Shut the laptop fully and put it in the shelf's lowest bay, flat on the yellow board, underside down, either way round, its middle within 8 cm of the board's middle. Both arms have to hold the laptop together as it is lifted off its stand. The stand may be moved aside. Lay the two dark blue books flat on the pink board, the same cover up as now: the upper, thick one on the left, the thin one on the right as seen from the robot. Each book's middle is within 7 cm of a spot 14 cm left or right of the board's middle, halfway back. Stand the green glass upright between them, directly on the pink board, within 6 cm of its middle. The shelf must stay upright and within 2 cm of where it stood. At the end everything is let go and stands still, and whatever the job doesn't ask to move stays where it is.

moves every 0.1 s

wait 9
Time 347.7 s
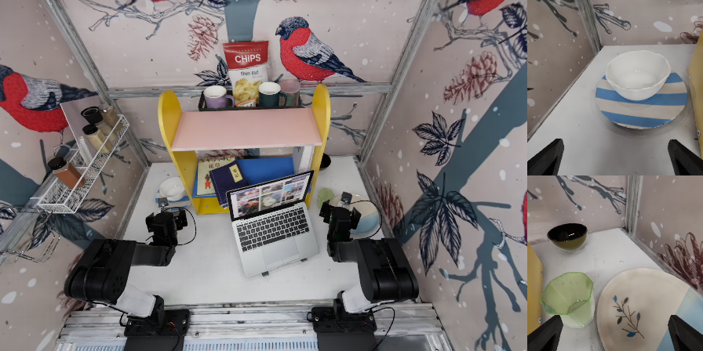C549 R575699381535531588593500463093 L398704379461535585592518534092

R494492500500492500500 L508496500501506506500
R488484500501484500500 L517492499501511511500
R484477499501477500500 L523488499502516516493
R480476498500473499500 L527483500503518518493
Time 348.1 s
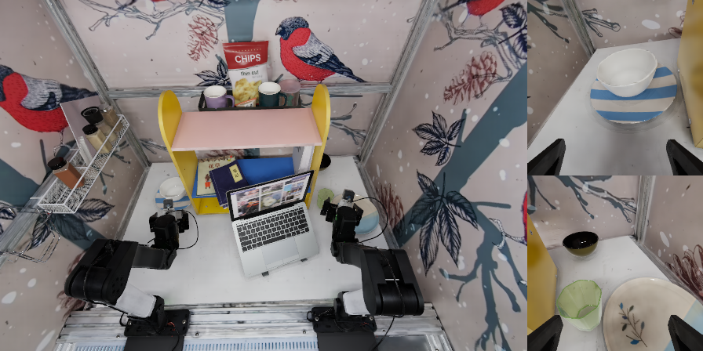C549 R575693381527528592596502471093 L401705378465534587593526527089

R475482498497471499500 L527478502505519519493
R472484499496469499500 L527475502506519519500
R471481501497468499500 L527475501507520519495
R471477501499468499500 L527476500508520519500
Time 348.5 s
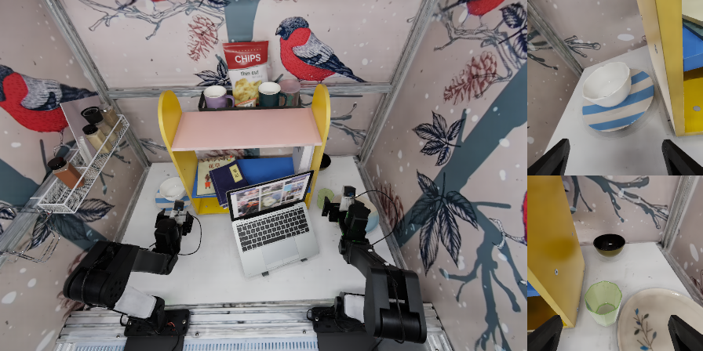C549 R569686381500529596600502499093 L410701377478528594590544508081

R470476499499468499500 L527477499508520520495
R470476497499468499500 L528477499509520520500
R471474496500468500500 L528477499509521519495
R471474495500468500500 L529477498510521519500
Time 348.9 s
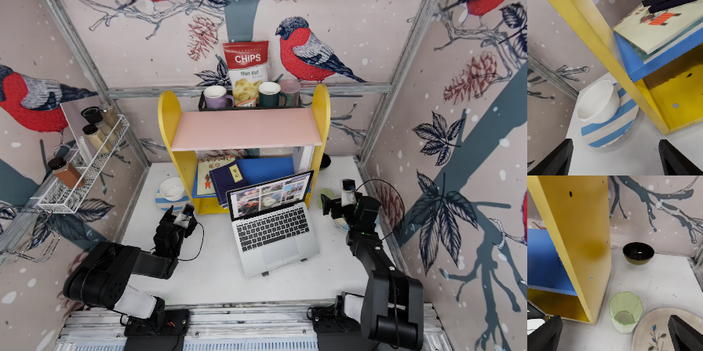C549 R563678382474528592596501527093 L417698376492522597580559493075

R471474494500467500500 L529478497511521519495
R471476493499467500500 L530478496511521519500
R472479492499468500500 L529479496511521519495
R472481491498468501500 L529481495511521519500
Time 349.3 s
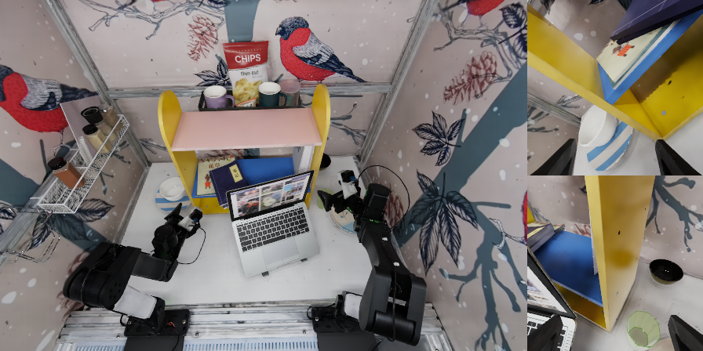C549 R557669382449527582585499553093 L424695376508515598566573483069

R473481490498468501500 L529482494512521519495
R475479489498469501500 L529483493512521519500
R476479488498469502500 L530484492513521518495
R476479486498469502500 L530486492512520518500
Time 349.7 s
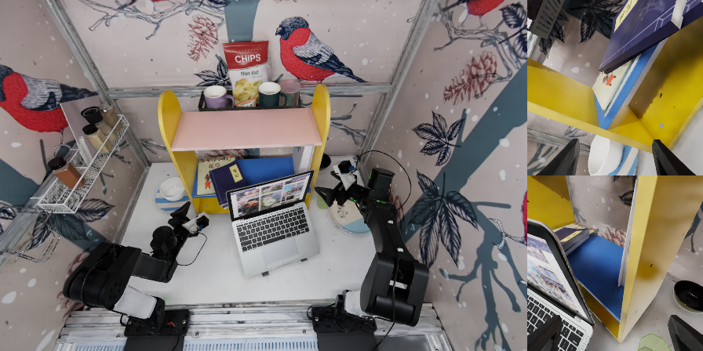C549 R552662382431527567569497572093 L431692374523510597550584479063

R476481485497469503500 L530488491512520518495
R475481483496469503500 L530489490512520518500
R474481481496469504500 L529490490513521518495
R473481478495470504500 L529490490513520517500
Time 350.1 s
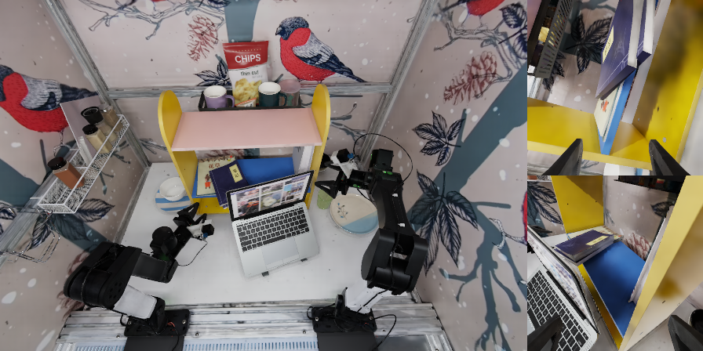C549 R548653384415529544544494590093 L439690372541507591529594480057

R477488476494477505500 L523491492511516513500
R483494474493485506500 L522491493511514512500
R488497475493492507500 L520490494511514511500
R488496479493494507500 L520490495511513510500
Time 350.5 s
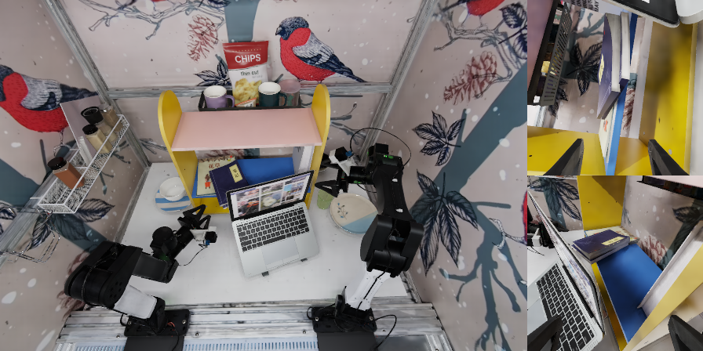C549 R546652382411531533532492594093 L444689369552506585515598485056

R488495484493495508500 L515490497509510507500
R487494486493496508500 L513491498508509506494
R487494487493496508500 L513491498507508506494
R487494488493496508500 L513491498507508506500
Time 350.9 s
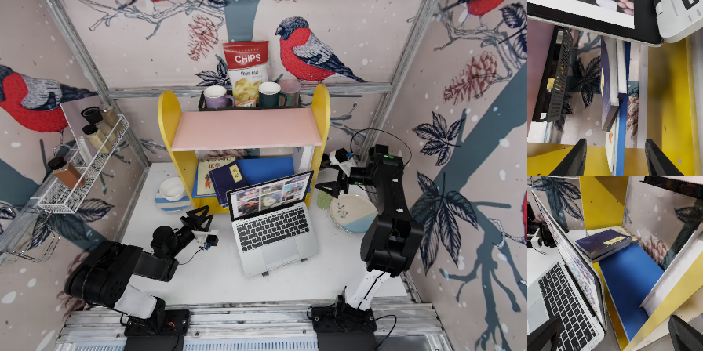C549 R546652381411531532531491595093 L448688368558504581507599489050

R487494488493496508500 L514492498507509506500
R487494489493496508500 L513493498507509506500
R487494489493497508500 L511494498505507505500
R487494489493497508500 L508495499503505503500
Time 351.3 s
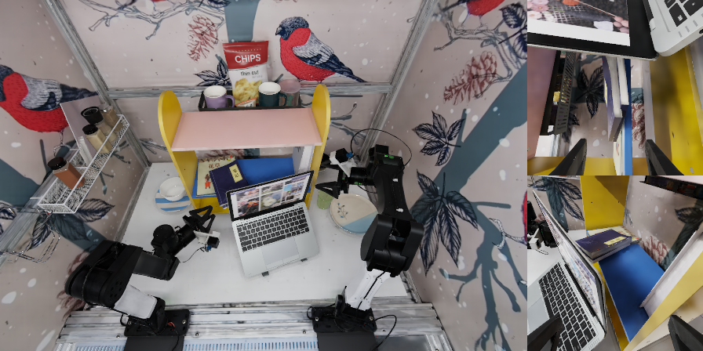C549 R546652381411531532531491595093 L450687368563504578501600494050

R487494489493497508500 L506497500502504502500
R488494489493497508500 L504495501502503501500
R487494489493497508500 L503494501
R487494489493497508500 L503495502
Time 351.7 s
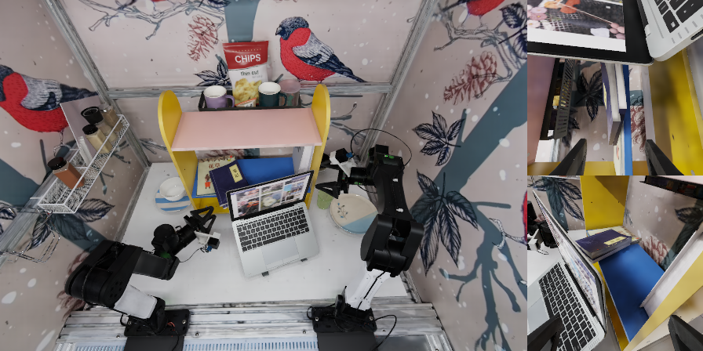C549 R546652381411531532531491595093 L451687367565504576500600495050

R487494489493497508500 L502496501
R487494489493497508500 L502497501
R487494489493497508500 L501499500
R487494489493497508500
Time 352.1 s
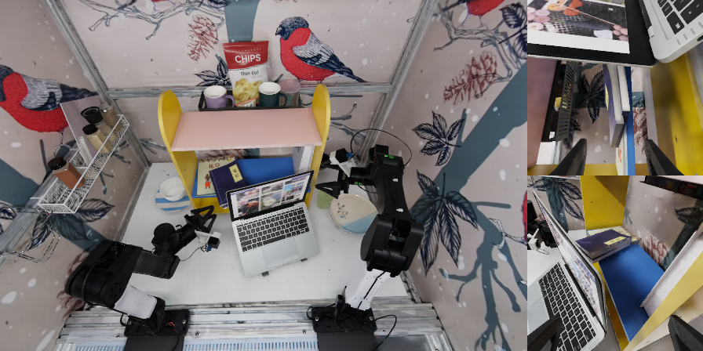C549 R546652381411531532531491595093 L452686368565503576500600496050

R487494489493497508500
R487494489493497508500
R487494489493497508500
R487494489492497508500
R496494490493497508500
R504495491493497508500
R504495492493497507500
R502496488494498506500
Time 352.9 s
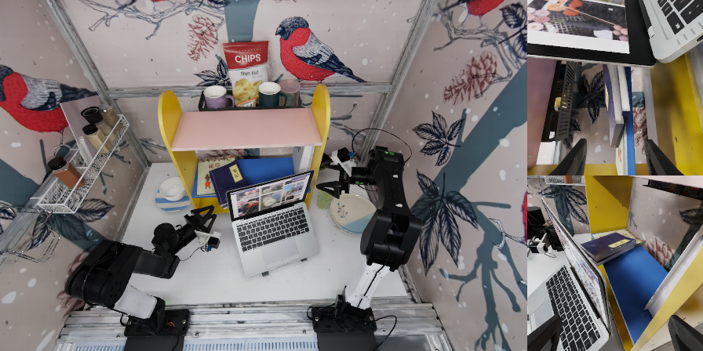C549 R546652381408528529528495596093 L452686368565503576500600496050

R501497482495500504500
R497497483496501503500
R495498485497501502500
R495495489
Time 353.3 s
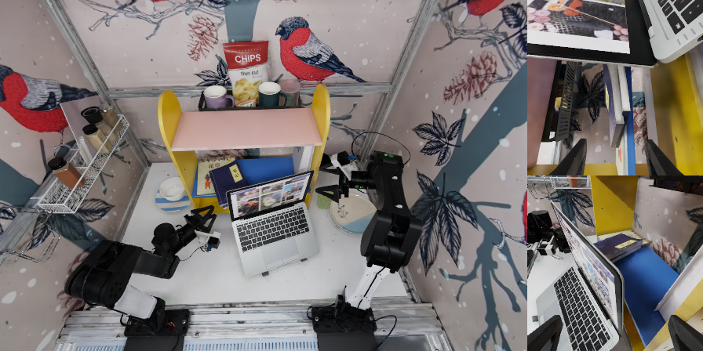C549 R545653377407527526527498596093 L452686368565503576500600496050

R494493494
R494495496498502501500
R494496498497503501500
R494497498497503501500
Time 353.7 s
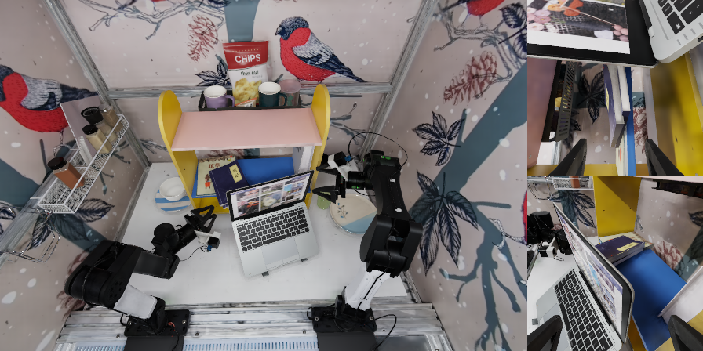C549 R542652376407526526526497596093 L452686368565503576500600496050

R496496499497503501500
R499496499498502500500
R502497499498502500500
R503498498498502500500
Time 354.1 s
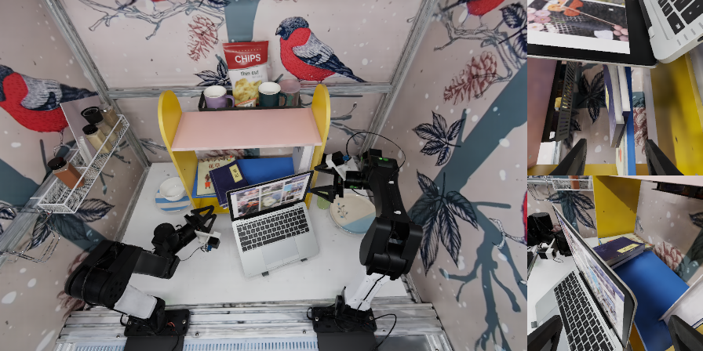C549 R540652376407526526526497596093 L452686368565503576500600496050

R503498498498502500500
R503498498497502500500
R502498498498502500500
R502498498
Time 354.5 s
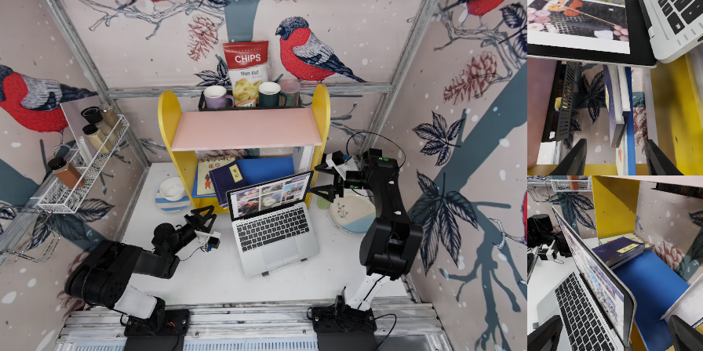C549 R540651376407526526527499596093 L452686368565503576500600496050

R501499498
hold
R501503501
R501503501
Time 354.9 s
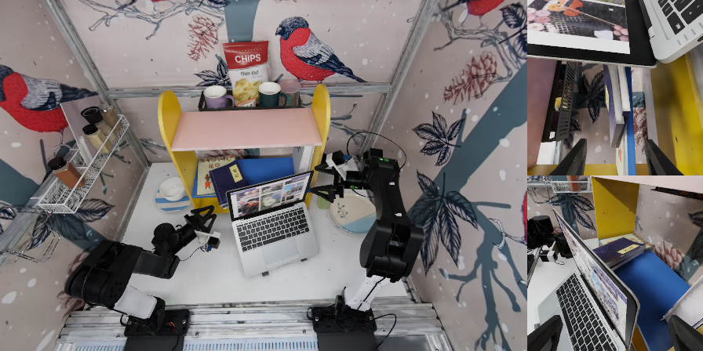C549 R540650375407526527528499596093 L452686368565503576500600496050

R501502501
R501502501
R501502501
R501502501
R501502501
R501502501
R487503495
R473505490
R472502489
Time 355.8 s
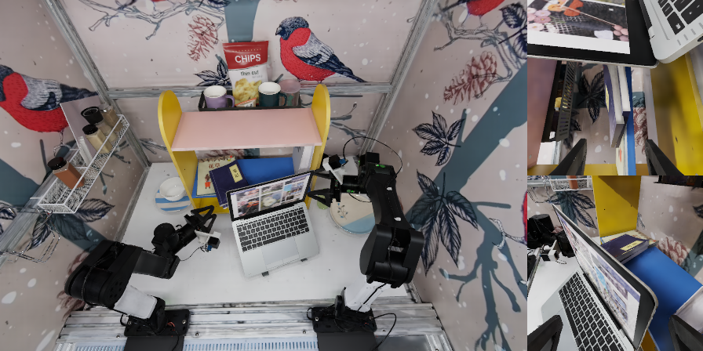C549 R536654372407527526528503596093 L452686368565503576500600496050

R481495481503501497500
R496495476503503496500
R500499478501502497500
R504504471498502496500
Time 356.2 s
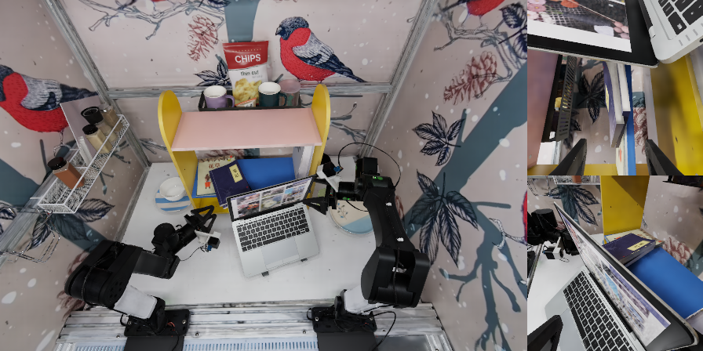C549 R534653366409530529529498596093 L452686368565503576500600496050

R506507465497501495500
R507508461496501495500
R507513458496501493500
R507518457495501492500
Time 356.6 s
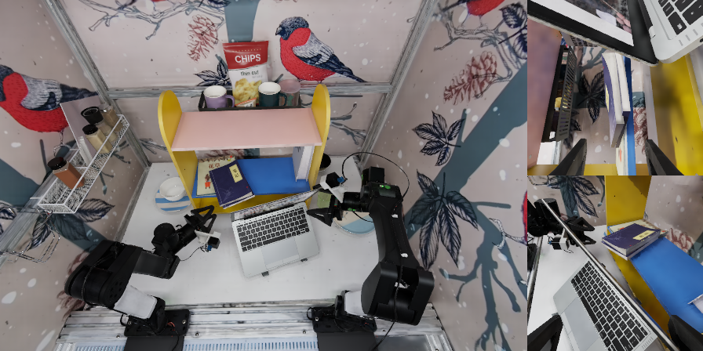C549 R536656358412535531532498595093 L452686368565503576500600496050

R506519459495501493500
R505523460495501492500
R504527461495500492500
R503527465495500493500
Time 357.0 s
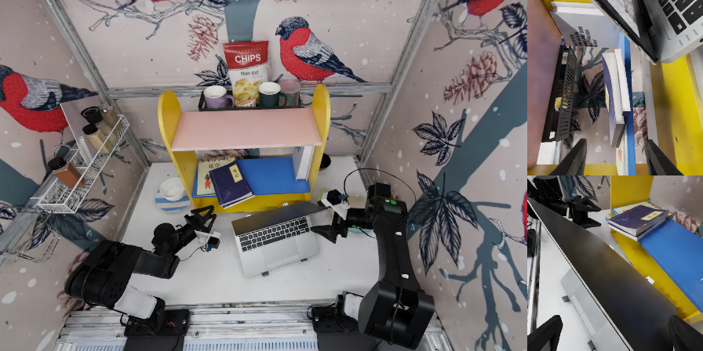C549 R539663346417544533536497593093 L452686368565503576500600496050

R503532467494500492500
R502535470494500492500
R502534474495500492500
R501536478495501492500
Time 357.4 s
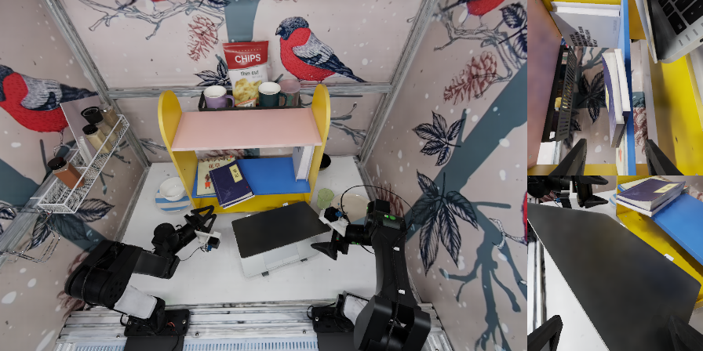C549 R540673338420551532537499593093 L452686368565503576500600496050

R502539482496501491500
R502537487497501491500
R502539492497502491500
R501540496497503490500
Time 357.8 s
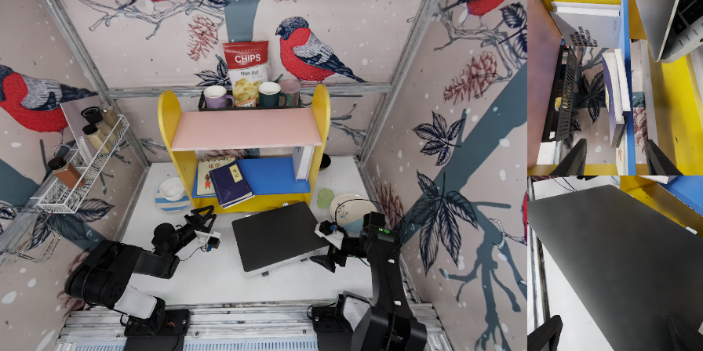C549 R540685332425558531538500592093 L452686368565503576500600496050

R500538498497503491500
R498538502497503491500
R498540507498504490500
R497535508499504491500
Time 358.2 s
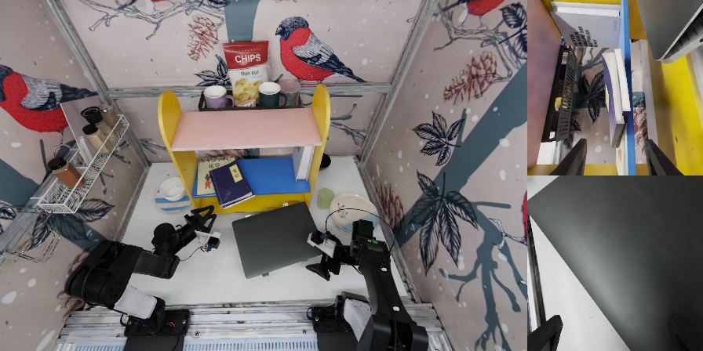C549 R538700329431567528539502592093 L452686368565503576500600496050

R498533513499505491500
R498529519500505492500
R497530521500505492500 L509500509
R496530523500505492500 L519500519
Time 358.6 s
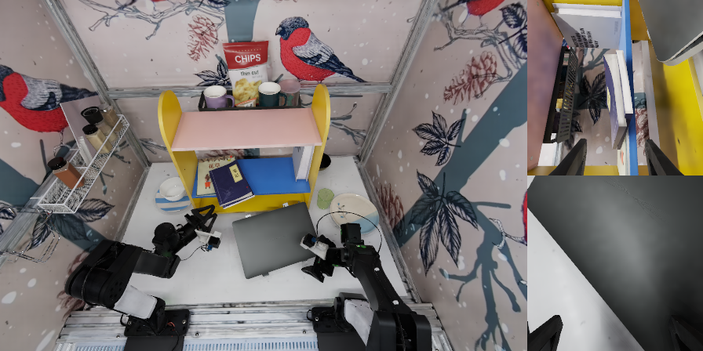C549 R536710331437573527541502591093 L454685369566502575500600497050

R498520520501504494500 L524502526
R501509516503504496500 L522508528497498500500
R515493518507505502500 L515510523497497500500
R527486516508506506500 L511511520496496501500
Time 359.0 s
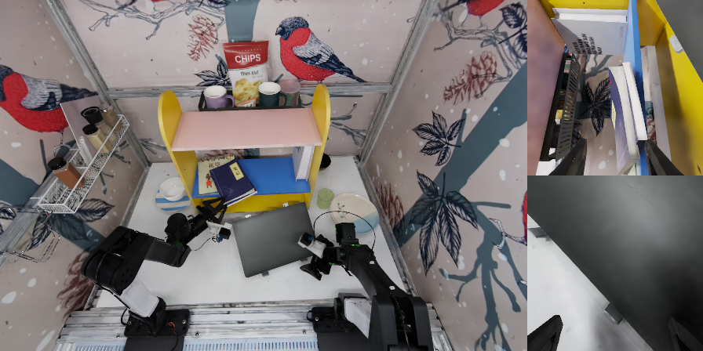C549 R539714335441575530547501588093 L462684376568500573501600499050

R533482515509505509500 L507511518496496501500
R525479522511500511500 L504512514496496501500
R517478530512497512500 L502512512496497501500
R515479538513498512500 L501512509496497501500
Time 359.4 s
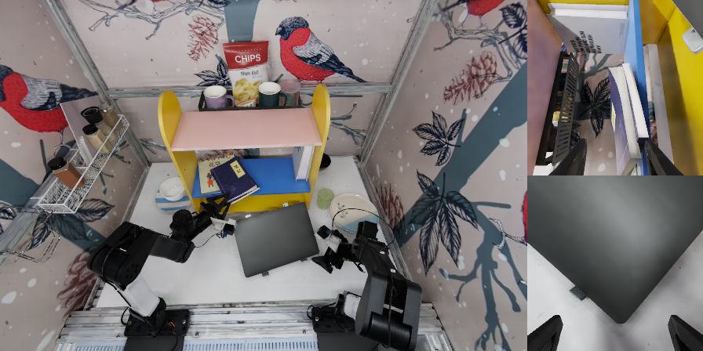C549 R549712340439569538555502584093 L464684379567500574501600499050

R509482531512498509500 L500512507496498501500
R511482534513499509500 L499512506496498501500
R514483537513500510500 L498512505496498501500
R520483544513502511500 L498512504496498501500
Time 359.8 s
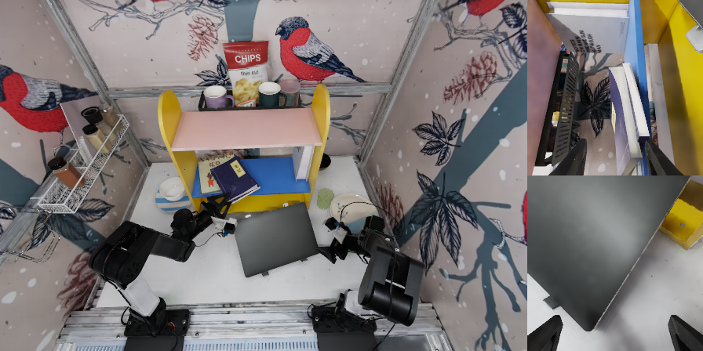C549 R555710351433560545557502582093 L465684380567500574501600499050

R515484536513501508500 L498512504496498501500
R514484536513502508500 L498512504496498501460
R516485538513503510500 L499511503497499501460
R522486545512504512500 L499505502498499500469
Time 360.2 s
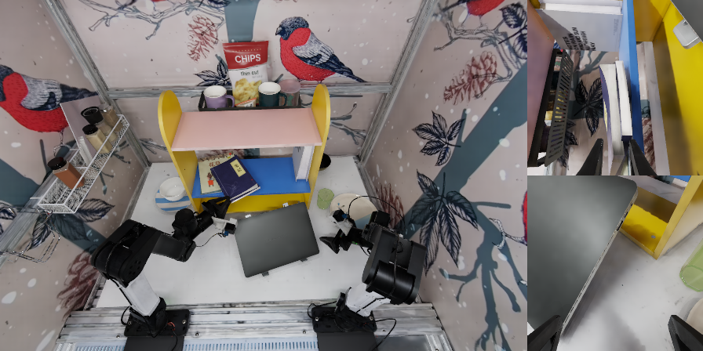C549 R559709359432552551559499580093 L464686381566503575500600497021

R517487537511503509500 L500501501499500500479
R517486537511503509500 L500502500499500500490
R518487538511503510500 L500503500499500500490
R523489544511505512500 L500503500499500500490
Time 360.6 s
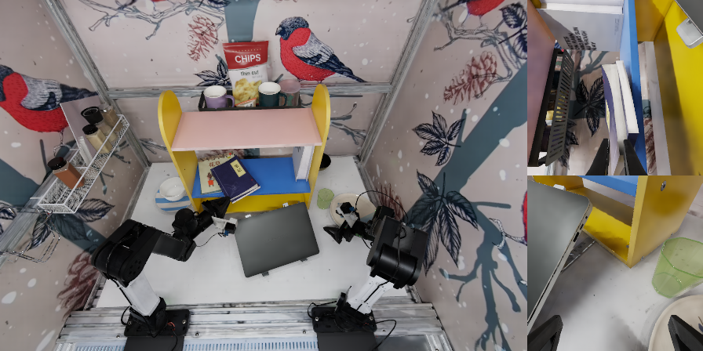C549 R566708371430542558564500577093 L464686381566502575500600497011

R518489536510503510500 L500503500
R518488536511503510495 L500502500
R520487539511503510495 L500503500
R524490543512504511500 L500502500
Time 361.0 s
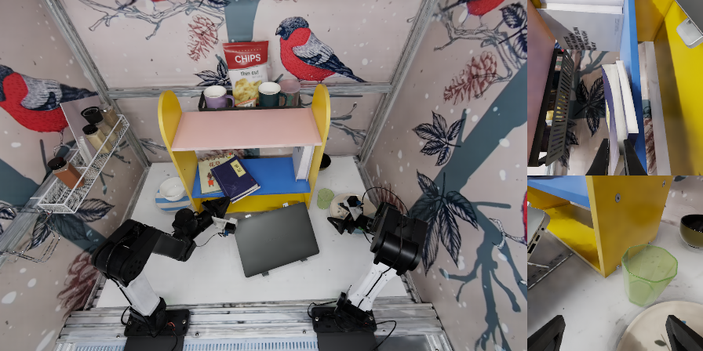C549 R572709381430532564568502573088 L464686381566502575500600497011

R520490535510503509500 L500502500
R512488523509501506500 L499496499
R506486514507500503500 L498489498500500501490
R503487509506499501500 L499482496
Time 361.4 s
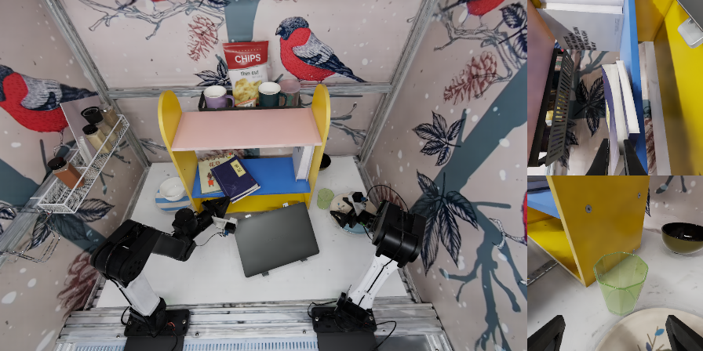C549 R575708387431525568571502570088 L464685381566503575500600496011

R502491506505499501500 L499478494501500501490
R501493505504498501500 L500479494
R501494504504498501500 L500479494504500501490
R501496503503498500500 L502478494505500500490
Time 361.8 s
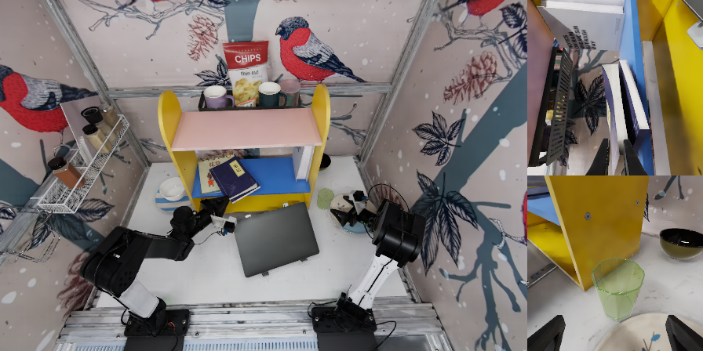C549 R576706388431522569570501571088 L464683380565506576499600493011

R501498502 L502477493505501500490
L503476492506501500490
L503475491506501500490
L504474491507501499490
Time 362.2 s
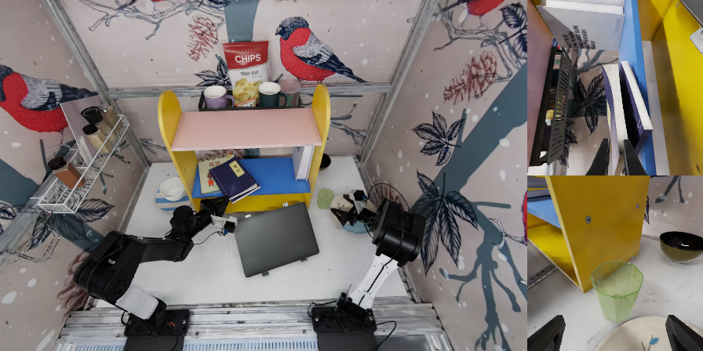C549 R576706388430521568570500572088 L464682379564508576498600492011

L503474492507502499490
L502476494508502499490
L502477495508502499490
L502477495508502499490
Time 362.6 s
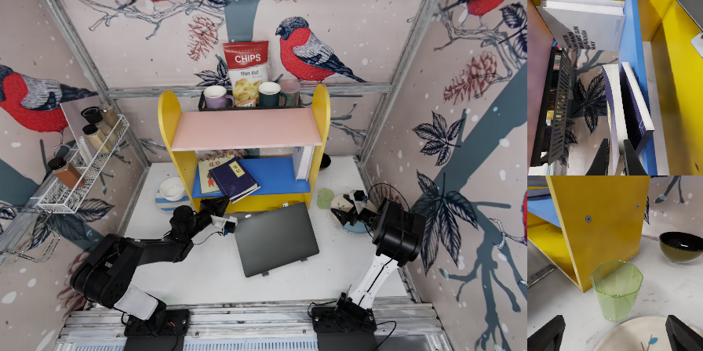C549 R576706388430521568570500572088 L464681378564509576498600491011

L502477495508502499490
L502477495508502499490
L502479496508502499490
L502481497508501499490
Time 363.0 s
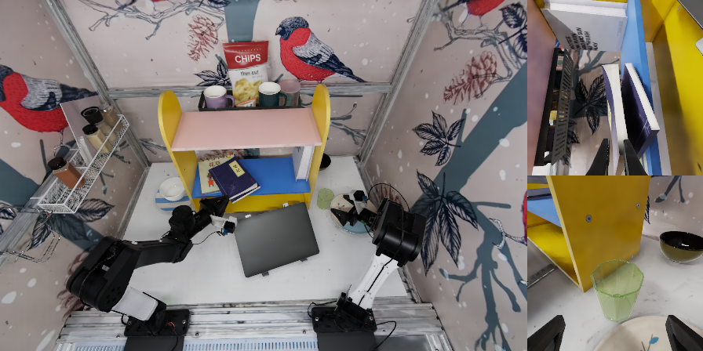C549 R576706388430521568570500572088 L464679377564508576498600492011

L502484498507501499490
L501487499506501499490
L500490500505501499490
L500492500504500499490
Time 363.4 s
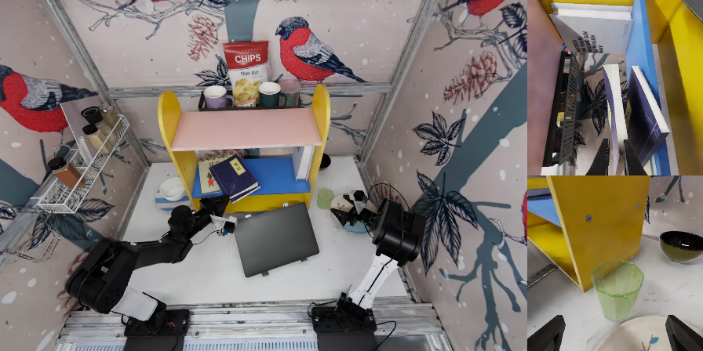C549 R576706388430521568570500572088 L465677377565505576498600496011

L500494500503500499490
L500497501
hold
hold
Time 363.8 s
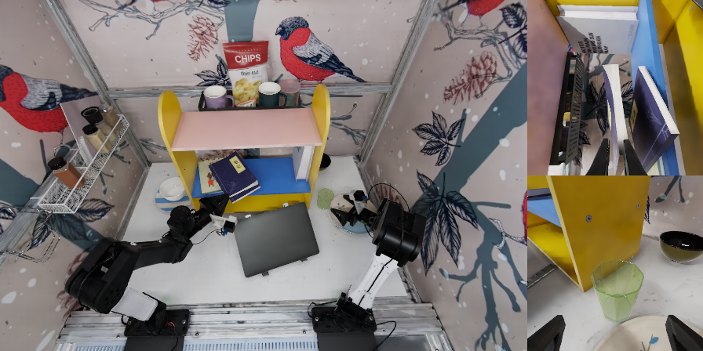C549 R576706388430521568570500572088 L465675377566502576499600498011

L500502501
L499503501
L499502501
L500503500
L500503500
L500503500
L499502501
R493505508 L498495487499501500490
R486509515 L497488474
R481513521 L495483462499502501490
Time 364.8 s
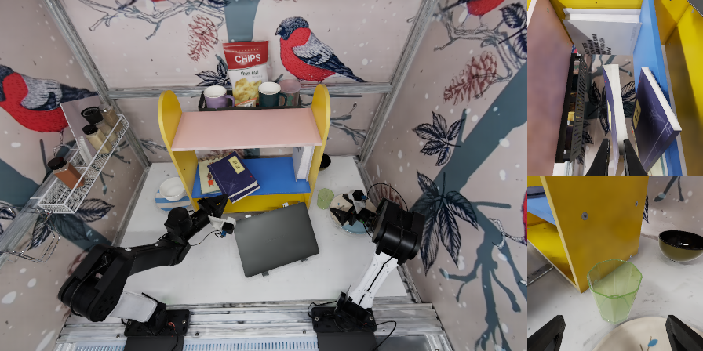C549 R574708390430521568570500572088 L465671373566500575500600500011

R483509517 L496489470
R485506517 L495496472496502502490
R487505518500502499500 L494505471493501503490
R484507521 L494506463491502504490
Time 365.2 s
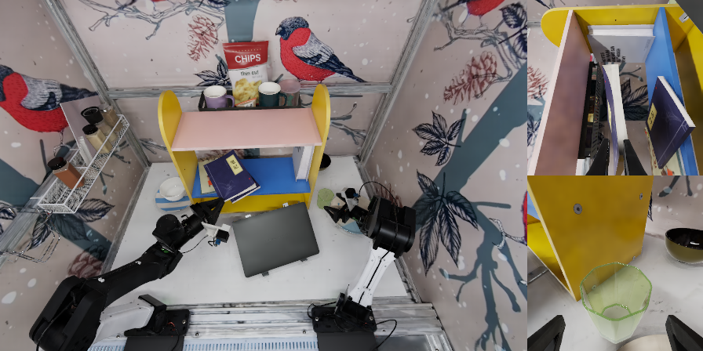C549 R570710394430522568570501572088 L464664364568496573501600504011

R486506517 L496505472493501503490
R487504516 L495505473493501504490
R488503516 L494510473491500505490
R486504517 L493508466490500505490
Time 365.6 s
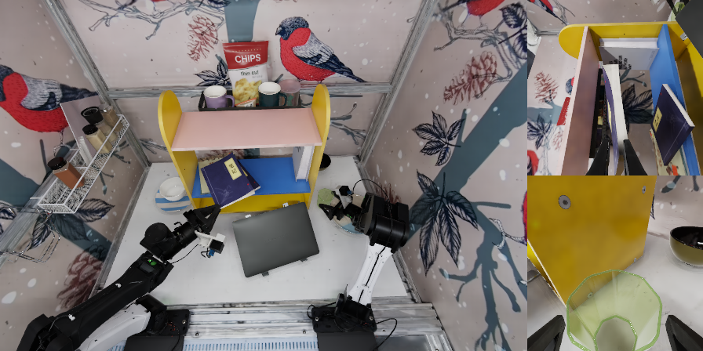C549 R566713399430523568570501572088 L463656351571494570502600506011

R487503513 L495509475492500504490
R491502510 L494509477491499505490
R495500508 L494508478490499506490
R495500508 L492501473491499506490
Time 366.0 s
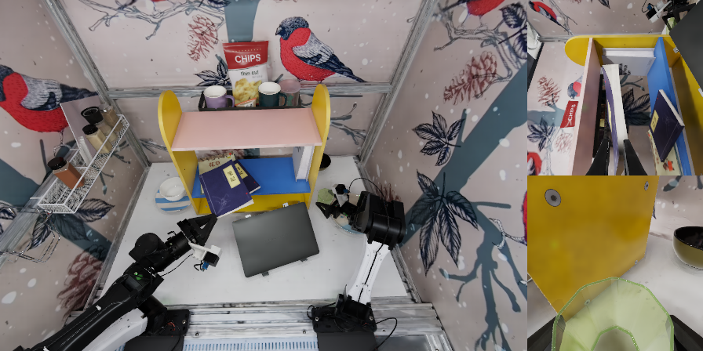C549 R563714401430523568570501571088 L462655343573497569501600503011

R494500506 L491484471494500504490
R494500504 L489474474496500503490
R496500503 L489478481495500504490
R496500503501500500495 L489480487494500505490
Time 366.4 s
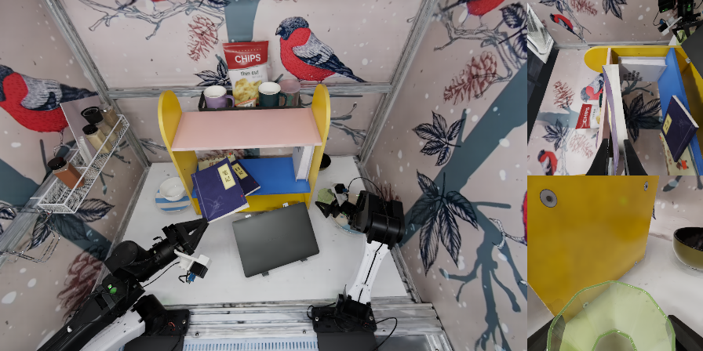C549 R563714402431523568570501571087 L459641332575494566504600505011

R496500503501500500495 L489482490493501506490
R496500503501500500490 L490480490494502505490
R496499502501500499490 L490474493495503504490
R497499502501500499490 L492473497495505504490
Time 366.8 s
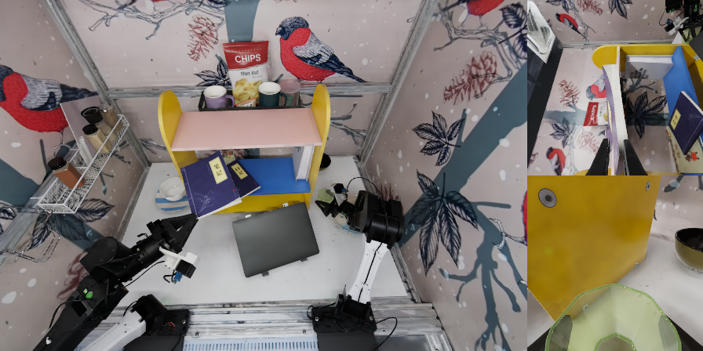C549 R562714403430522568570501571075 L455631329575495566503600505011

R499500501500500500490 L494473500494506504490
R500500500500500500490 L495474505494508504490
R500500500500500500490 L496474507494510503490
R500500500500500500490 L499483506494510503490
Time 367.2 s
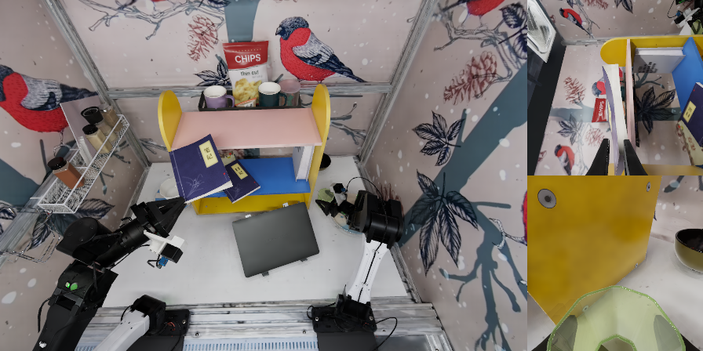C549 R562714403431522568570500571066 L449617334574496567500600505011

R500500500500500500495 L500489513494511502490
R501500500500500500495 L500494519494512501490
R500500500500500500495 L499496519494510500490
R501495498500500500505 L498498526496508500490
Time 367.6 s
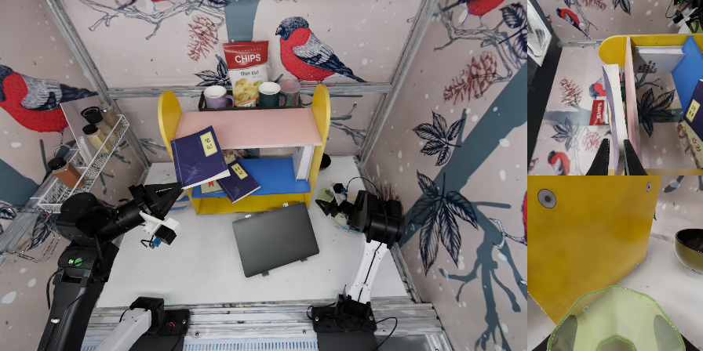C549 R562714403431522568570500571066 L448615342578501563498600501011

R501489497 L499498527497509499490
R501485495 L497495532499508499490
R499477487500501500500 L495497537499506499490
R496469479 L494498538499505499490
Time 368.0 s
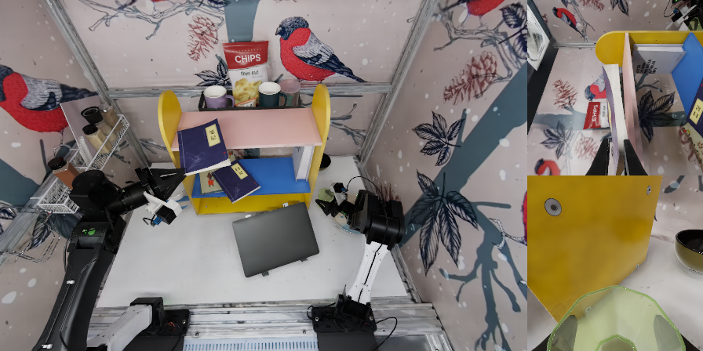C549 R561712401431523568570501571066 L446616355581502558498600499011

R494464473501502500500 L494500539499505498490
R496472480 L496495524500504498490
R494475479 L496494524501504499490
R492476476499502500500 L495495528500504499490
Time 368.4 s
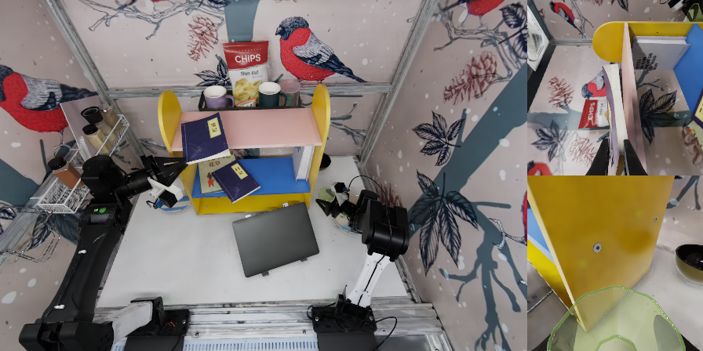C549 R560704396431522569571499570066 L445617365583502556499600499011

R489472469498503501500 L493497537499504499490
R493475477 L493502530497503499490
R491475477 L494506528496502499490
R488477473498503500500 L495506526497502498490
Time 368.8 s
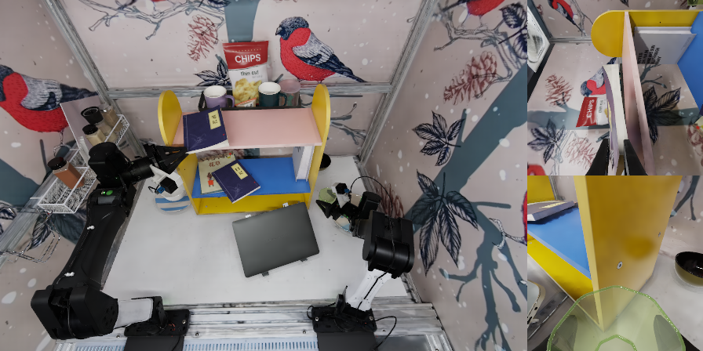C549 R557695388434522572573499568066 L443617377584501554498600500011

R484475467498503501500 L495504529498503498490
R482470467 L494511527497502499490
R482472468498503501500 L495516521496501499490
R483477469497503501500 L497517515496501499490
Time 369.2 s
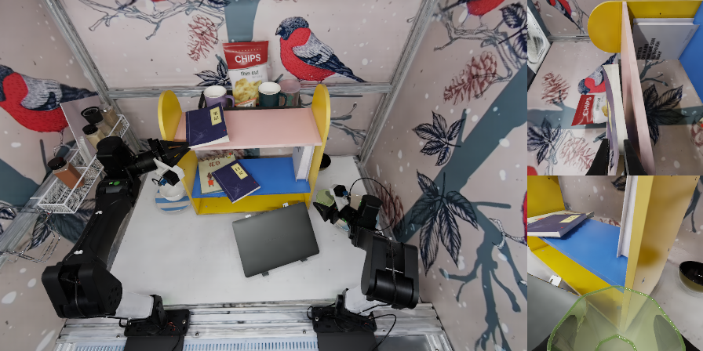C549 R551684379435520573574497567066 L442620385585501553499600501011

R482478468496503501500 L498516509497501499490
R481480468495504501500 L498520506496500499490
R481483468495504502500 L498525505494500499490
R488494477494503502500 L498523504493500498490
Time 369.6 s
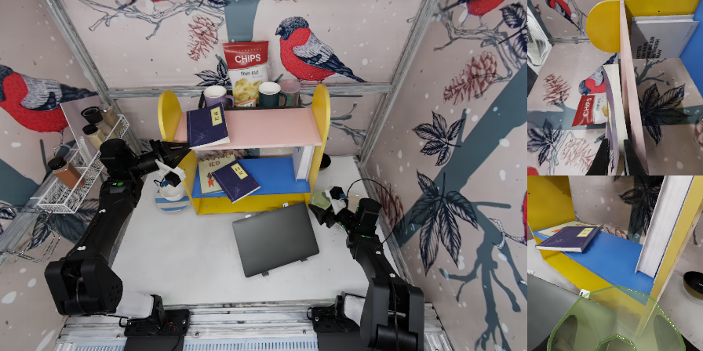C549 R545674370436519575575495566066 L442623386585499552498600504011

R497505488493503502500 L498517504493500498490
R501512495493503501500 L498513503494500498530
R501510496495502501500 L498512503493500499530
R500506496 L497514503492500498523
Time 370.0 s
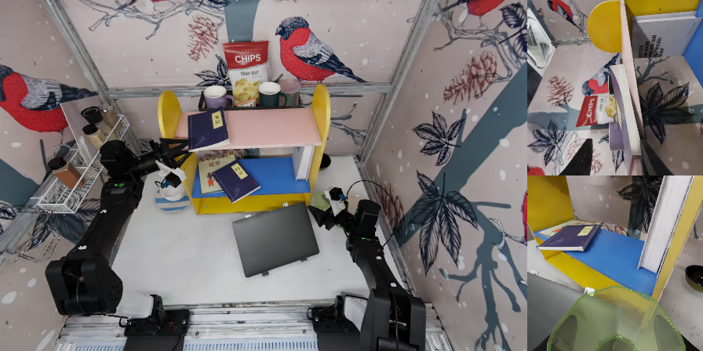C549 R545675369438522575577499564066 L442622386585497552498600508040

R500505496 L497517503489500498500
R499503496 L489517491489500498500
R500501497 L480517479490500498500
R500498499 L481513476491500499500
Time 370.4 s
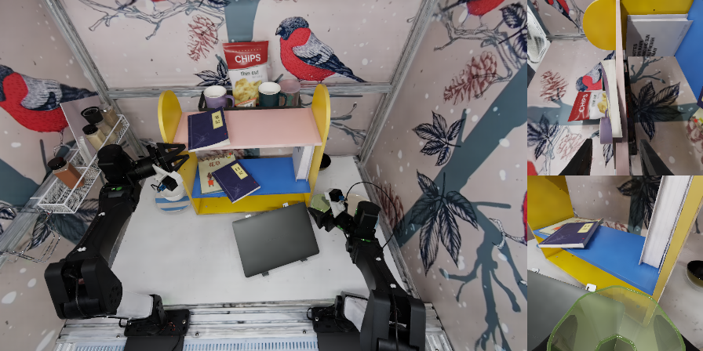C549 R545676368438523575577501564066 L437626384584500554499600502040

R500498500 L484505467495501499500
L487505463497501499500
L496522469495499499500
L507532478495496499500
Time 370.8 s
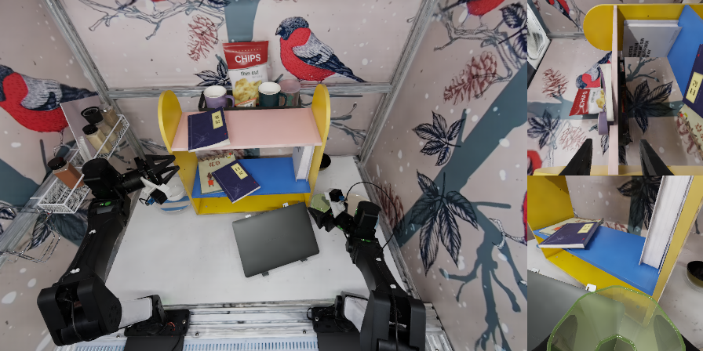C549 R545676368438523575577500564066 L433629374583501555500600499040

L512530489496496499500
L515532496497494500509
L515531501500491500509
L518536502500489501500
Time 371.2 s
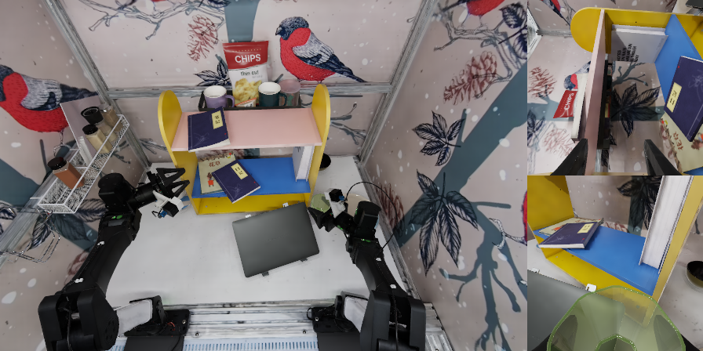C549 R545676368438523575577500564066 L439642371582503557501600494048

L511524503501491501500
L510521505502489501500
L511523505503489501500
L515534503501488501500
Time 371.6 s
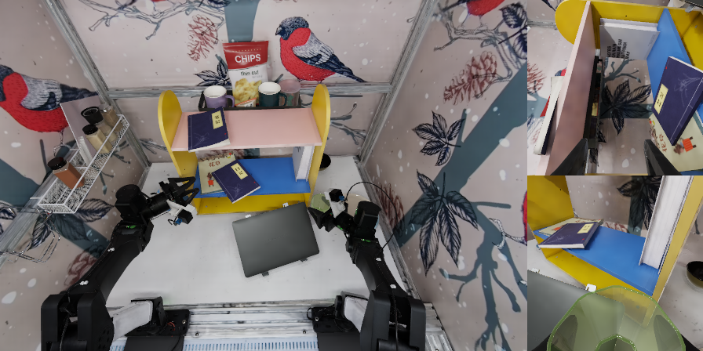C549 R545676368438523575577500564066 L444652371578504563501600492048

L511523503501490501500
L508521505502489502508
L510521505504488502508
L514532503502488501505
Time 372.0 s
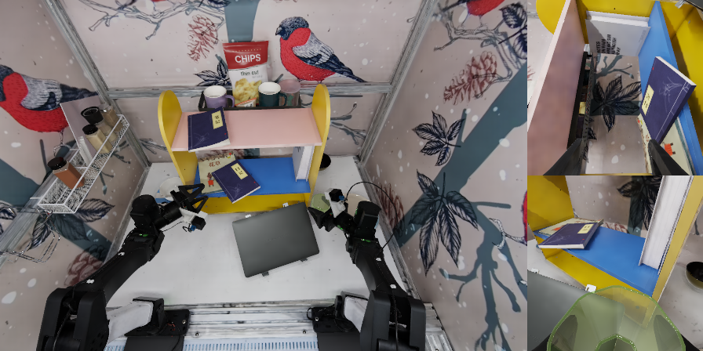C549 R545676368438522575577500564066 L450661370573506568501600490056

L510525503502490501500
L507524507502489501505
L508524508503488501500
L512531506501488501500
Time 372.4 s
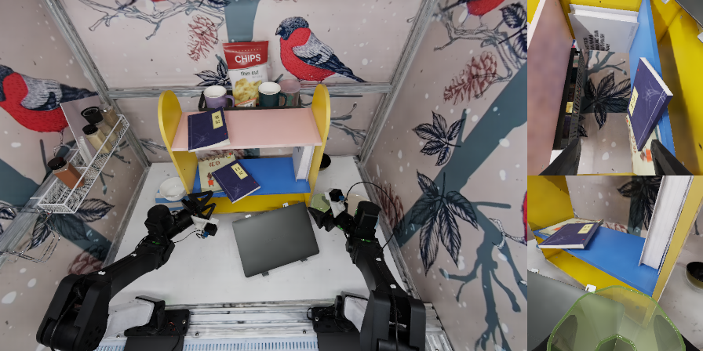C549 R545676368438522575577500564066 L455672370568508573500599489061

L510524504501490500500
L504516506503489500500
L503510506504490499500
L504512505503491499500
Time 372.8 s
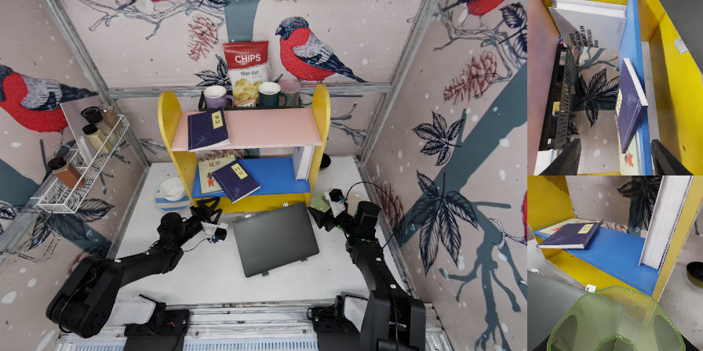C549 R545676368438522575577500564066 L458680370563510577499599488061

L504512503502493499500
L502508503502493499500
L501505503502494499500
L502505502501495499500
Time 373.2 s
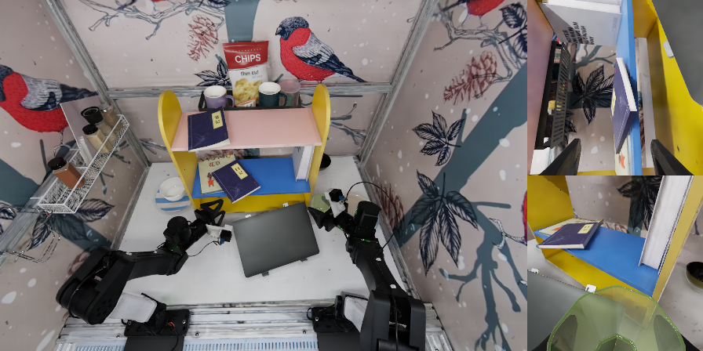C549 R545676368438522575577500564066 L460683371560509580499599489061

L502507502500496499500
L502508501500496499500
L502509500500496499500
L501507500500497499500
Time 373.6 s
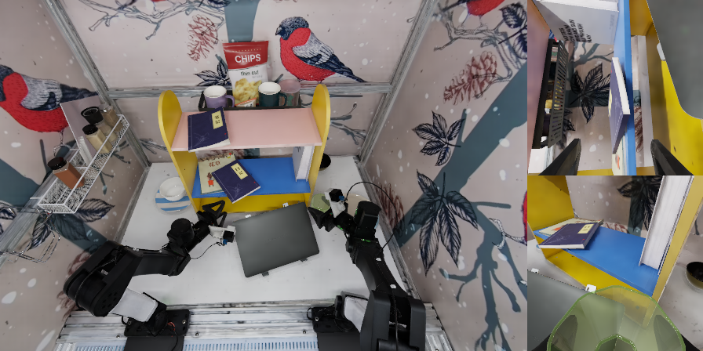C549 R545676368438522575577500564066 L461686371558509581499599489061

L500503500
hold
hold
hold
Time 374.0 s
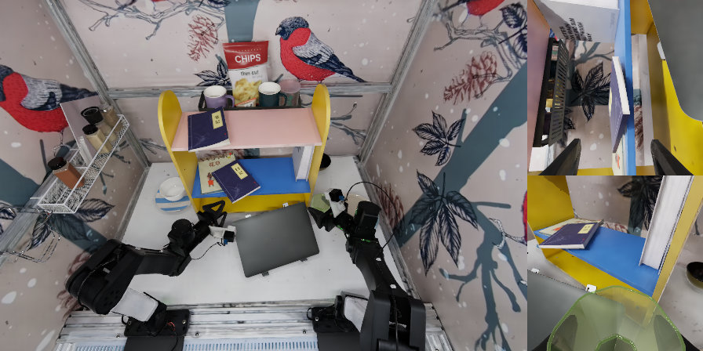C549 R545676368438522575577500564066 L461685371557508582500600490061

L500502499
L500503500
L500503500
hold
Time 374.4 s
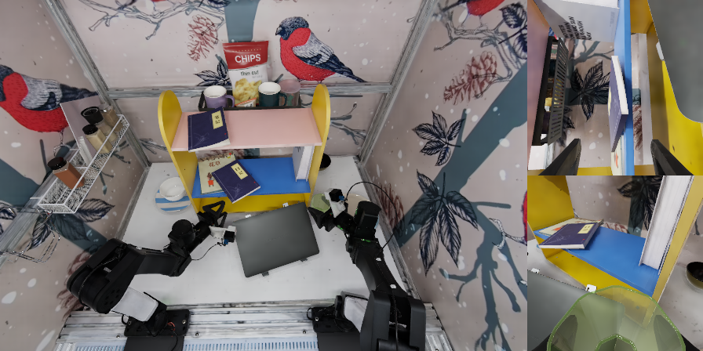C549 R545676368438522575577500564066 L461686371557508582501599489061

hold
hold
hold
L508500511500502500507
L515501522500503501507
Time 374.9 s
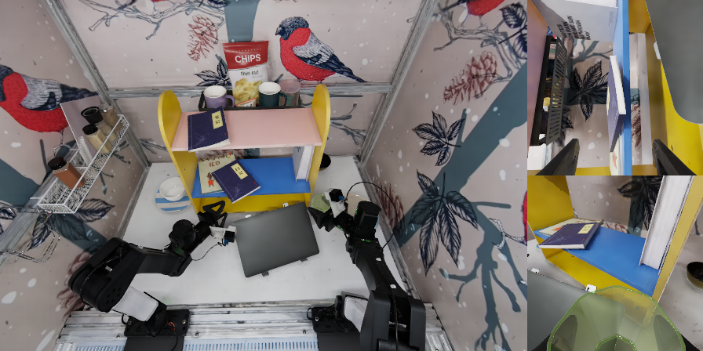C549 R545676368438522575577500564066 L462688372556510582500599488066

L521499531500504501505
L524493533502505500500
L523494528501505500500
L521500524500504501500
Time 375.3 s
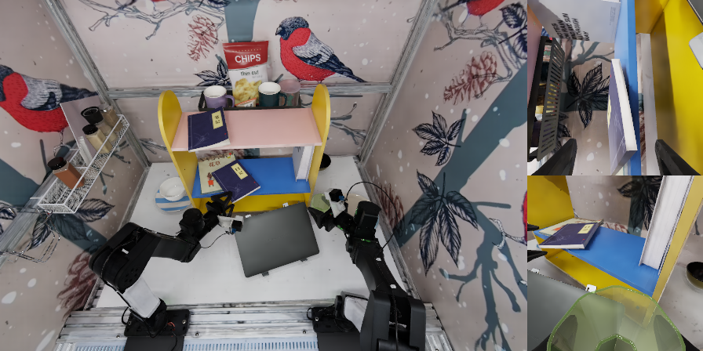C549 R545676368438522575577500564066 L468687382558508581501599490069

L516502517499503501500
L514501511499503502500
L509500506
L506499504
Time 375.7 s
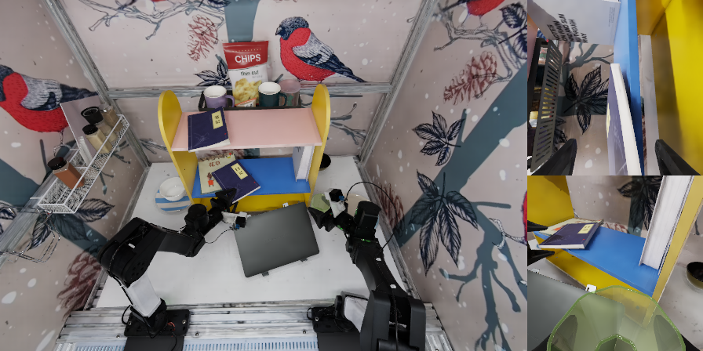C549 R545676368438522575577500564066 L471687385559509581500599489069

L505500503500502501460
L505501503500502501460
L505500503500502501460
L504498503500502501470
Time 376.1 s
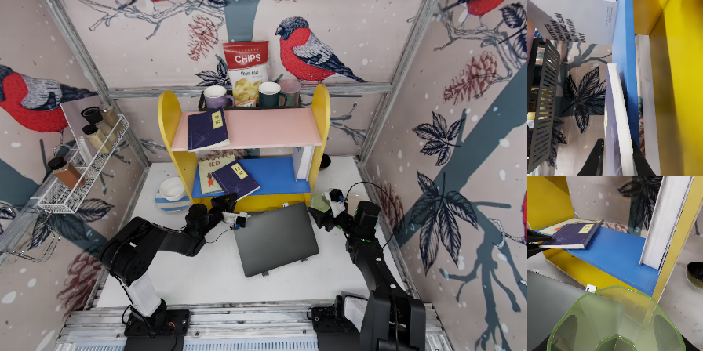C549 R545676368438522575577500564066 L471687386559508580500599490015

L504497502501502501480
L503503500498501501489
L501508498496501501490
L501508498496501501490
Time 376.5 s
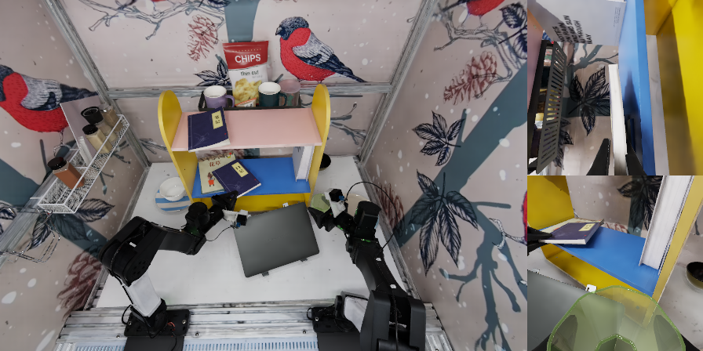C549 R545676368438522575577500564066 L471685387559506580500600492010

L500500497500501502490
L499491496504501502490
L500484491505501502490
L501476485506501501490
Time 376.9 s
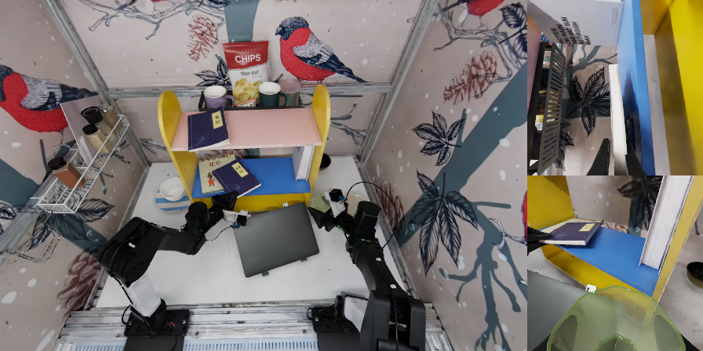C549 R545676368438522575577500564066 L471685387559507580498600492010

L503470476506501500490
L504465471507500499490
L501467480508499498490
L496469492509497497490
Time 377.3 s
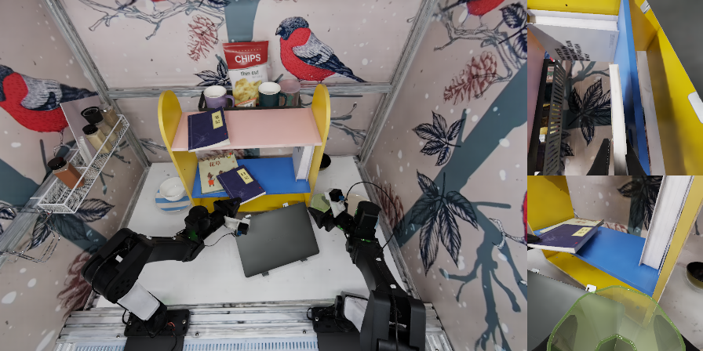C549 R545676368438522575577500564066 L476683377564512576494599489010

L492471501510495496490
L490471504511494496490
L490471504511495496490
L491470504511495496490
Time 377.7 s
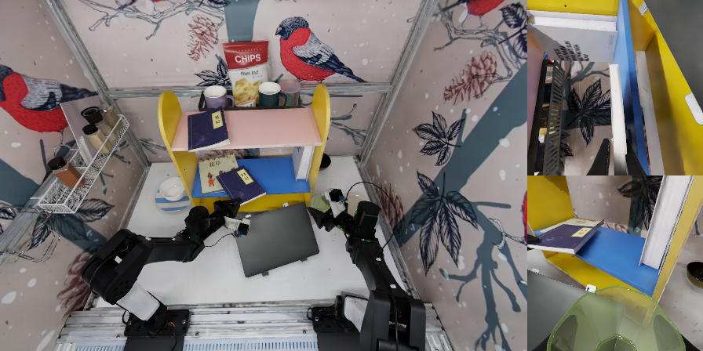C549 R545676368438522575577500564066 L475683377563513576494599488010

L492471503511495496490
L494473503510497496490
L497479502509498496490
L499484501507500497490
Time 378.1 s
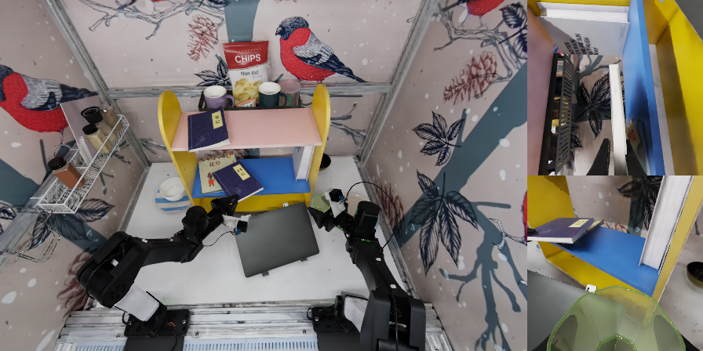C549 R545676368438522575577500564066 L474678378561507579497600494010

L500489500505500498490
L501494500503501499490
L501498499
hold
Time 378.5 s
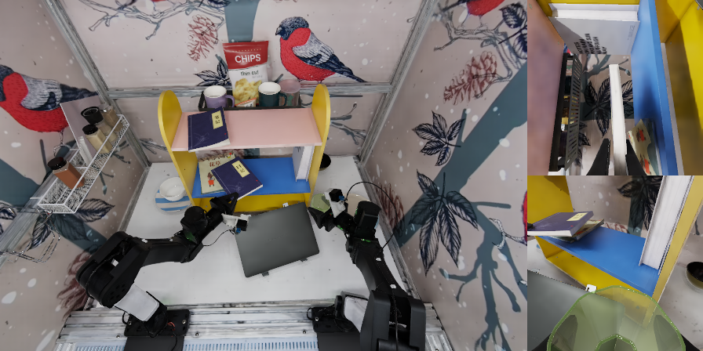C549 R545676368438522575577500564066 L473676378560502580498600498010

L501502499
L501503500
L501503500
L501502500
L501502500
L501502500
L501502500
L501502500
L505495488
L510487476499502500490
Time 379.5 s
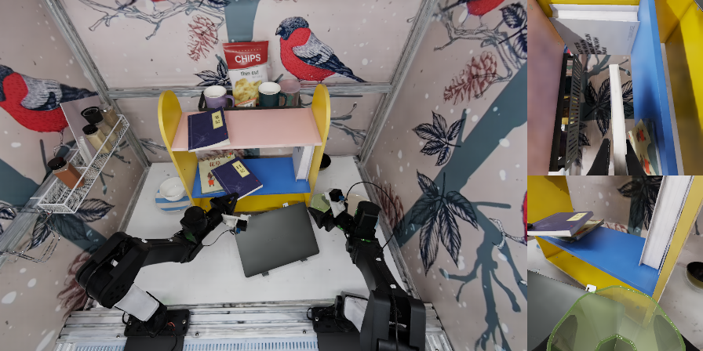C549 R545676368438522575577500564066 L474675377561503579498600498010

L513480466499503500490
L510482473
L508486475
L507492474497499502490
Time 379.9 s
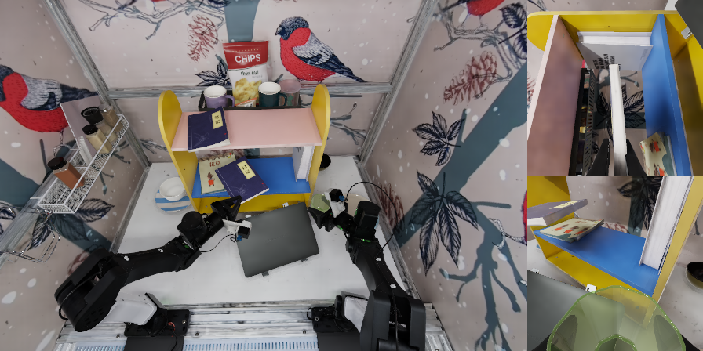C549 R545676368438522575577500564066 L478666367565499576500600501010

L508491469496499503490
L506493476497499502490
L505491477497499502490
L507493476497498503490
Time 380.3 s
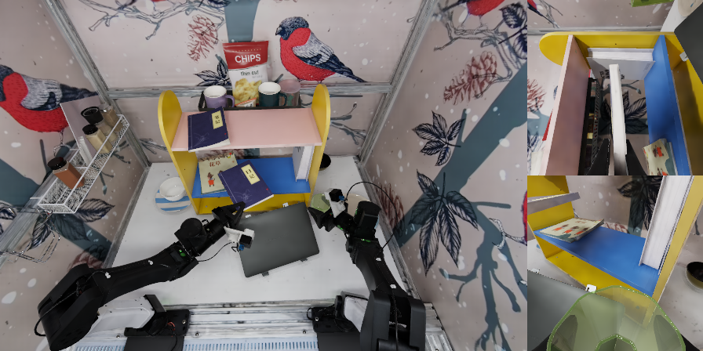C549 R545676368438522575577500564066 L482661357567500574500600500010

L509488471497499503490
L507488477
L506483480
L507478480499497501490
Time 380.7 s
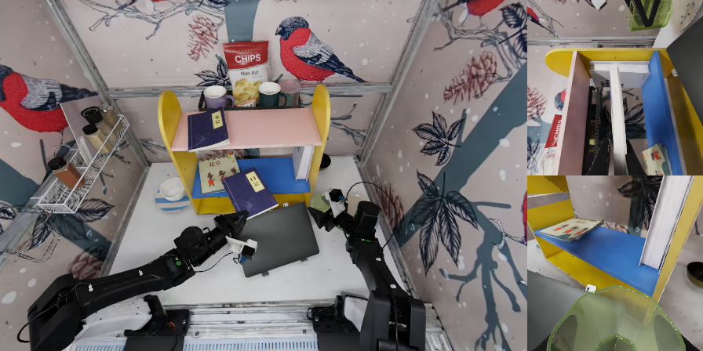C549 R545676368438522575577500564066 L485659348570503572498600498010

L510471476499498501490
L512463474500500500490
L512460479500499500490
L510465484500498501490
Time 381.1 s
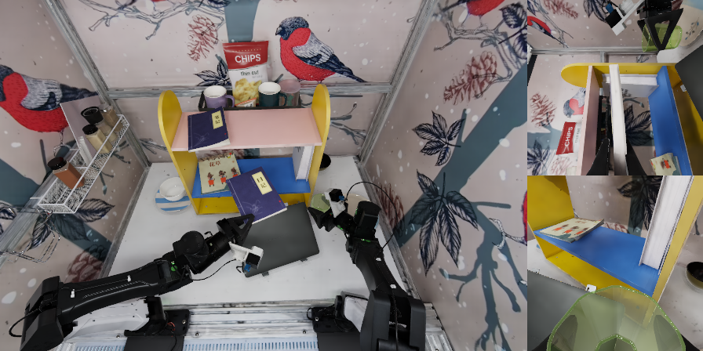C549 R545676368438522575577500564066 L490650339573501569499600499010

L511465488499499502490
L511464491499500502490
L512463493499500502490
L515463497499501502490
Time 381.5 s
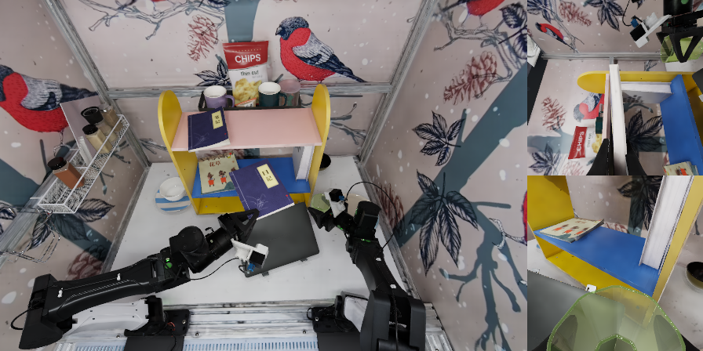C549 R545676368438522575577500564066 L494636335574499567501600500010

L518466499499502504490
L519467502499503504490
L520468506499504504490
L521468510499505504490
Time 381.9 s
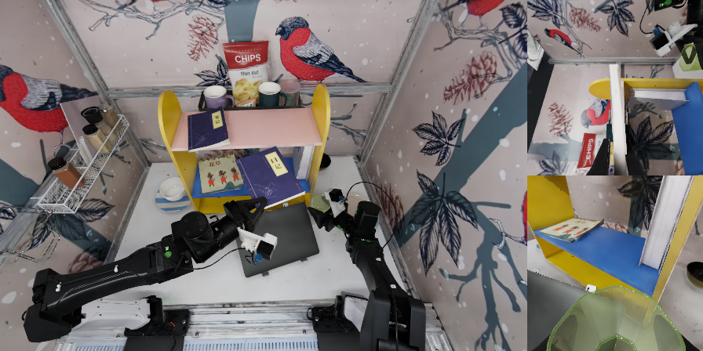C549 R545676368438522575577500564066 L501622336576499565501600500010

L518477511499505504490
L517483519498505504490
L518488526498506504490
L517491524499506503490
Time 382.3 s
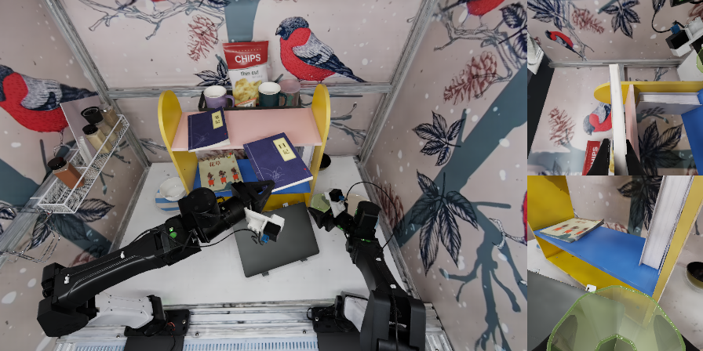C549 R545676368438522575577500564066 L505615344578501563499600500010

L516496527499506502490
L515499528499507501490
L515498533500507501490
L514497537500506500490
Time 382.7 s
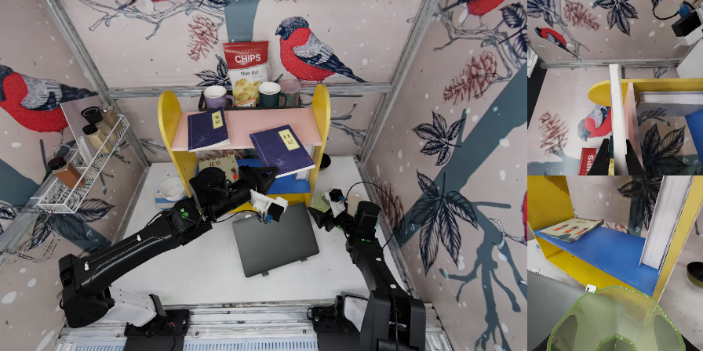C549 R545676368438522575577500564066 L508616356579504561496600498010

L515496536500507499490
L515494536501507498490
L512493523501506498490
L512492524501506497490
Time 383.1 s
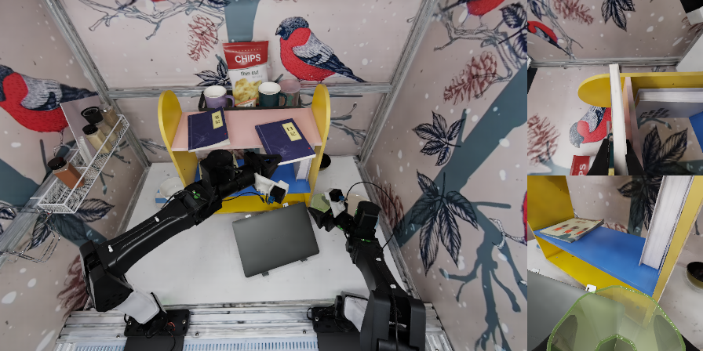C549 R545676368438522575577500564066 L511619369581506558495600496010

L513490527502506497490
L514489536502506497490
L510493528502504497490
L510499527501504498490
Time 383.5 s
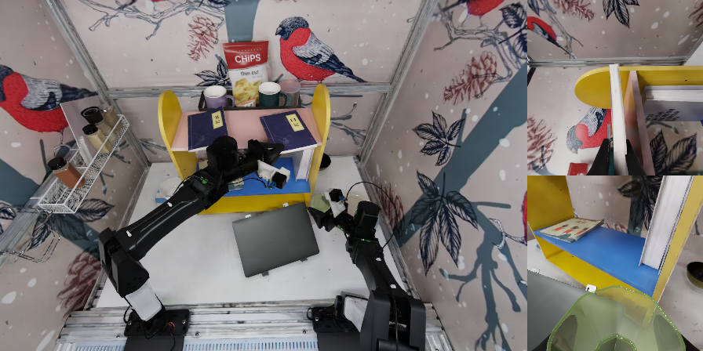C549 R545676368438522575577500564066 L513619380583505556496600497010

L511501528501505498490
L511497526502505497490
L506506524501503498490
L504513518
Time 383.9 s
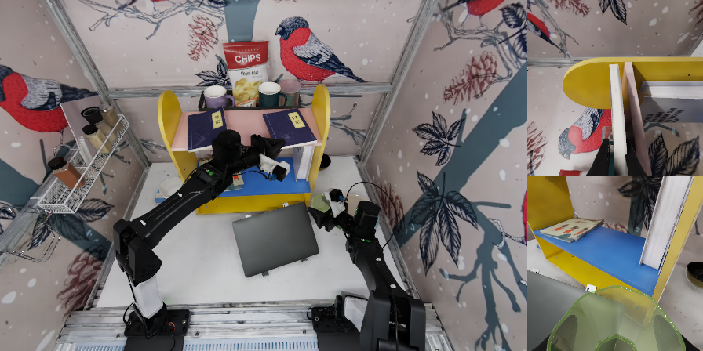C549 R545676368438522575577500564066 L515622388584506554495600497010

L505513510502502497490
L505516506502502497490
L505514504
L504508503
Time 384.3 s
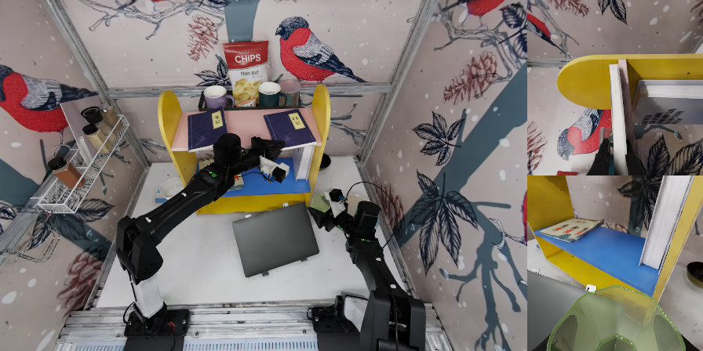C549 R545676368438522575577500564066 L515625390585503553497600499010

L504506502499501499530
L503506502498501500530
R494486498500501500500 L503507502498500500522
R488473497500502500500 L502514502496500502500
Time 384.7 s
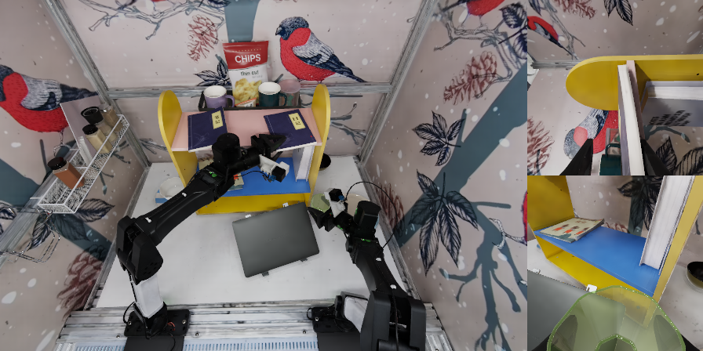C549 R543674368437523575577500564066 L515622390585499552500600503039

R484460496500504500500 L502515503495500502500
R490468497500505500500 L502515503495500502500
R492474498497507500500 L496516493495500502500
R492479498494508501500 L489516484495500502500
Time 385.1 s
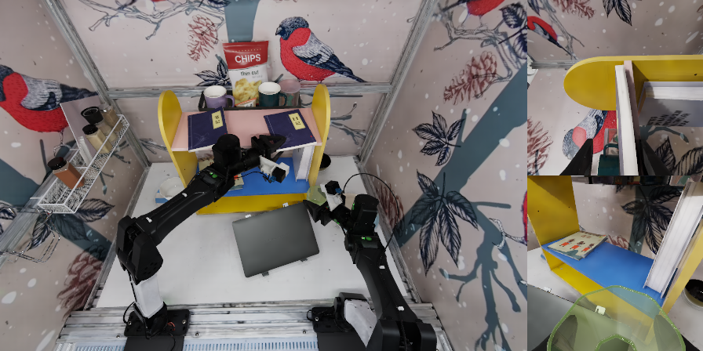C549 R538661366438520576577497564066 L515626389586501552499600501039

R488471497495507501500 L482512475496500502500
R494475498497507501500 L483492476
R495475498497508500500 L482492475498500500500
R493476498495508500500 L483495476497500499500
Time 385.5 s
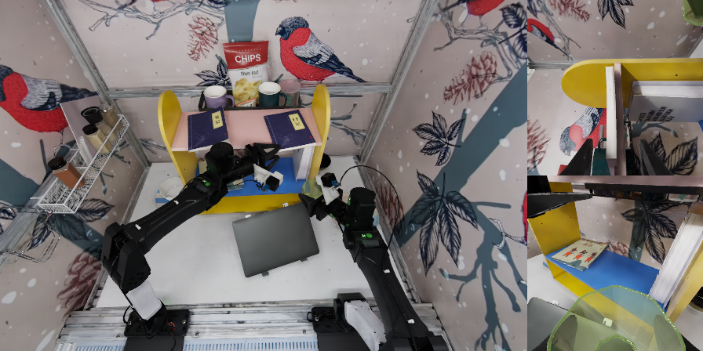C549 R533651365440521577579498562066 L510628383586502552498600500039

R488468497496508500500 L480501472495500499500
R494474498498507500500 L484497478497500499500
R496476499497508500500 L485496481495500496500
R495478499496509500500 L485500484492500495500
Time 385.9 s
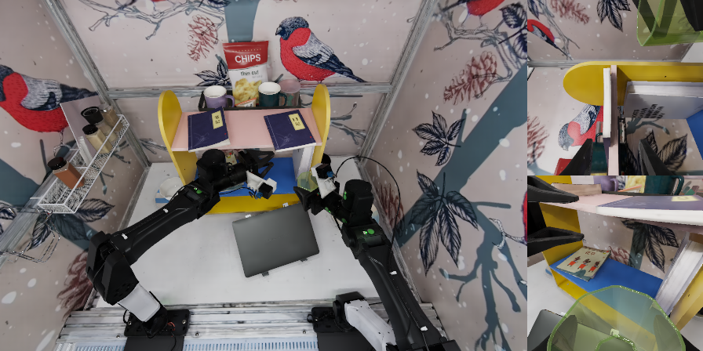C549 R529642364442521579580498560066 L506628378586503552498600497039

R489468498497509500500 L483508483488500494500
R494475500498508500500 L486504487490500495500
R496477503497509500500 L485502488489500493500
R494479506496509500500 L484503488487501492500
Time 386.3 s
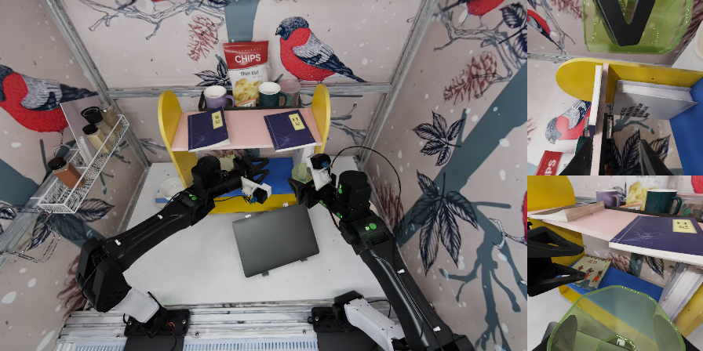C549 R523630363445521581582498557066 L502633374585505552503599485039

R487472505497508500500 L481509486484501492500
R484467507498507500500 L481510486483501491500
R484467510498508500500 L482510485483501490500
R483470513498508499500 L483510485483501490500
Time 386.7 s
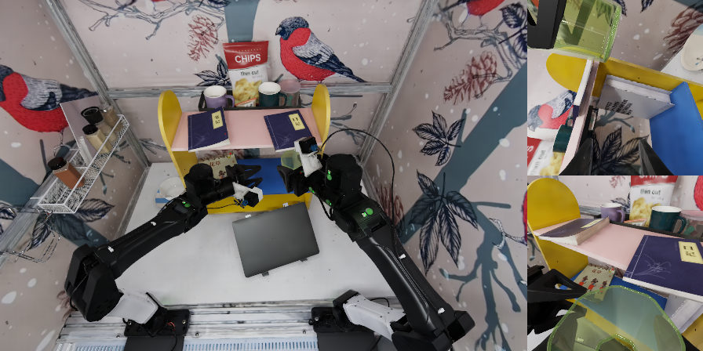C549 R515617365445521581583499556066 L496639371586508551510595470039

R481476516498507499500 L484510486482501490500
R481479519498507499500 L484509486482501490500
R480480521498506499500 L484510486482501490500
R479483525498505500500 L484511486482501490500
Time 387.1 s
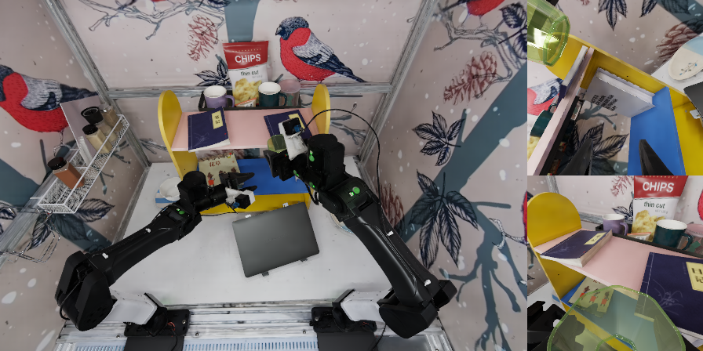C549 R506608371447522582584498554066 L491644368586509550518587454039

R478486529498505500500 L484512486481501490500
R480491528498504500500 L486511487482501491500
R481496532499504499500 L487510487483501491500
R482501534499503499500 L487511487483501491500
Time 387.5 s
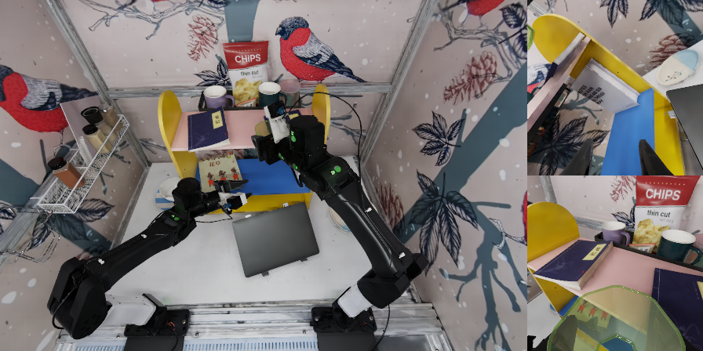C549 R499605379448522583585499553066 L487649366587511549524578441039

R482502537499503500500 L487512486482501491500
R483504539 L488512487482501491500
R483506540 L489511487483501491500
R485506541 L489511487483500491500
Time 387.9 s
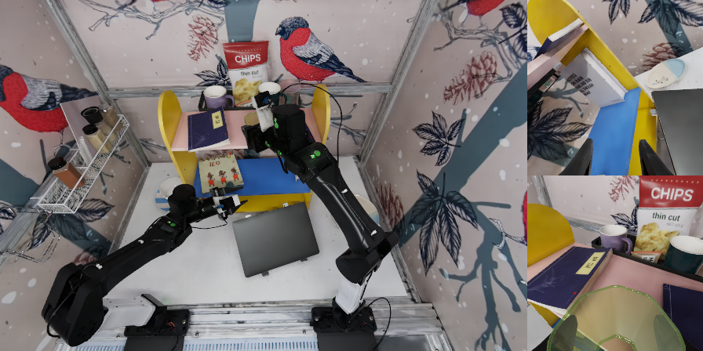C549 R490606393449523583585499552066 L483655363587512547530563428039

R492505530 L492507490487500493500
R492507530 L491508490486500493505
R491508532 L490510489484500492505
R491505532 L489513489484500492500
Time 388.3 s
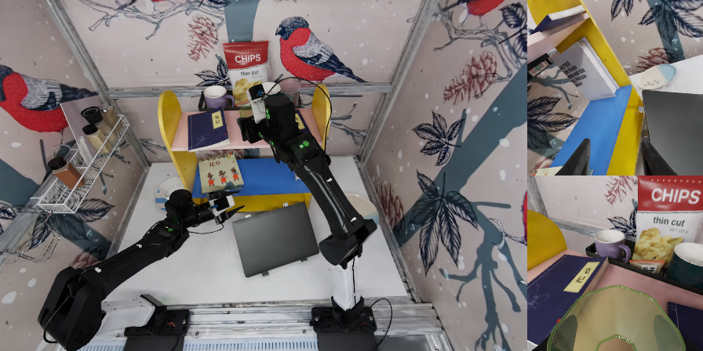C549 R487606402450522584586499552066 L480659361588513547534552422043

R495515532 L489515487481500491500
R498524528497501498500 L489516487479500490500
R501519520 L492511489483501492500
R501516513 L493511489484501492500
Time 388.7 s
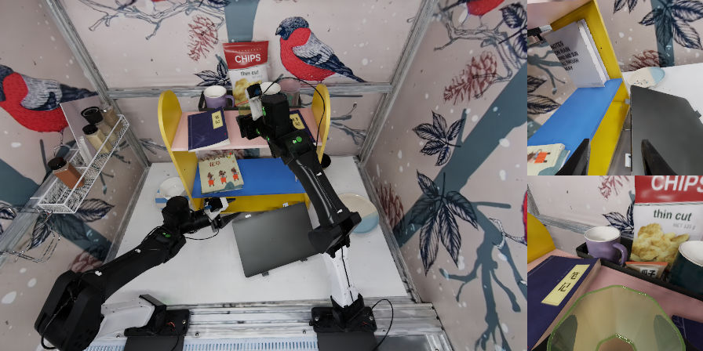C549 R485611411450524584586500551066 L476665358588515545539532413044

R501513506 L493509489485500492500
R501511504 L493512489484500493500
R503509502 L495507491488500494500
R503509502 L496504493490500495500
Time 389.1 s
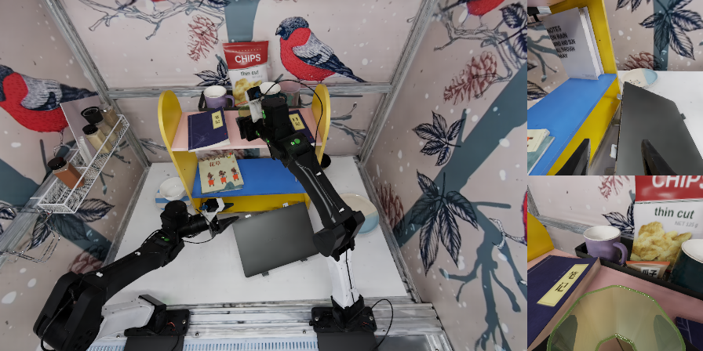C549 R485613412450521584586500551066 L475669356589516544541517410044

R503509502 L496504493491500495500
R503509502 L496505493491500496500
R504509502 L496506493491500496500
R503510502 L496506493492500496500
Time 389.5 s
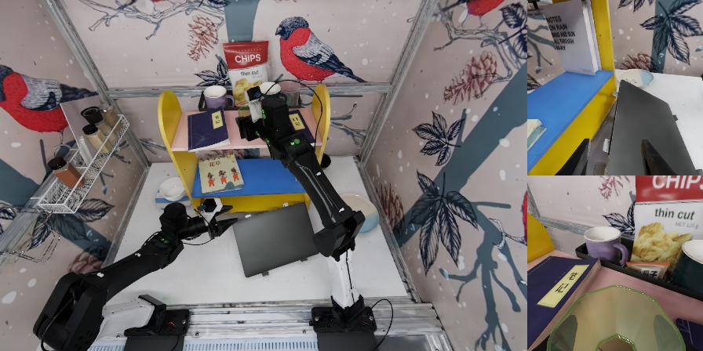C549 R484613412450521584586500551066 L474671355589516543542509410044

R503509501 L496506493492500496500
R503509502498501498500 L497503494494501497500
R503509502498501498500 L498500495496501498500
R503509502498501498500 L499498496
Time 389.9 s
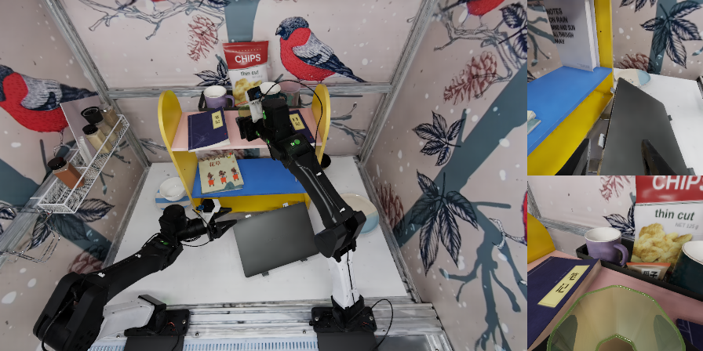C549 R484613412449520584586500552066 L473673354589516542542502409044

R503509501498501497500 L499499496
R502509501497501497500 L499499496
R502509501497501497500 L499499497
R502509501498501497500 L499500497
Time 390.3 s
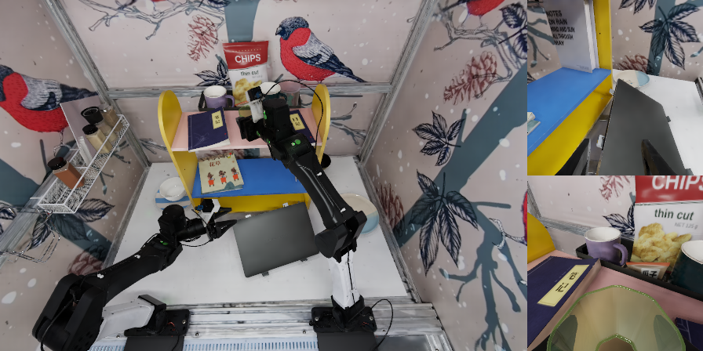C549 R485613412449520584585500552066 L473672354590515542542502409044

R501508501498500498500 L499502498
R500508502 L500503499
R500508502 L500504499
R500507502 L500503499
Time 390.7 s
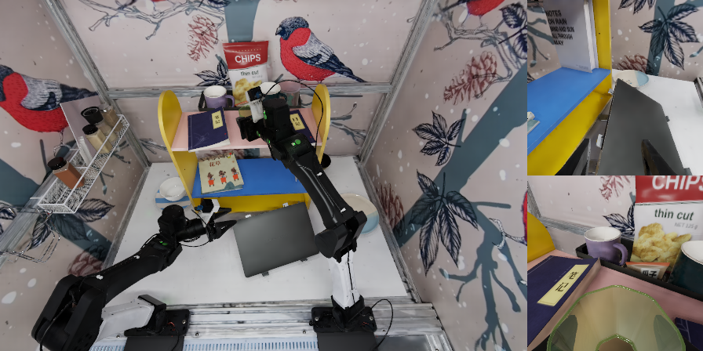C549 R485613412449520584585500552066 L473672353590515541542501409044

R500506502 L500502500
R500506502
R500506502
R500506502
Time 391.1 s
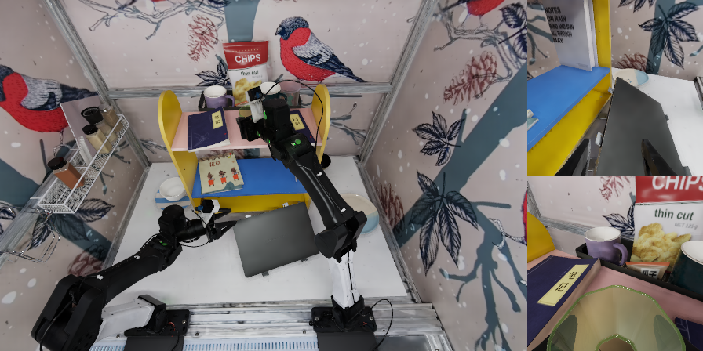C549 R485613412449520584585500552066 L473673353590516541542500409044

R500506502
R500506502
R500506501
R500506501
R500505501
R500506501
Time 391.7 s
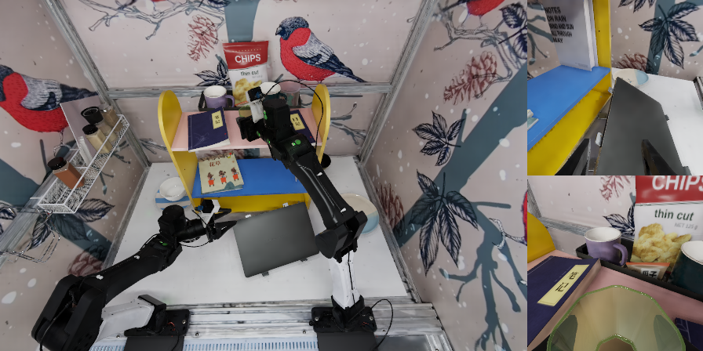C549 R485613412449520584585500552066 L473673353590516541542500409044

R500506501
R500505501498501499522 L497508497493499497500
R500505501498501499522 L494516494485498494500
R498497500501500501513 L492524491479498492500
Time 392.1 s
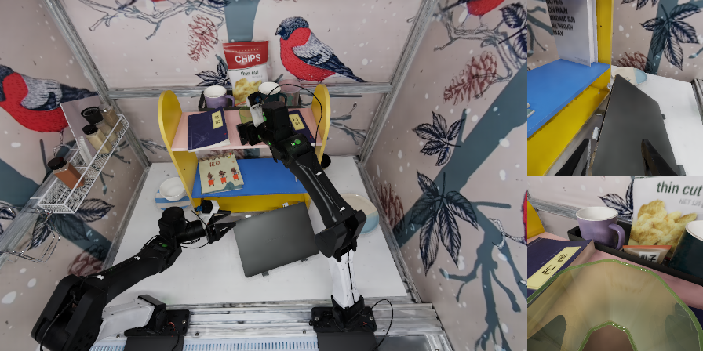C549 R486619412452529583586497551087 L471676352589518541543491410044

R500500500500500500500 L500500500500500500500
R500500500500500500500 L500500500500500500500
L501496501
R499498500
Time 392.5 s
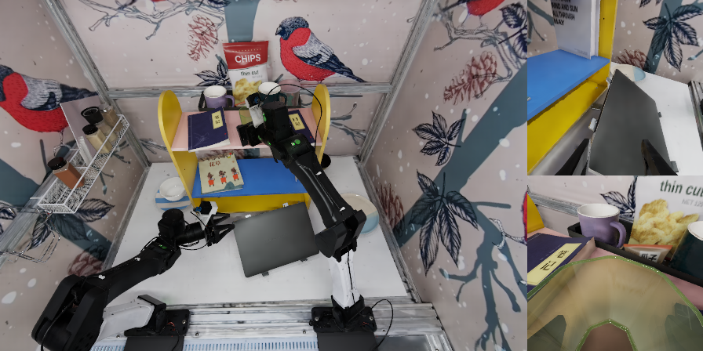C549 R487620412452530582585494552087 L471678352589519541544487411044

R499497500500501503500
R499497500500501504500
R499497500500501504500
R499497501499501504500
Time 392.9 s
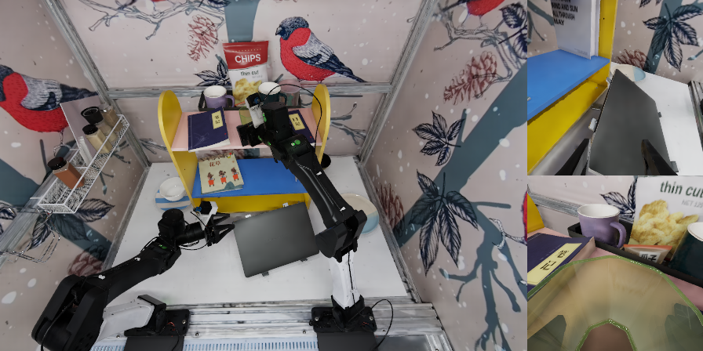C549 R487620412452529583585493552087 L471678352589519541544487411044

R499497500499501503500
R499497500499501503500
R499490499500501506500
R498482498502501508500
R499477493503501510500
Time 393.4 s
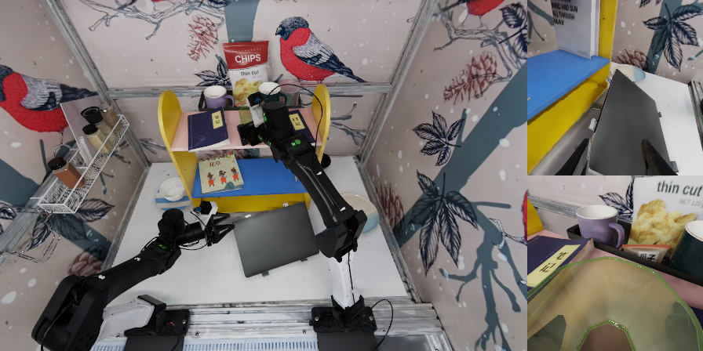C549 R487619412452529583586496551087 L471678352589519541544487411044

R499472489505500511500
R507473475505500509500
R514473463505499507500
R512473464504499506500
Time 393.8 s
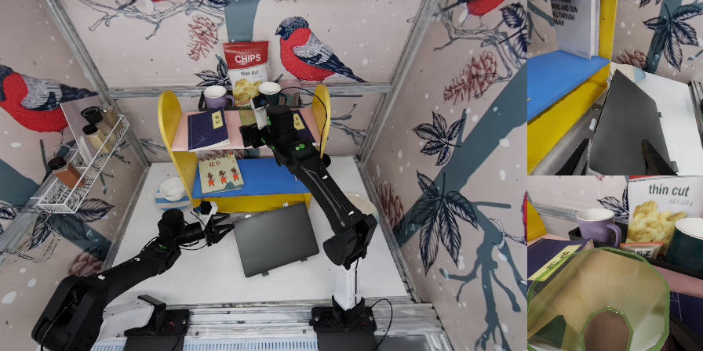C549 R490619407452528583587500550087 L471678352589519541544488411044

R513472463505498506500
R514471463506498506500
R512471464506498506500
R515470460505497506500
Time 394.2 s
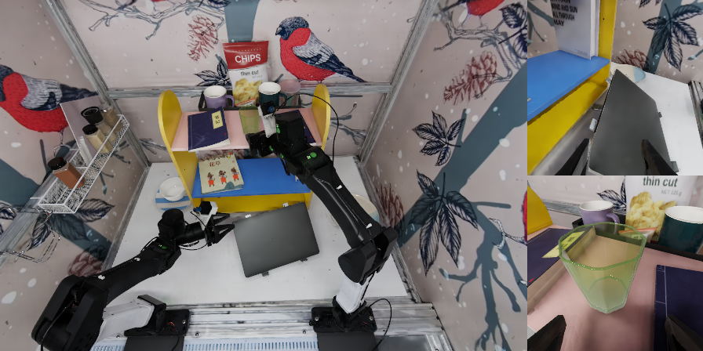C549 R495619399453530583587501549087 L471678352589519541544488411044

R517471459506497507500
R520471455506496507500
R522471452506496508500
R522471453506495508500
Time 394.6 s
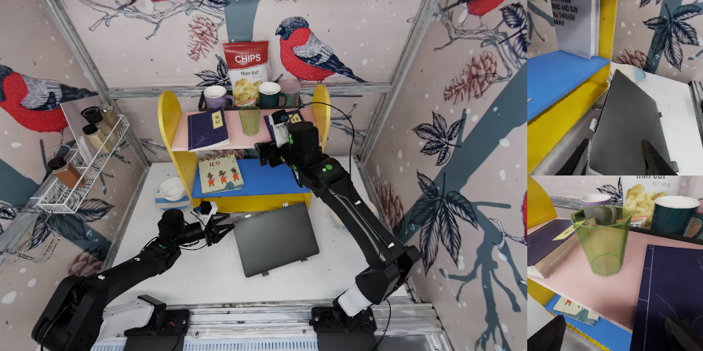C549 R502619388453531582587503549087 L471678352589519541544488411044

R521471453506495509500
R513471463507495508500
R513472463506494507500
R514475461506492506500
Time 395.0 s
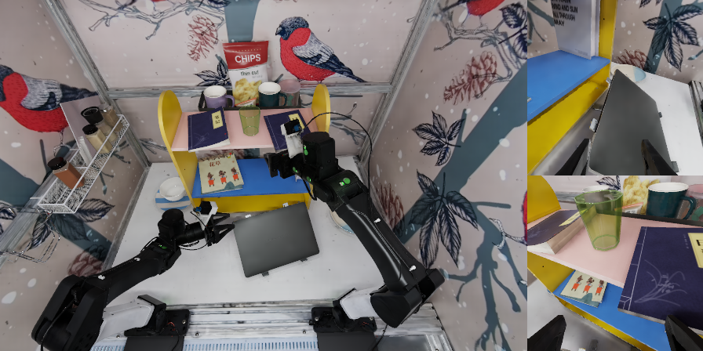C549 R510622377452536580587507549087 L471678352589519541544488411044

R514472462507492506500
R513469460507490505500
R511469462507487503500
R508483470503484498500
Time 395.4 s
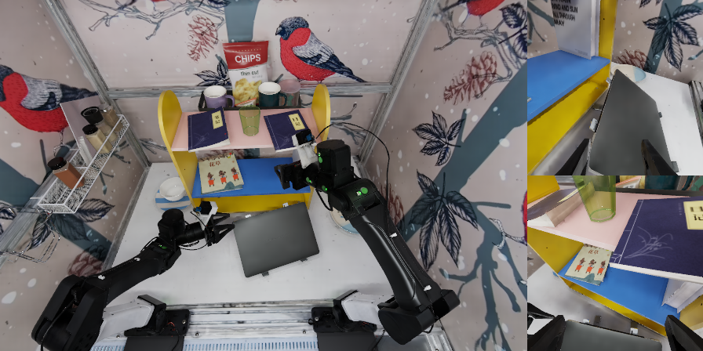C549 R518626369450544575586511551087 L471678352589519541544488411044

R503493477500482494500
R498498482499479492495
R495498486499478491495
R496501487499477493492
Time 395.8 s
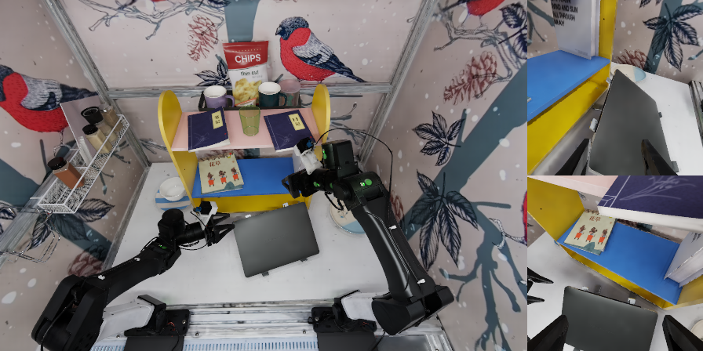C549 R522636366449561561582512557082 L471678352589519541544488411044

R497504488498476495495
R499506489498476500494 L497507498493499497500
R498507490498475504500 L493515495486499494500
R493496492504478506500 L494515495486499494500
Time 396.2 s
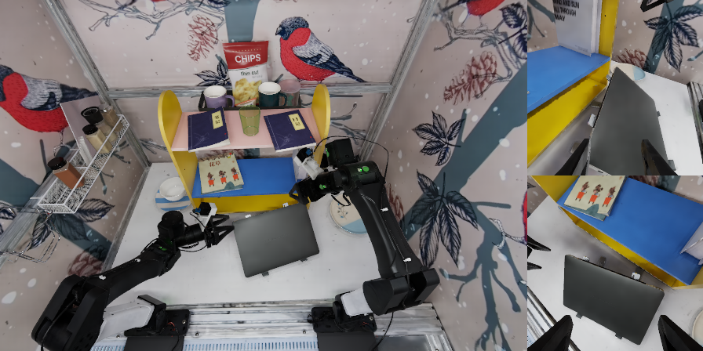C549 R527650363446576537573521565074 L470680351589519542545483412044

R492498494504479509500 L493516494483499492500
R493504495504479511500 L495516494481500491500
R495504498504482511500 L495516494481500492500
R496509500504483513495 L496517494480500491500
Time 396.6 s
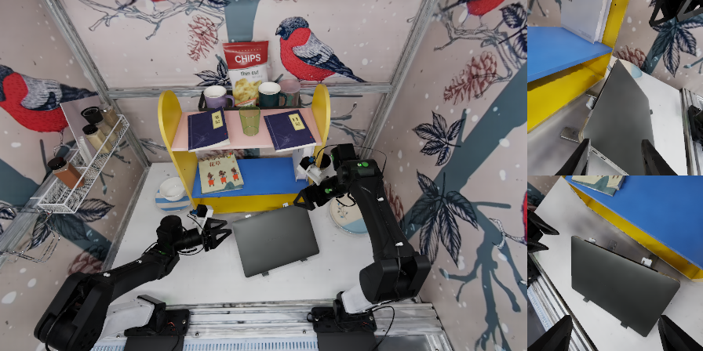C549 R530659361439577520565534568073 L467685349589520541545466417044

R496509501505484516495 L497516493480500491500
R496506502507486517494 L498516493481500491500
R497509504508488519493 L498516493481500491505
R497510505509489521495 L499515493480500491505
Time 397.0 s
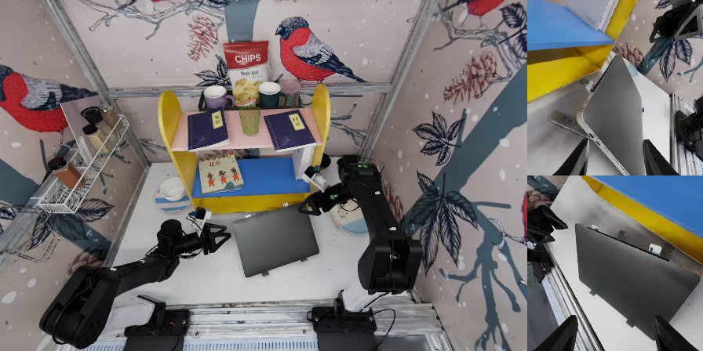C549 R533670359430571508557549566064 L466690347590520539544449426047

R498509506510490521500 L499515494481500491500
R500511508512493522500 L500515493481500491500
R501512509513495523500 L501516493480499491500
R502509510514497521500 L501514493482499491500
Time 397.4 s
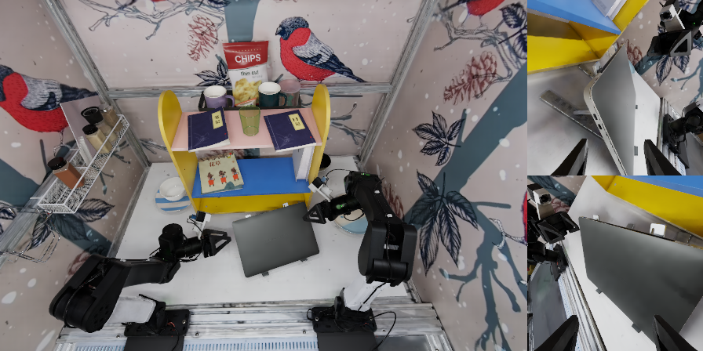C549 R537681357418558501547565560063 L466696345590521537541434438048

R504511513516500521495 L502514493481499491500
R505513514518502521495 L503514493481499490500
R505511514518503519495 L504512493483500491500
R507513517519506519494 L503506495488500493500
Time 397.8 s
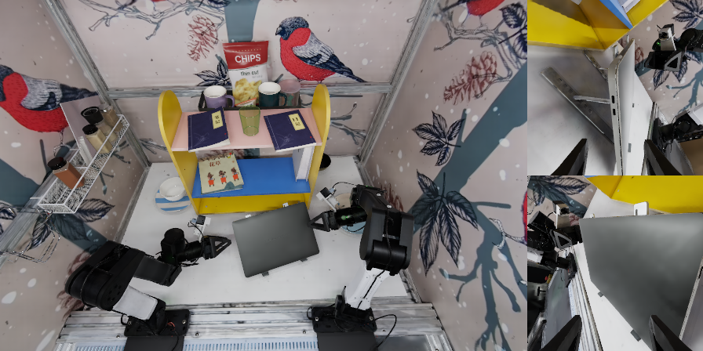C549 R541692355410543503538575554056 L466701344590522537539421452048

R508511518521507518495 L503498497494501495500
R509511517520508516500 L503496497497502497500
R505502518521506511500 L503499497497502498500
R504499518521506509500 L502500496497502498500
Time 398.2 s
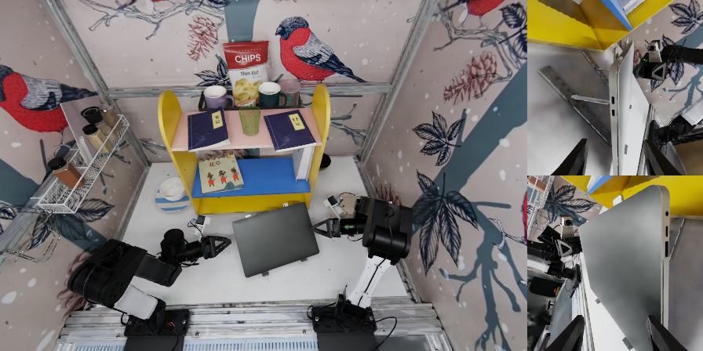C549 R544699355405530511531580551053 L466701344591520537537419454048

R504498517521506507500 L502500497498502498500
R506501516518506507500 L502500497
R505501515517505506500 L501502498
R504499516517505505500 L501502498
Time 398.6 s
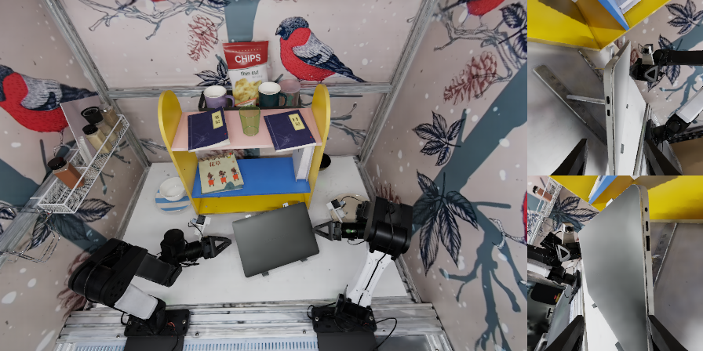C549 R545702356404524516529581552053 L466700344591519536535418454048

R503497514517505505500 L500503499
R504496513516505504500
R504497513515505504500
R504497513514504504500
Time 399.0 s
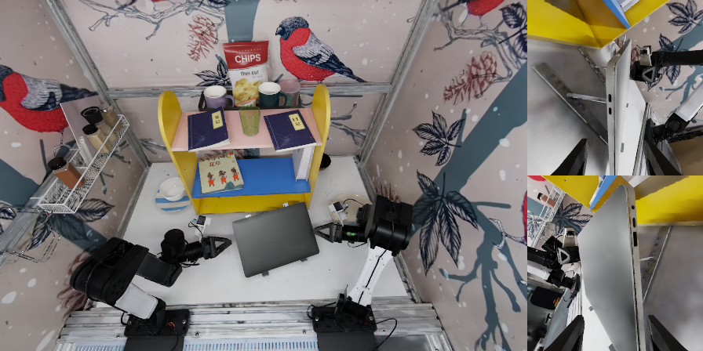C549 R547705356404519520527581553053 L467701343592519535535418455048

R502494512513503503500
R501491513513503501500
R501488514514503500500
R501488514514503499500
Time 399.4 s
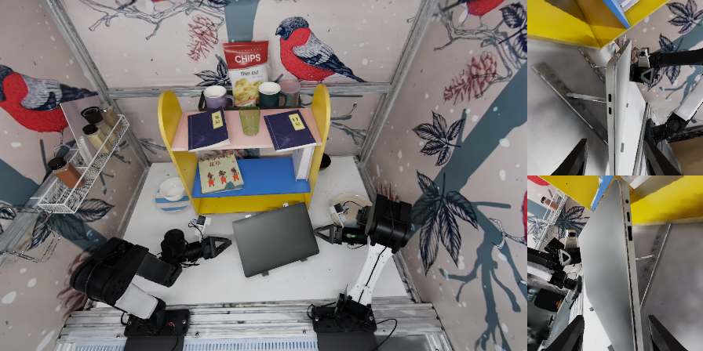C549 R547707356404517520525582552053 L467701343592519535535418455048

R501488514514503499500
R501488514514502499500
R501489512513502498500
R501491510511501498500
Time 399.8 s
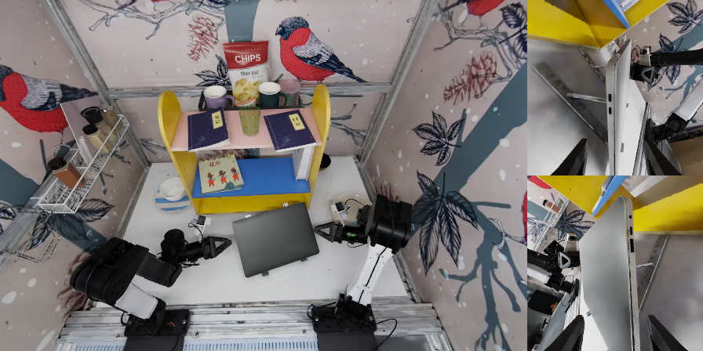C549 R547705358404515523526579555053 L467701343592519535535418455048

R501494507508501498500
R500498504504500499500
hold
hold
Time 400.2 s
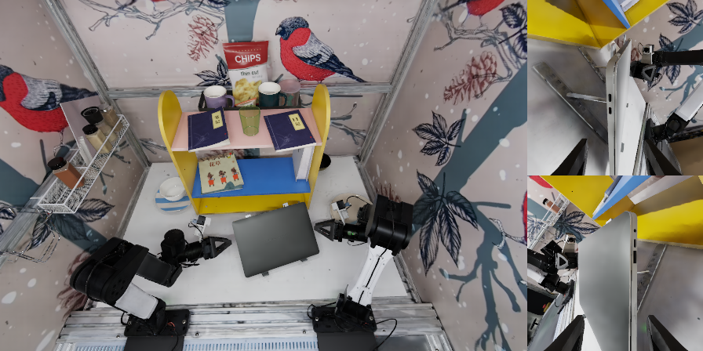C549 R548703360404515526528574561053 L467701343592519535535418455048

hold
hold
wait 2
R497502500499499500512
R495502501499499500512
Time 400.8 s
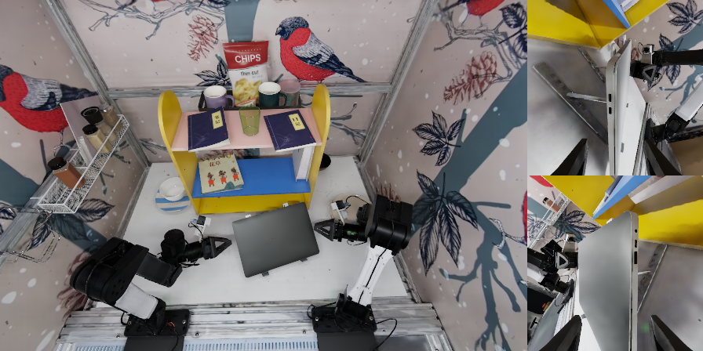C549 R547704360404515525527574561061 L467701343592519535535418455048

R488504504499499499507
R482505506498500498500
R478504507 L514503506500501499500
R477505510 L527506511500502498500
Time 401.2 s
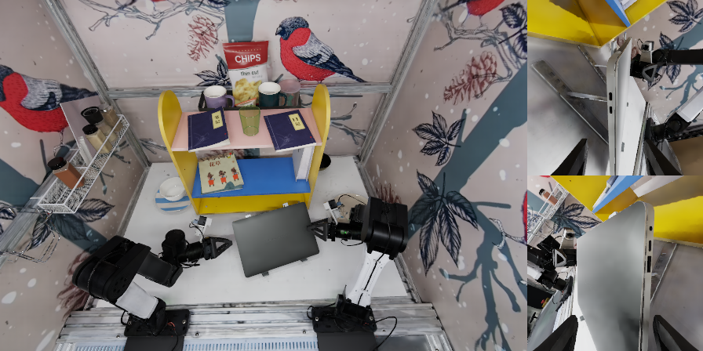C549 R540704360404518522528573562065 L469703343592520533534417455048

R480506514498502500500 L534505516500501497500
R482507515498503501500 L533496521503499496500
R487504515499503501500 L523489520505497496500
R491502513500503501500 L515490517504496497500
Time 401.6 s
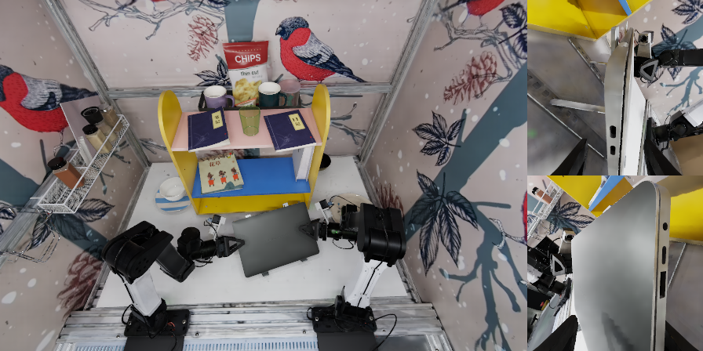C549 R534707361404519522528575560065 L478705345594519529532417454048

R497499512501503501500 L507492512502496498500
R500498509 L503495510501496498500
R501498505501502501460 L502495508500497498460
R500499502501501500460 L503495507500498498460
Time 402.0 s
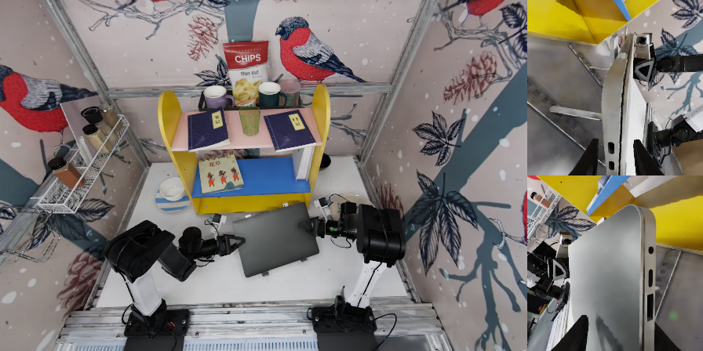C549 R533707364405518524529575559040 L479705347593519531532417454023

R500499500501501500460 L503495506500498499471
R500500500501500500466 L503496506500498499483
R500500500501500500467 L503496506500498499483
R500500500501500499467 L503496506500498499483
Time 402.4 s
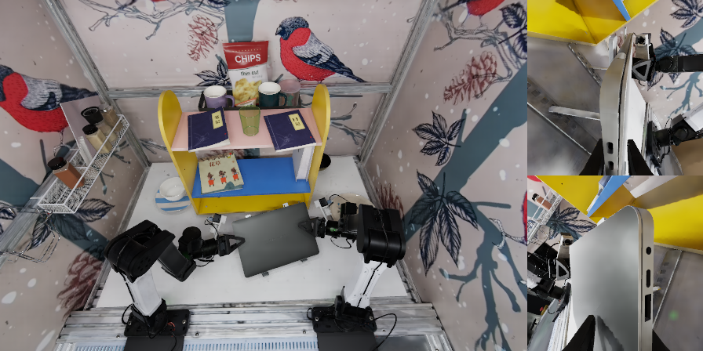C549 R533707364404517524528575559034 L479705347593518531532417454018

L503496506
L503496506
R501490501 L501487506
R503481500 L500477505
R501474500500501499490 L497470507499499498490
R499468502501502498490 L495466510498500498490
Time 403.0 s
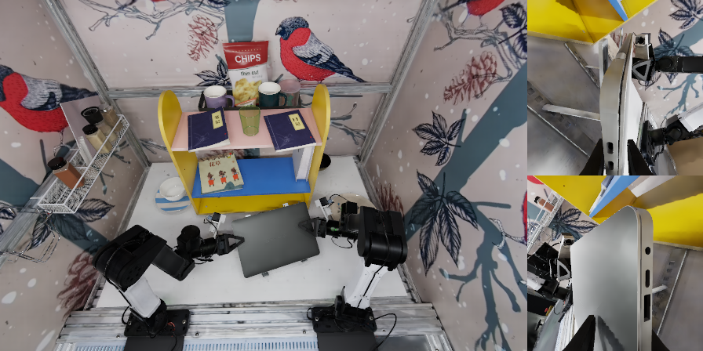C549 R533703362404518523528578557033 L479701346594519530531416456018

R495468502496503501490 L491469514495503496490
R491472501490503505490 L487472517490505495490
R488476499485503508490 L484476518486506495490
R486476499483503511470 L483476518485507494490
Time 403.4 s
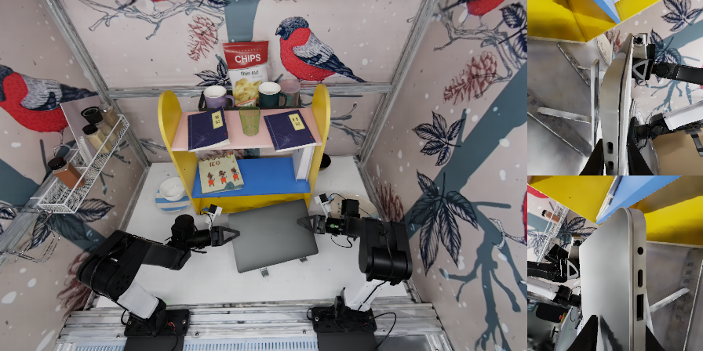C549 R531696361404516524525586545028 L474695349596517521524410463018

R484471500483504512471 L483474519485507494490
R484467502485504513473 L483472520486506493490
R483464504486505513476 L484470521487506493490
R483462504487506513478 L484469522488506493490
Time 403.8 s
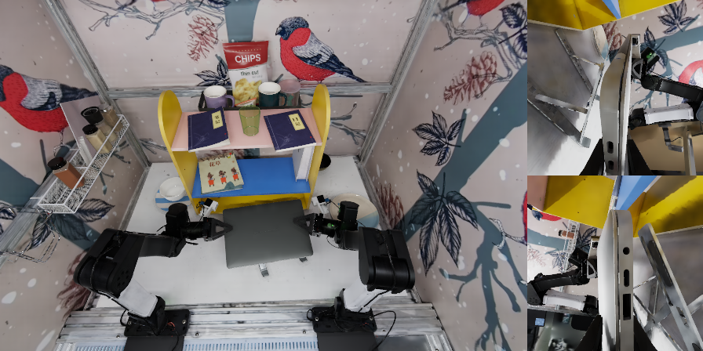C549 R526691359403509524515595526021 L469692352598515510517404478018

R483460504488508513480 L484469522488507493490
R482458503489509513482 L485469521489507493490
R488465504495508510483 L490474516494505495540
R493473504500506506485 L495479511499503497540
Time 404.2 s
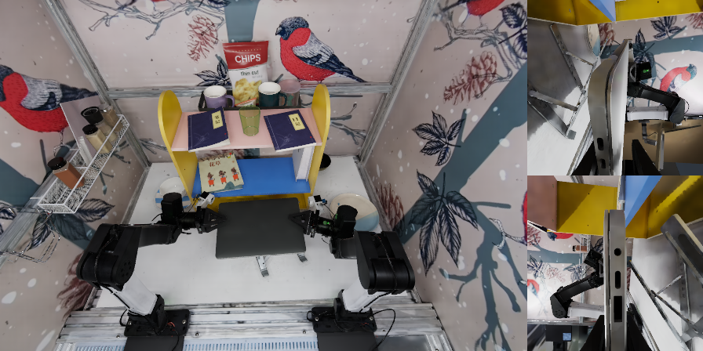C549 R521684358404503529506600508015 L464687357600509503510401492026

R498480504504504504486 L498485506501502499540
R501478505507503503486 L499492500499502499532
R501477504509502502486 L484493495499502503527
R501476504511501502490 L469492493500502507511
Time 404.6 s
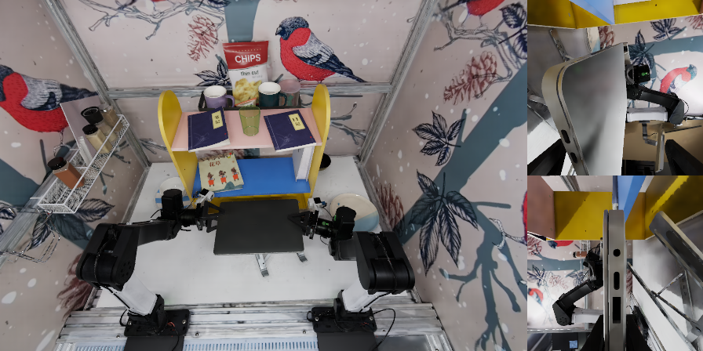C549 R521685359405504532504600499015 L462685360599511504511401491087

R500476502512500502490 L471491491500502506500
R503469502510500504490 L484496485505500505490
R505464502508501505490 L498503481508497503490
R507461501506501506490 L514508485514493501482
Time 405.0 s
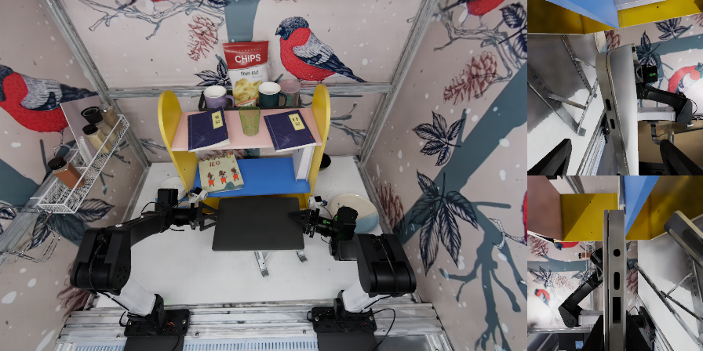C549 R521682359406502533501600498015 L458685360599516506516402486078

R508462501504501507490 L526510497520490500487
R510464502503501507490 L531507509524488499481
R509463504502503507490 L530509515523486499486
R506461505505504507490 L525519513516486499492
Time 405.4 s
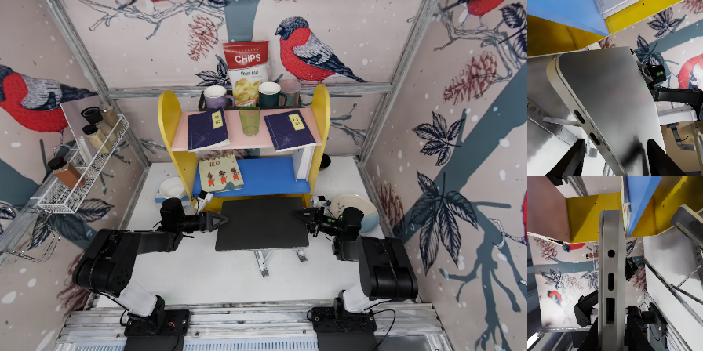C549 R524678358405499532496600492018 L466686357598511515516409463053

R503463504507503506483 L520523509509487500486
R501467503509502504481 L516523505506490501487
R499470502509501503479 L514523502503492501493
R497472502508501503478 L513525501501494502500
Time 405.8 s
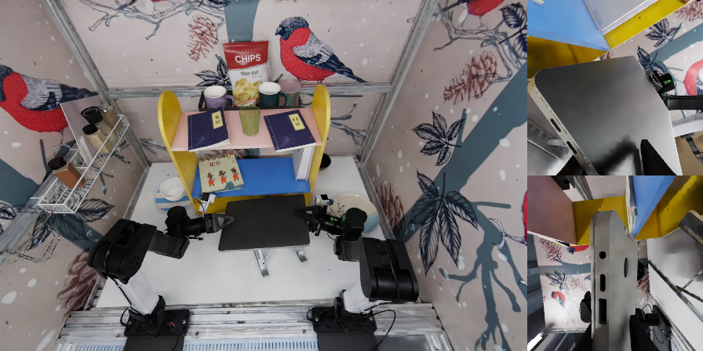C549 R526675358406497534494600493023 L470689360596505526517413453042

R496474502507501503478 L513526499501494503500
R495475502506500503490 L513525498501496504500
R494476501505500503490 L514526496501497505500
R494477501504500503490 L515527495501498505500
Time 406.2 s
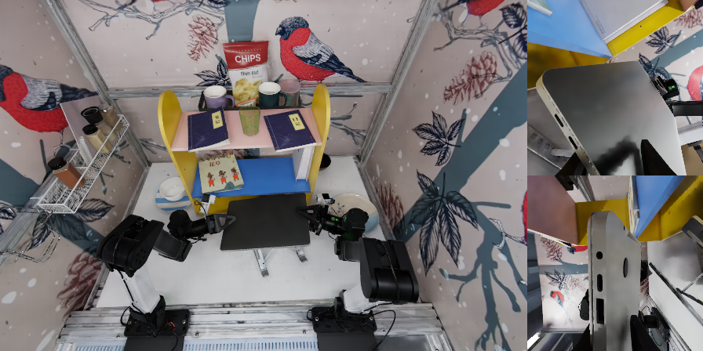C549 R526674359406496535494600496024 L471690362595502532519415451043

R493477501503499504490 L515527493501499505500
R492479501502499504490 L514526492499500506500
R491479500502498504490 L513525490498502507500
R491480500501498504490 L512525489497503507500
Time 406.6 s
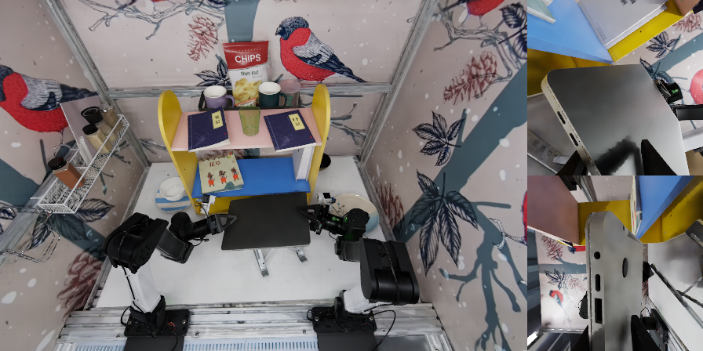C549 R527674359407496536495600498025 L472691363594501535519416449043

R491481500501498504490 L512525489497503507500
R491481500500498504490 L512525488496504507500
R491481500500498504490 L512525488496504507500
R491481500500498504490 L512525488496504507500
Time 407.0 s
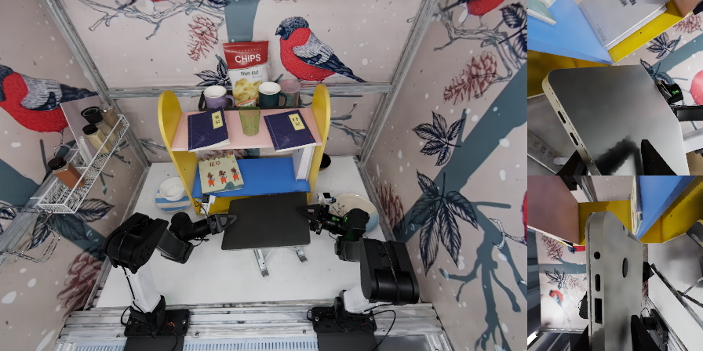C549 R527674359407496536495600498025 L472691363593500536520416449043

R491481500500498504490 L512525488496504507500
R491481500500498504490 L512525488496504507500
R491481500500498504490 L512525488496504507500
R491481500500498504490 L512525487496505507500
R491482500500498504490 L512525487496505507500
R491481500500498504490 L512525487496505507500
R500500500500500500490 L500500500500500500500
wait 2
L501501499
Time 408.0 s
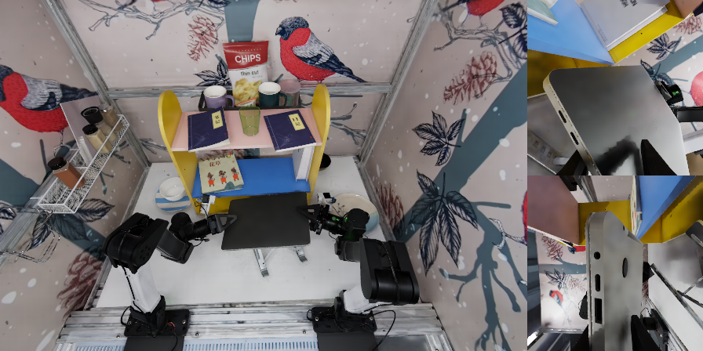C549 R527674359407496536495600498025 L472691364593500536520416450043

L500495499497501499513
L499488499494501498513
L496477499490500497518
R502498504502503500490 L495466499488500495511
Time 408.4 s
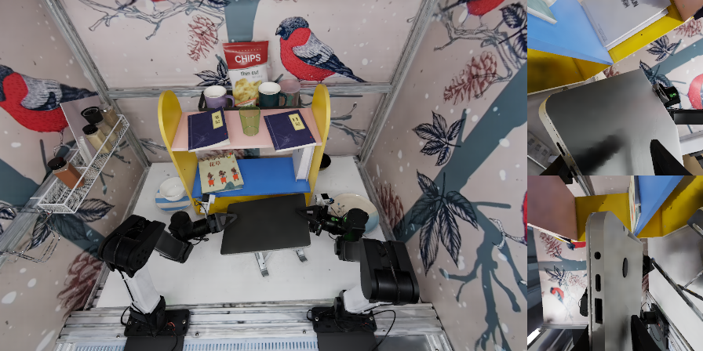C549 R526674357405496532495600496024 L472688363593501536519413454062

R503497506502504500490 L495461498485500494506
R503498506502504500477 L496463498484501494500
R503499506502504500478 L496473500486501495500
R503499506502504500480 L497476501490501496500
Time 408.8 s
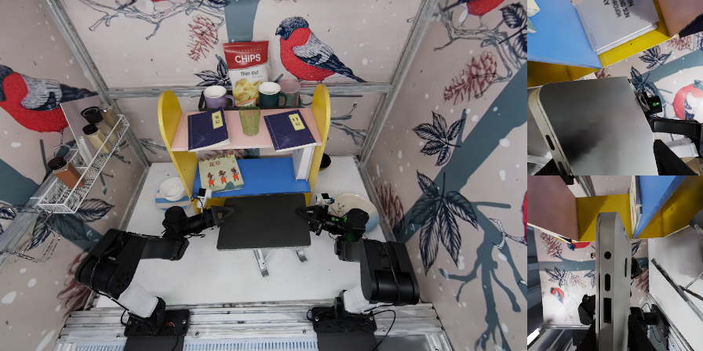C549 R526674358406496533494600496020 L471678362593500536514408464066

R503499505502503500481 L498479500492501498500
R502500504502502500481 L498478500495501498500
R501500502502501500481 L497477500497501498500
L498478501
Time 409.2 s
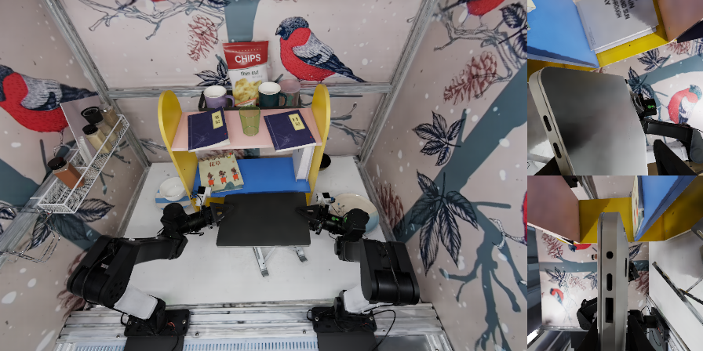C549 R526673358406495535494600499019 L471675362593502536514406470066

R500502501 L498480500
R500503501 L498478500
R500503501 L498477500
R500502501 L498476500
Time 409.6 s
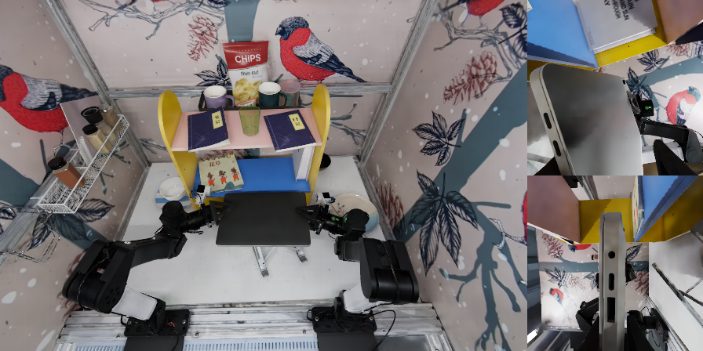C549 R526673359406495535494600499018 L471673362593502536514405471066

L498478500
L498482500
L498484500
L498485500
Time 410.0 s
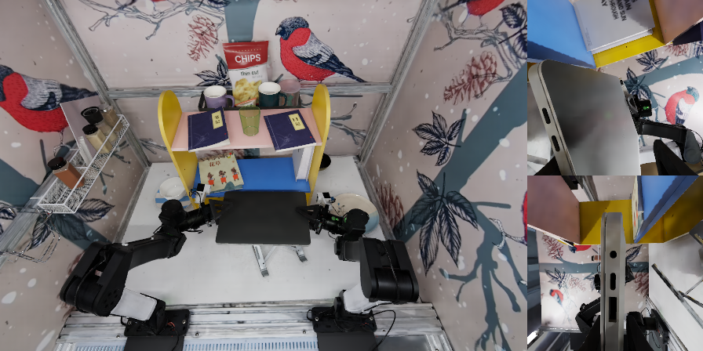C549 R526673359407495536494600499017 L471672362593502536513405471066

L498485500
L498486500
R500501498 L498487500
L498490500
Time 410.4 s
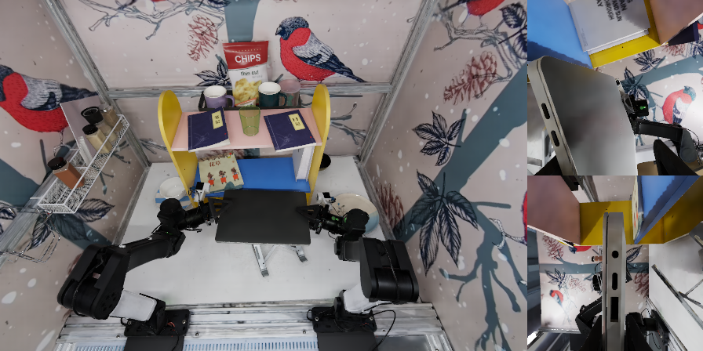C549 R526673359407495536494600499016 L471669362594501535512405471066

R500501498 L499495501
R499501498 L499497501
R499501498 L499498501
R499501498 L499498501
R500501498 L499498501
R500501498 L499498501
R499501498 L499498501
R499501498 L499498501
R499501498 L500498501
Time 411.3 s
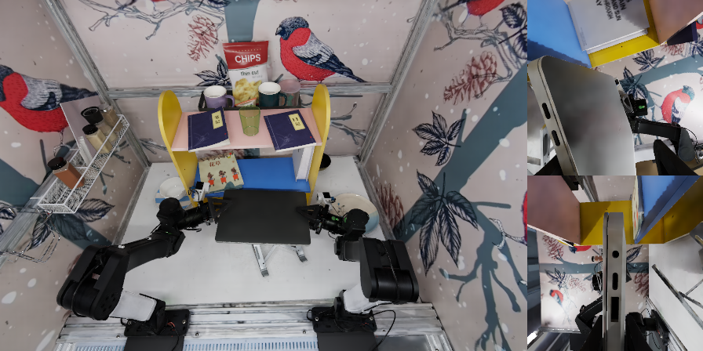C549 R526673359407495536494600499015 L471669362594501534512405471066

L500498501
L500498501
L500500501501499500522
L500502501501499500522
L486505495500500501511
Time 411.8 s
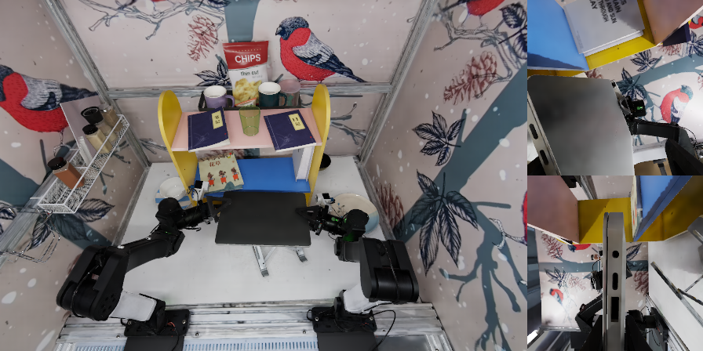C549 R526674358406495535494600498015 L470667362594499535511406468087

R501498502 L472510490
R501498502 L473511488
R501498502 L472513482499502502500
R500498502 L472517478497505502500
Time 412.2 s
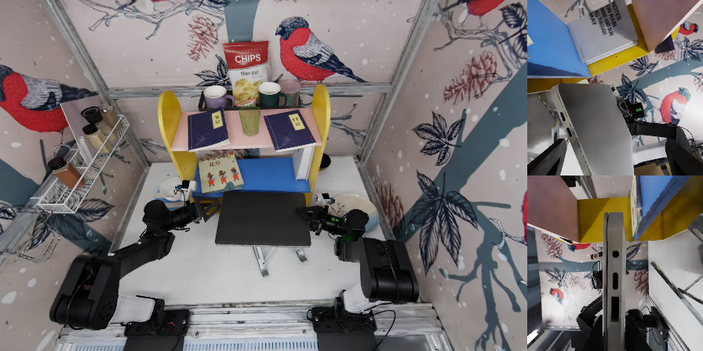C549 R526674358406495534494600498015 L461664362592497539512407465087

R500498502 L478521479495505502500
R500492503 L481531481496506503491
R499486504501500501490 L487541481497508504491
R499481504 L492554483499508506477
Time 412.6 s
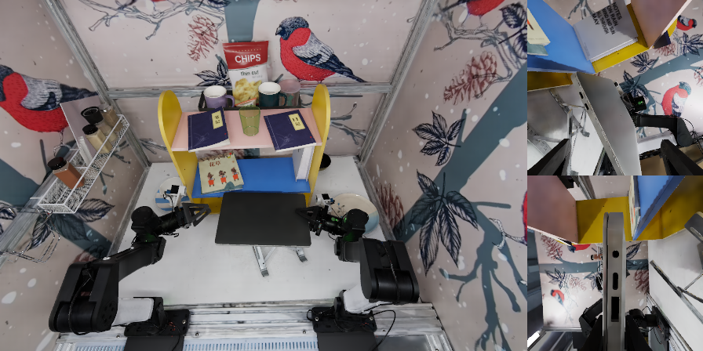C549 R526674358406496534494600495015 L451669358592498539515409461074

R499476505503500502490 L497561488500507506482
R498475504503500502490 L504559488502507506491
R497474504503499503490 L509556490504506506483
R496472503503499503490 L513553491506505507483
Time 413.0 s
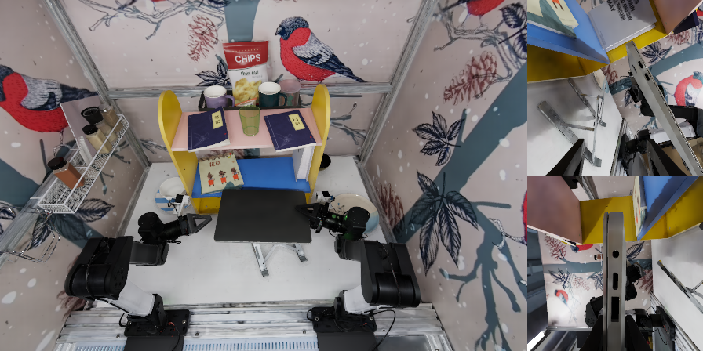C549 R526670359406495534492600494015 L451684358593503535518411458049

R497474503504499502490 L513541491505504505491
R498478502505500501490 L522534493503504504500
R499482502505501501490 L531528496503502504500
R499486502504501501490 L539525499500502504500
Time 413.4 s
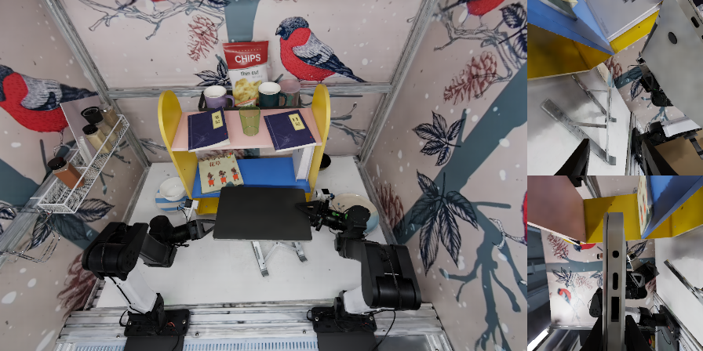C549 R525668359406494533491599494015 L458692357595504531519415451044

R499487502504501501490 L537521503499500503500
R499487502504501501490 L530518506498498503500
R499488502505501500490 L518519504496497503500
R500489502505501500490 L515521503495497503495
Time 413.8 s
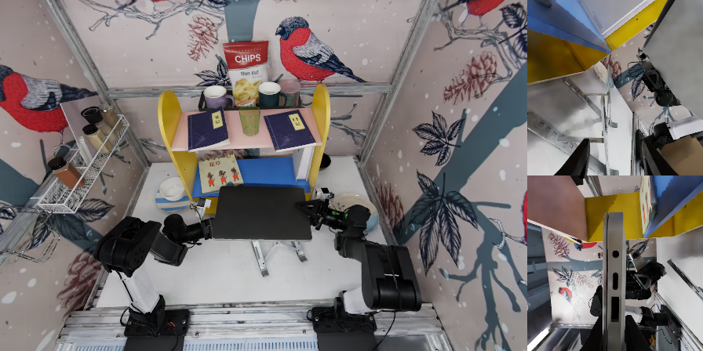C549 R525666359406493532491599495015 L467692358596503529519418447044

R501493503503502500490 L514522502494498503495
R501498503 L515522501494499503500
R501501503 L515521498494500503500
R501501503 L513521498494500503500
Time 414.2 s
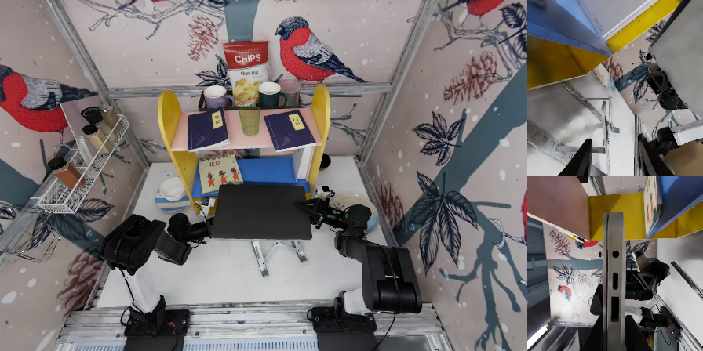C549 R525664359406492532491600498015 L471692360595503531520418446040

R501501503 L511522498493500503500
R501502502 L511522498493500504500
R501502502 L511522497493500504500
L510523496493500504500
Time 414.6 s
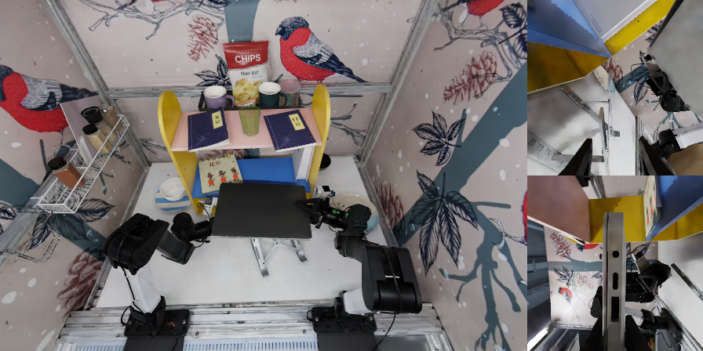C549 R525664360406492534491600498015 L474692361595502532520419444040

L506525496492500504500
L504526495491500504500
L503525495491500504500
L503524495492501504500
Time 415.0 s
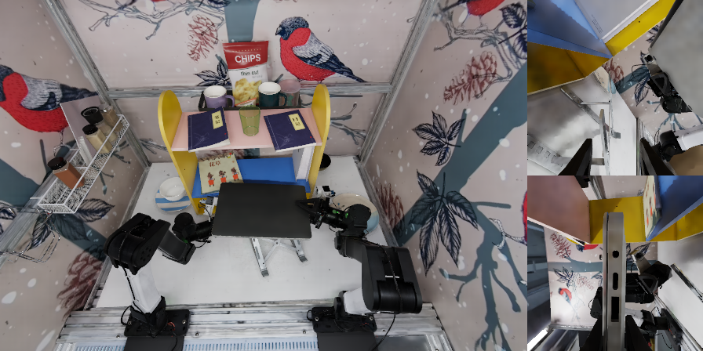C549 R525664360406492534491600498015 L475692361595502532521419445040

L503524494492501504500
L503524494492501504500
L502521494492501503500
L501515495494501502500
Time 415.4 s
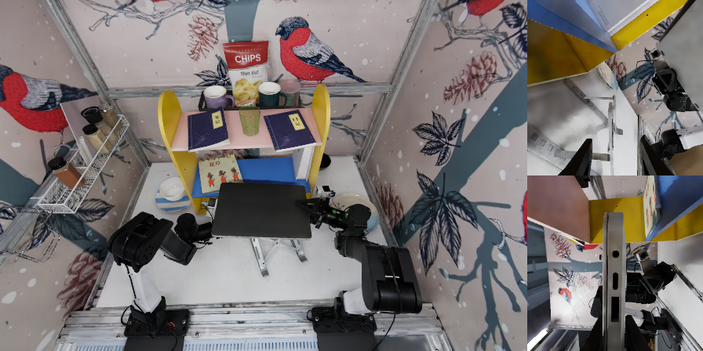C549 R525664360406492534491600498015 L476696361595505532522418448040

L499509496496500502500
L499505497
L499502497
hold
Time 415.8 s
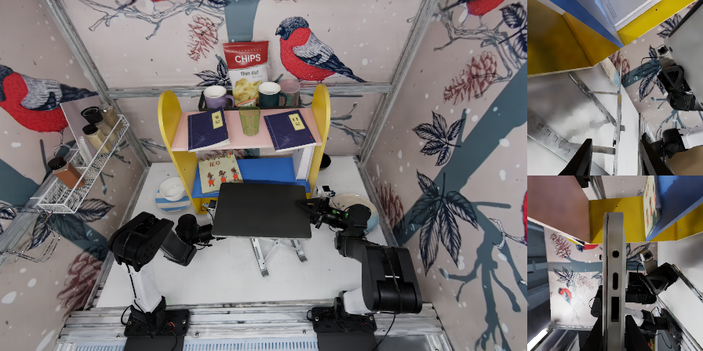C549 R525664360406492534491600498015 L476699360595509531524416452040

L500497499
L500496500
L500496500
L500496500
L500496500
L500496500
L500497500
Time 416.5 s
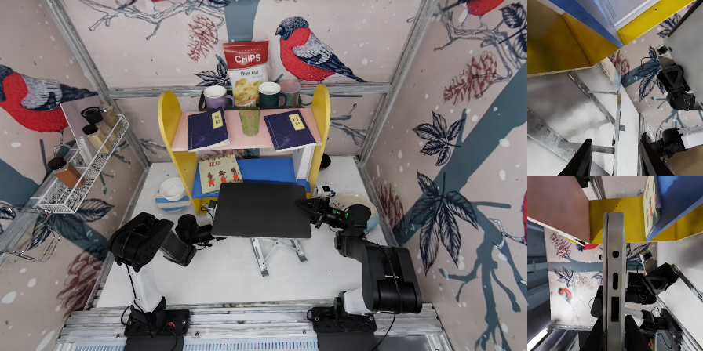C549 R525664360406492534491600498015 L476698360595508531524416451040

L500498500
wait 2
L513498505501500499500
L526498510
L532498514
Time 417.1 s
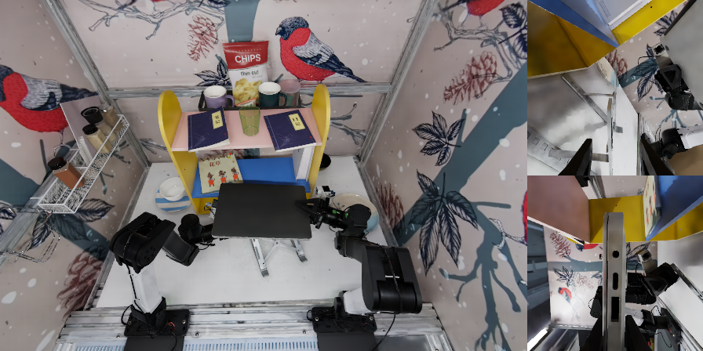C549 R525664360406492533491600498015 L481696360595506530522417448040

L531503518
L520510516496497500500
L513513512494497501500
L506512510494497501500
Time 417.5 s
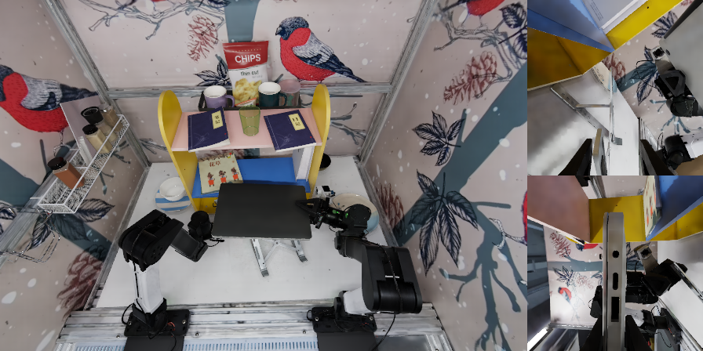C549 R525664360406492533491600498015 L487696363595505530521418446040

L504511507495498500500
L502510507495499500460
L502510506495499500460
L502507505496499500483
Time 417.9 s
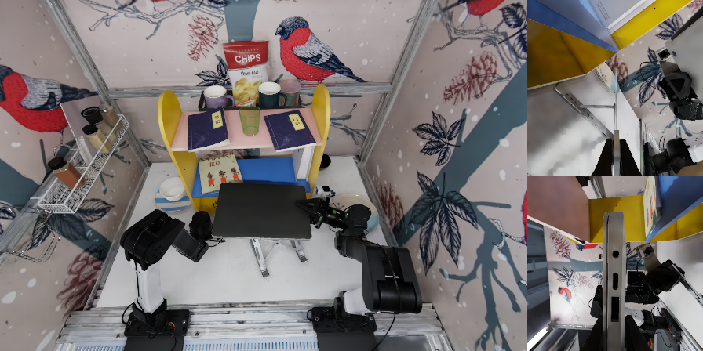C549 R525664360406492533491600498015 L487697363595506532523417449005

L503505505
L502504504
L502504503
L499502500
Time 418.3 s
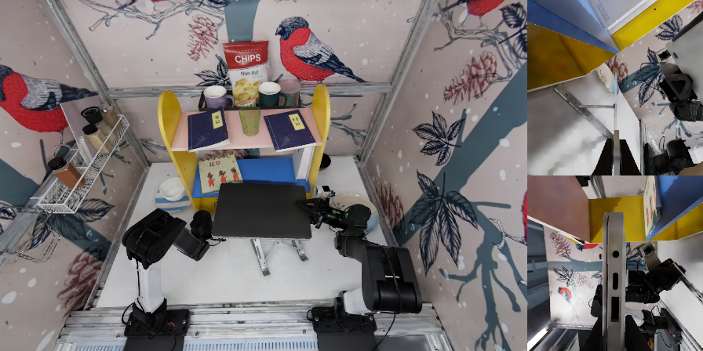C549 R525664360406492533491600498015 L488697364595506532522417449005

L496500499
L488500494498501500496
L479500488
L472501482498502501496
L467500478498503501496
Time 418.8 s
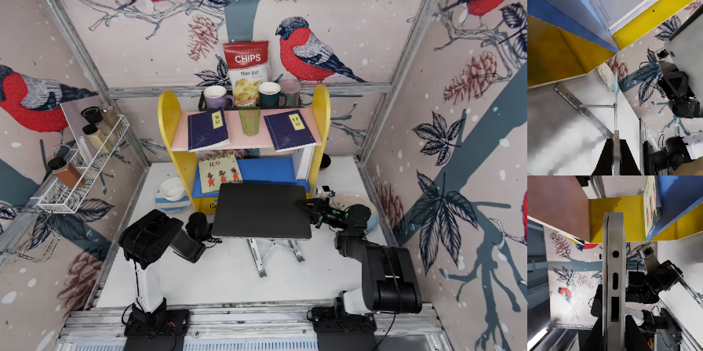C549 R525664360406492533491600498015 L484697363595506532522417449005

L467500476498504501496
L468500474498505500496
L475501476498505500496
L482501479498505500496
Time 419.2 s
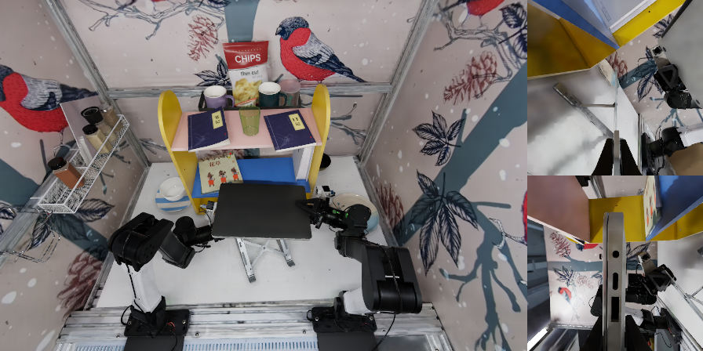C549 R525664360406492533491600498015 L474697358595506532522417449005

L490502483498505500496
L494503486498505500496
L497502487498504500496
L498502488498504500496
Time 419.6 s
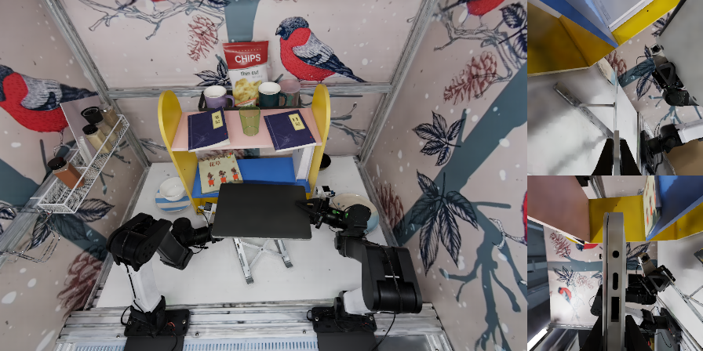C549 R525664360406492533491600498015 L472697357595506531522417448005

L498502488498504500536
L498502489498504500536
L483501485498504500524
L469499485
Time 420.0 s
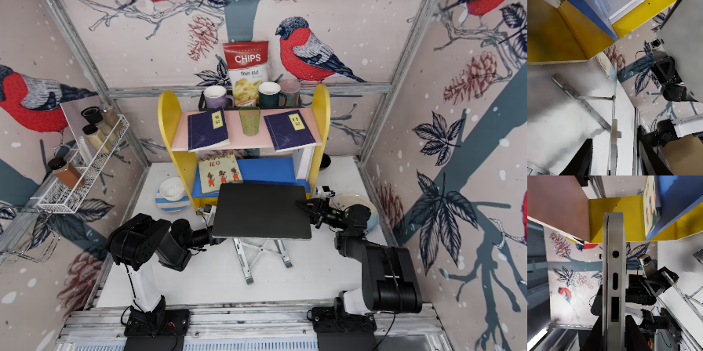C549 R525664360406492533491600498015 L470699354596507529521415452039

L467496488
L468487486502500499500
L468483483501500499500
L473485484
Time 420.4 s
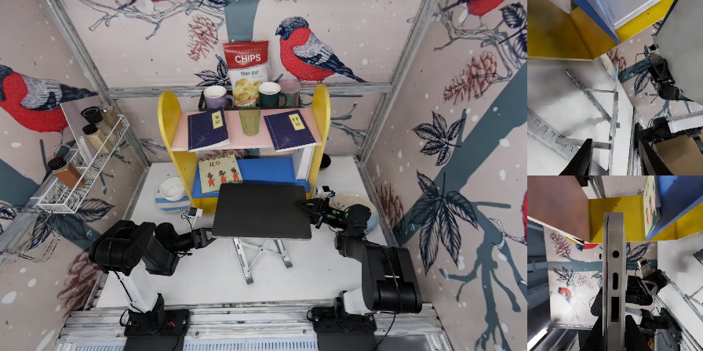C549 R525664360406492533491600498015 L458697351594507532522414454039

L473484485494498500506
L473484482487496500506
L476487483486495500500
L476489482482493499505
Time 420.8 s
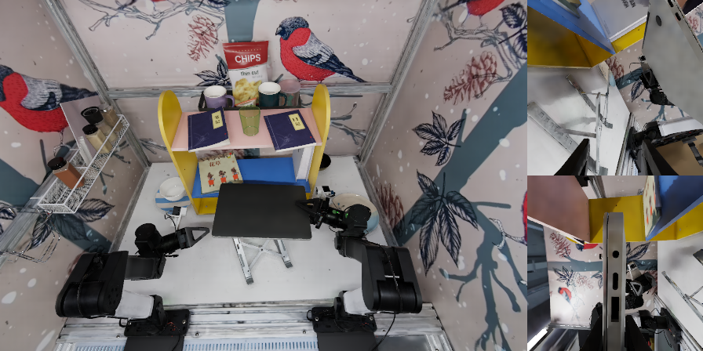C549 R525664360406492533491600498015 L449687348592507538524413458046

L475497480474492498505
L478500483477493498500
L480497482476492498506
L480494482473491497506
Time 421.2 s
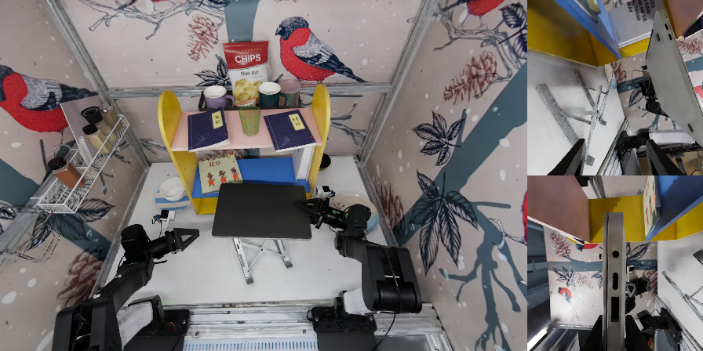C549 R525664360406492533491600498015 L442684344589512545526407474052

R493504500496499500490 L478487481473487497508
R487508500491499499490 L481483478474487497505
R481513501487499499490 L487488476472486495508
R480513502485500498490 L491490477471484494505
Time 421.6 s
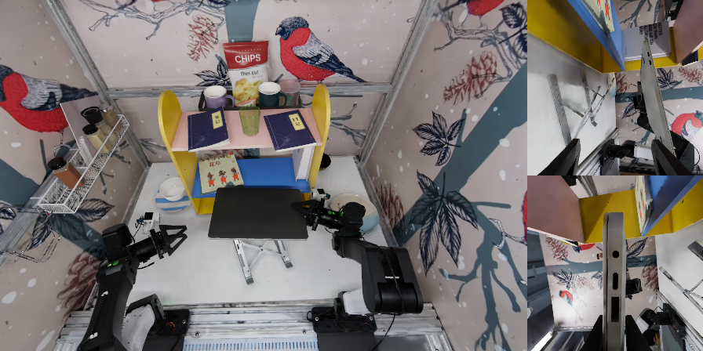C549 R521668359405496532491599487015 L433676341580521556525403500063

R481511502486501497490 L496490479473482495508
R481508502487501497490 L499487483474480496506
R480505501489500497490 L503487487475478495509
R479501500491498497490 L507487491476476495506
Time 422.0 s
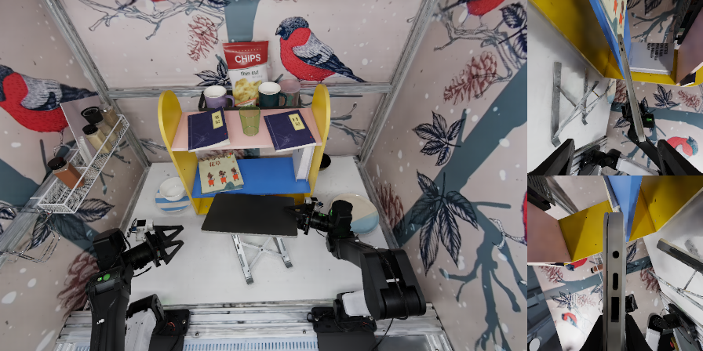C549 R516677361408507538493593465015 L435669335571530564521405522074

R479494498494495498490 L511490495478474494509
R479487496498493500490 L509490500482472495506
R481480495502491501490 L502490505486471496500
R482477494504490503490 L494489512491470497507
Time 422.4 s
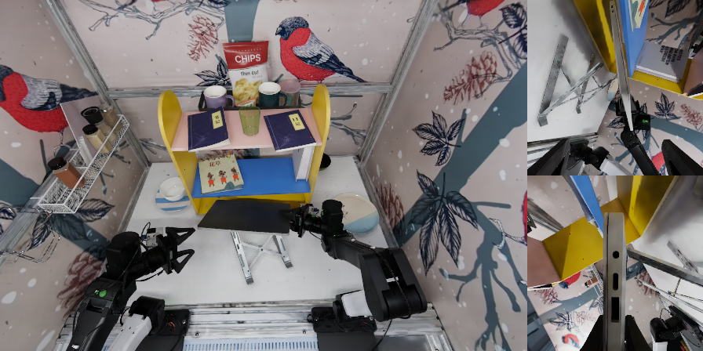C549 R512683362410517540495587452015 L444668330566541563515410542082

R483474494505489504490 L489487515495471498506
R483472493506488505490 L489487515498474498500
R484473492505488505490 L490486514500478499500
R484474491505487505490 L492487513500481499500
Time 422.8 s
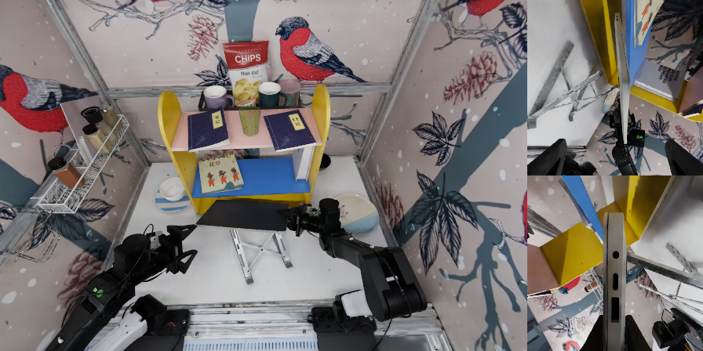C549 R511684363411520542495586449015 L446667332556545570507413550087

R483475490505487506490 L493486511501483499500
R483476489504486506490 L495485509501484498500
R483476488505486506490 L495486508502486498500
R484476487505486506490 L492487508502488499500
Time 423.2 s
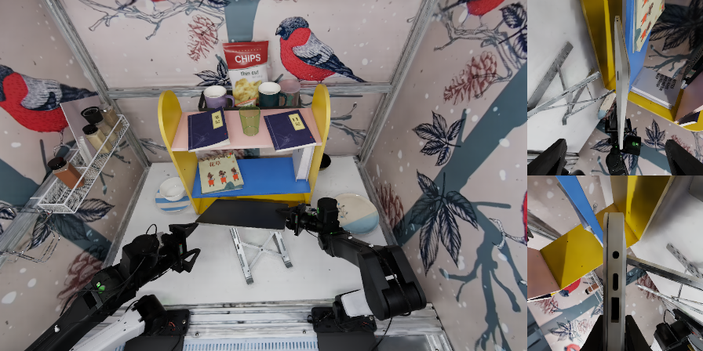C549 R510684364412521542495585448015 L447666332550546573503415552087

R485476486506485506490 L490489507503490499500
R485475486506485506490 L490489506503492500500
R485475486506485506490 L492490504503495500500
R485475486506485506490 L493490503503496500500
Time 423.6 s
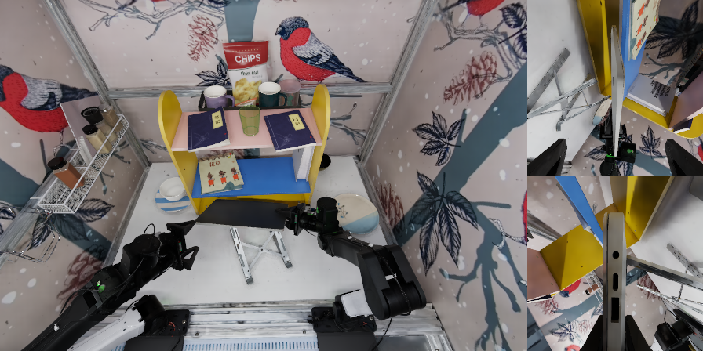C549 R509684364412521542495585447015 L446665334546545577499414551087

R486476486506485506490 L495493502502498500500
R489477486507486506490 L497497500
R492479487507488505490
R494483488506490504490
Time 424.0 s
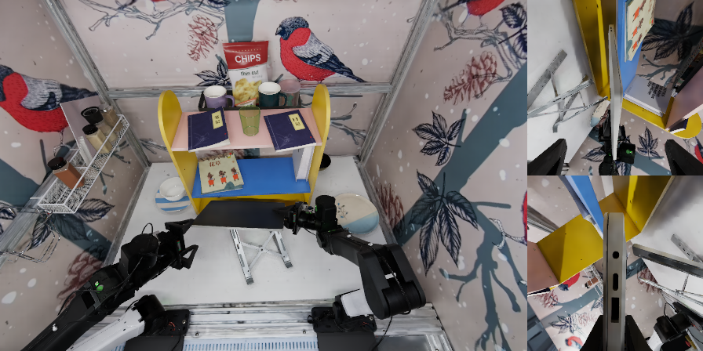C549 R507681363409518537496585448015 L445664334545544578498413550087

R495486490505492503490
R497489492505494503490
R498491494504495502490
R499494496503497501490
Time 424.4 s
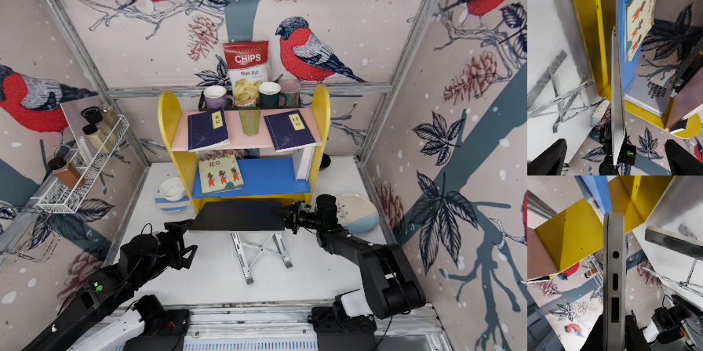C549 R506678361406514531497587451015 L445664334545544578498413550087

R501498498
R502501501
R502502502
R502502502
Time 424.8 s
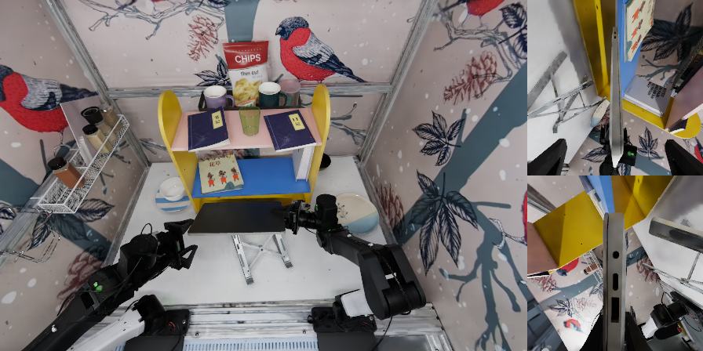C549 R505678360405513529497588452015 L445663334545544578498413550087

R502502502
R501503502
R501503502498502499490
R501504502498502499490
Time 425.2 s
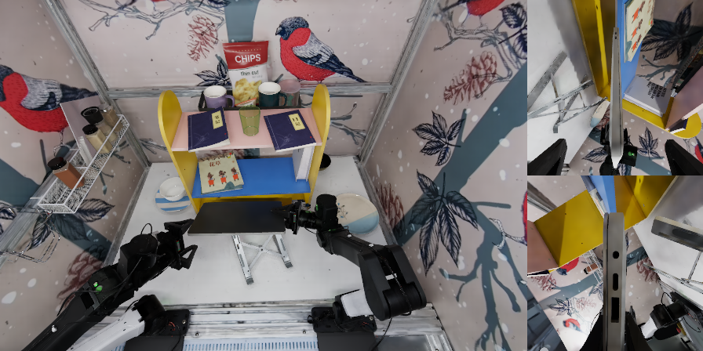C549 R505677360405513529497588452015 L445663334545544578499413550087

R501504502498502499490
R501503502
R501502501
hold
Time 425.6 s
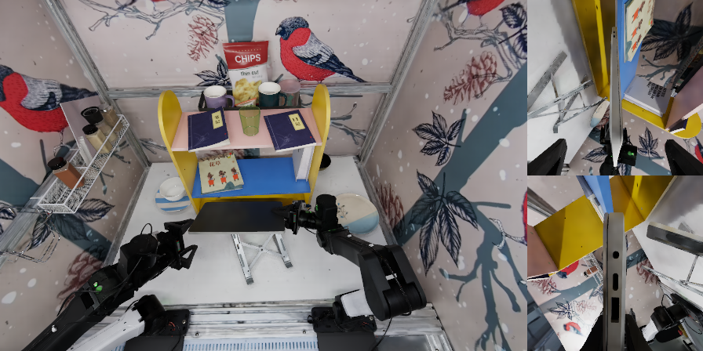C549 R506678360406514531497587451015 L445663334545544578499413550087

hold
hold
hold
hold
L503503506500499500484
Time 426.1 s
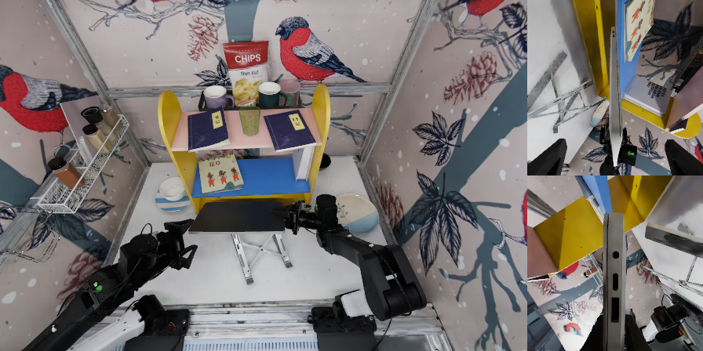C549 R506678360406515531497587451015 L445663334545544578499413550083

L506507512500499500484
L509510517500499500476
L512514520500500500484
L514517520500501501476
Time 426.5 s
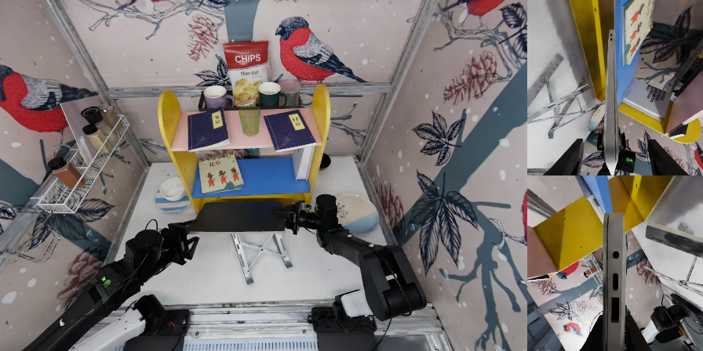C549 R506678360406515531497587451015 L446665338543544579498413550052

L514516520500501500484
L513512516501501500491
L510510513
L507507508
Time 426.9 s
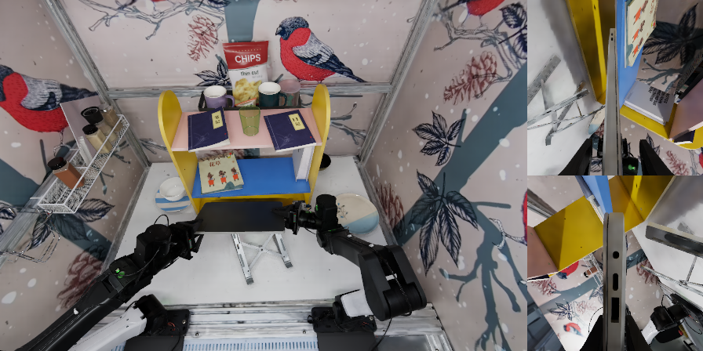C549 R506678360406515531497587451015 L449667343543544579498413550040

L505506505
L504507504500501500460
L503509503499501500460
L503507503500500500483
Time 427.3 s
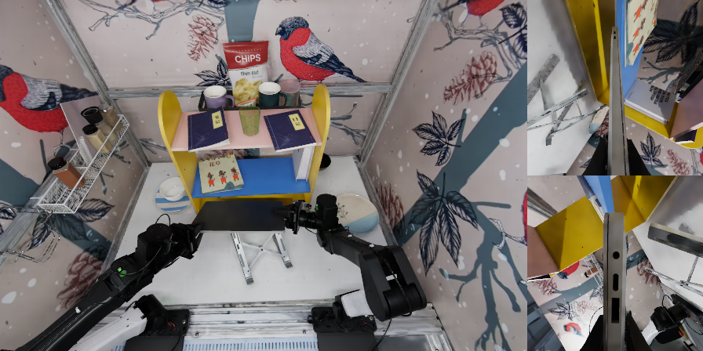C549 R506678361406514531497587451015 L449668343544544578499413550015

L503505503500500499486
L502505503500500499486
R499501499 L502504502500500499486
R499506498 L501507500
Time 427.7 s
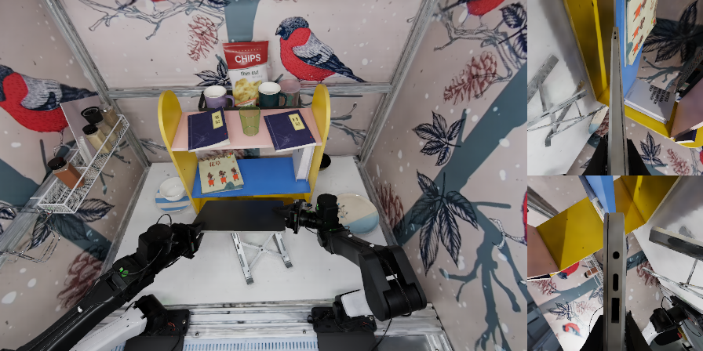C549 R506678361406514532497588453015 L450669344544543578499413549015

R498510498 L500510498
R498515497 L500514498
R498519497497499501490 L500517497
R498517496496499501490 L499514497
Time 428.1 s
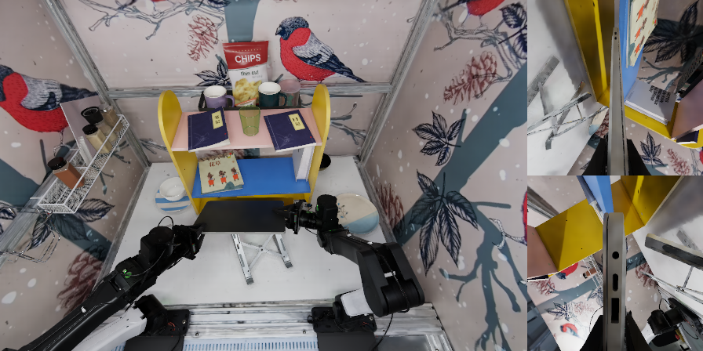C549 R507679362407514532498589454015 L450671344544542579498412548015

R498513496496499501490 L499509498
R498508496497499502531 L499504498
R499508496496499502531 L499504498
R513508491496499501524 L499503498
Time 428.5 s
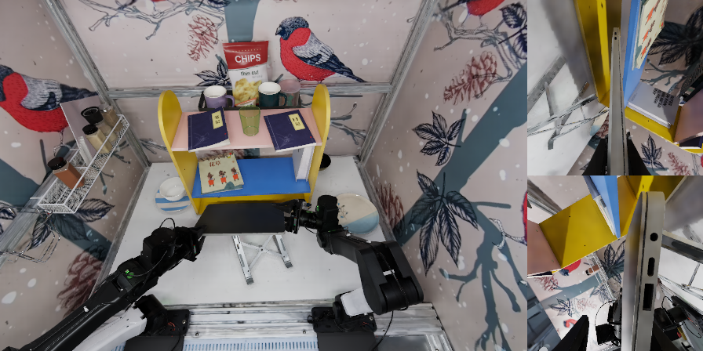C549 R506678361405511531496589455045 L450674344544544578497414551015

R528513487495500498500 L499497499
R528514488495501497500 L500496499
R535513488495506496500 L497496500502499503490
R540515490494511495500 L493498501501498504490
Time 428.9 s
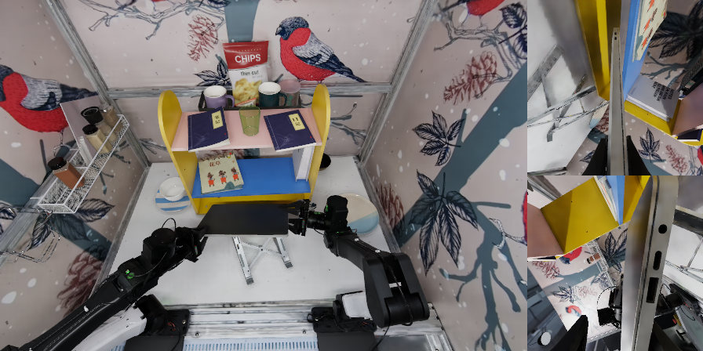C549 R511674356403508525496590456046 L452673343549542576496414551015

R543513487492517495507 L490498510497494506490
R542511487492522495507 L488496517494491506490
R539510486490525496510 L488495525492489506490
R536519486484526497506 L492489528493489503490
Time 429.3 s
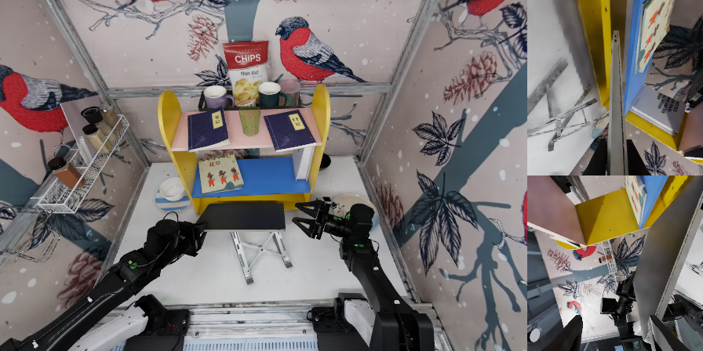C549 R524658348408501540491597476058 L450674348540551576499417556015

R526543495473521499500 L494494528495490500490
R517559506467516500500 L496498529499491498490
R512565514466512501500 L498505530504492497490
R511565516467512501500 L502507533508494497490
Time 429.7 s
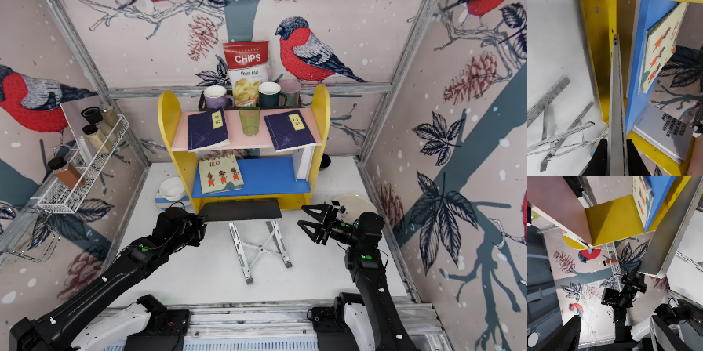C549 R527656344411501545489597476059 L448678356531558576498421561015

R511560514471512500500 L504510536511494497490
R510558513472512500500 L506510538513495497490
R509551511475510500500 L510508540514497496490
R507538507481508499500 L514506542515499496490
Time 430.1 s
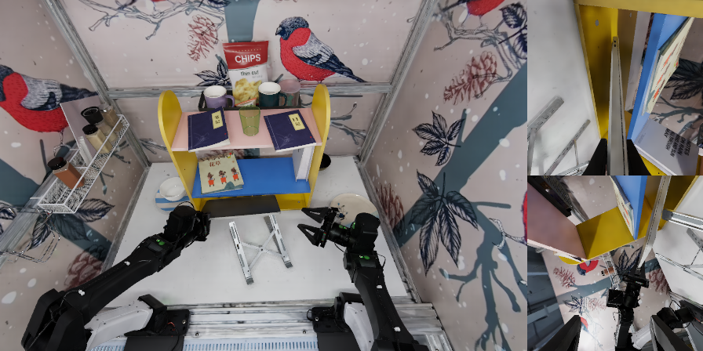C549 R529665347414507550486592463059 L448688365525556579495419559015

R505526504486506499500 L519503544515502495490
R503519500489503499500 L524501544516504495490
R501513498492501500500 L521492533515505495490
R500509497493500500500 L523489530516506495490
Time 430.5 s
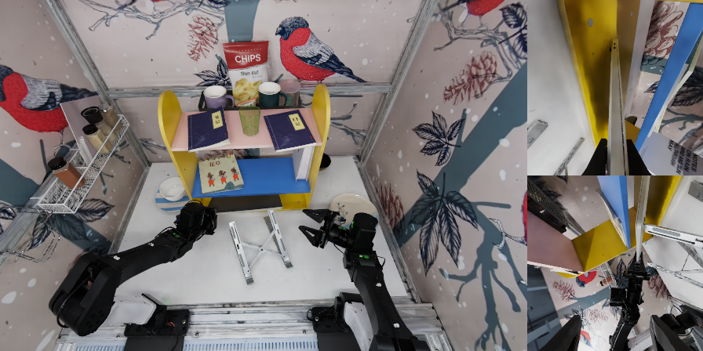C549 R530670349416512553486589457059 L450696375524553581494417556015

R499506497495499501500 L525489530517507495490
R499503497497499501500 L526491531521507495490
R499500498 L525491528523506495490
R499499499 L521489523526506497490
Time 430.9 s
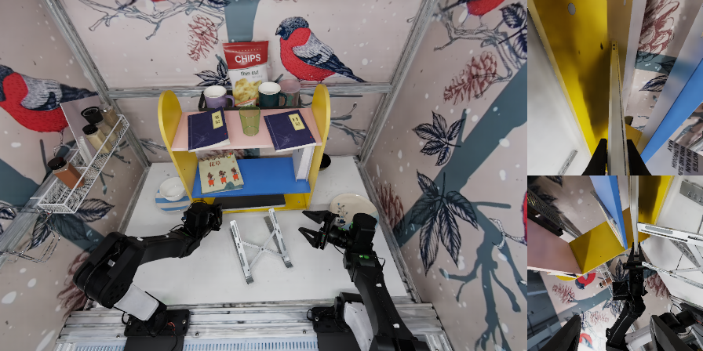C549 R530672348416514553485587454059 L454701382526546585494413549015

L518488519527505497490
L520482519527505491490
L520482518527505491490
L519488514522505492490
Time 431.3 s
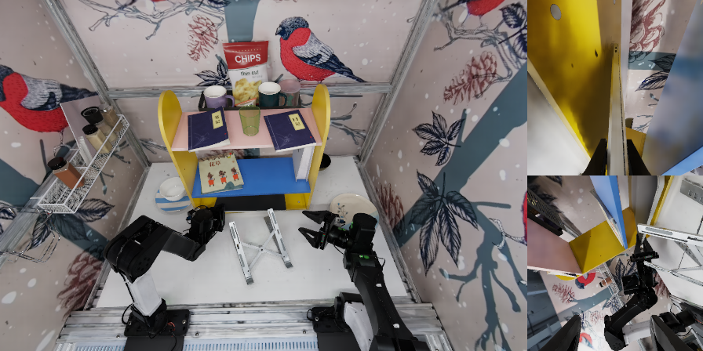C549 R530671348416514553485587454059 L455708388525533591501406534015

L518492511518505493490
L516500507513505495490
L516508505509505497490
L515507503503505499514
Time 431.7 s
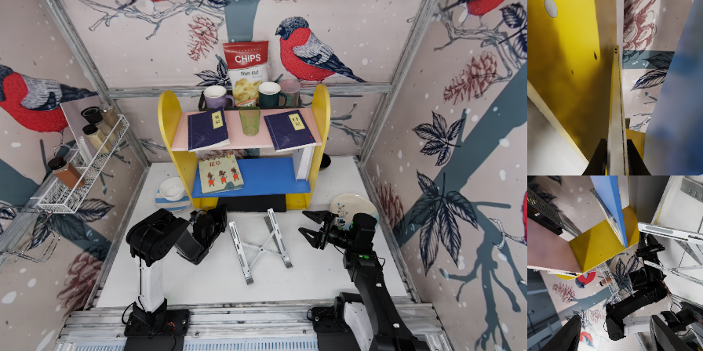C549 R530671348416514552485587454059 L456712390526524594501403525015

L515505502498506501500
L514504500494506502515
L514495501495506500500
L514488503496505499517
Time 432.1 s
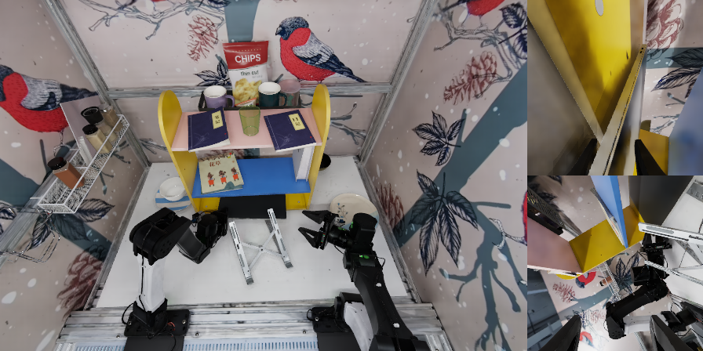C549 R530671348416513552485587454059 L456721389524537590511407535031

L514482504497505498516
L511480502498502497519
L507485499496500497511
L496487492495493496505
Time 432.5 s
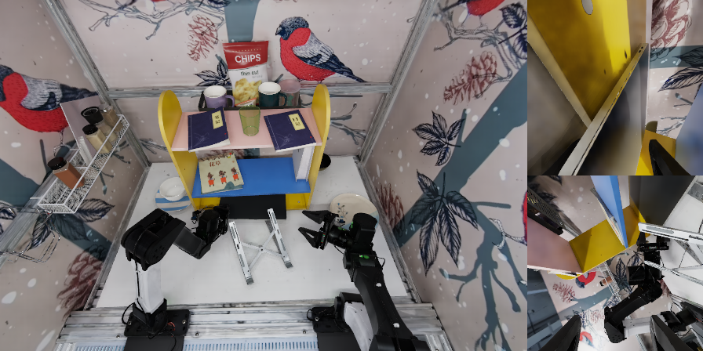C549 R530671348416513552485587454059 L457719389523544587516410542058

L485489486494486496500
L477489482494480495500
L472489480495476494500
L474484481496478494500
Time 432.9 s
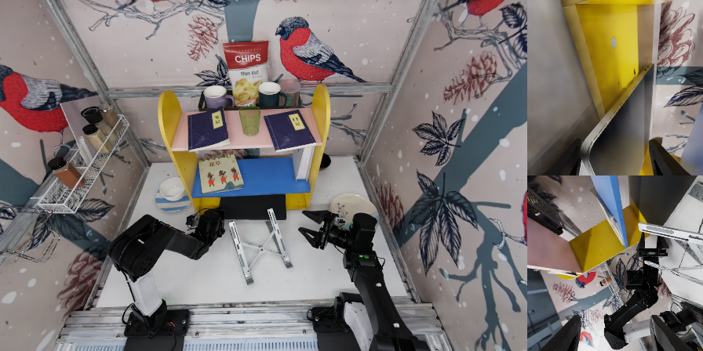C549 R530671348416513552485587454059 L450718384508551586511414550058

L478484481497481494500
L484486483498485494500
L490489484499490494500
L494500482496494495500
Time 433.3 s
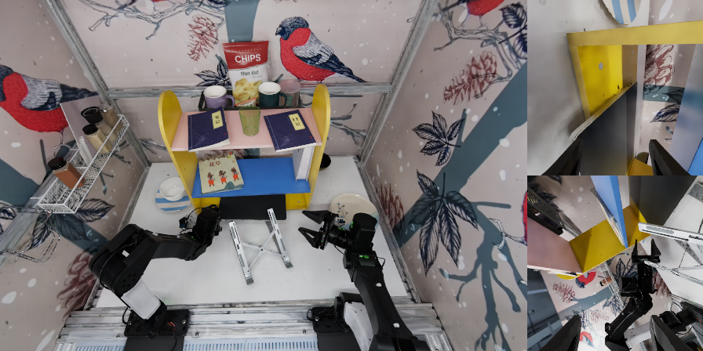C549 R530671348416513552485587454059 L445709381496548587503413548058

L497504482495497495500
L499503484495499495500
L500502485496499495500
L501503485496500495500
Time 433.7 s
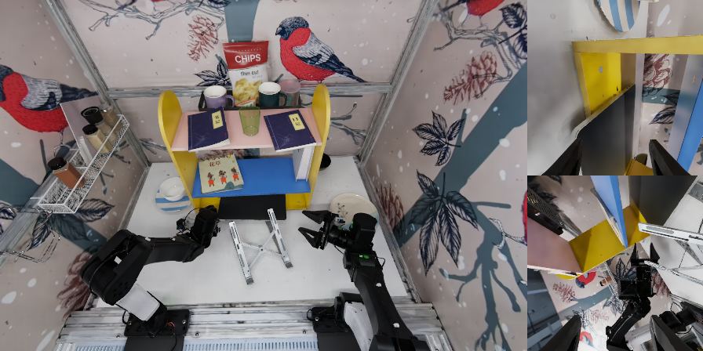C549 R530671348416513552485587454059 L444707379495549587503413549058

L502503485496500495500
L502504486496500495500
L503506488496500495500
L503508489496500495500
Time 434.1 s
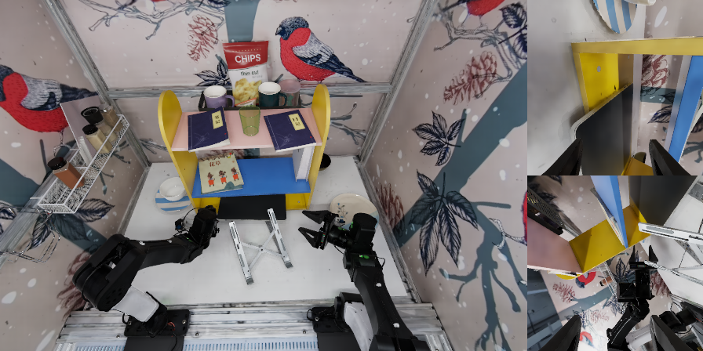C549 R530671348416513552485587454059 L444705378495549587503413549058

L503510490496500495500
L503510491496500494500
L503509491496500494500
L504508492497500494500
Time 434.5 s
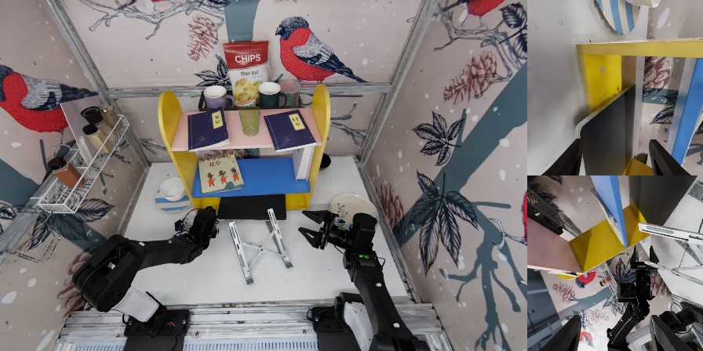C549 R530671348416513552485587454059 L443706376494550586502414550058

L504507493497501495500
L505505496498501496500
L504503498499501497500
L503501499
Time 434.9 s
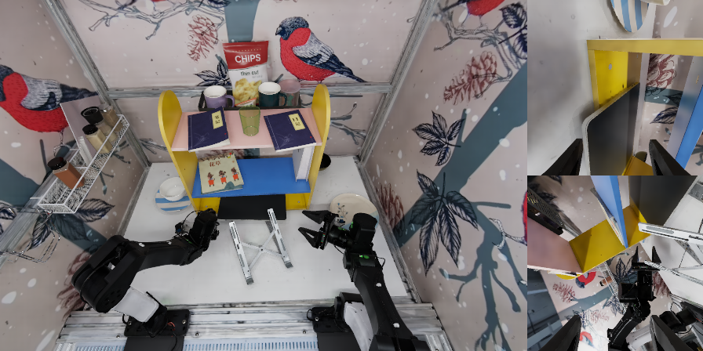C549 R530671348416513552485587454059 L444707375496552585499415552058

hold
hold
hold
hold
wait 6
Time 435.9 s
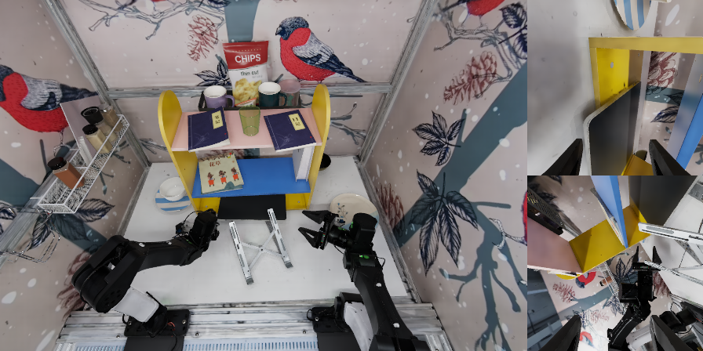C549 R530671348416513552485587454059 L444708375497552585498415552058

hold
hold
hold
hold
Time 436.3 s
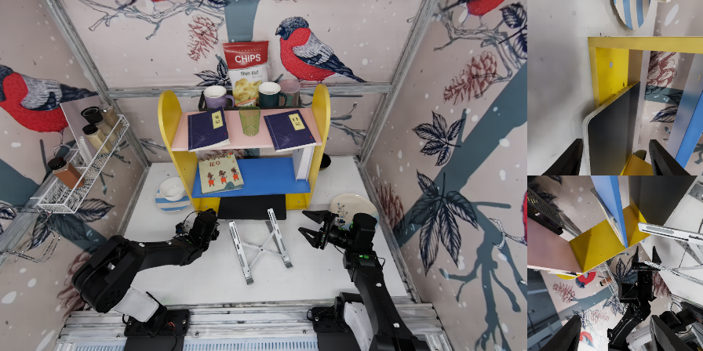C549 R530671348416513552485587454059 L444707375497552585498415552058

hold
hold
hold
hold
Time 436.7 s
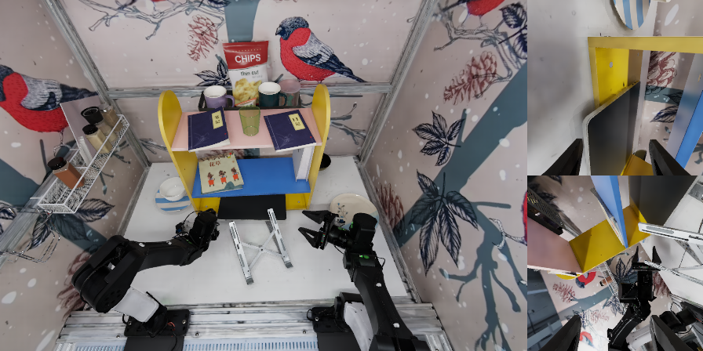C549 R530671348416513552485587454059 L444707375497552585498415552058

done
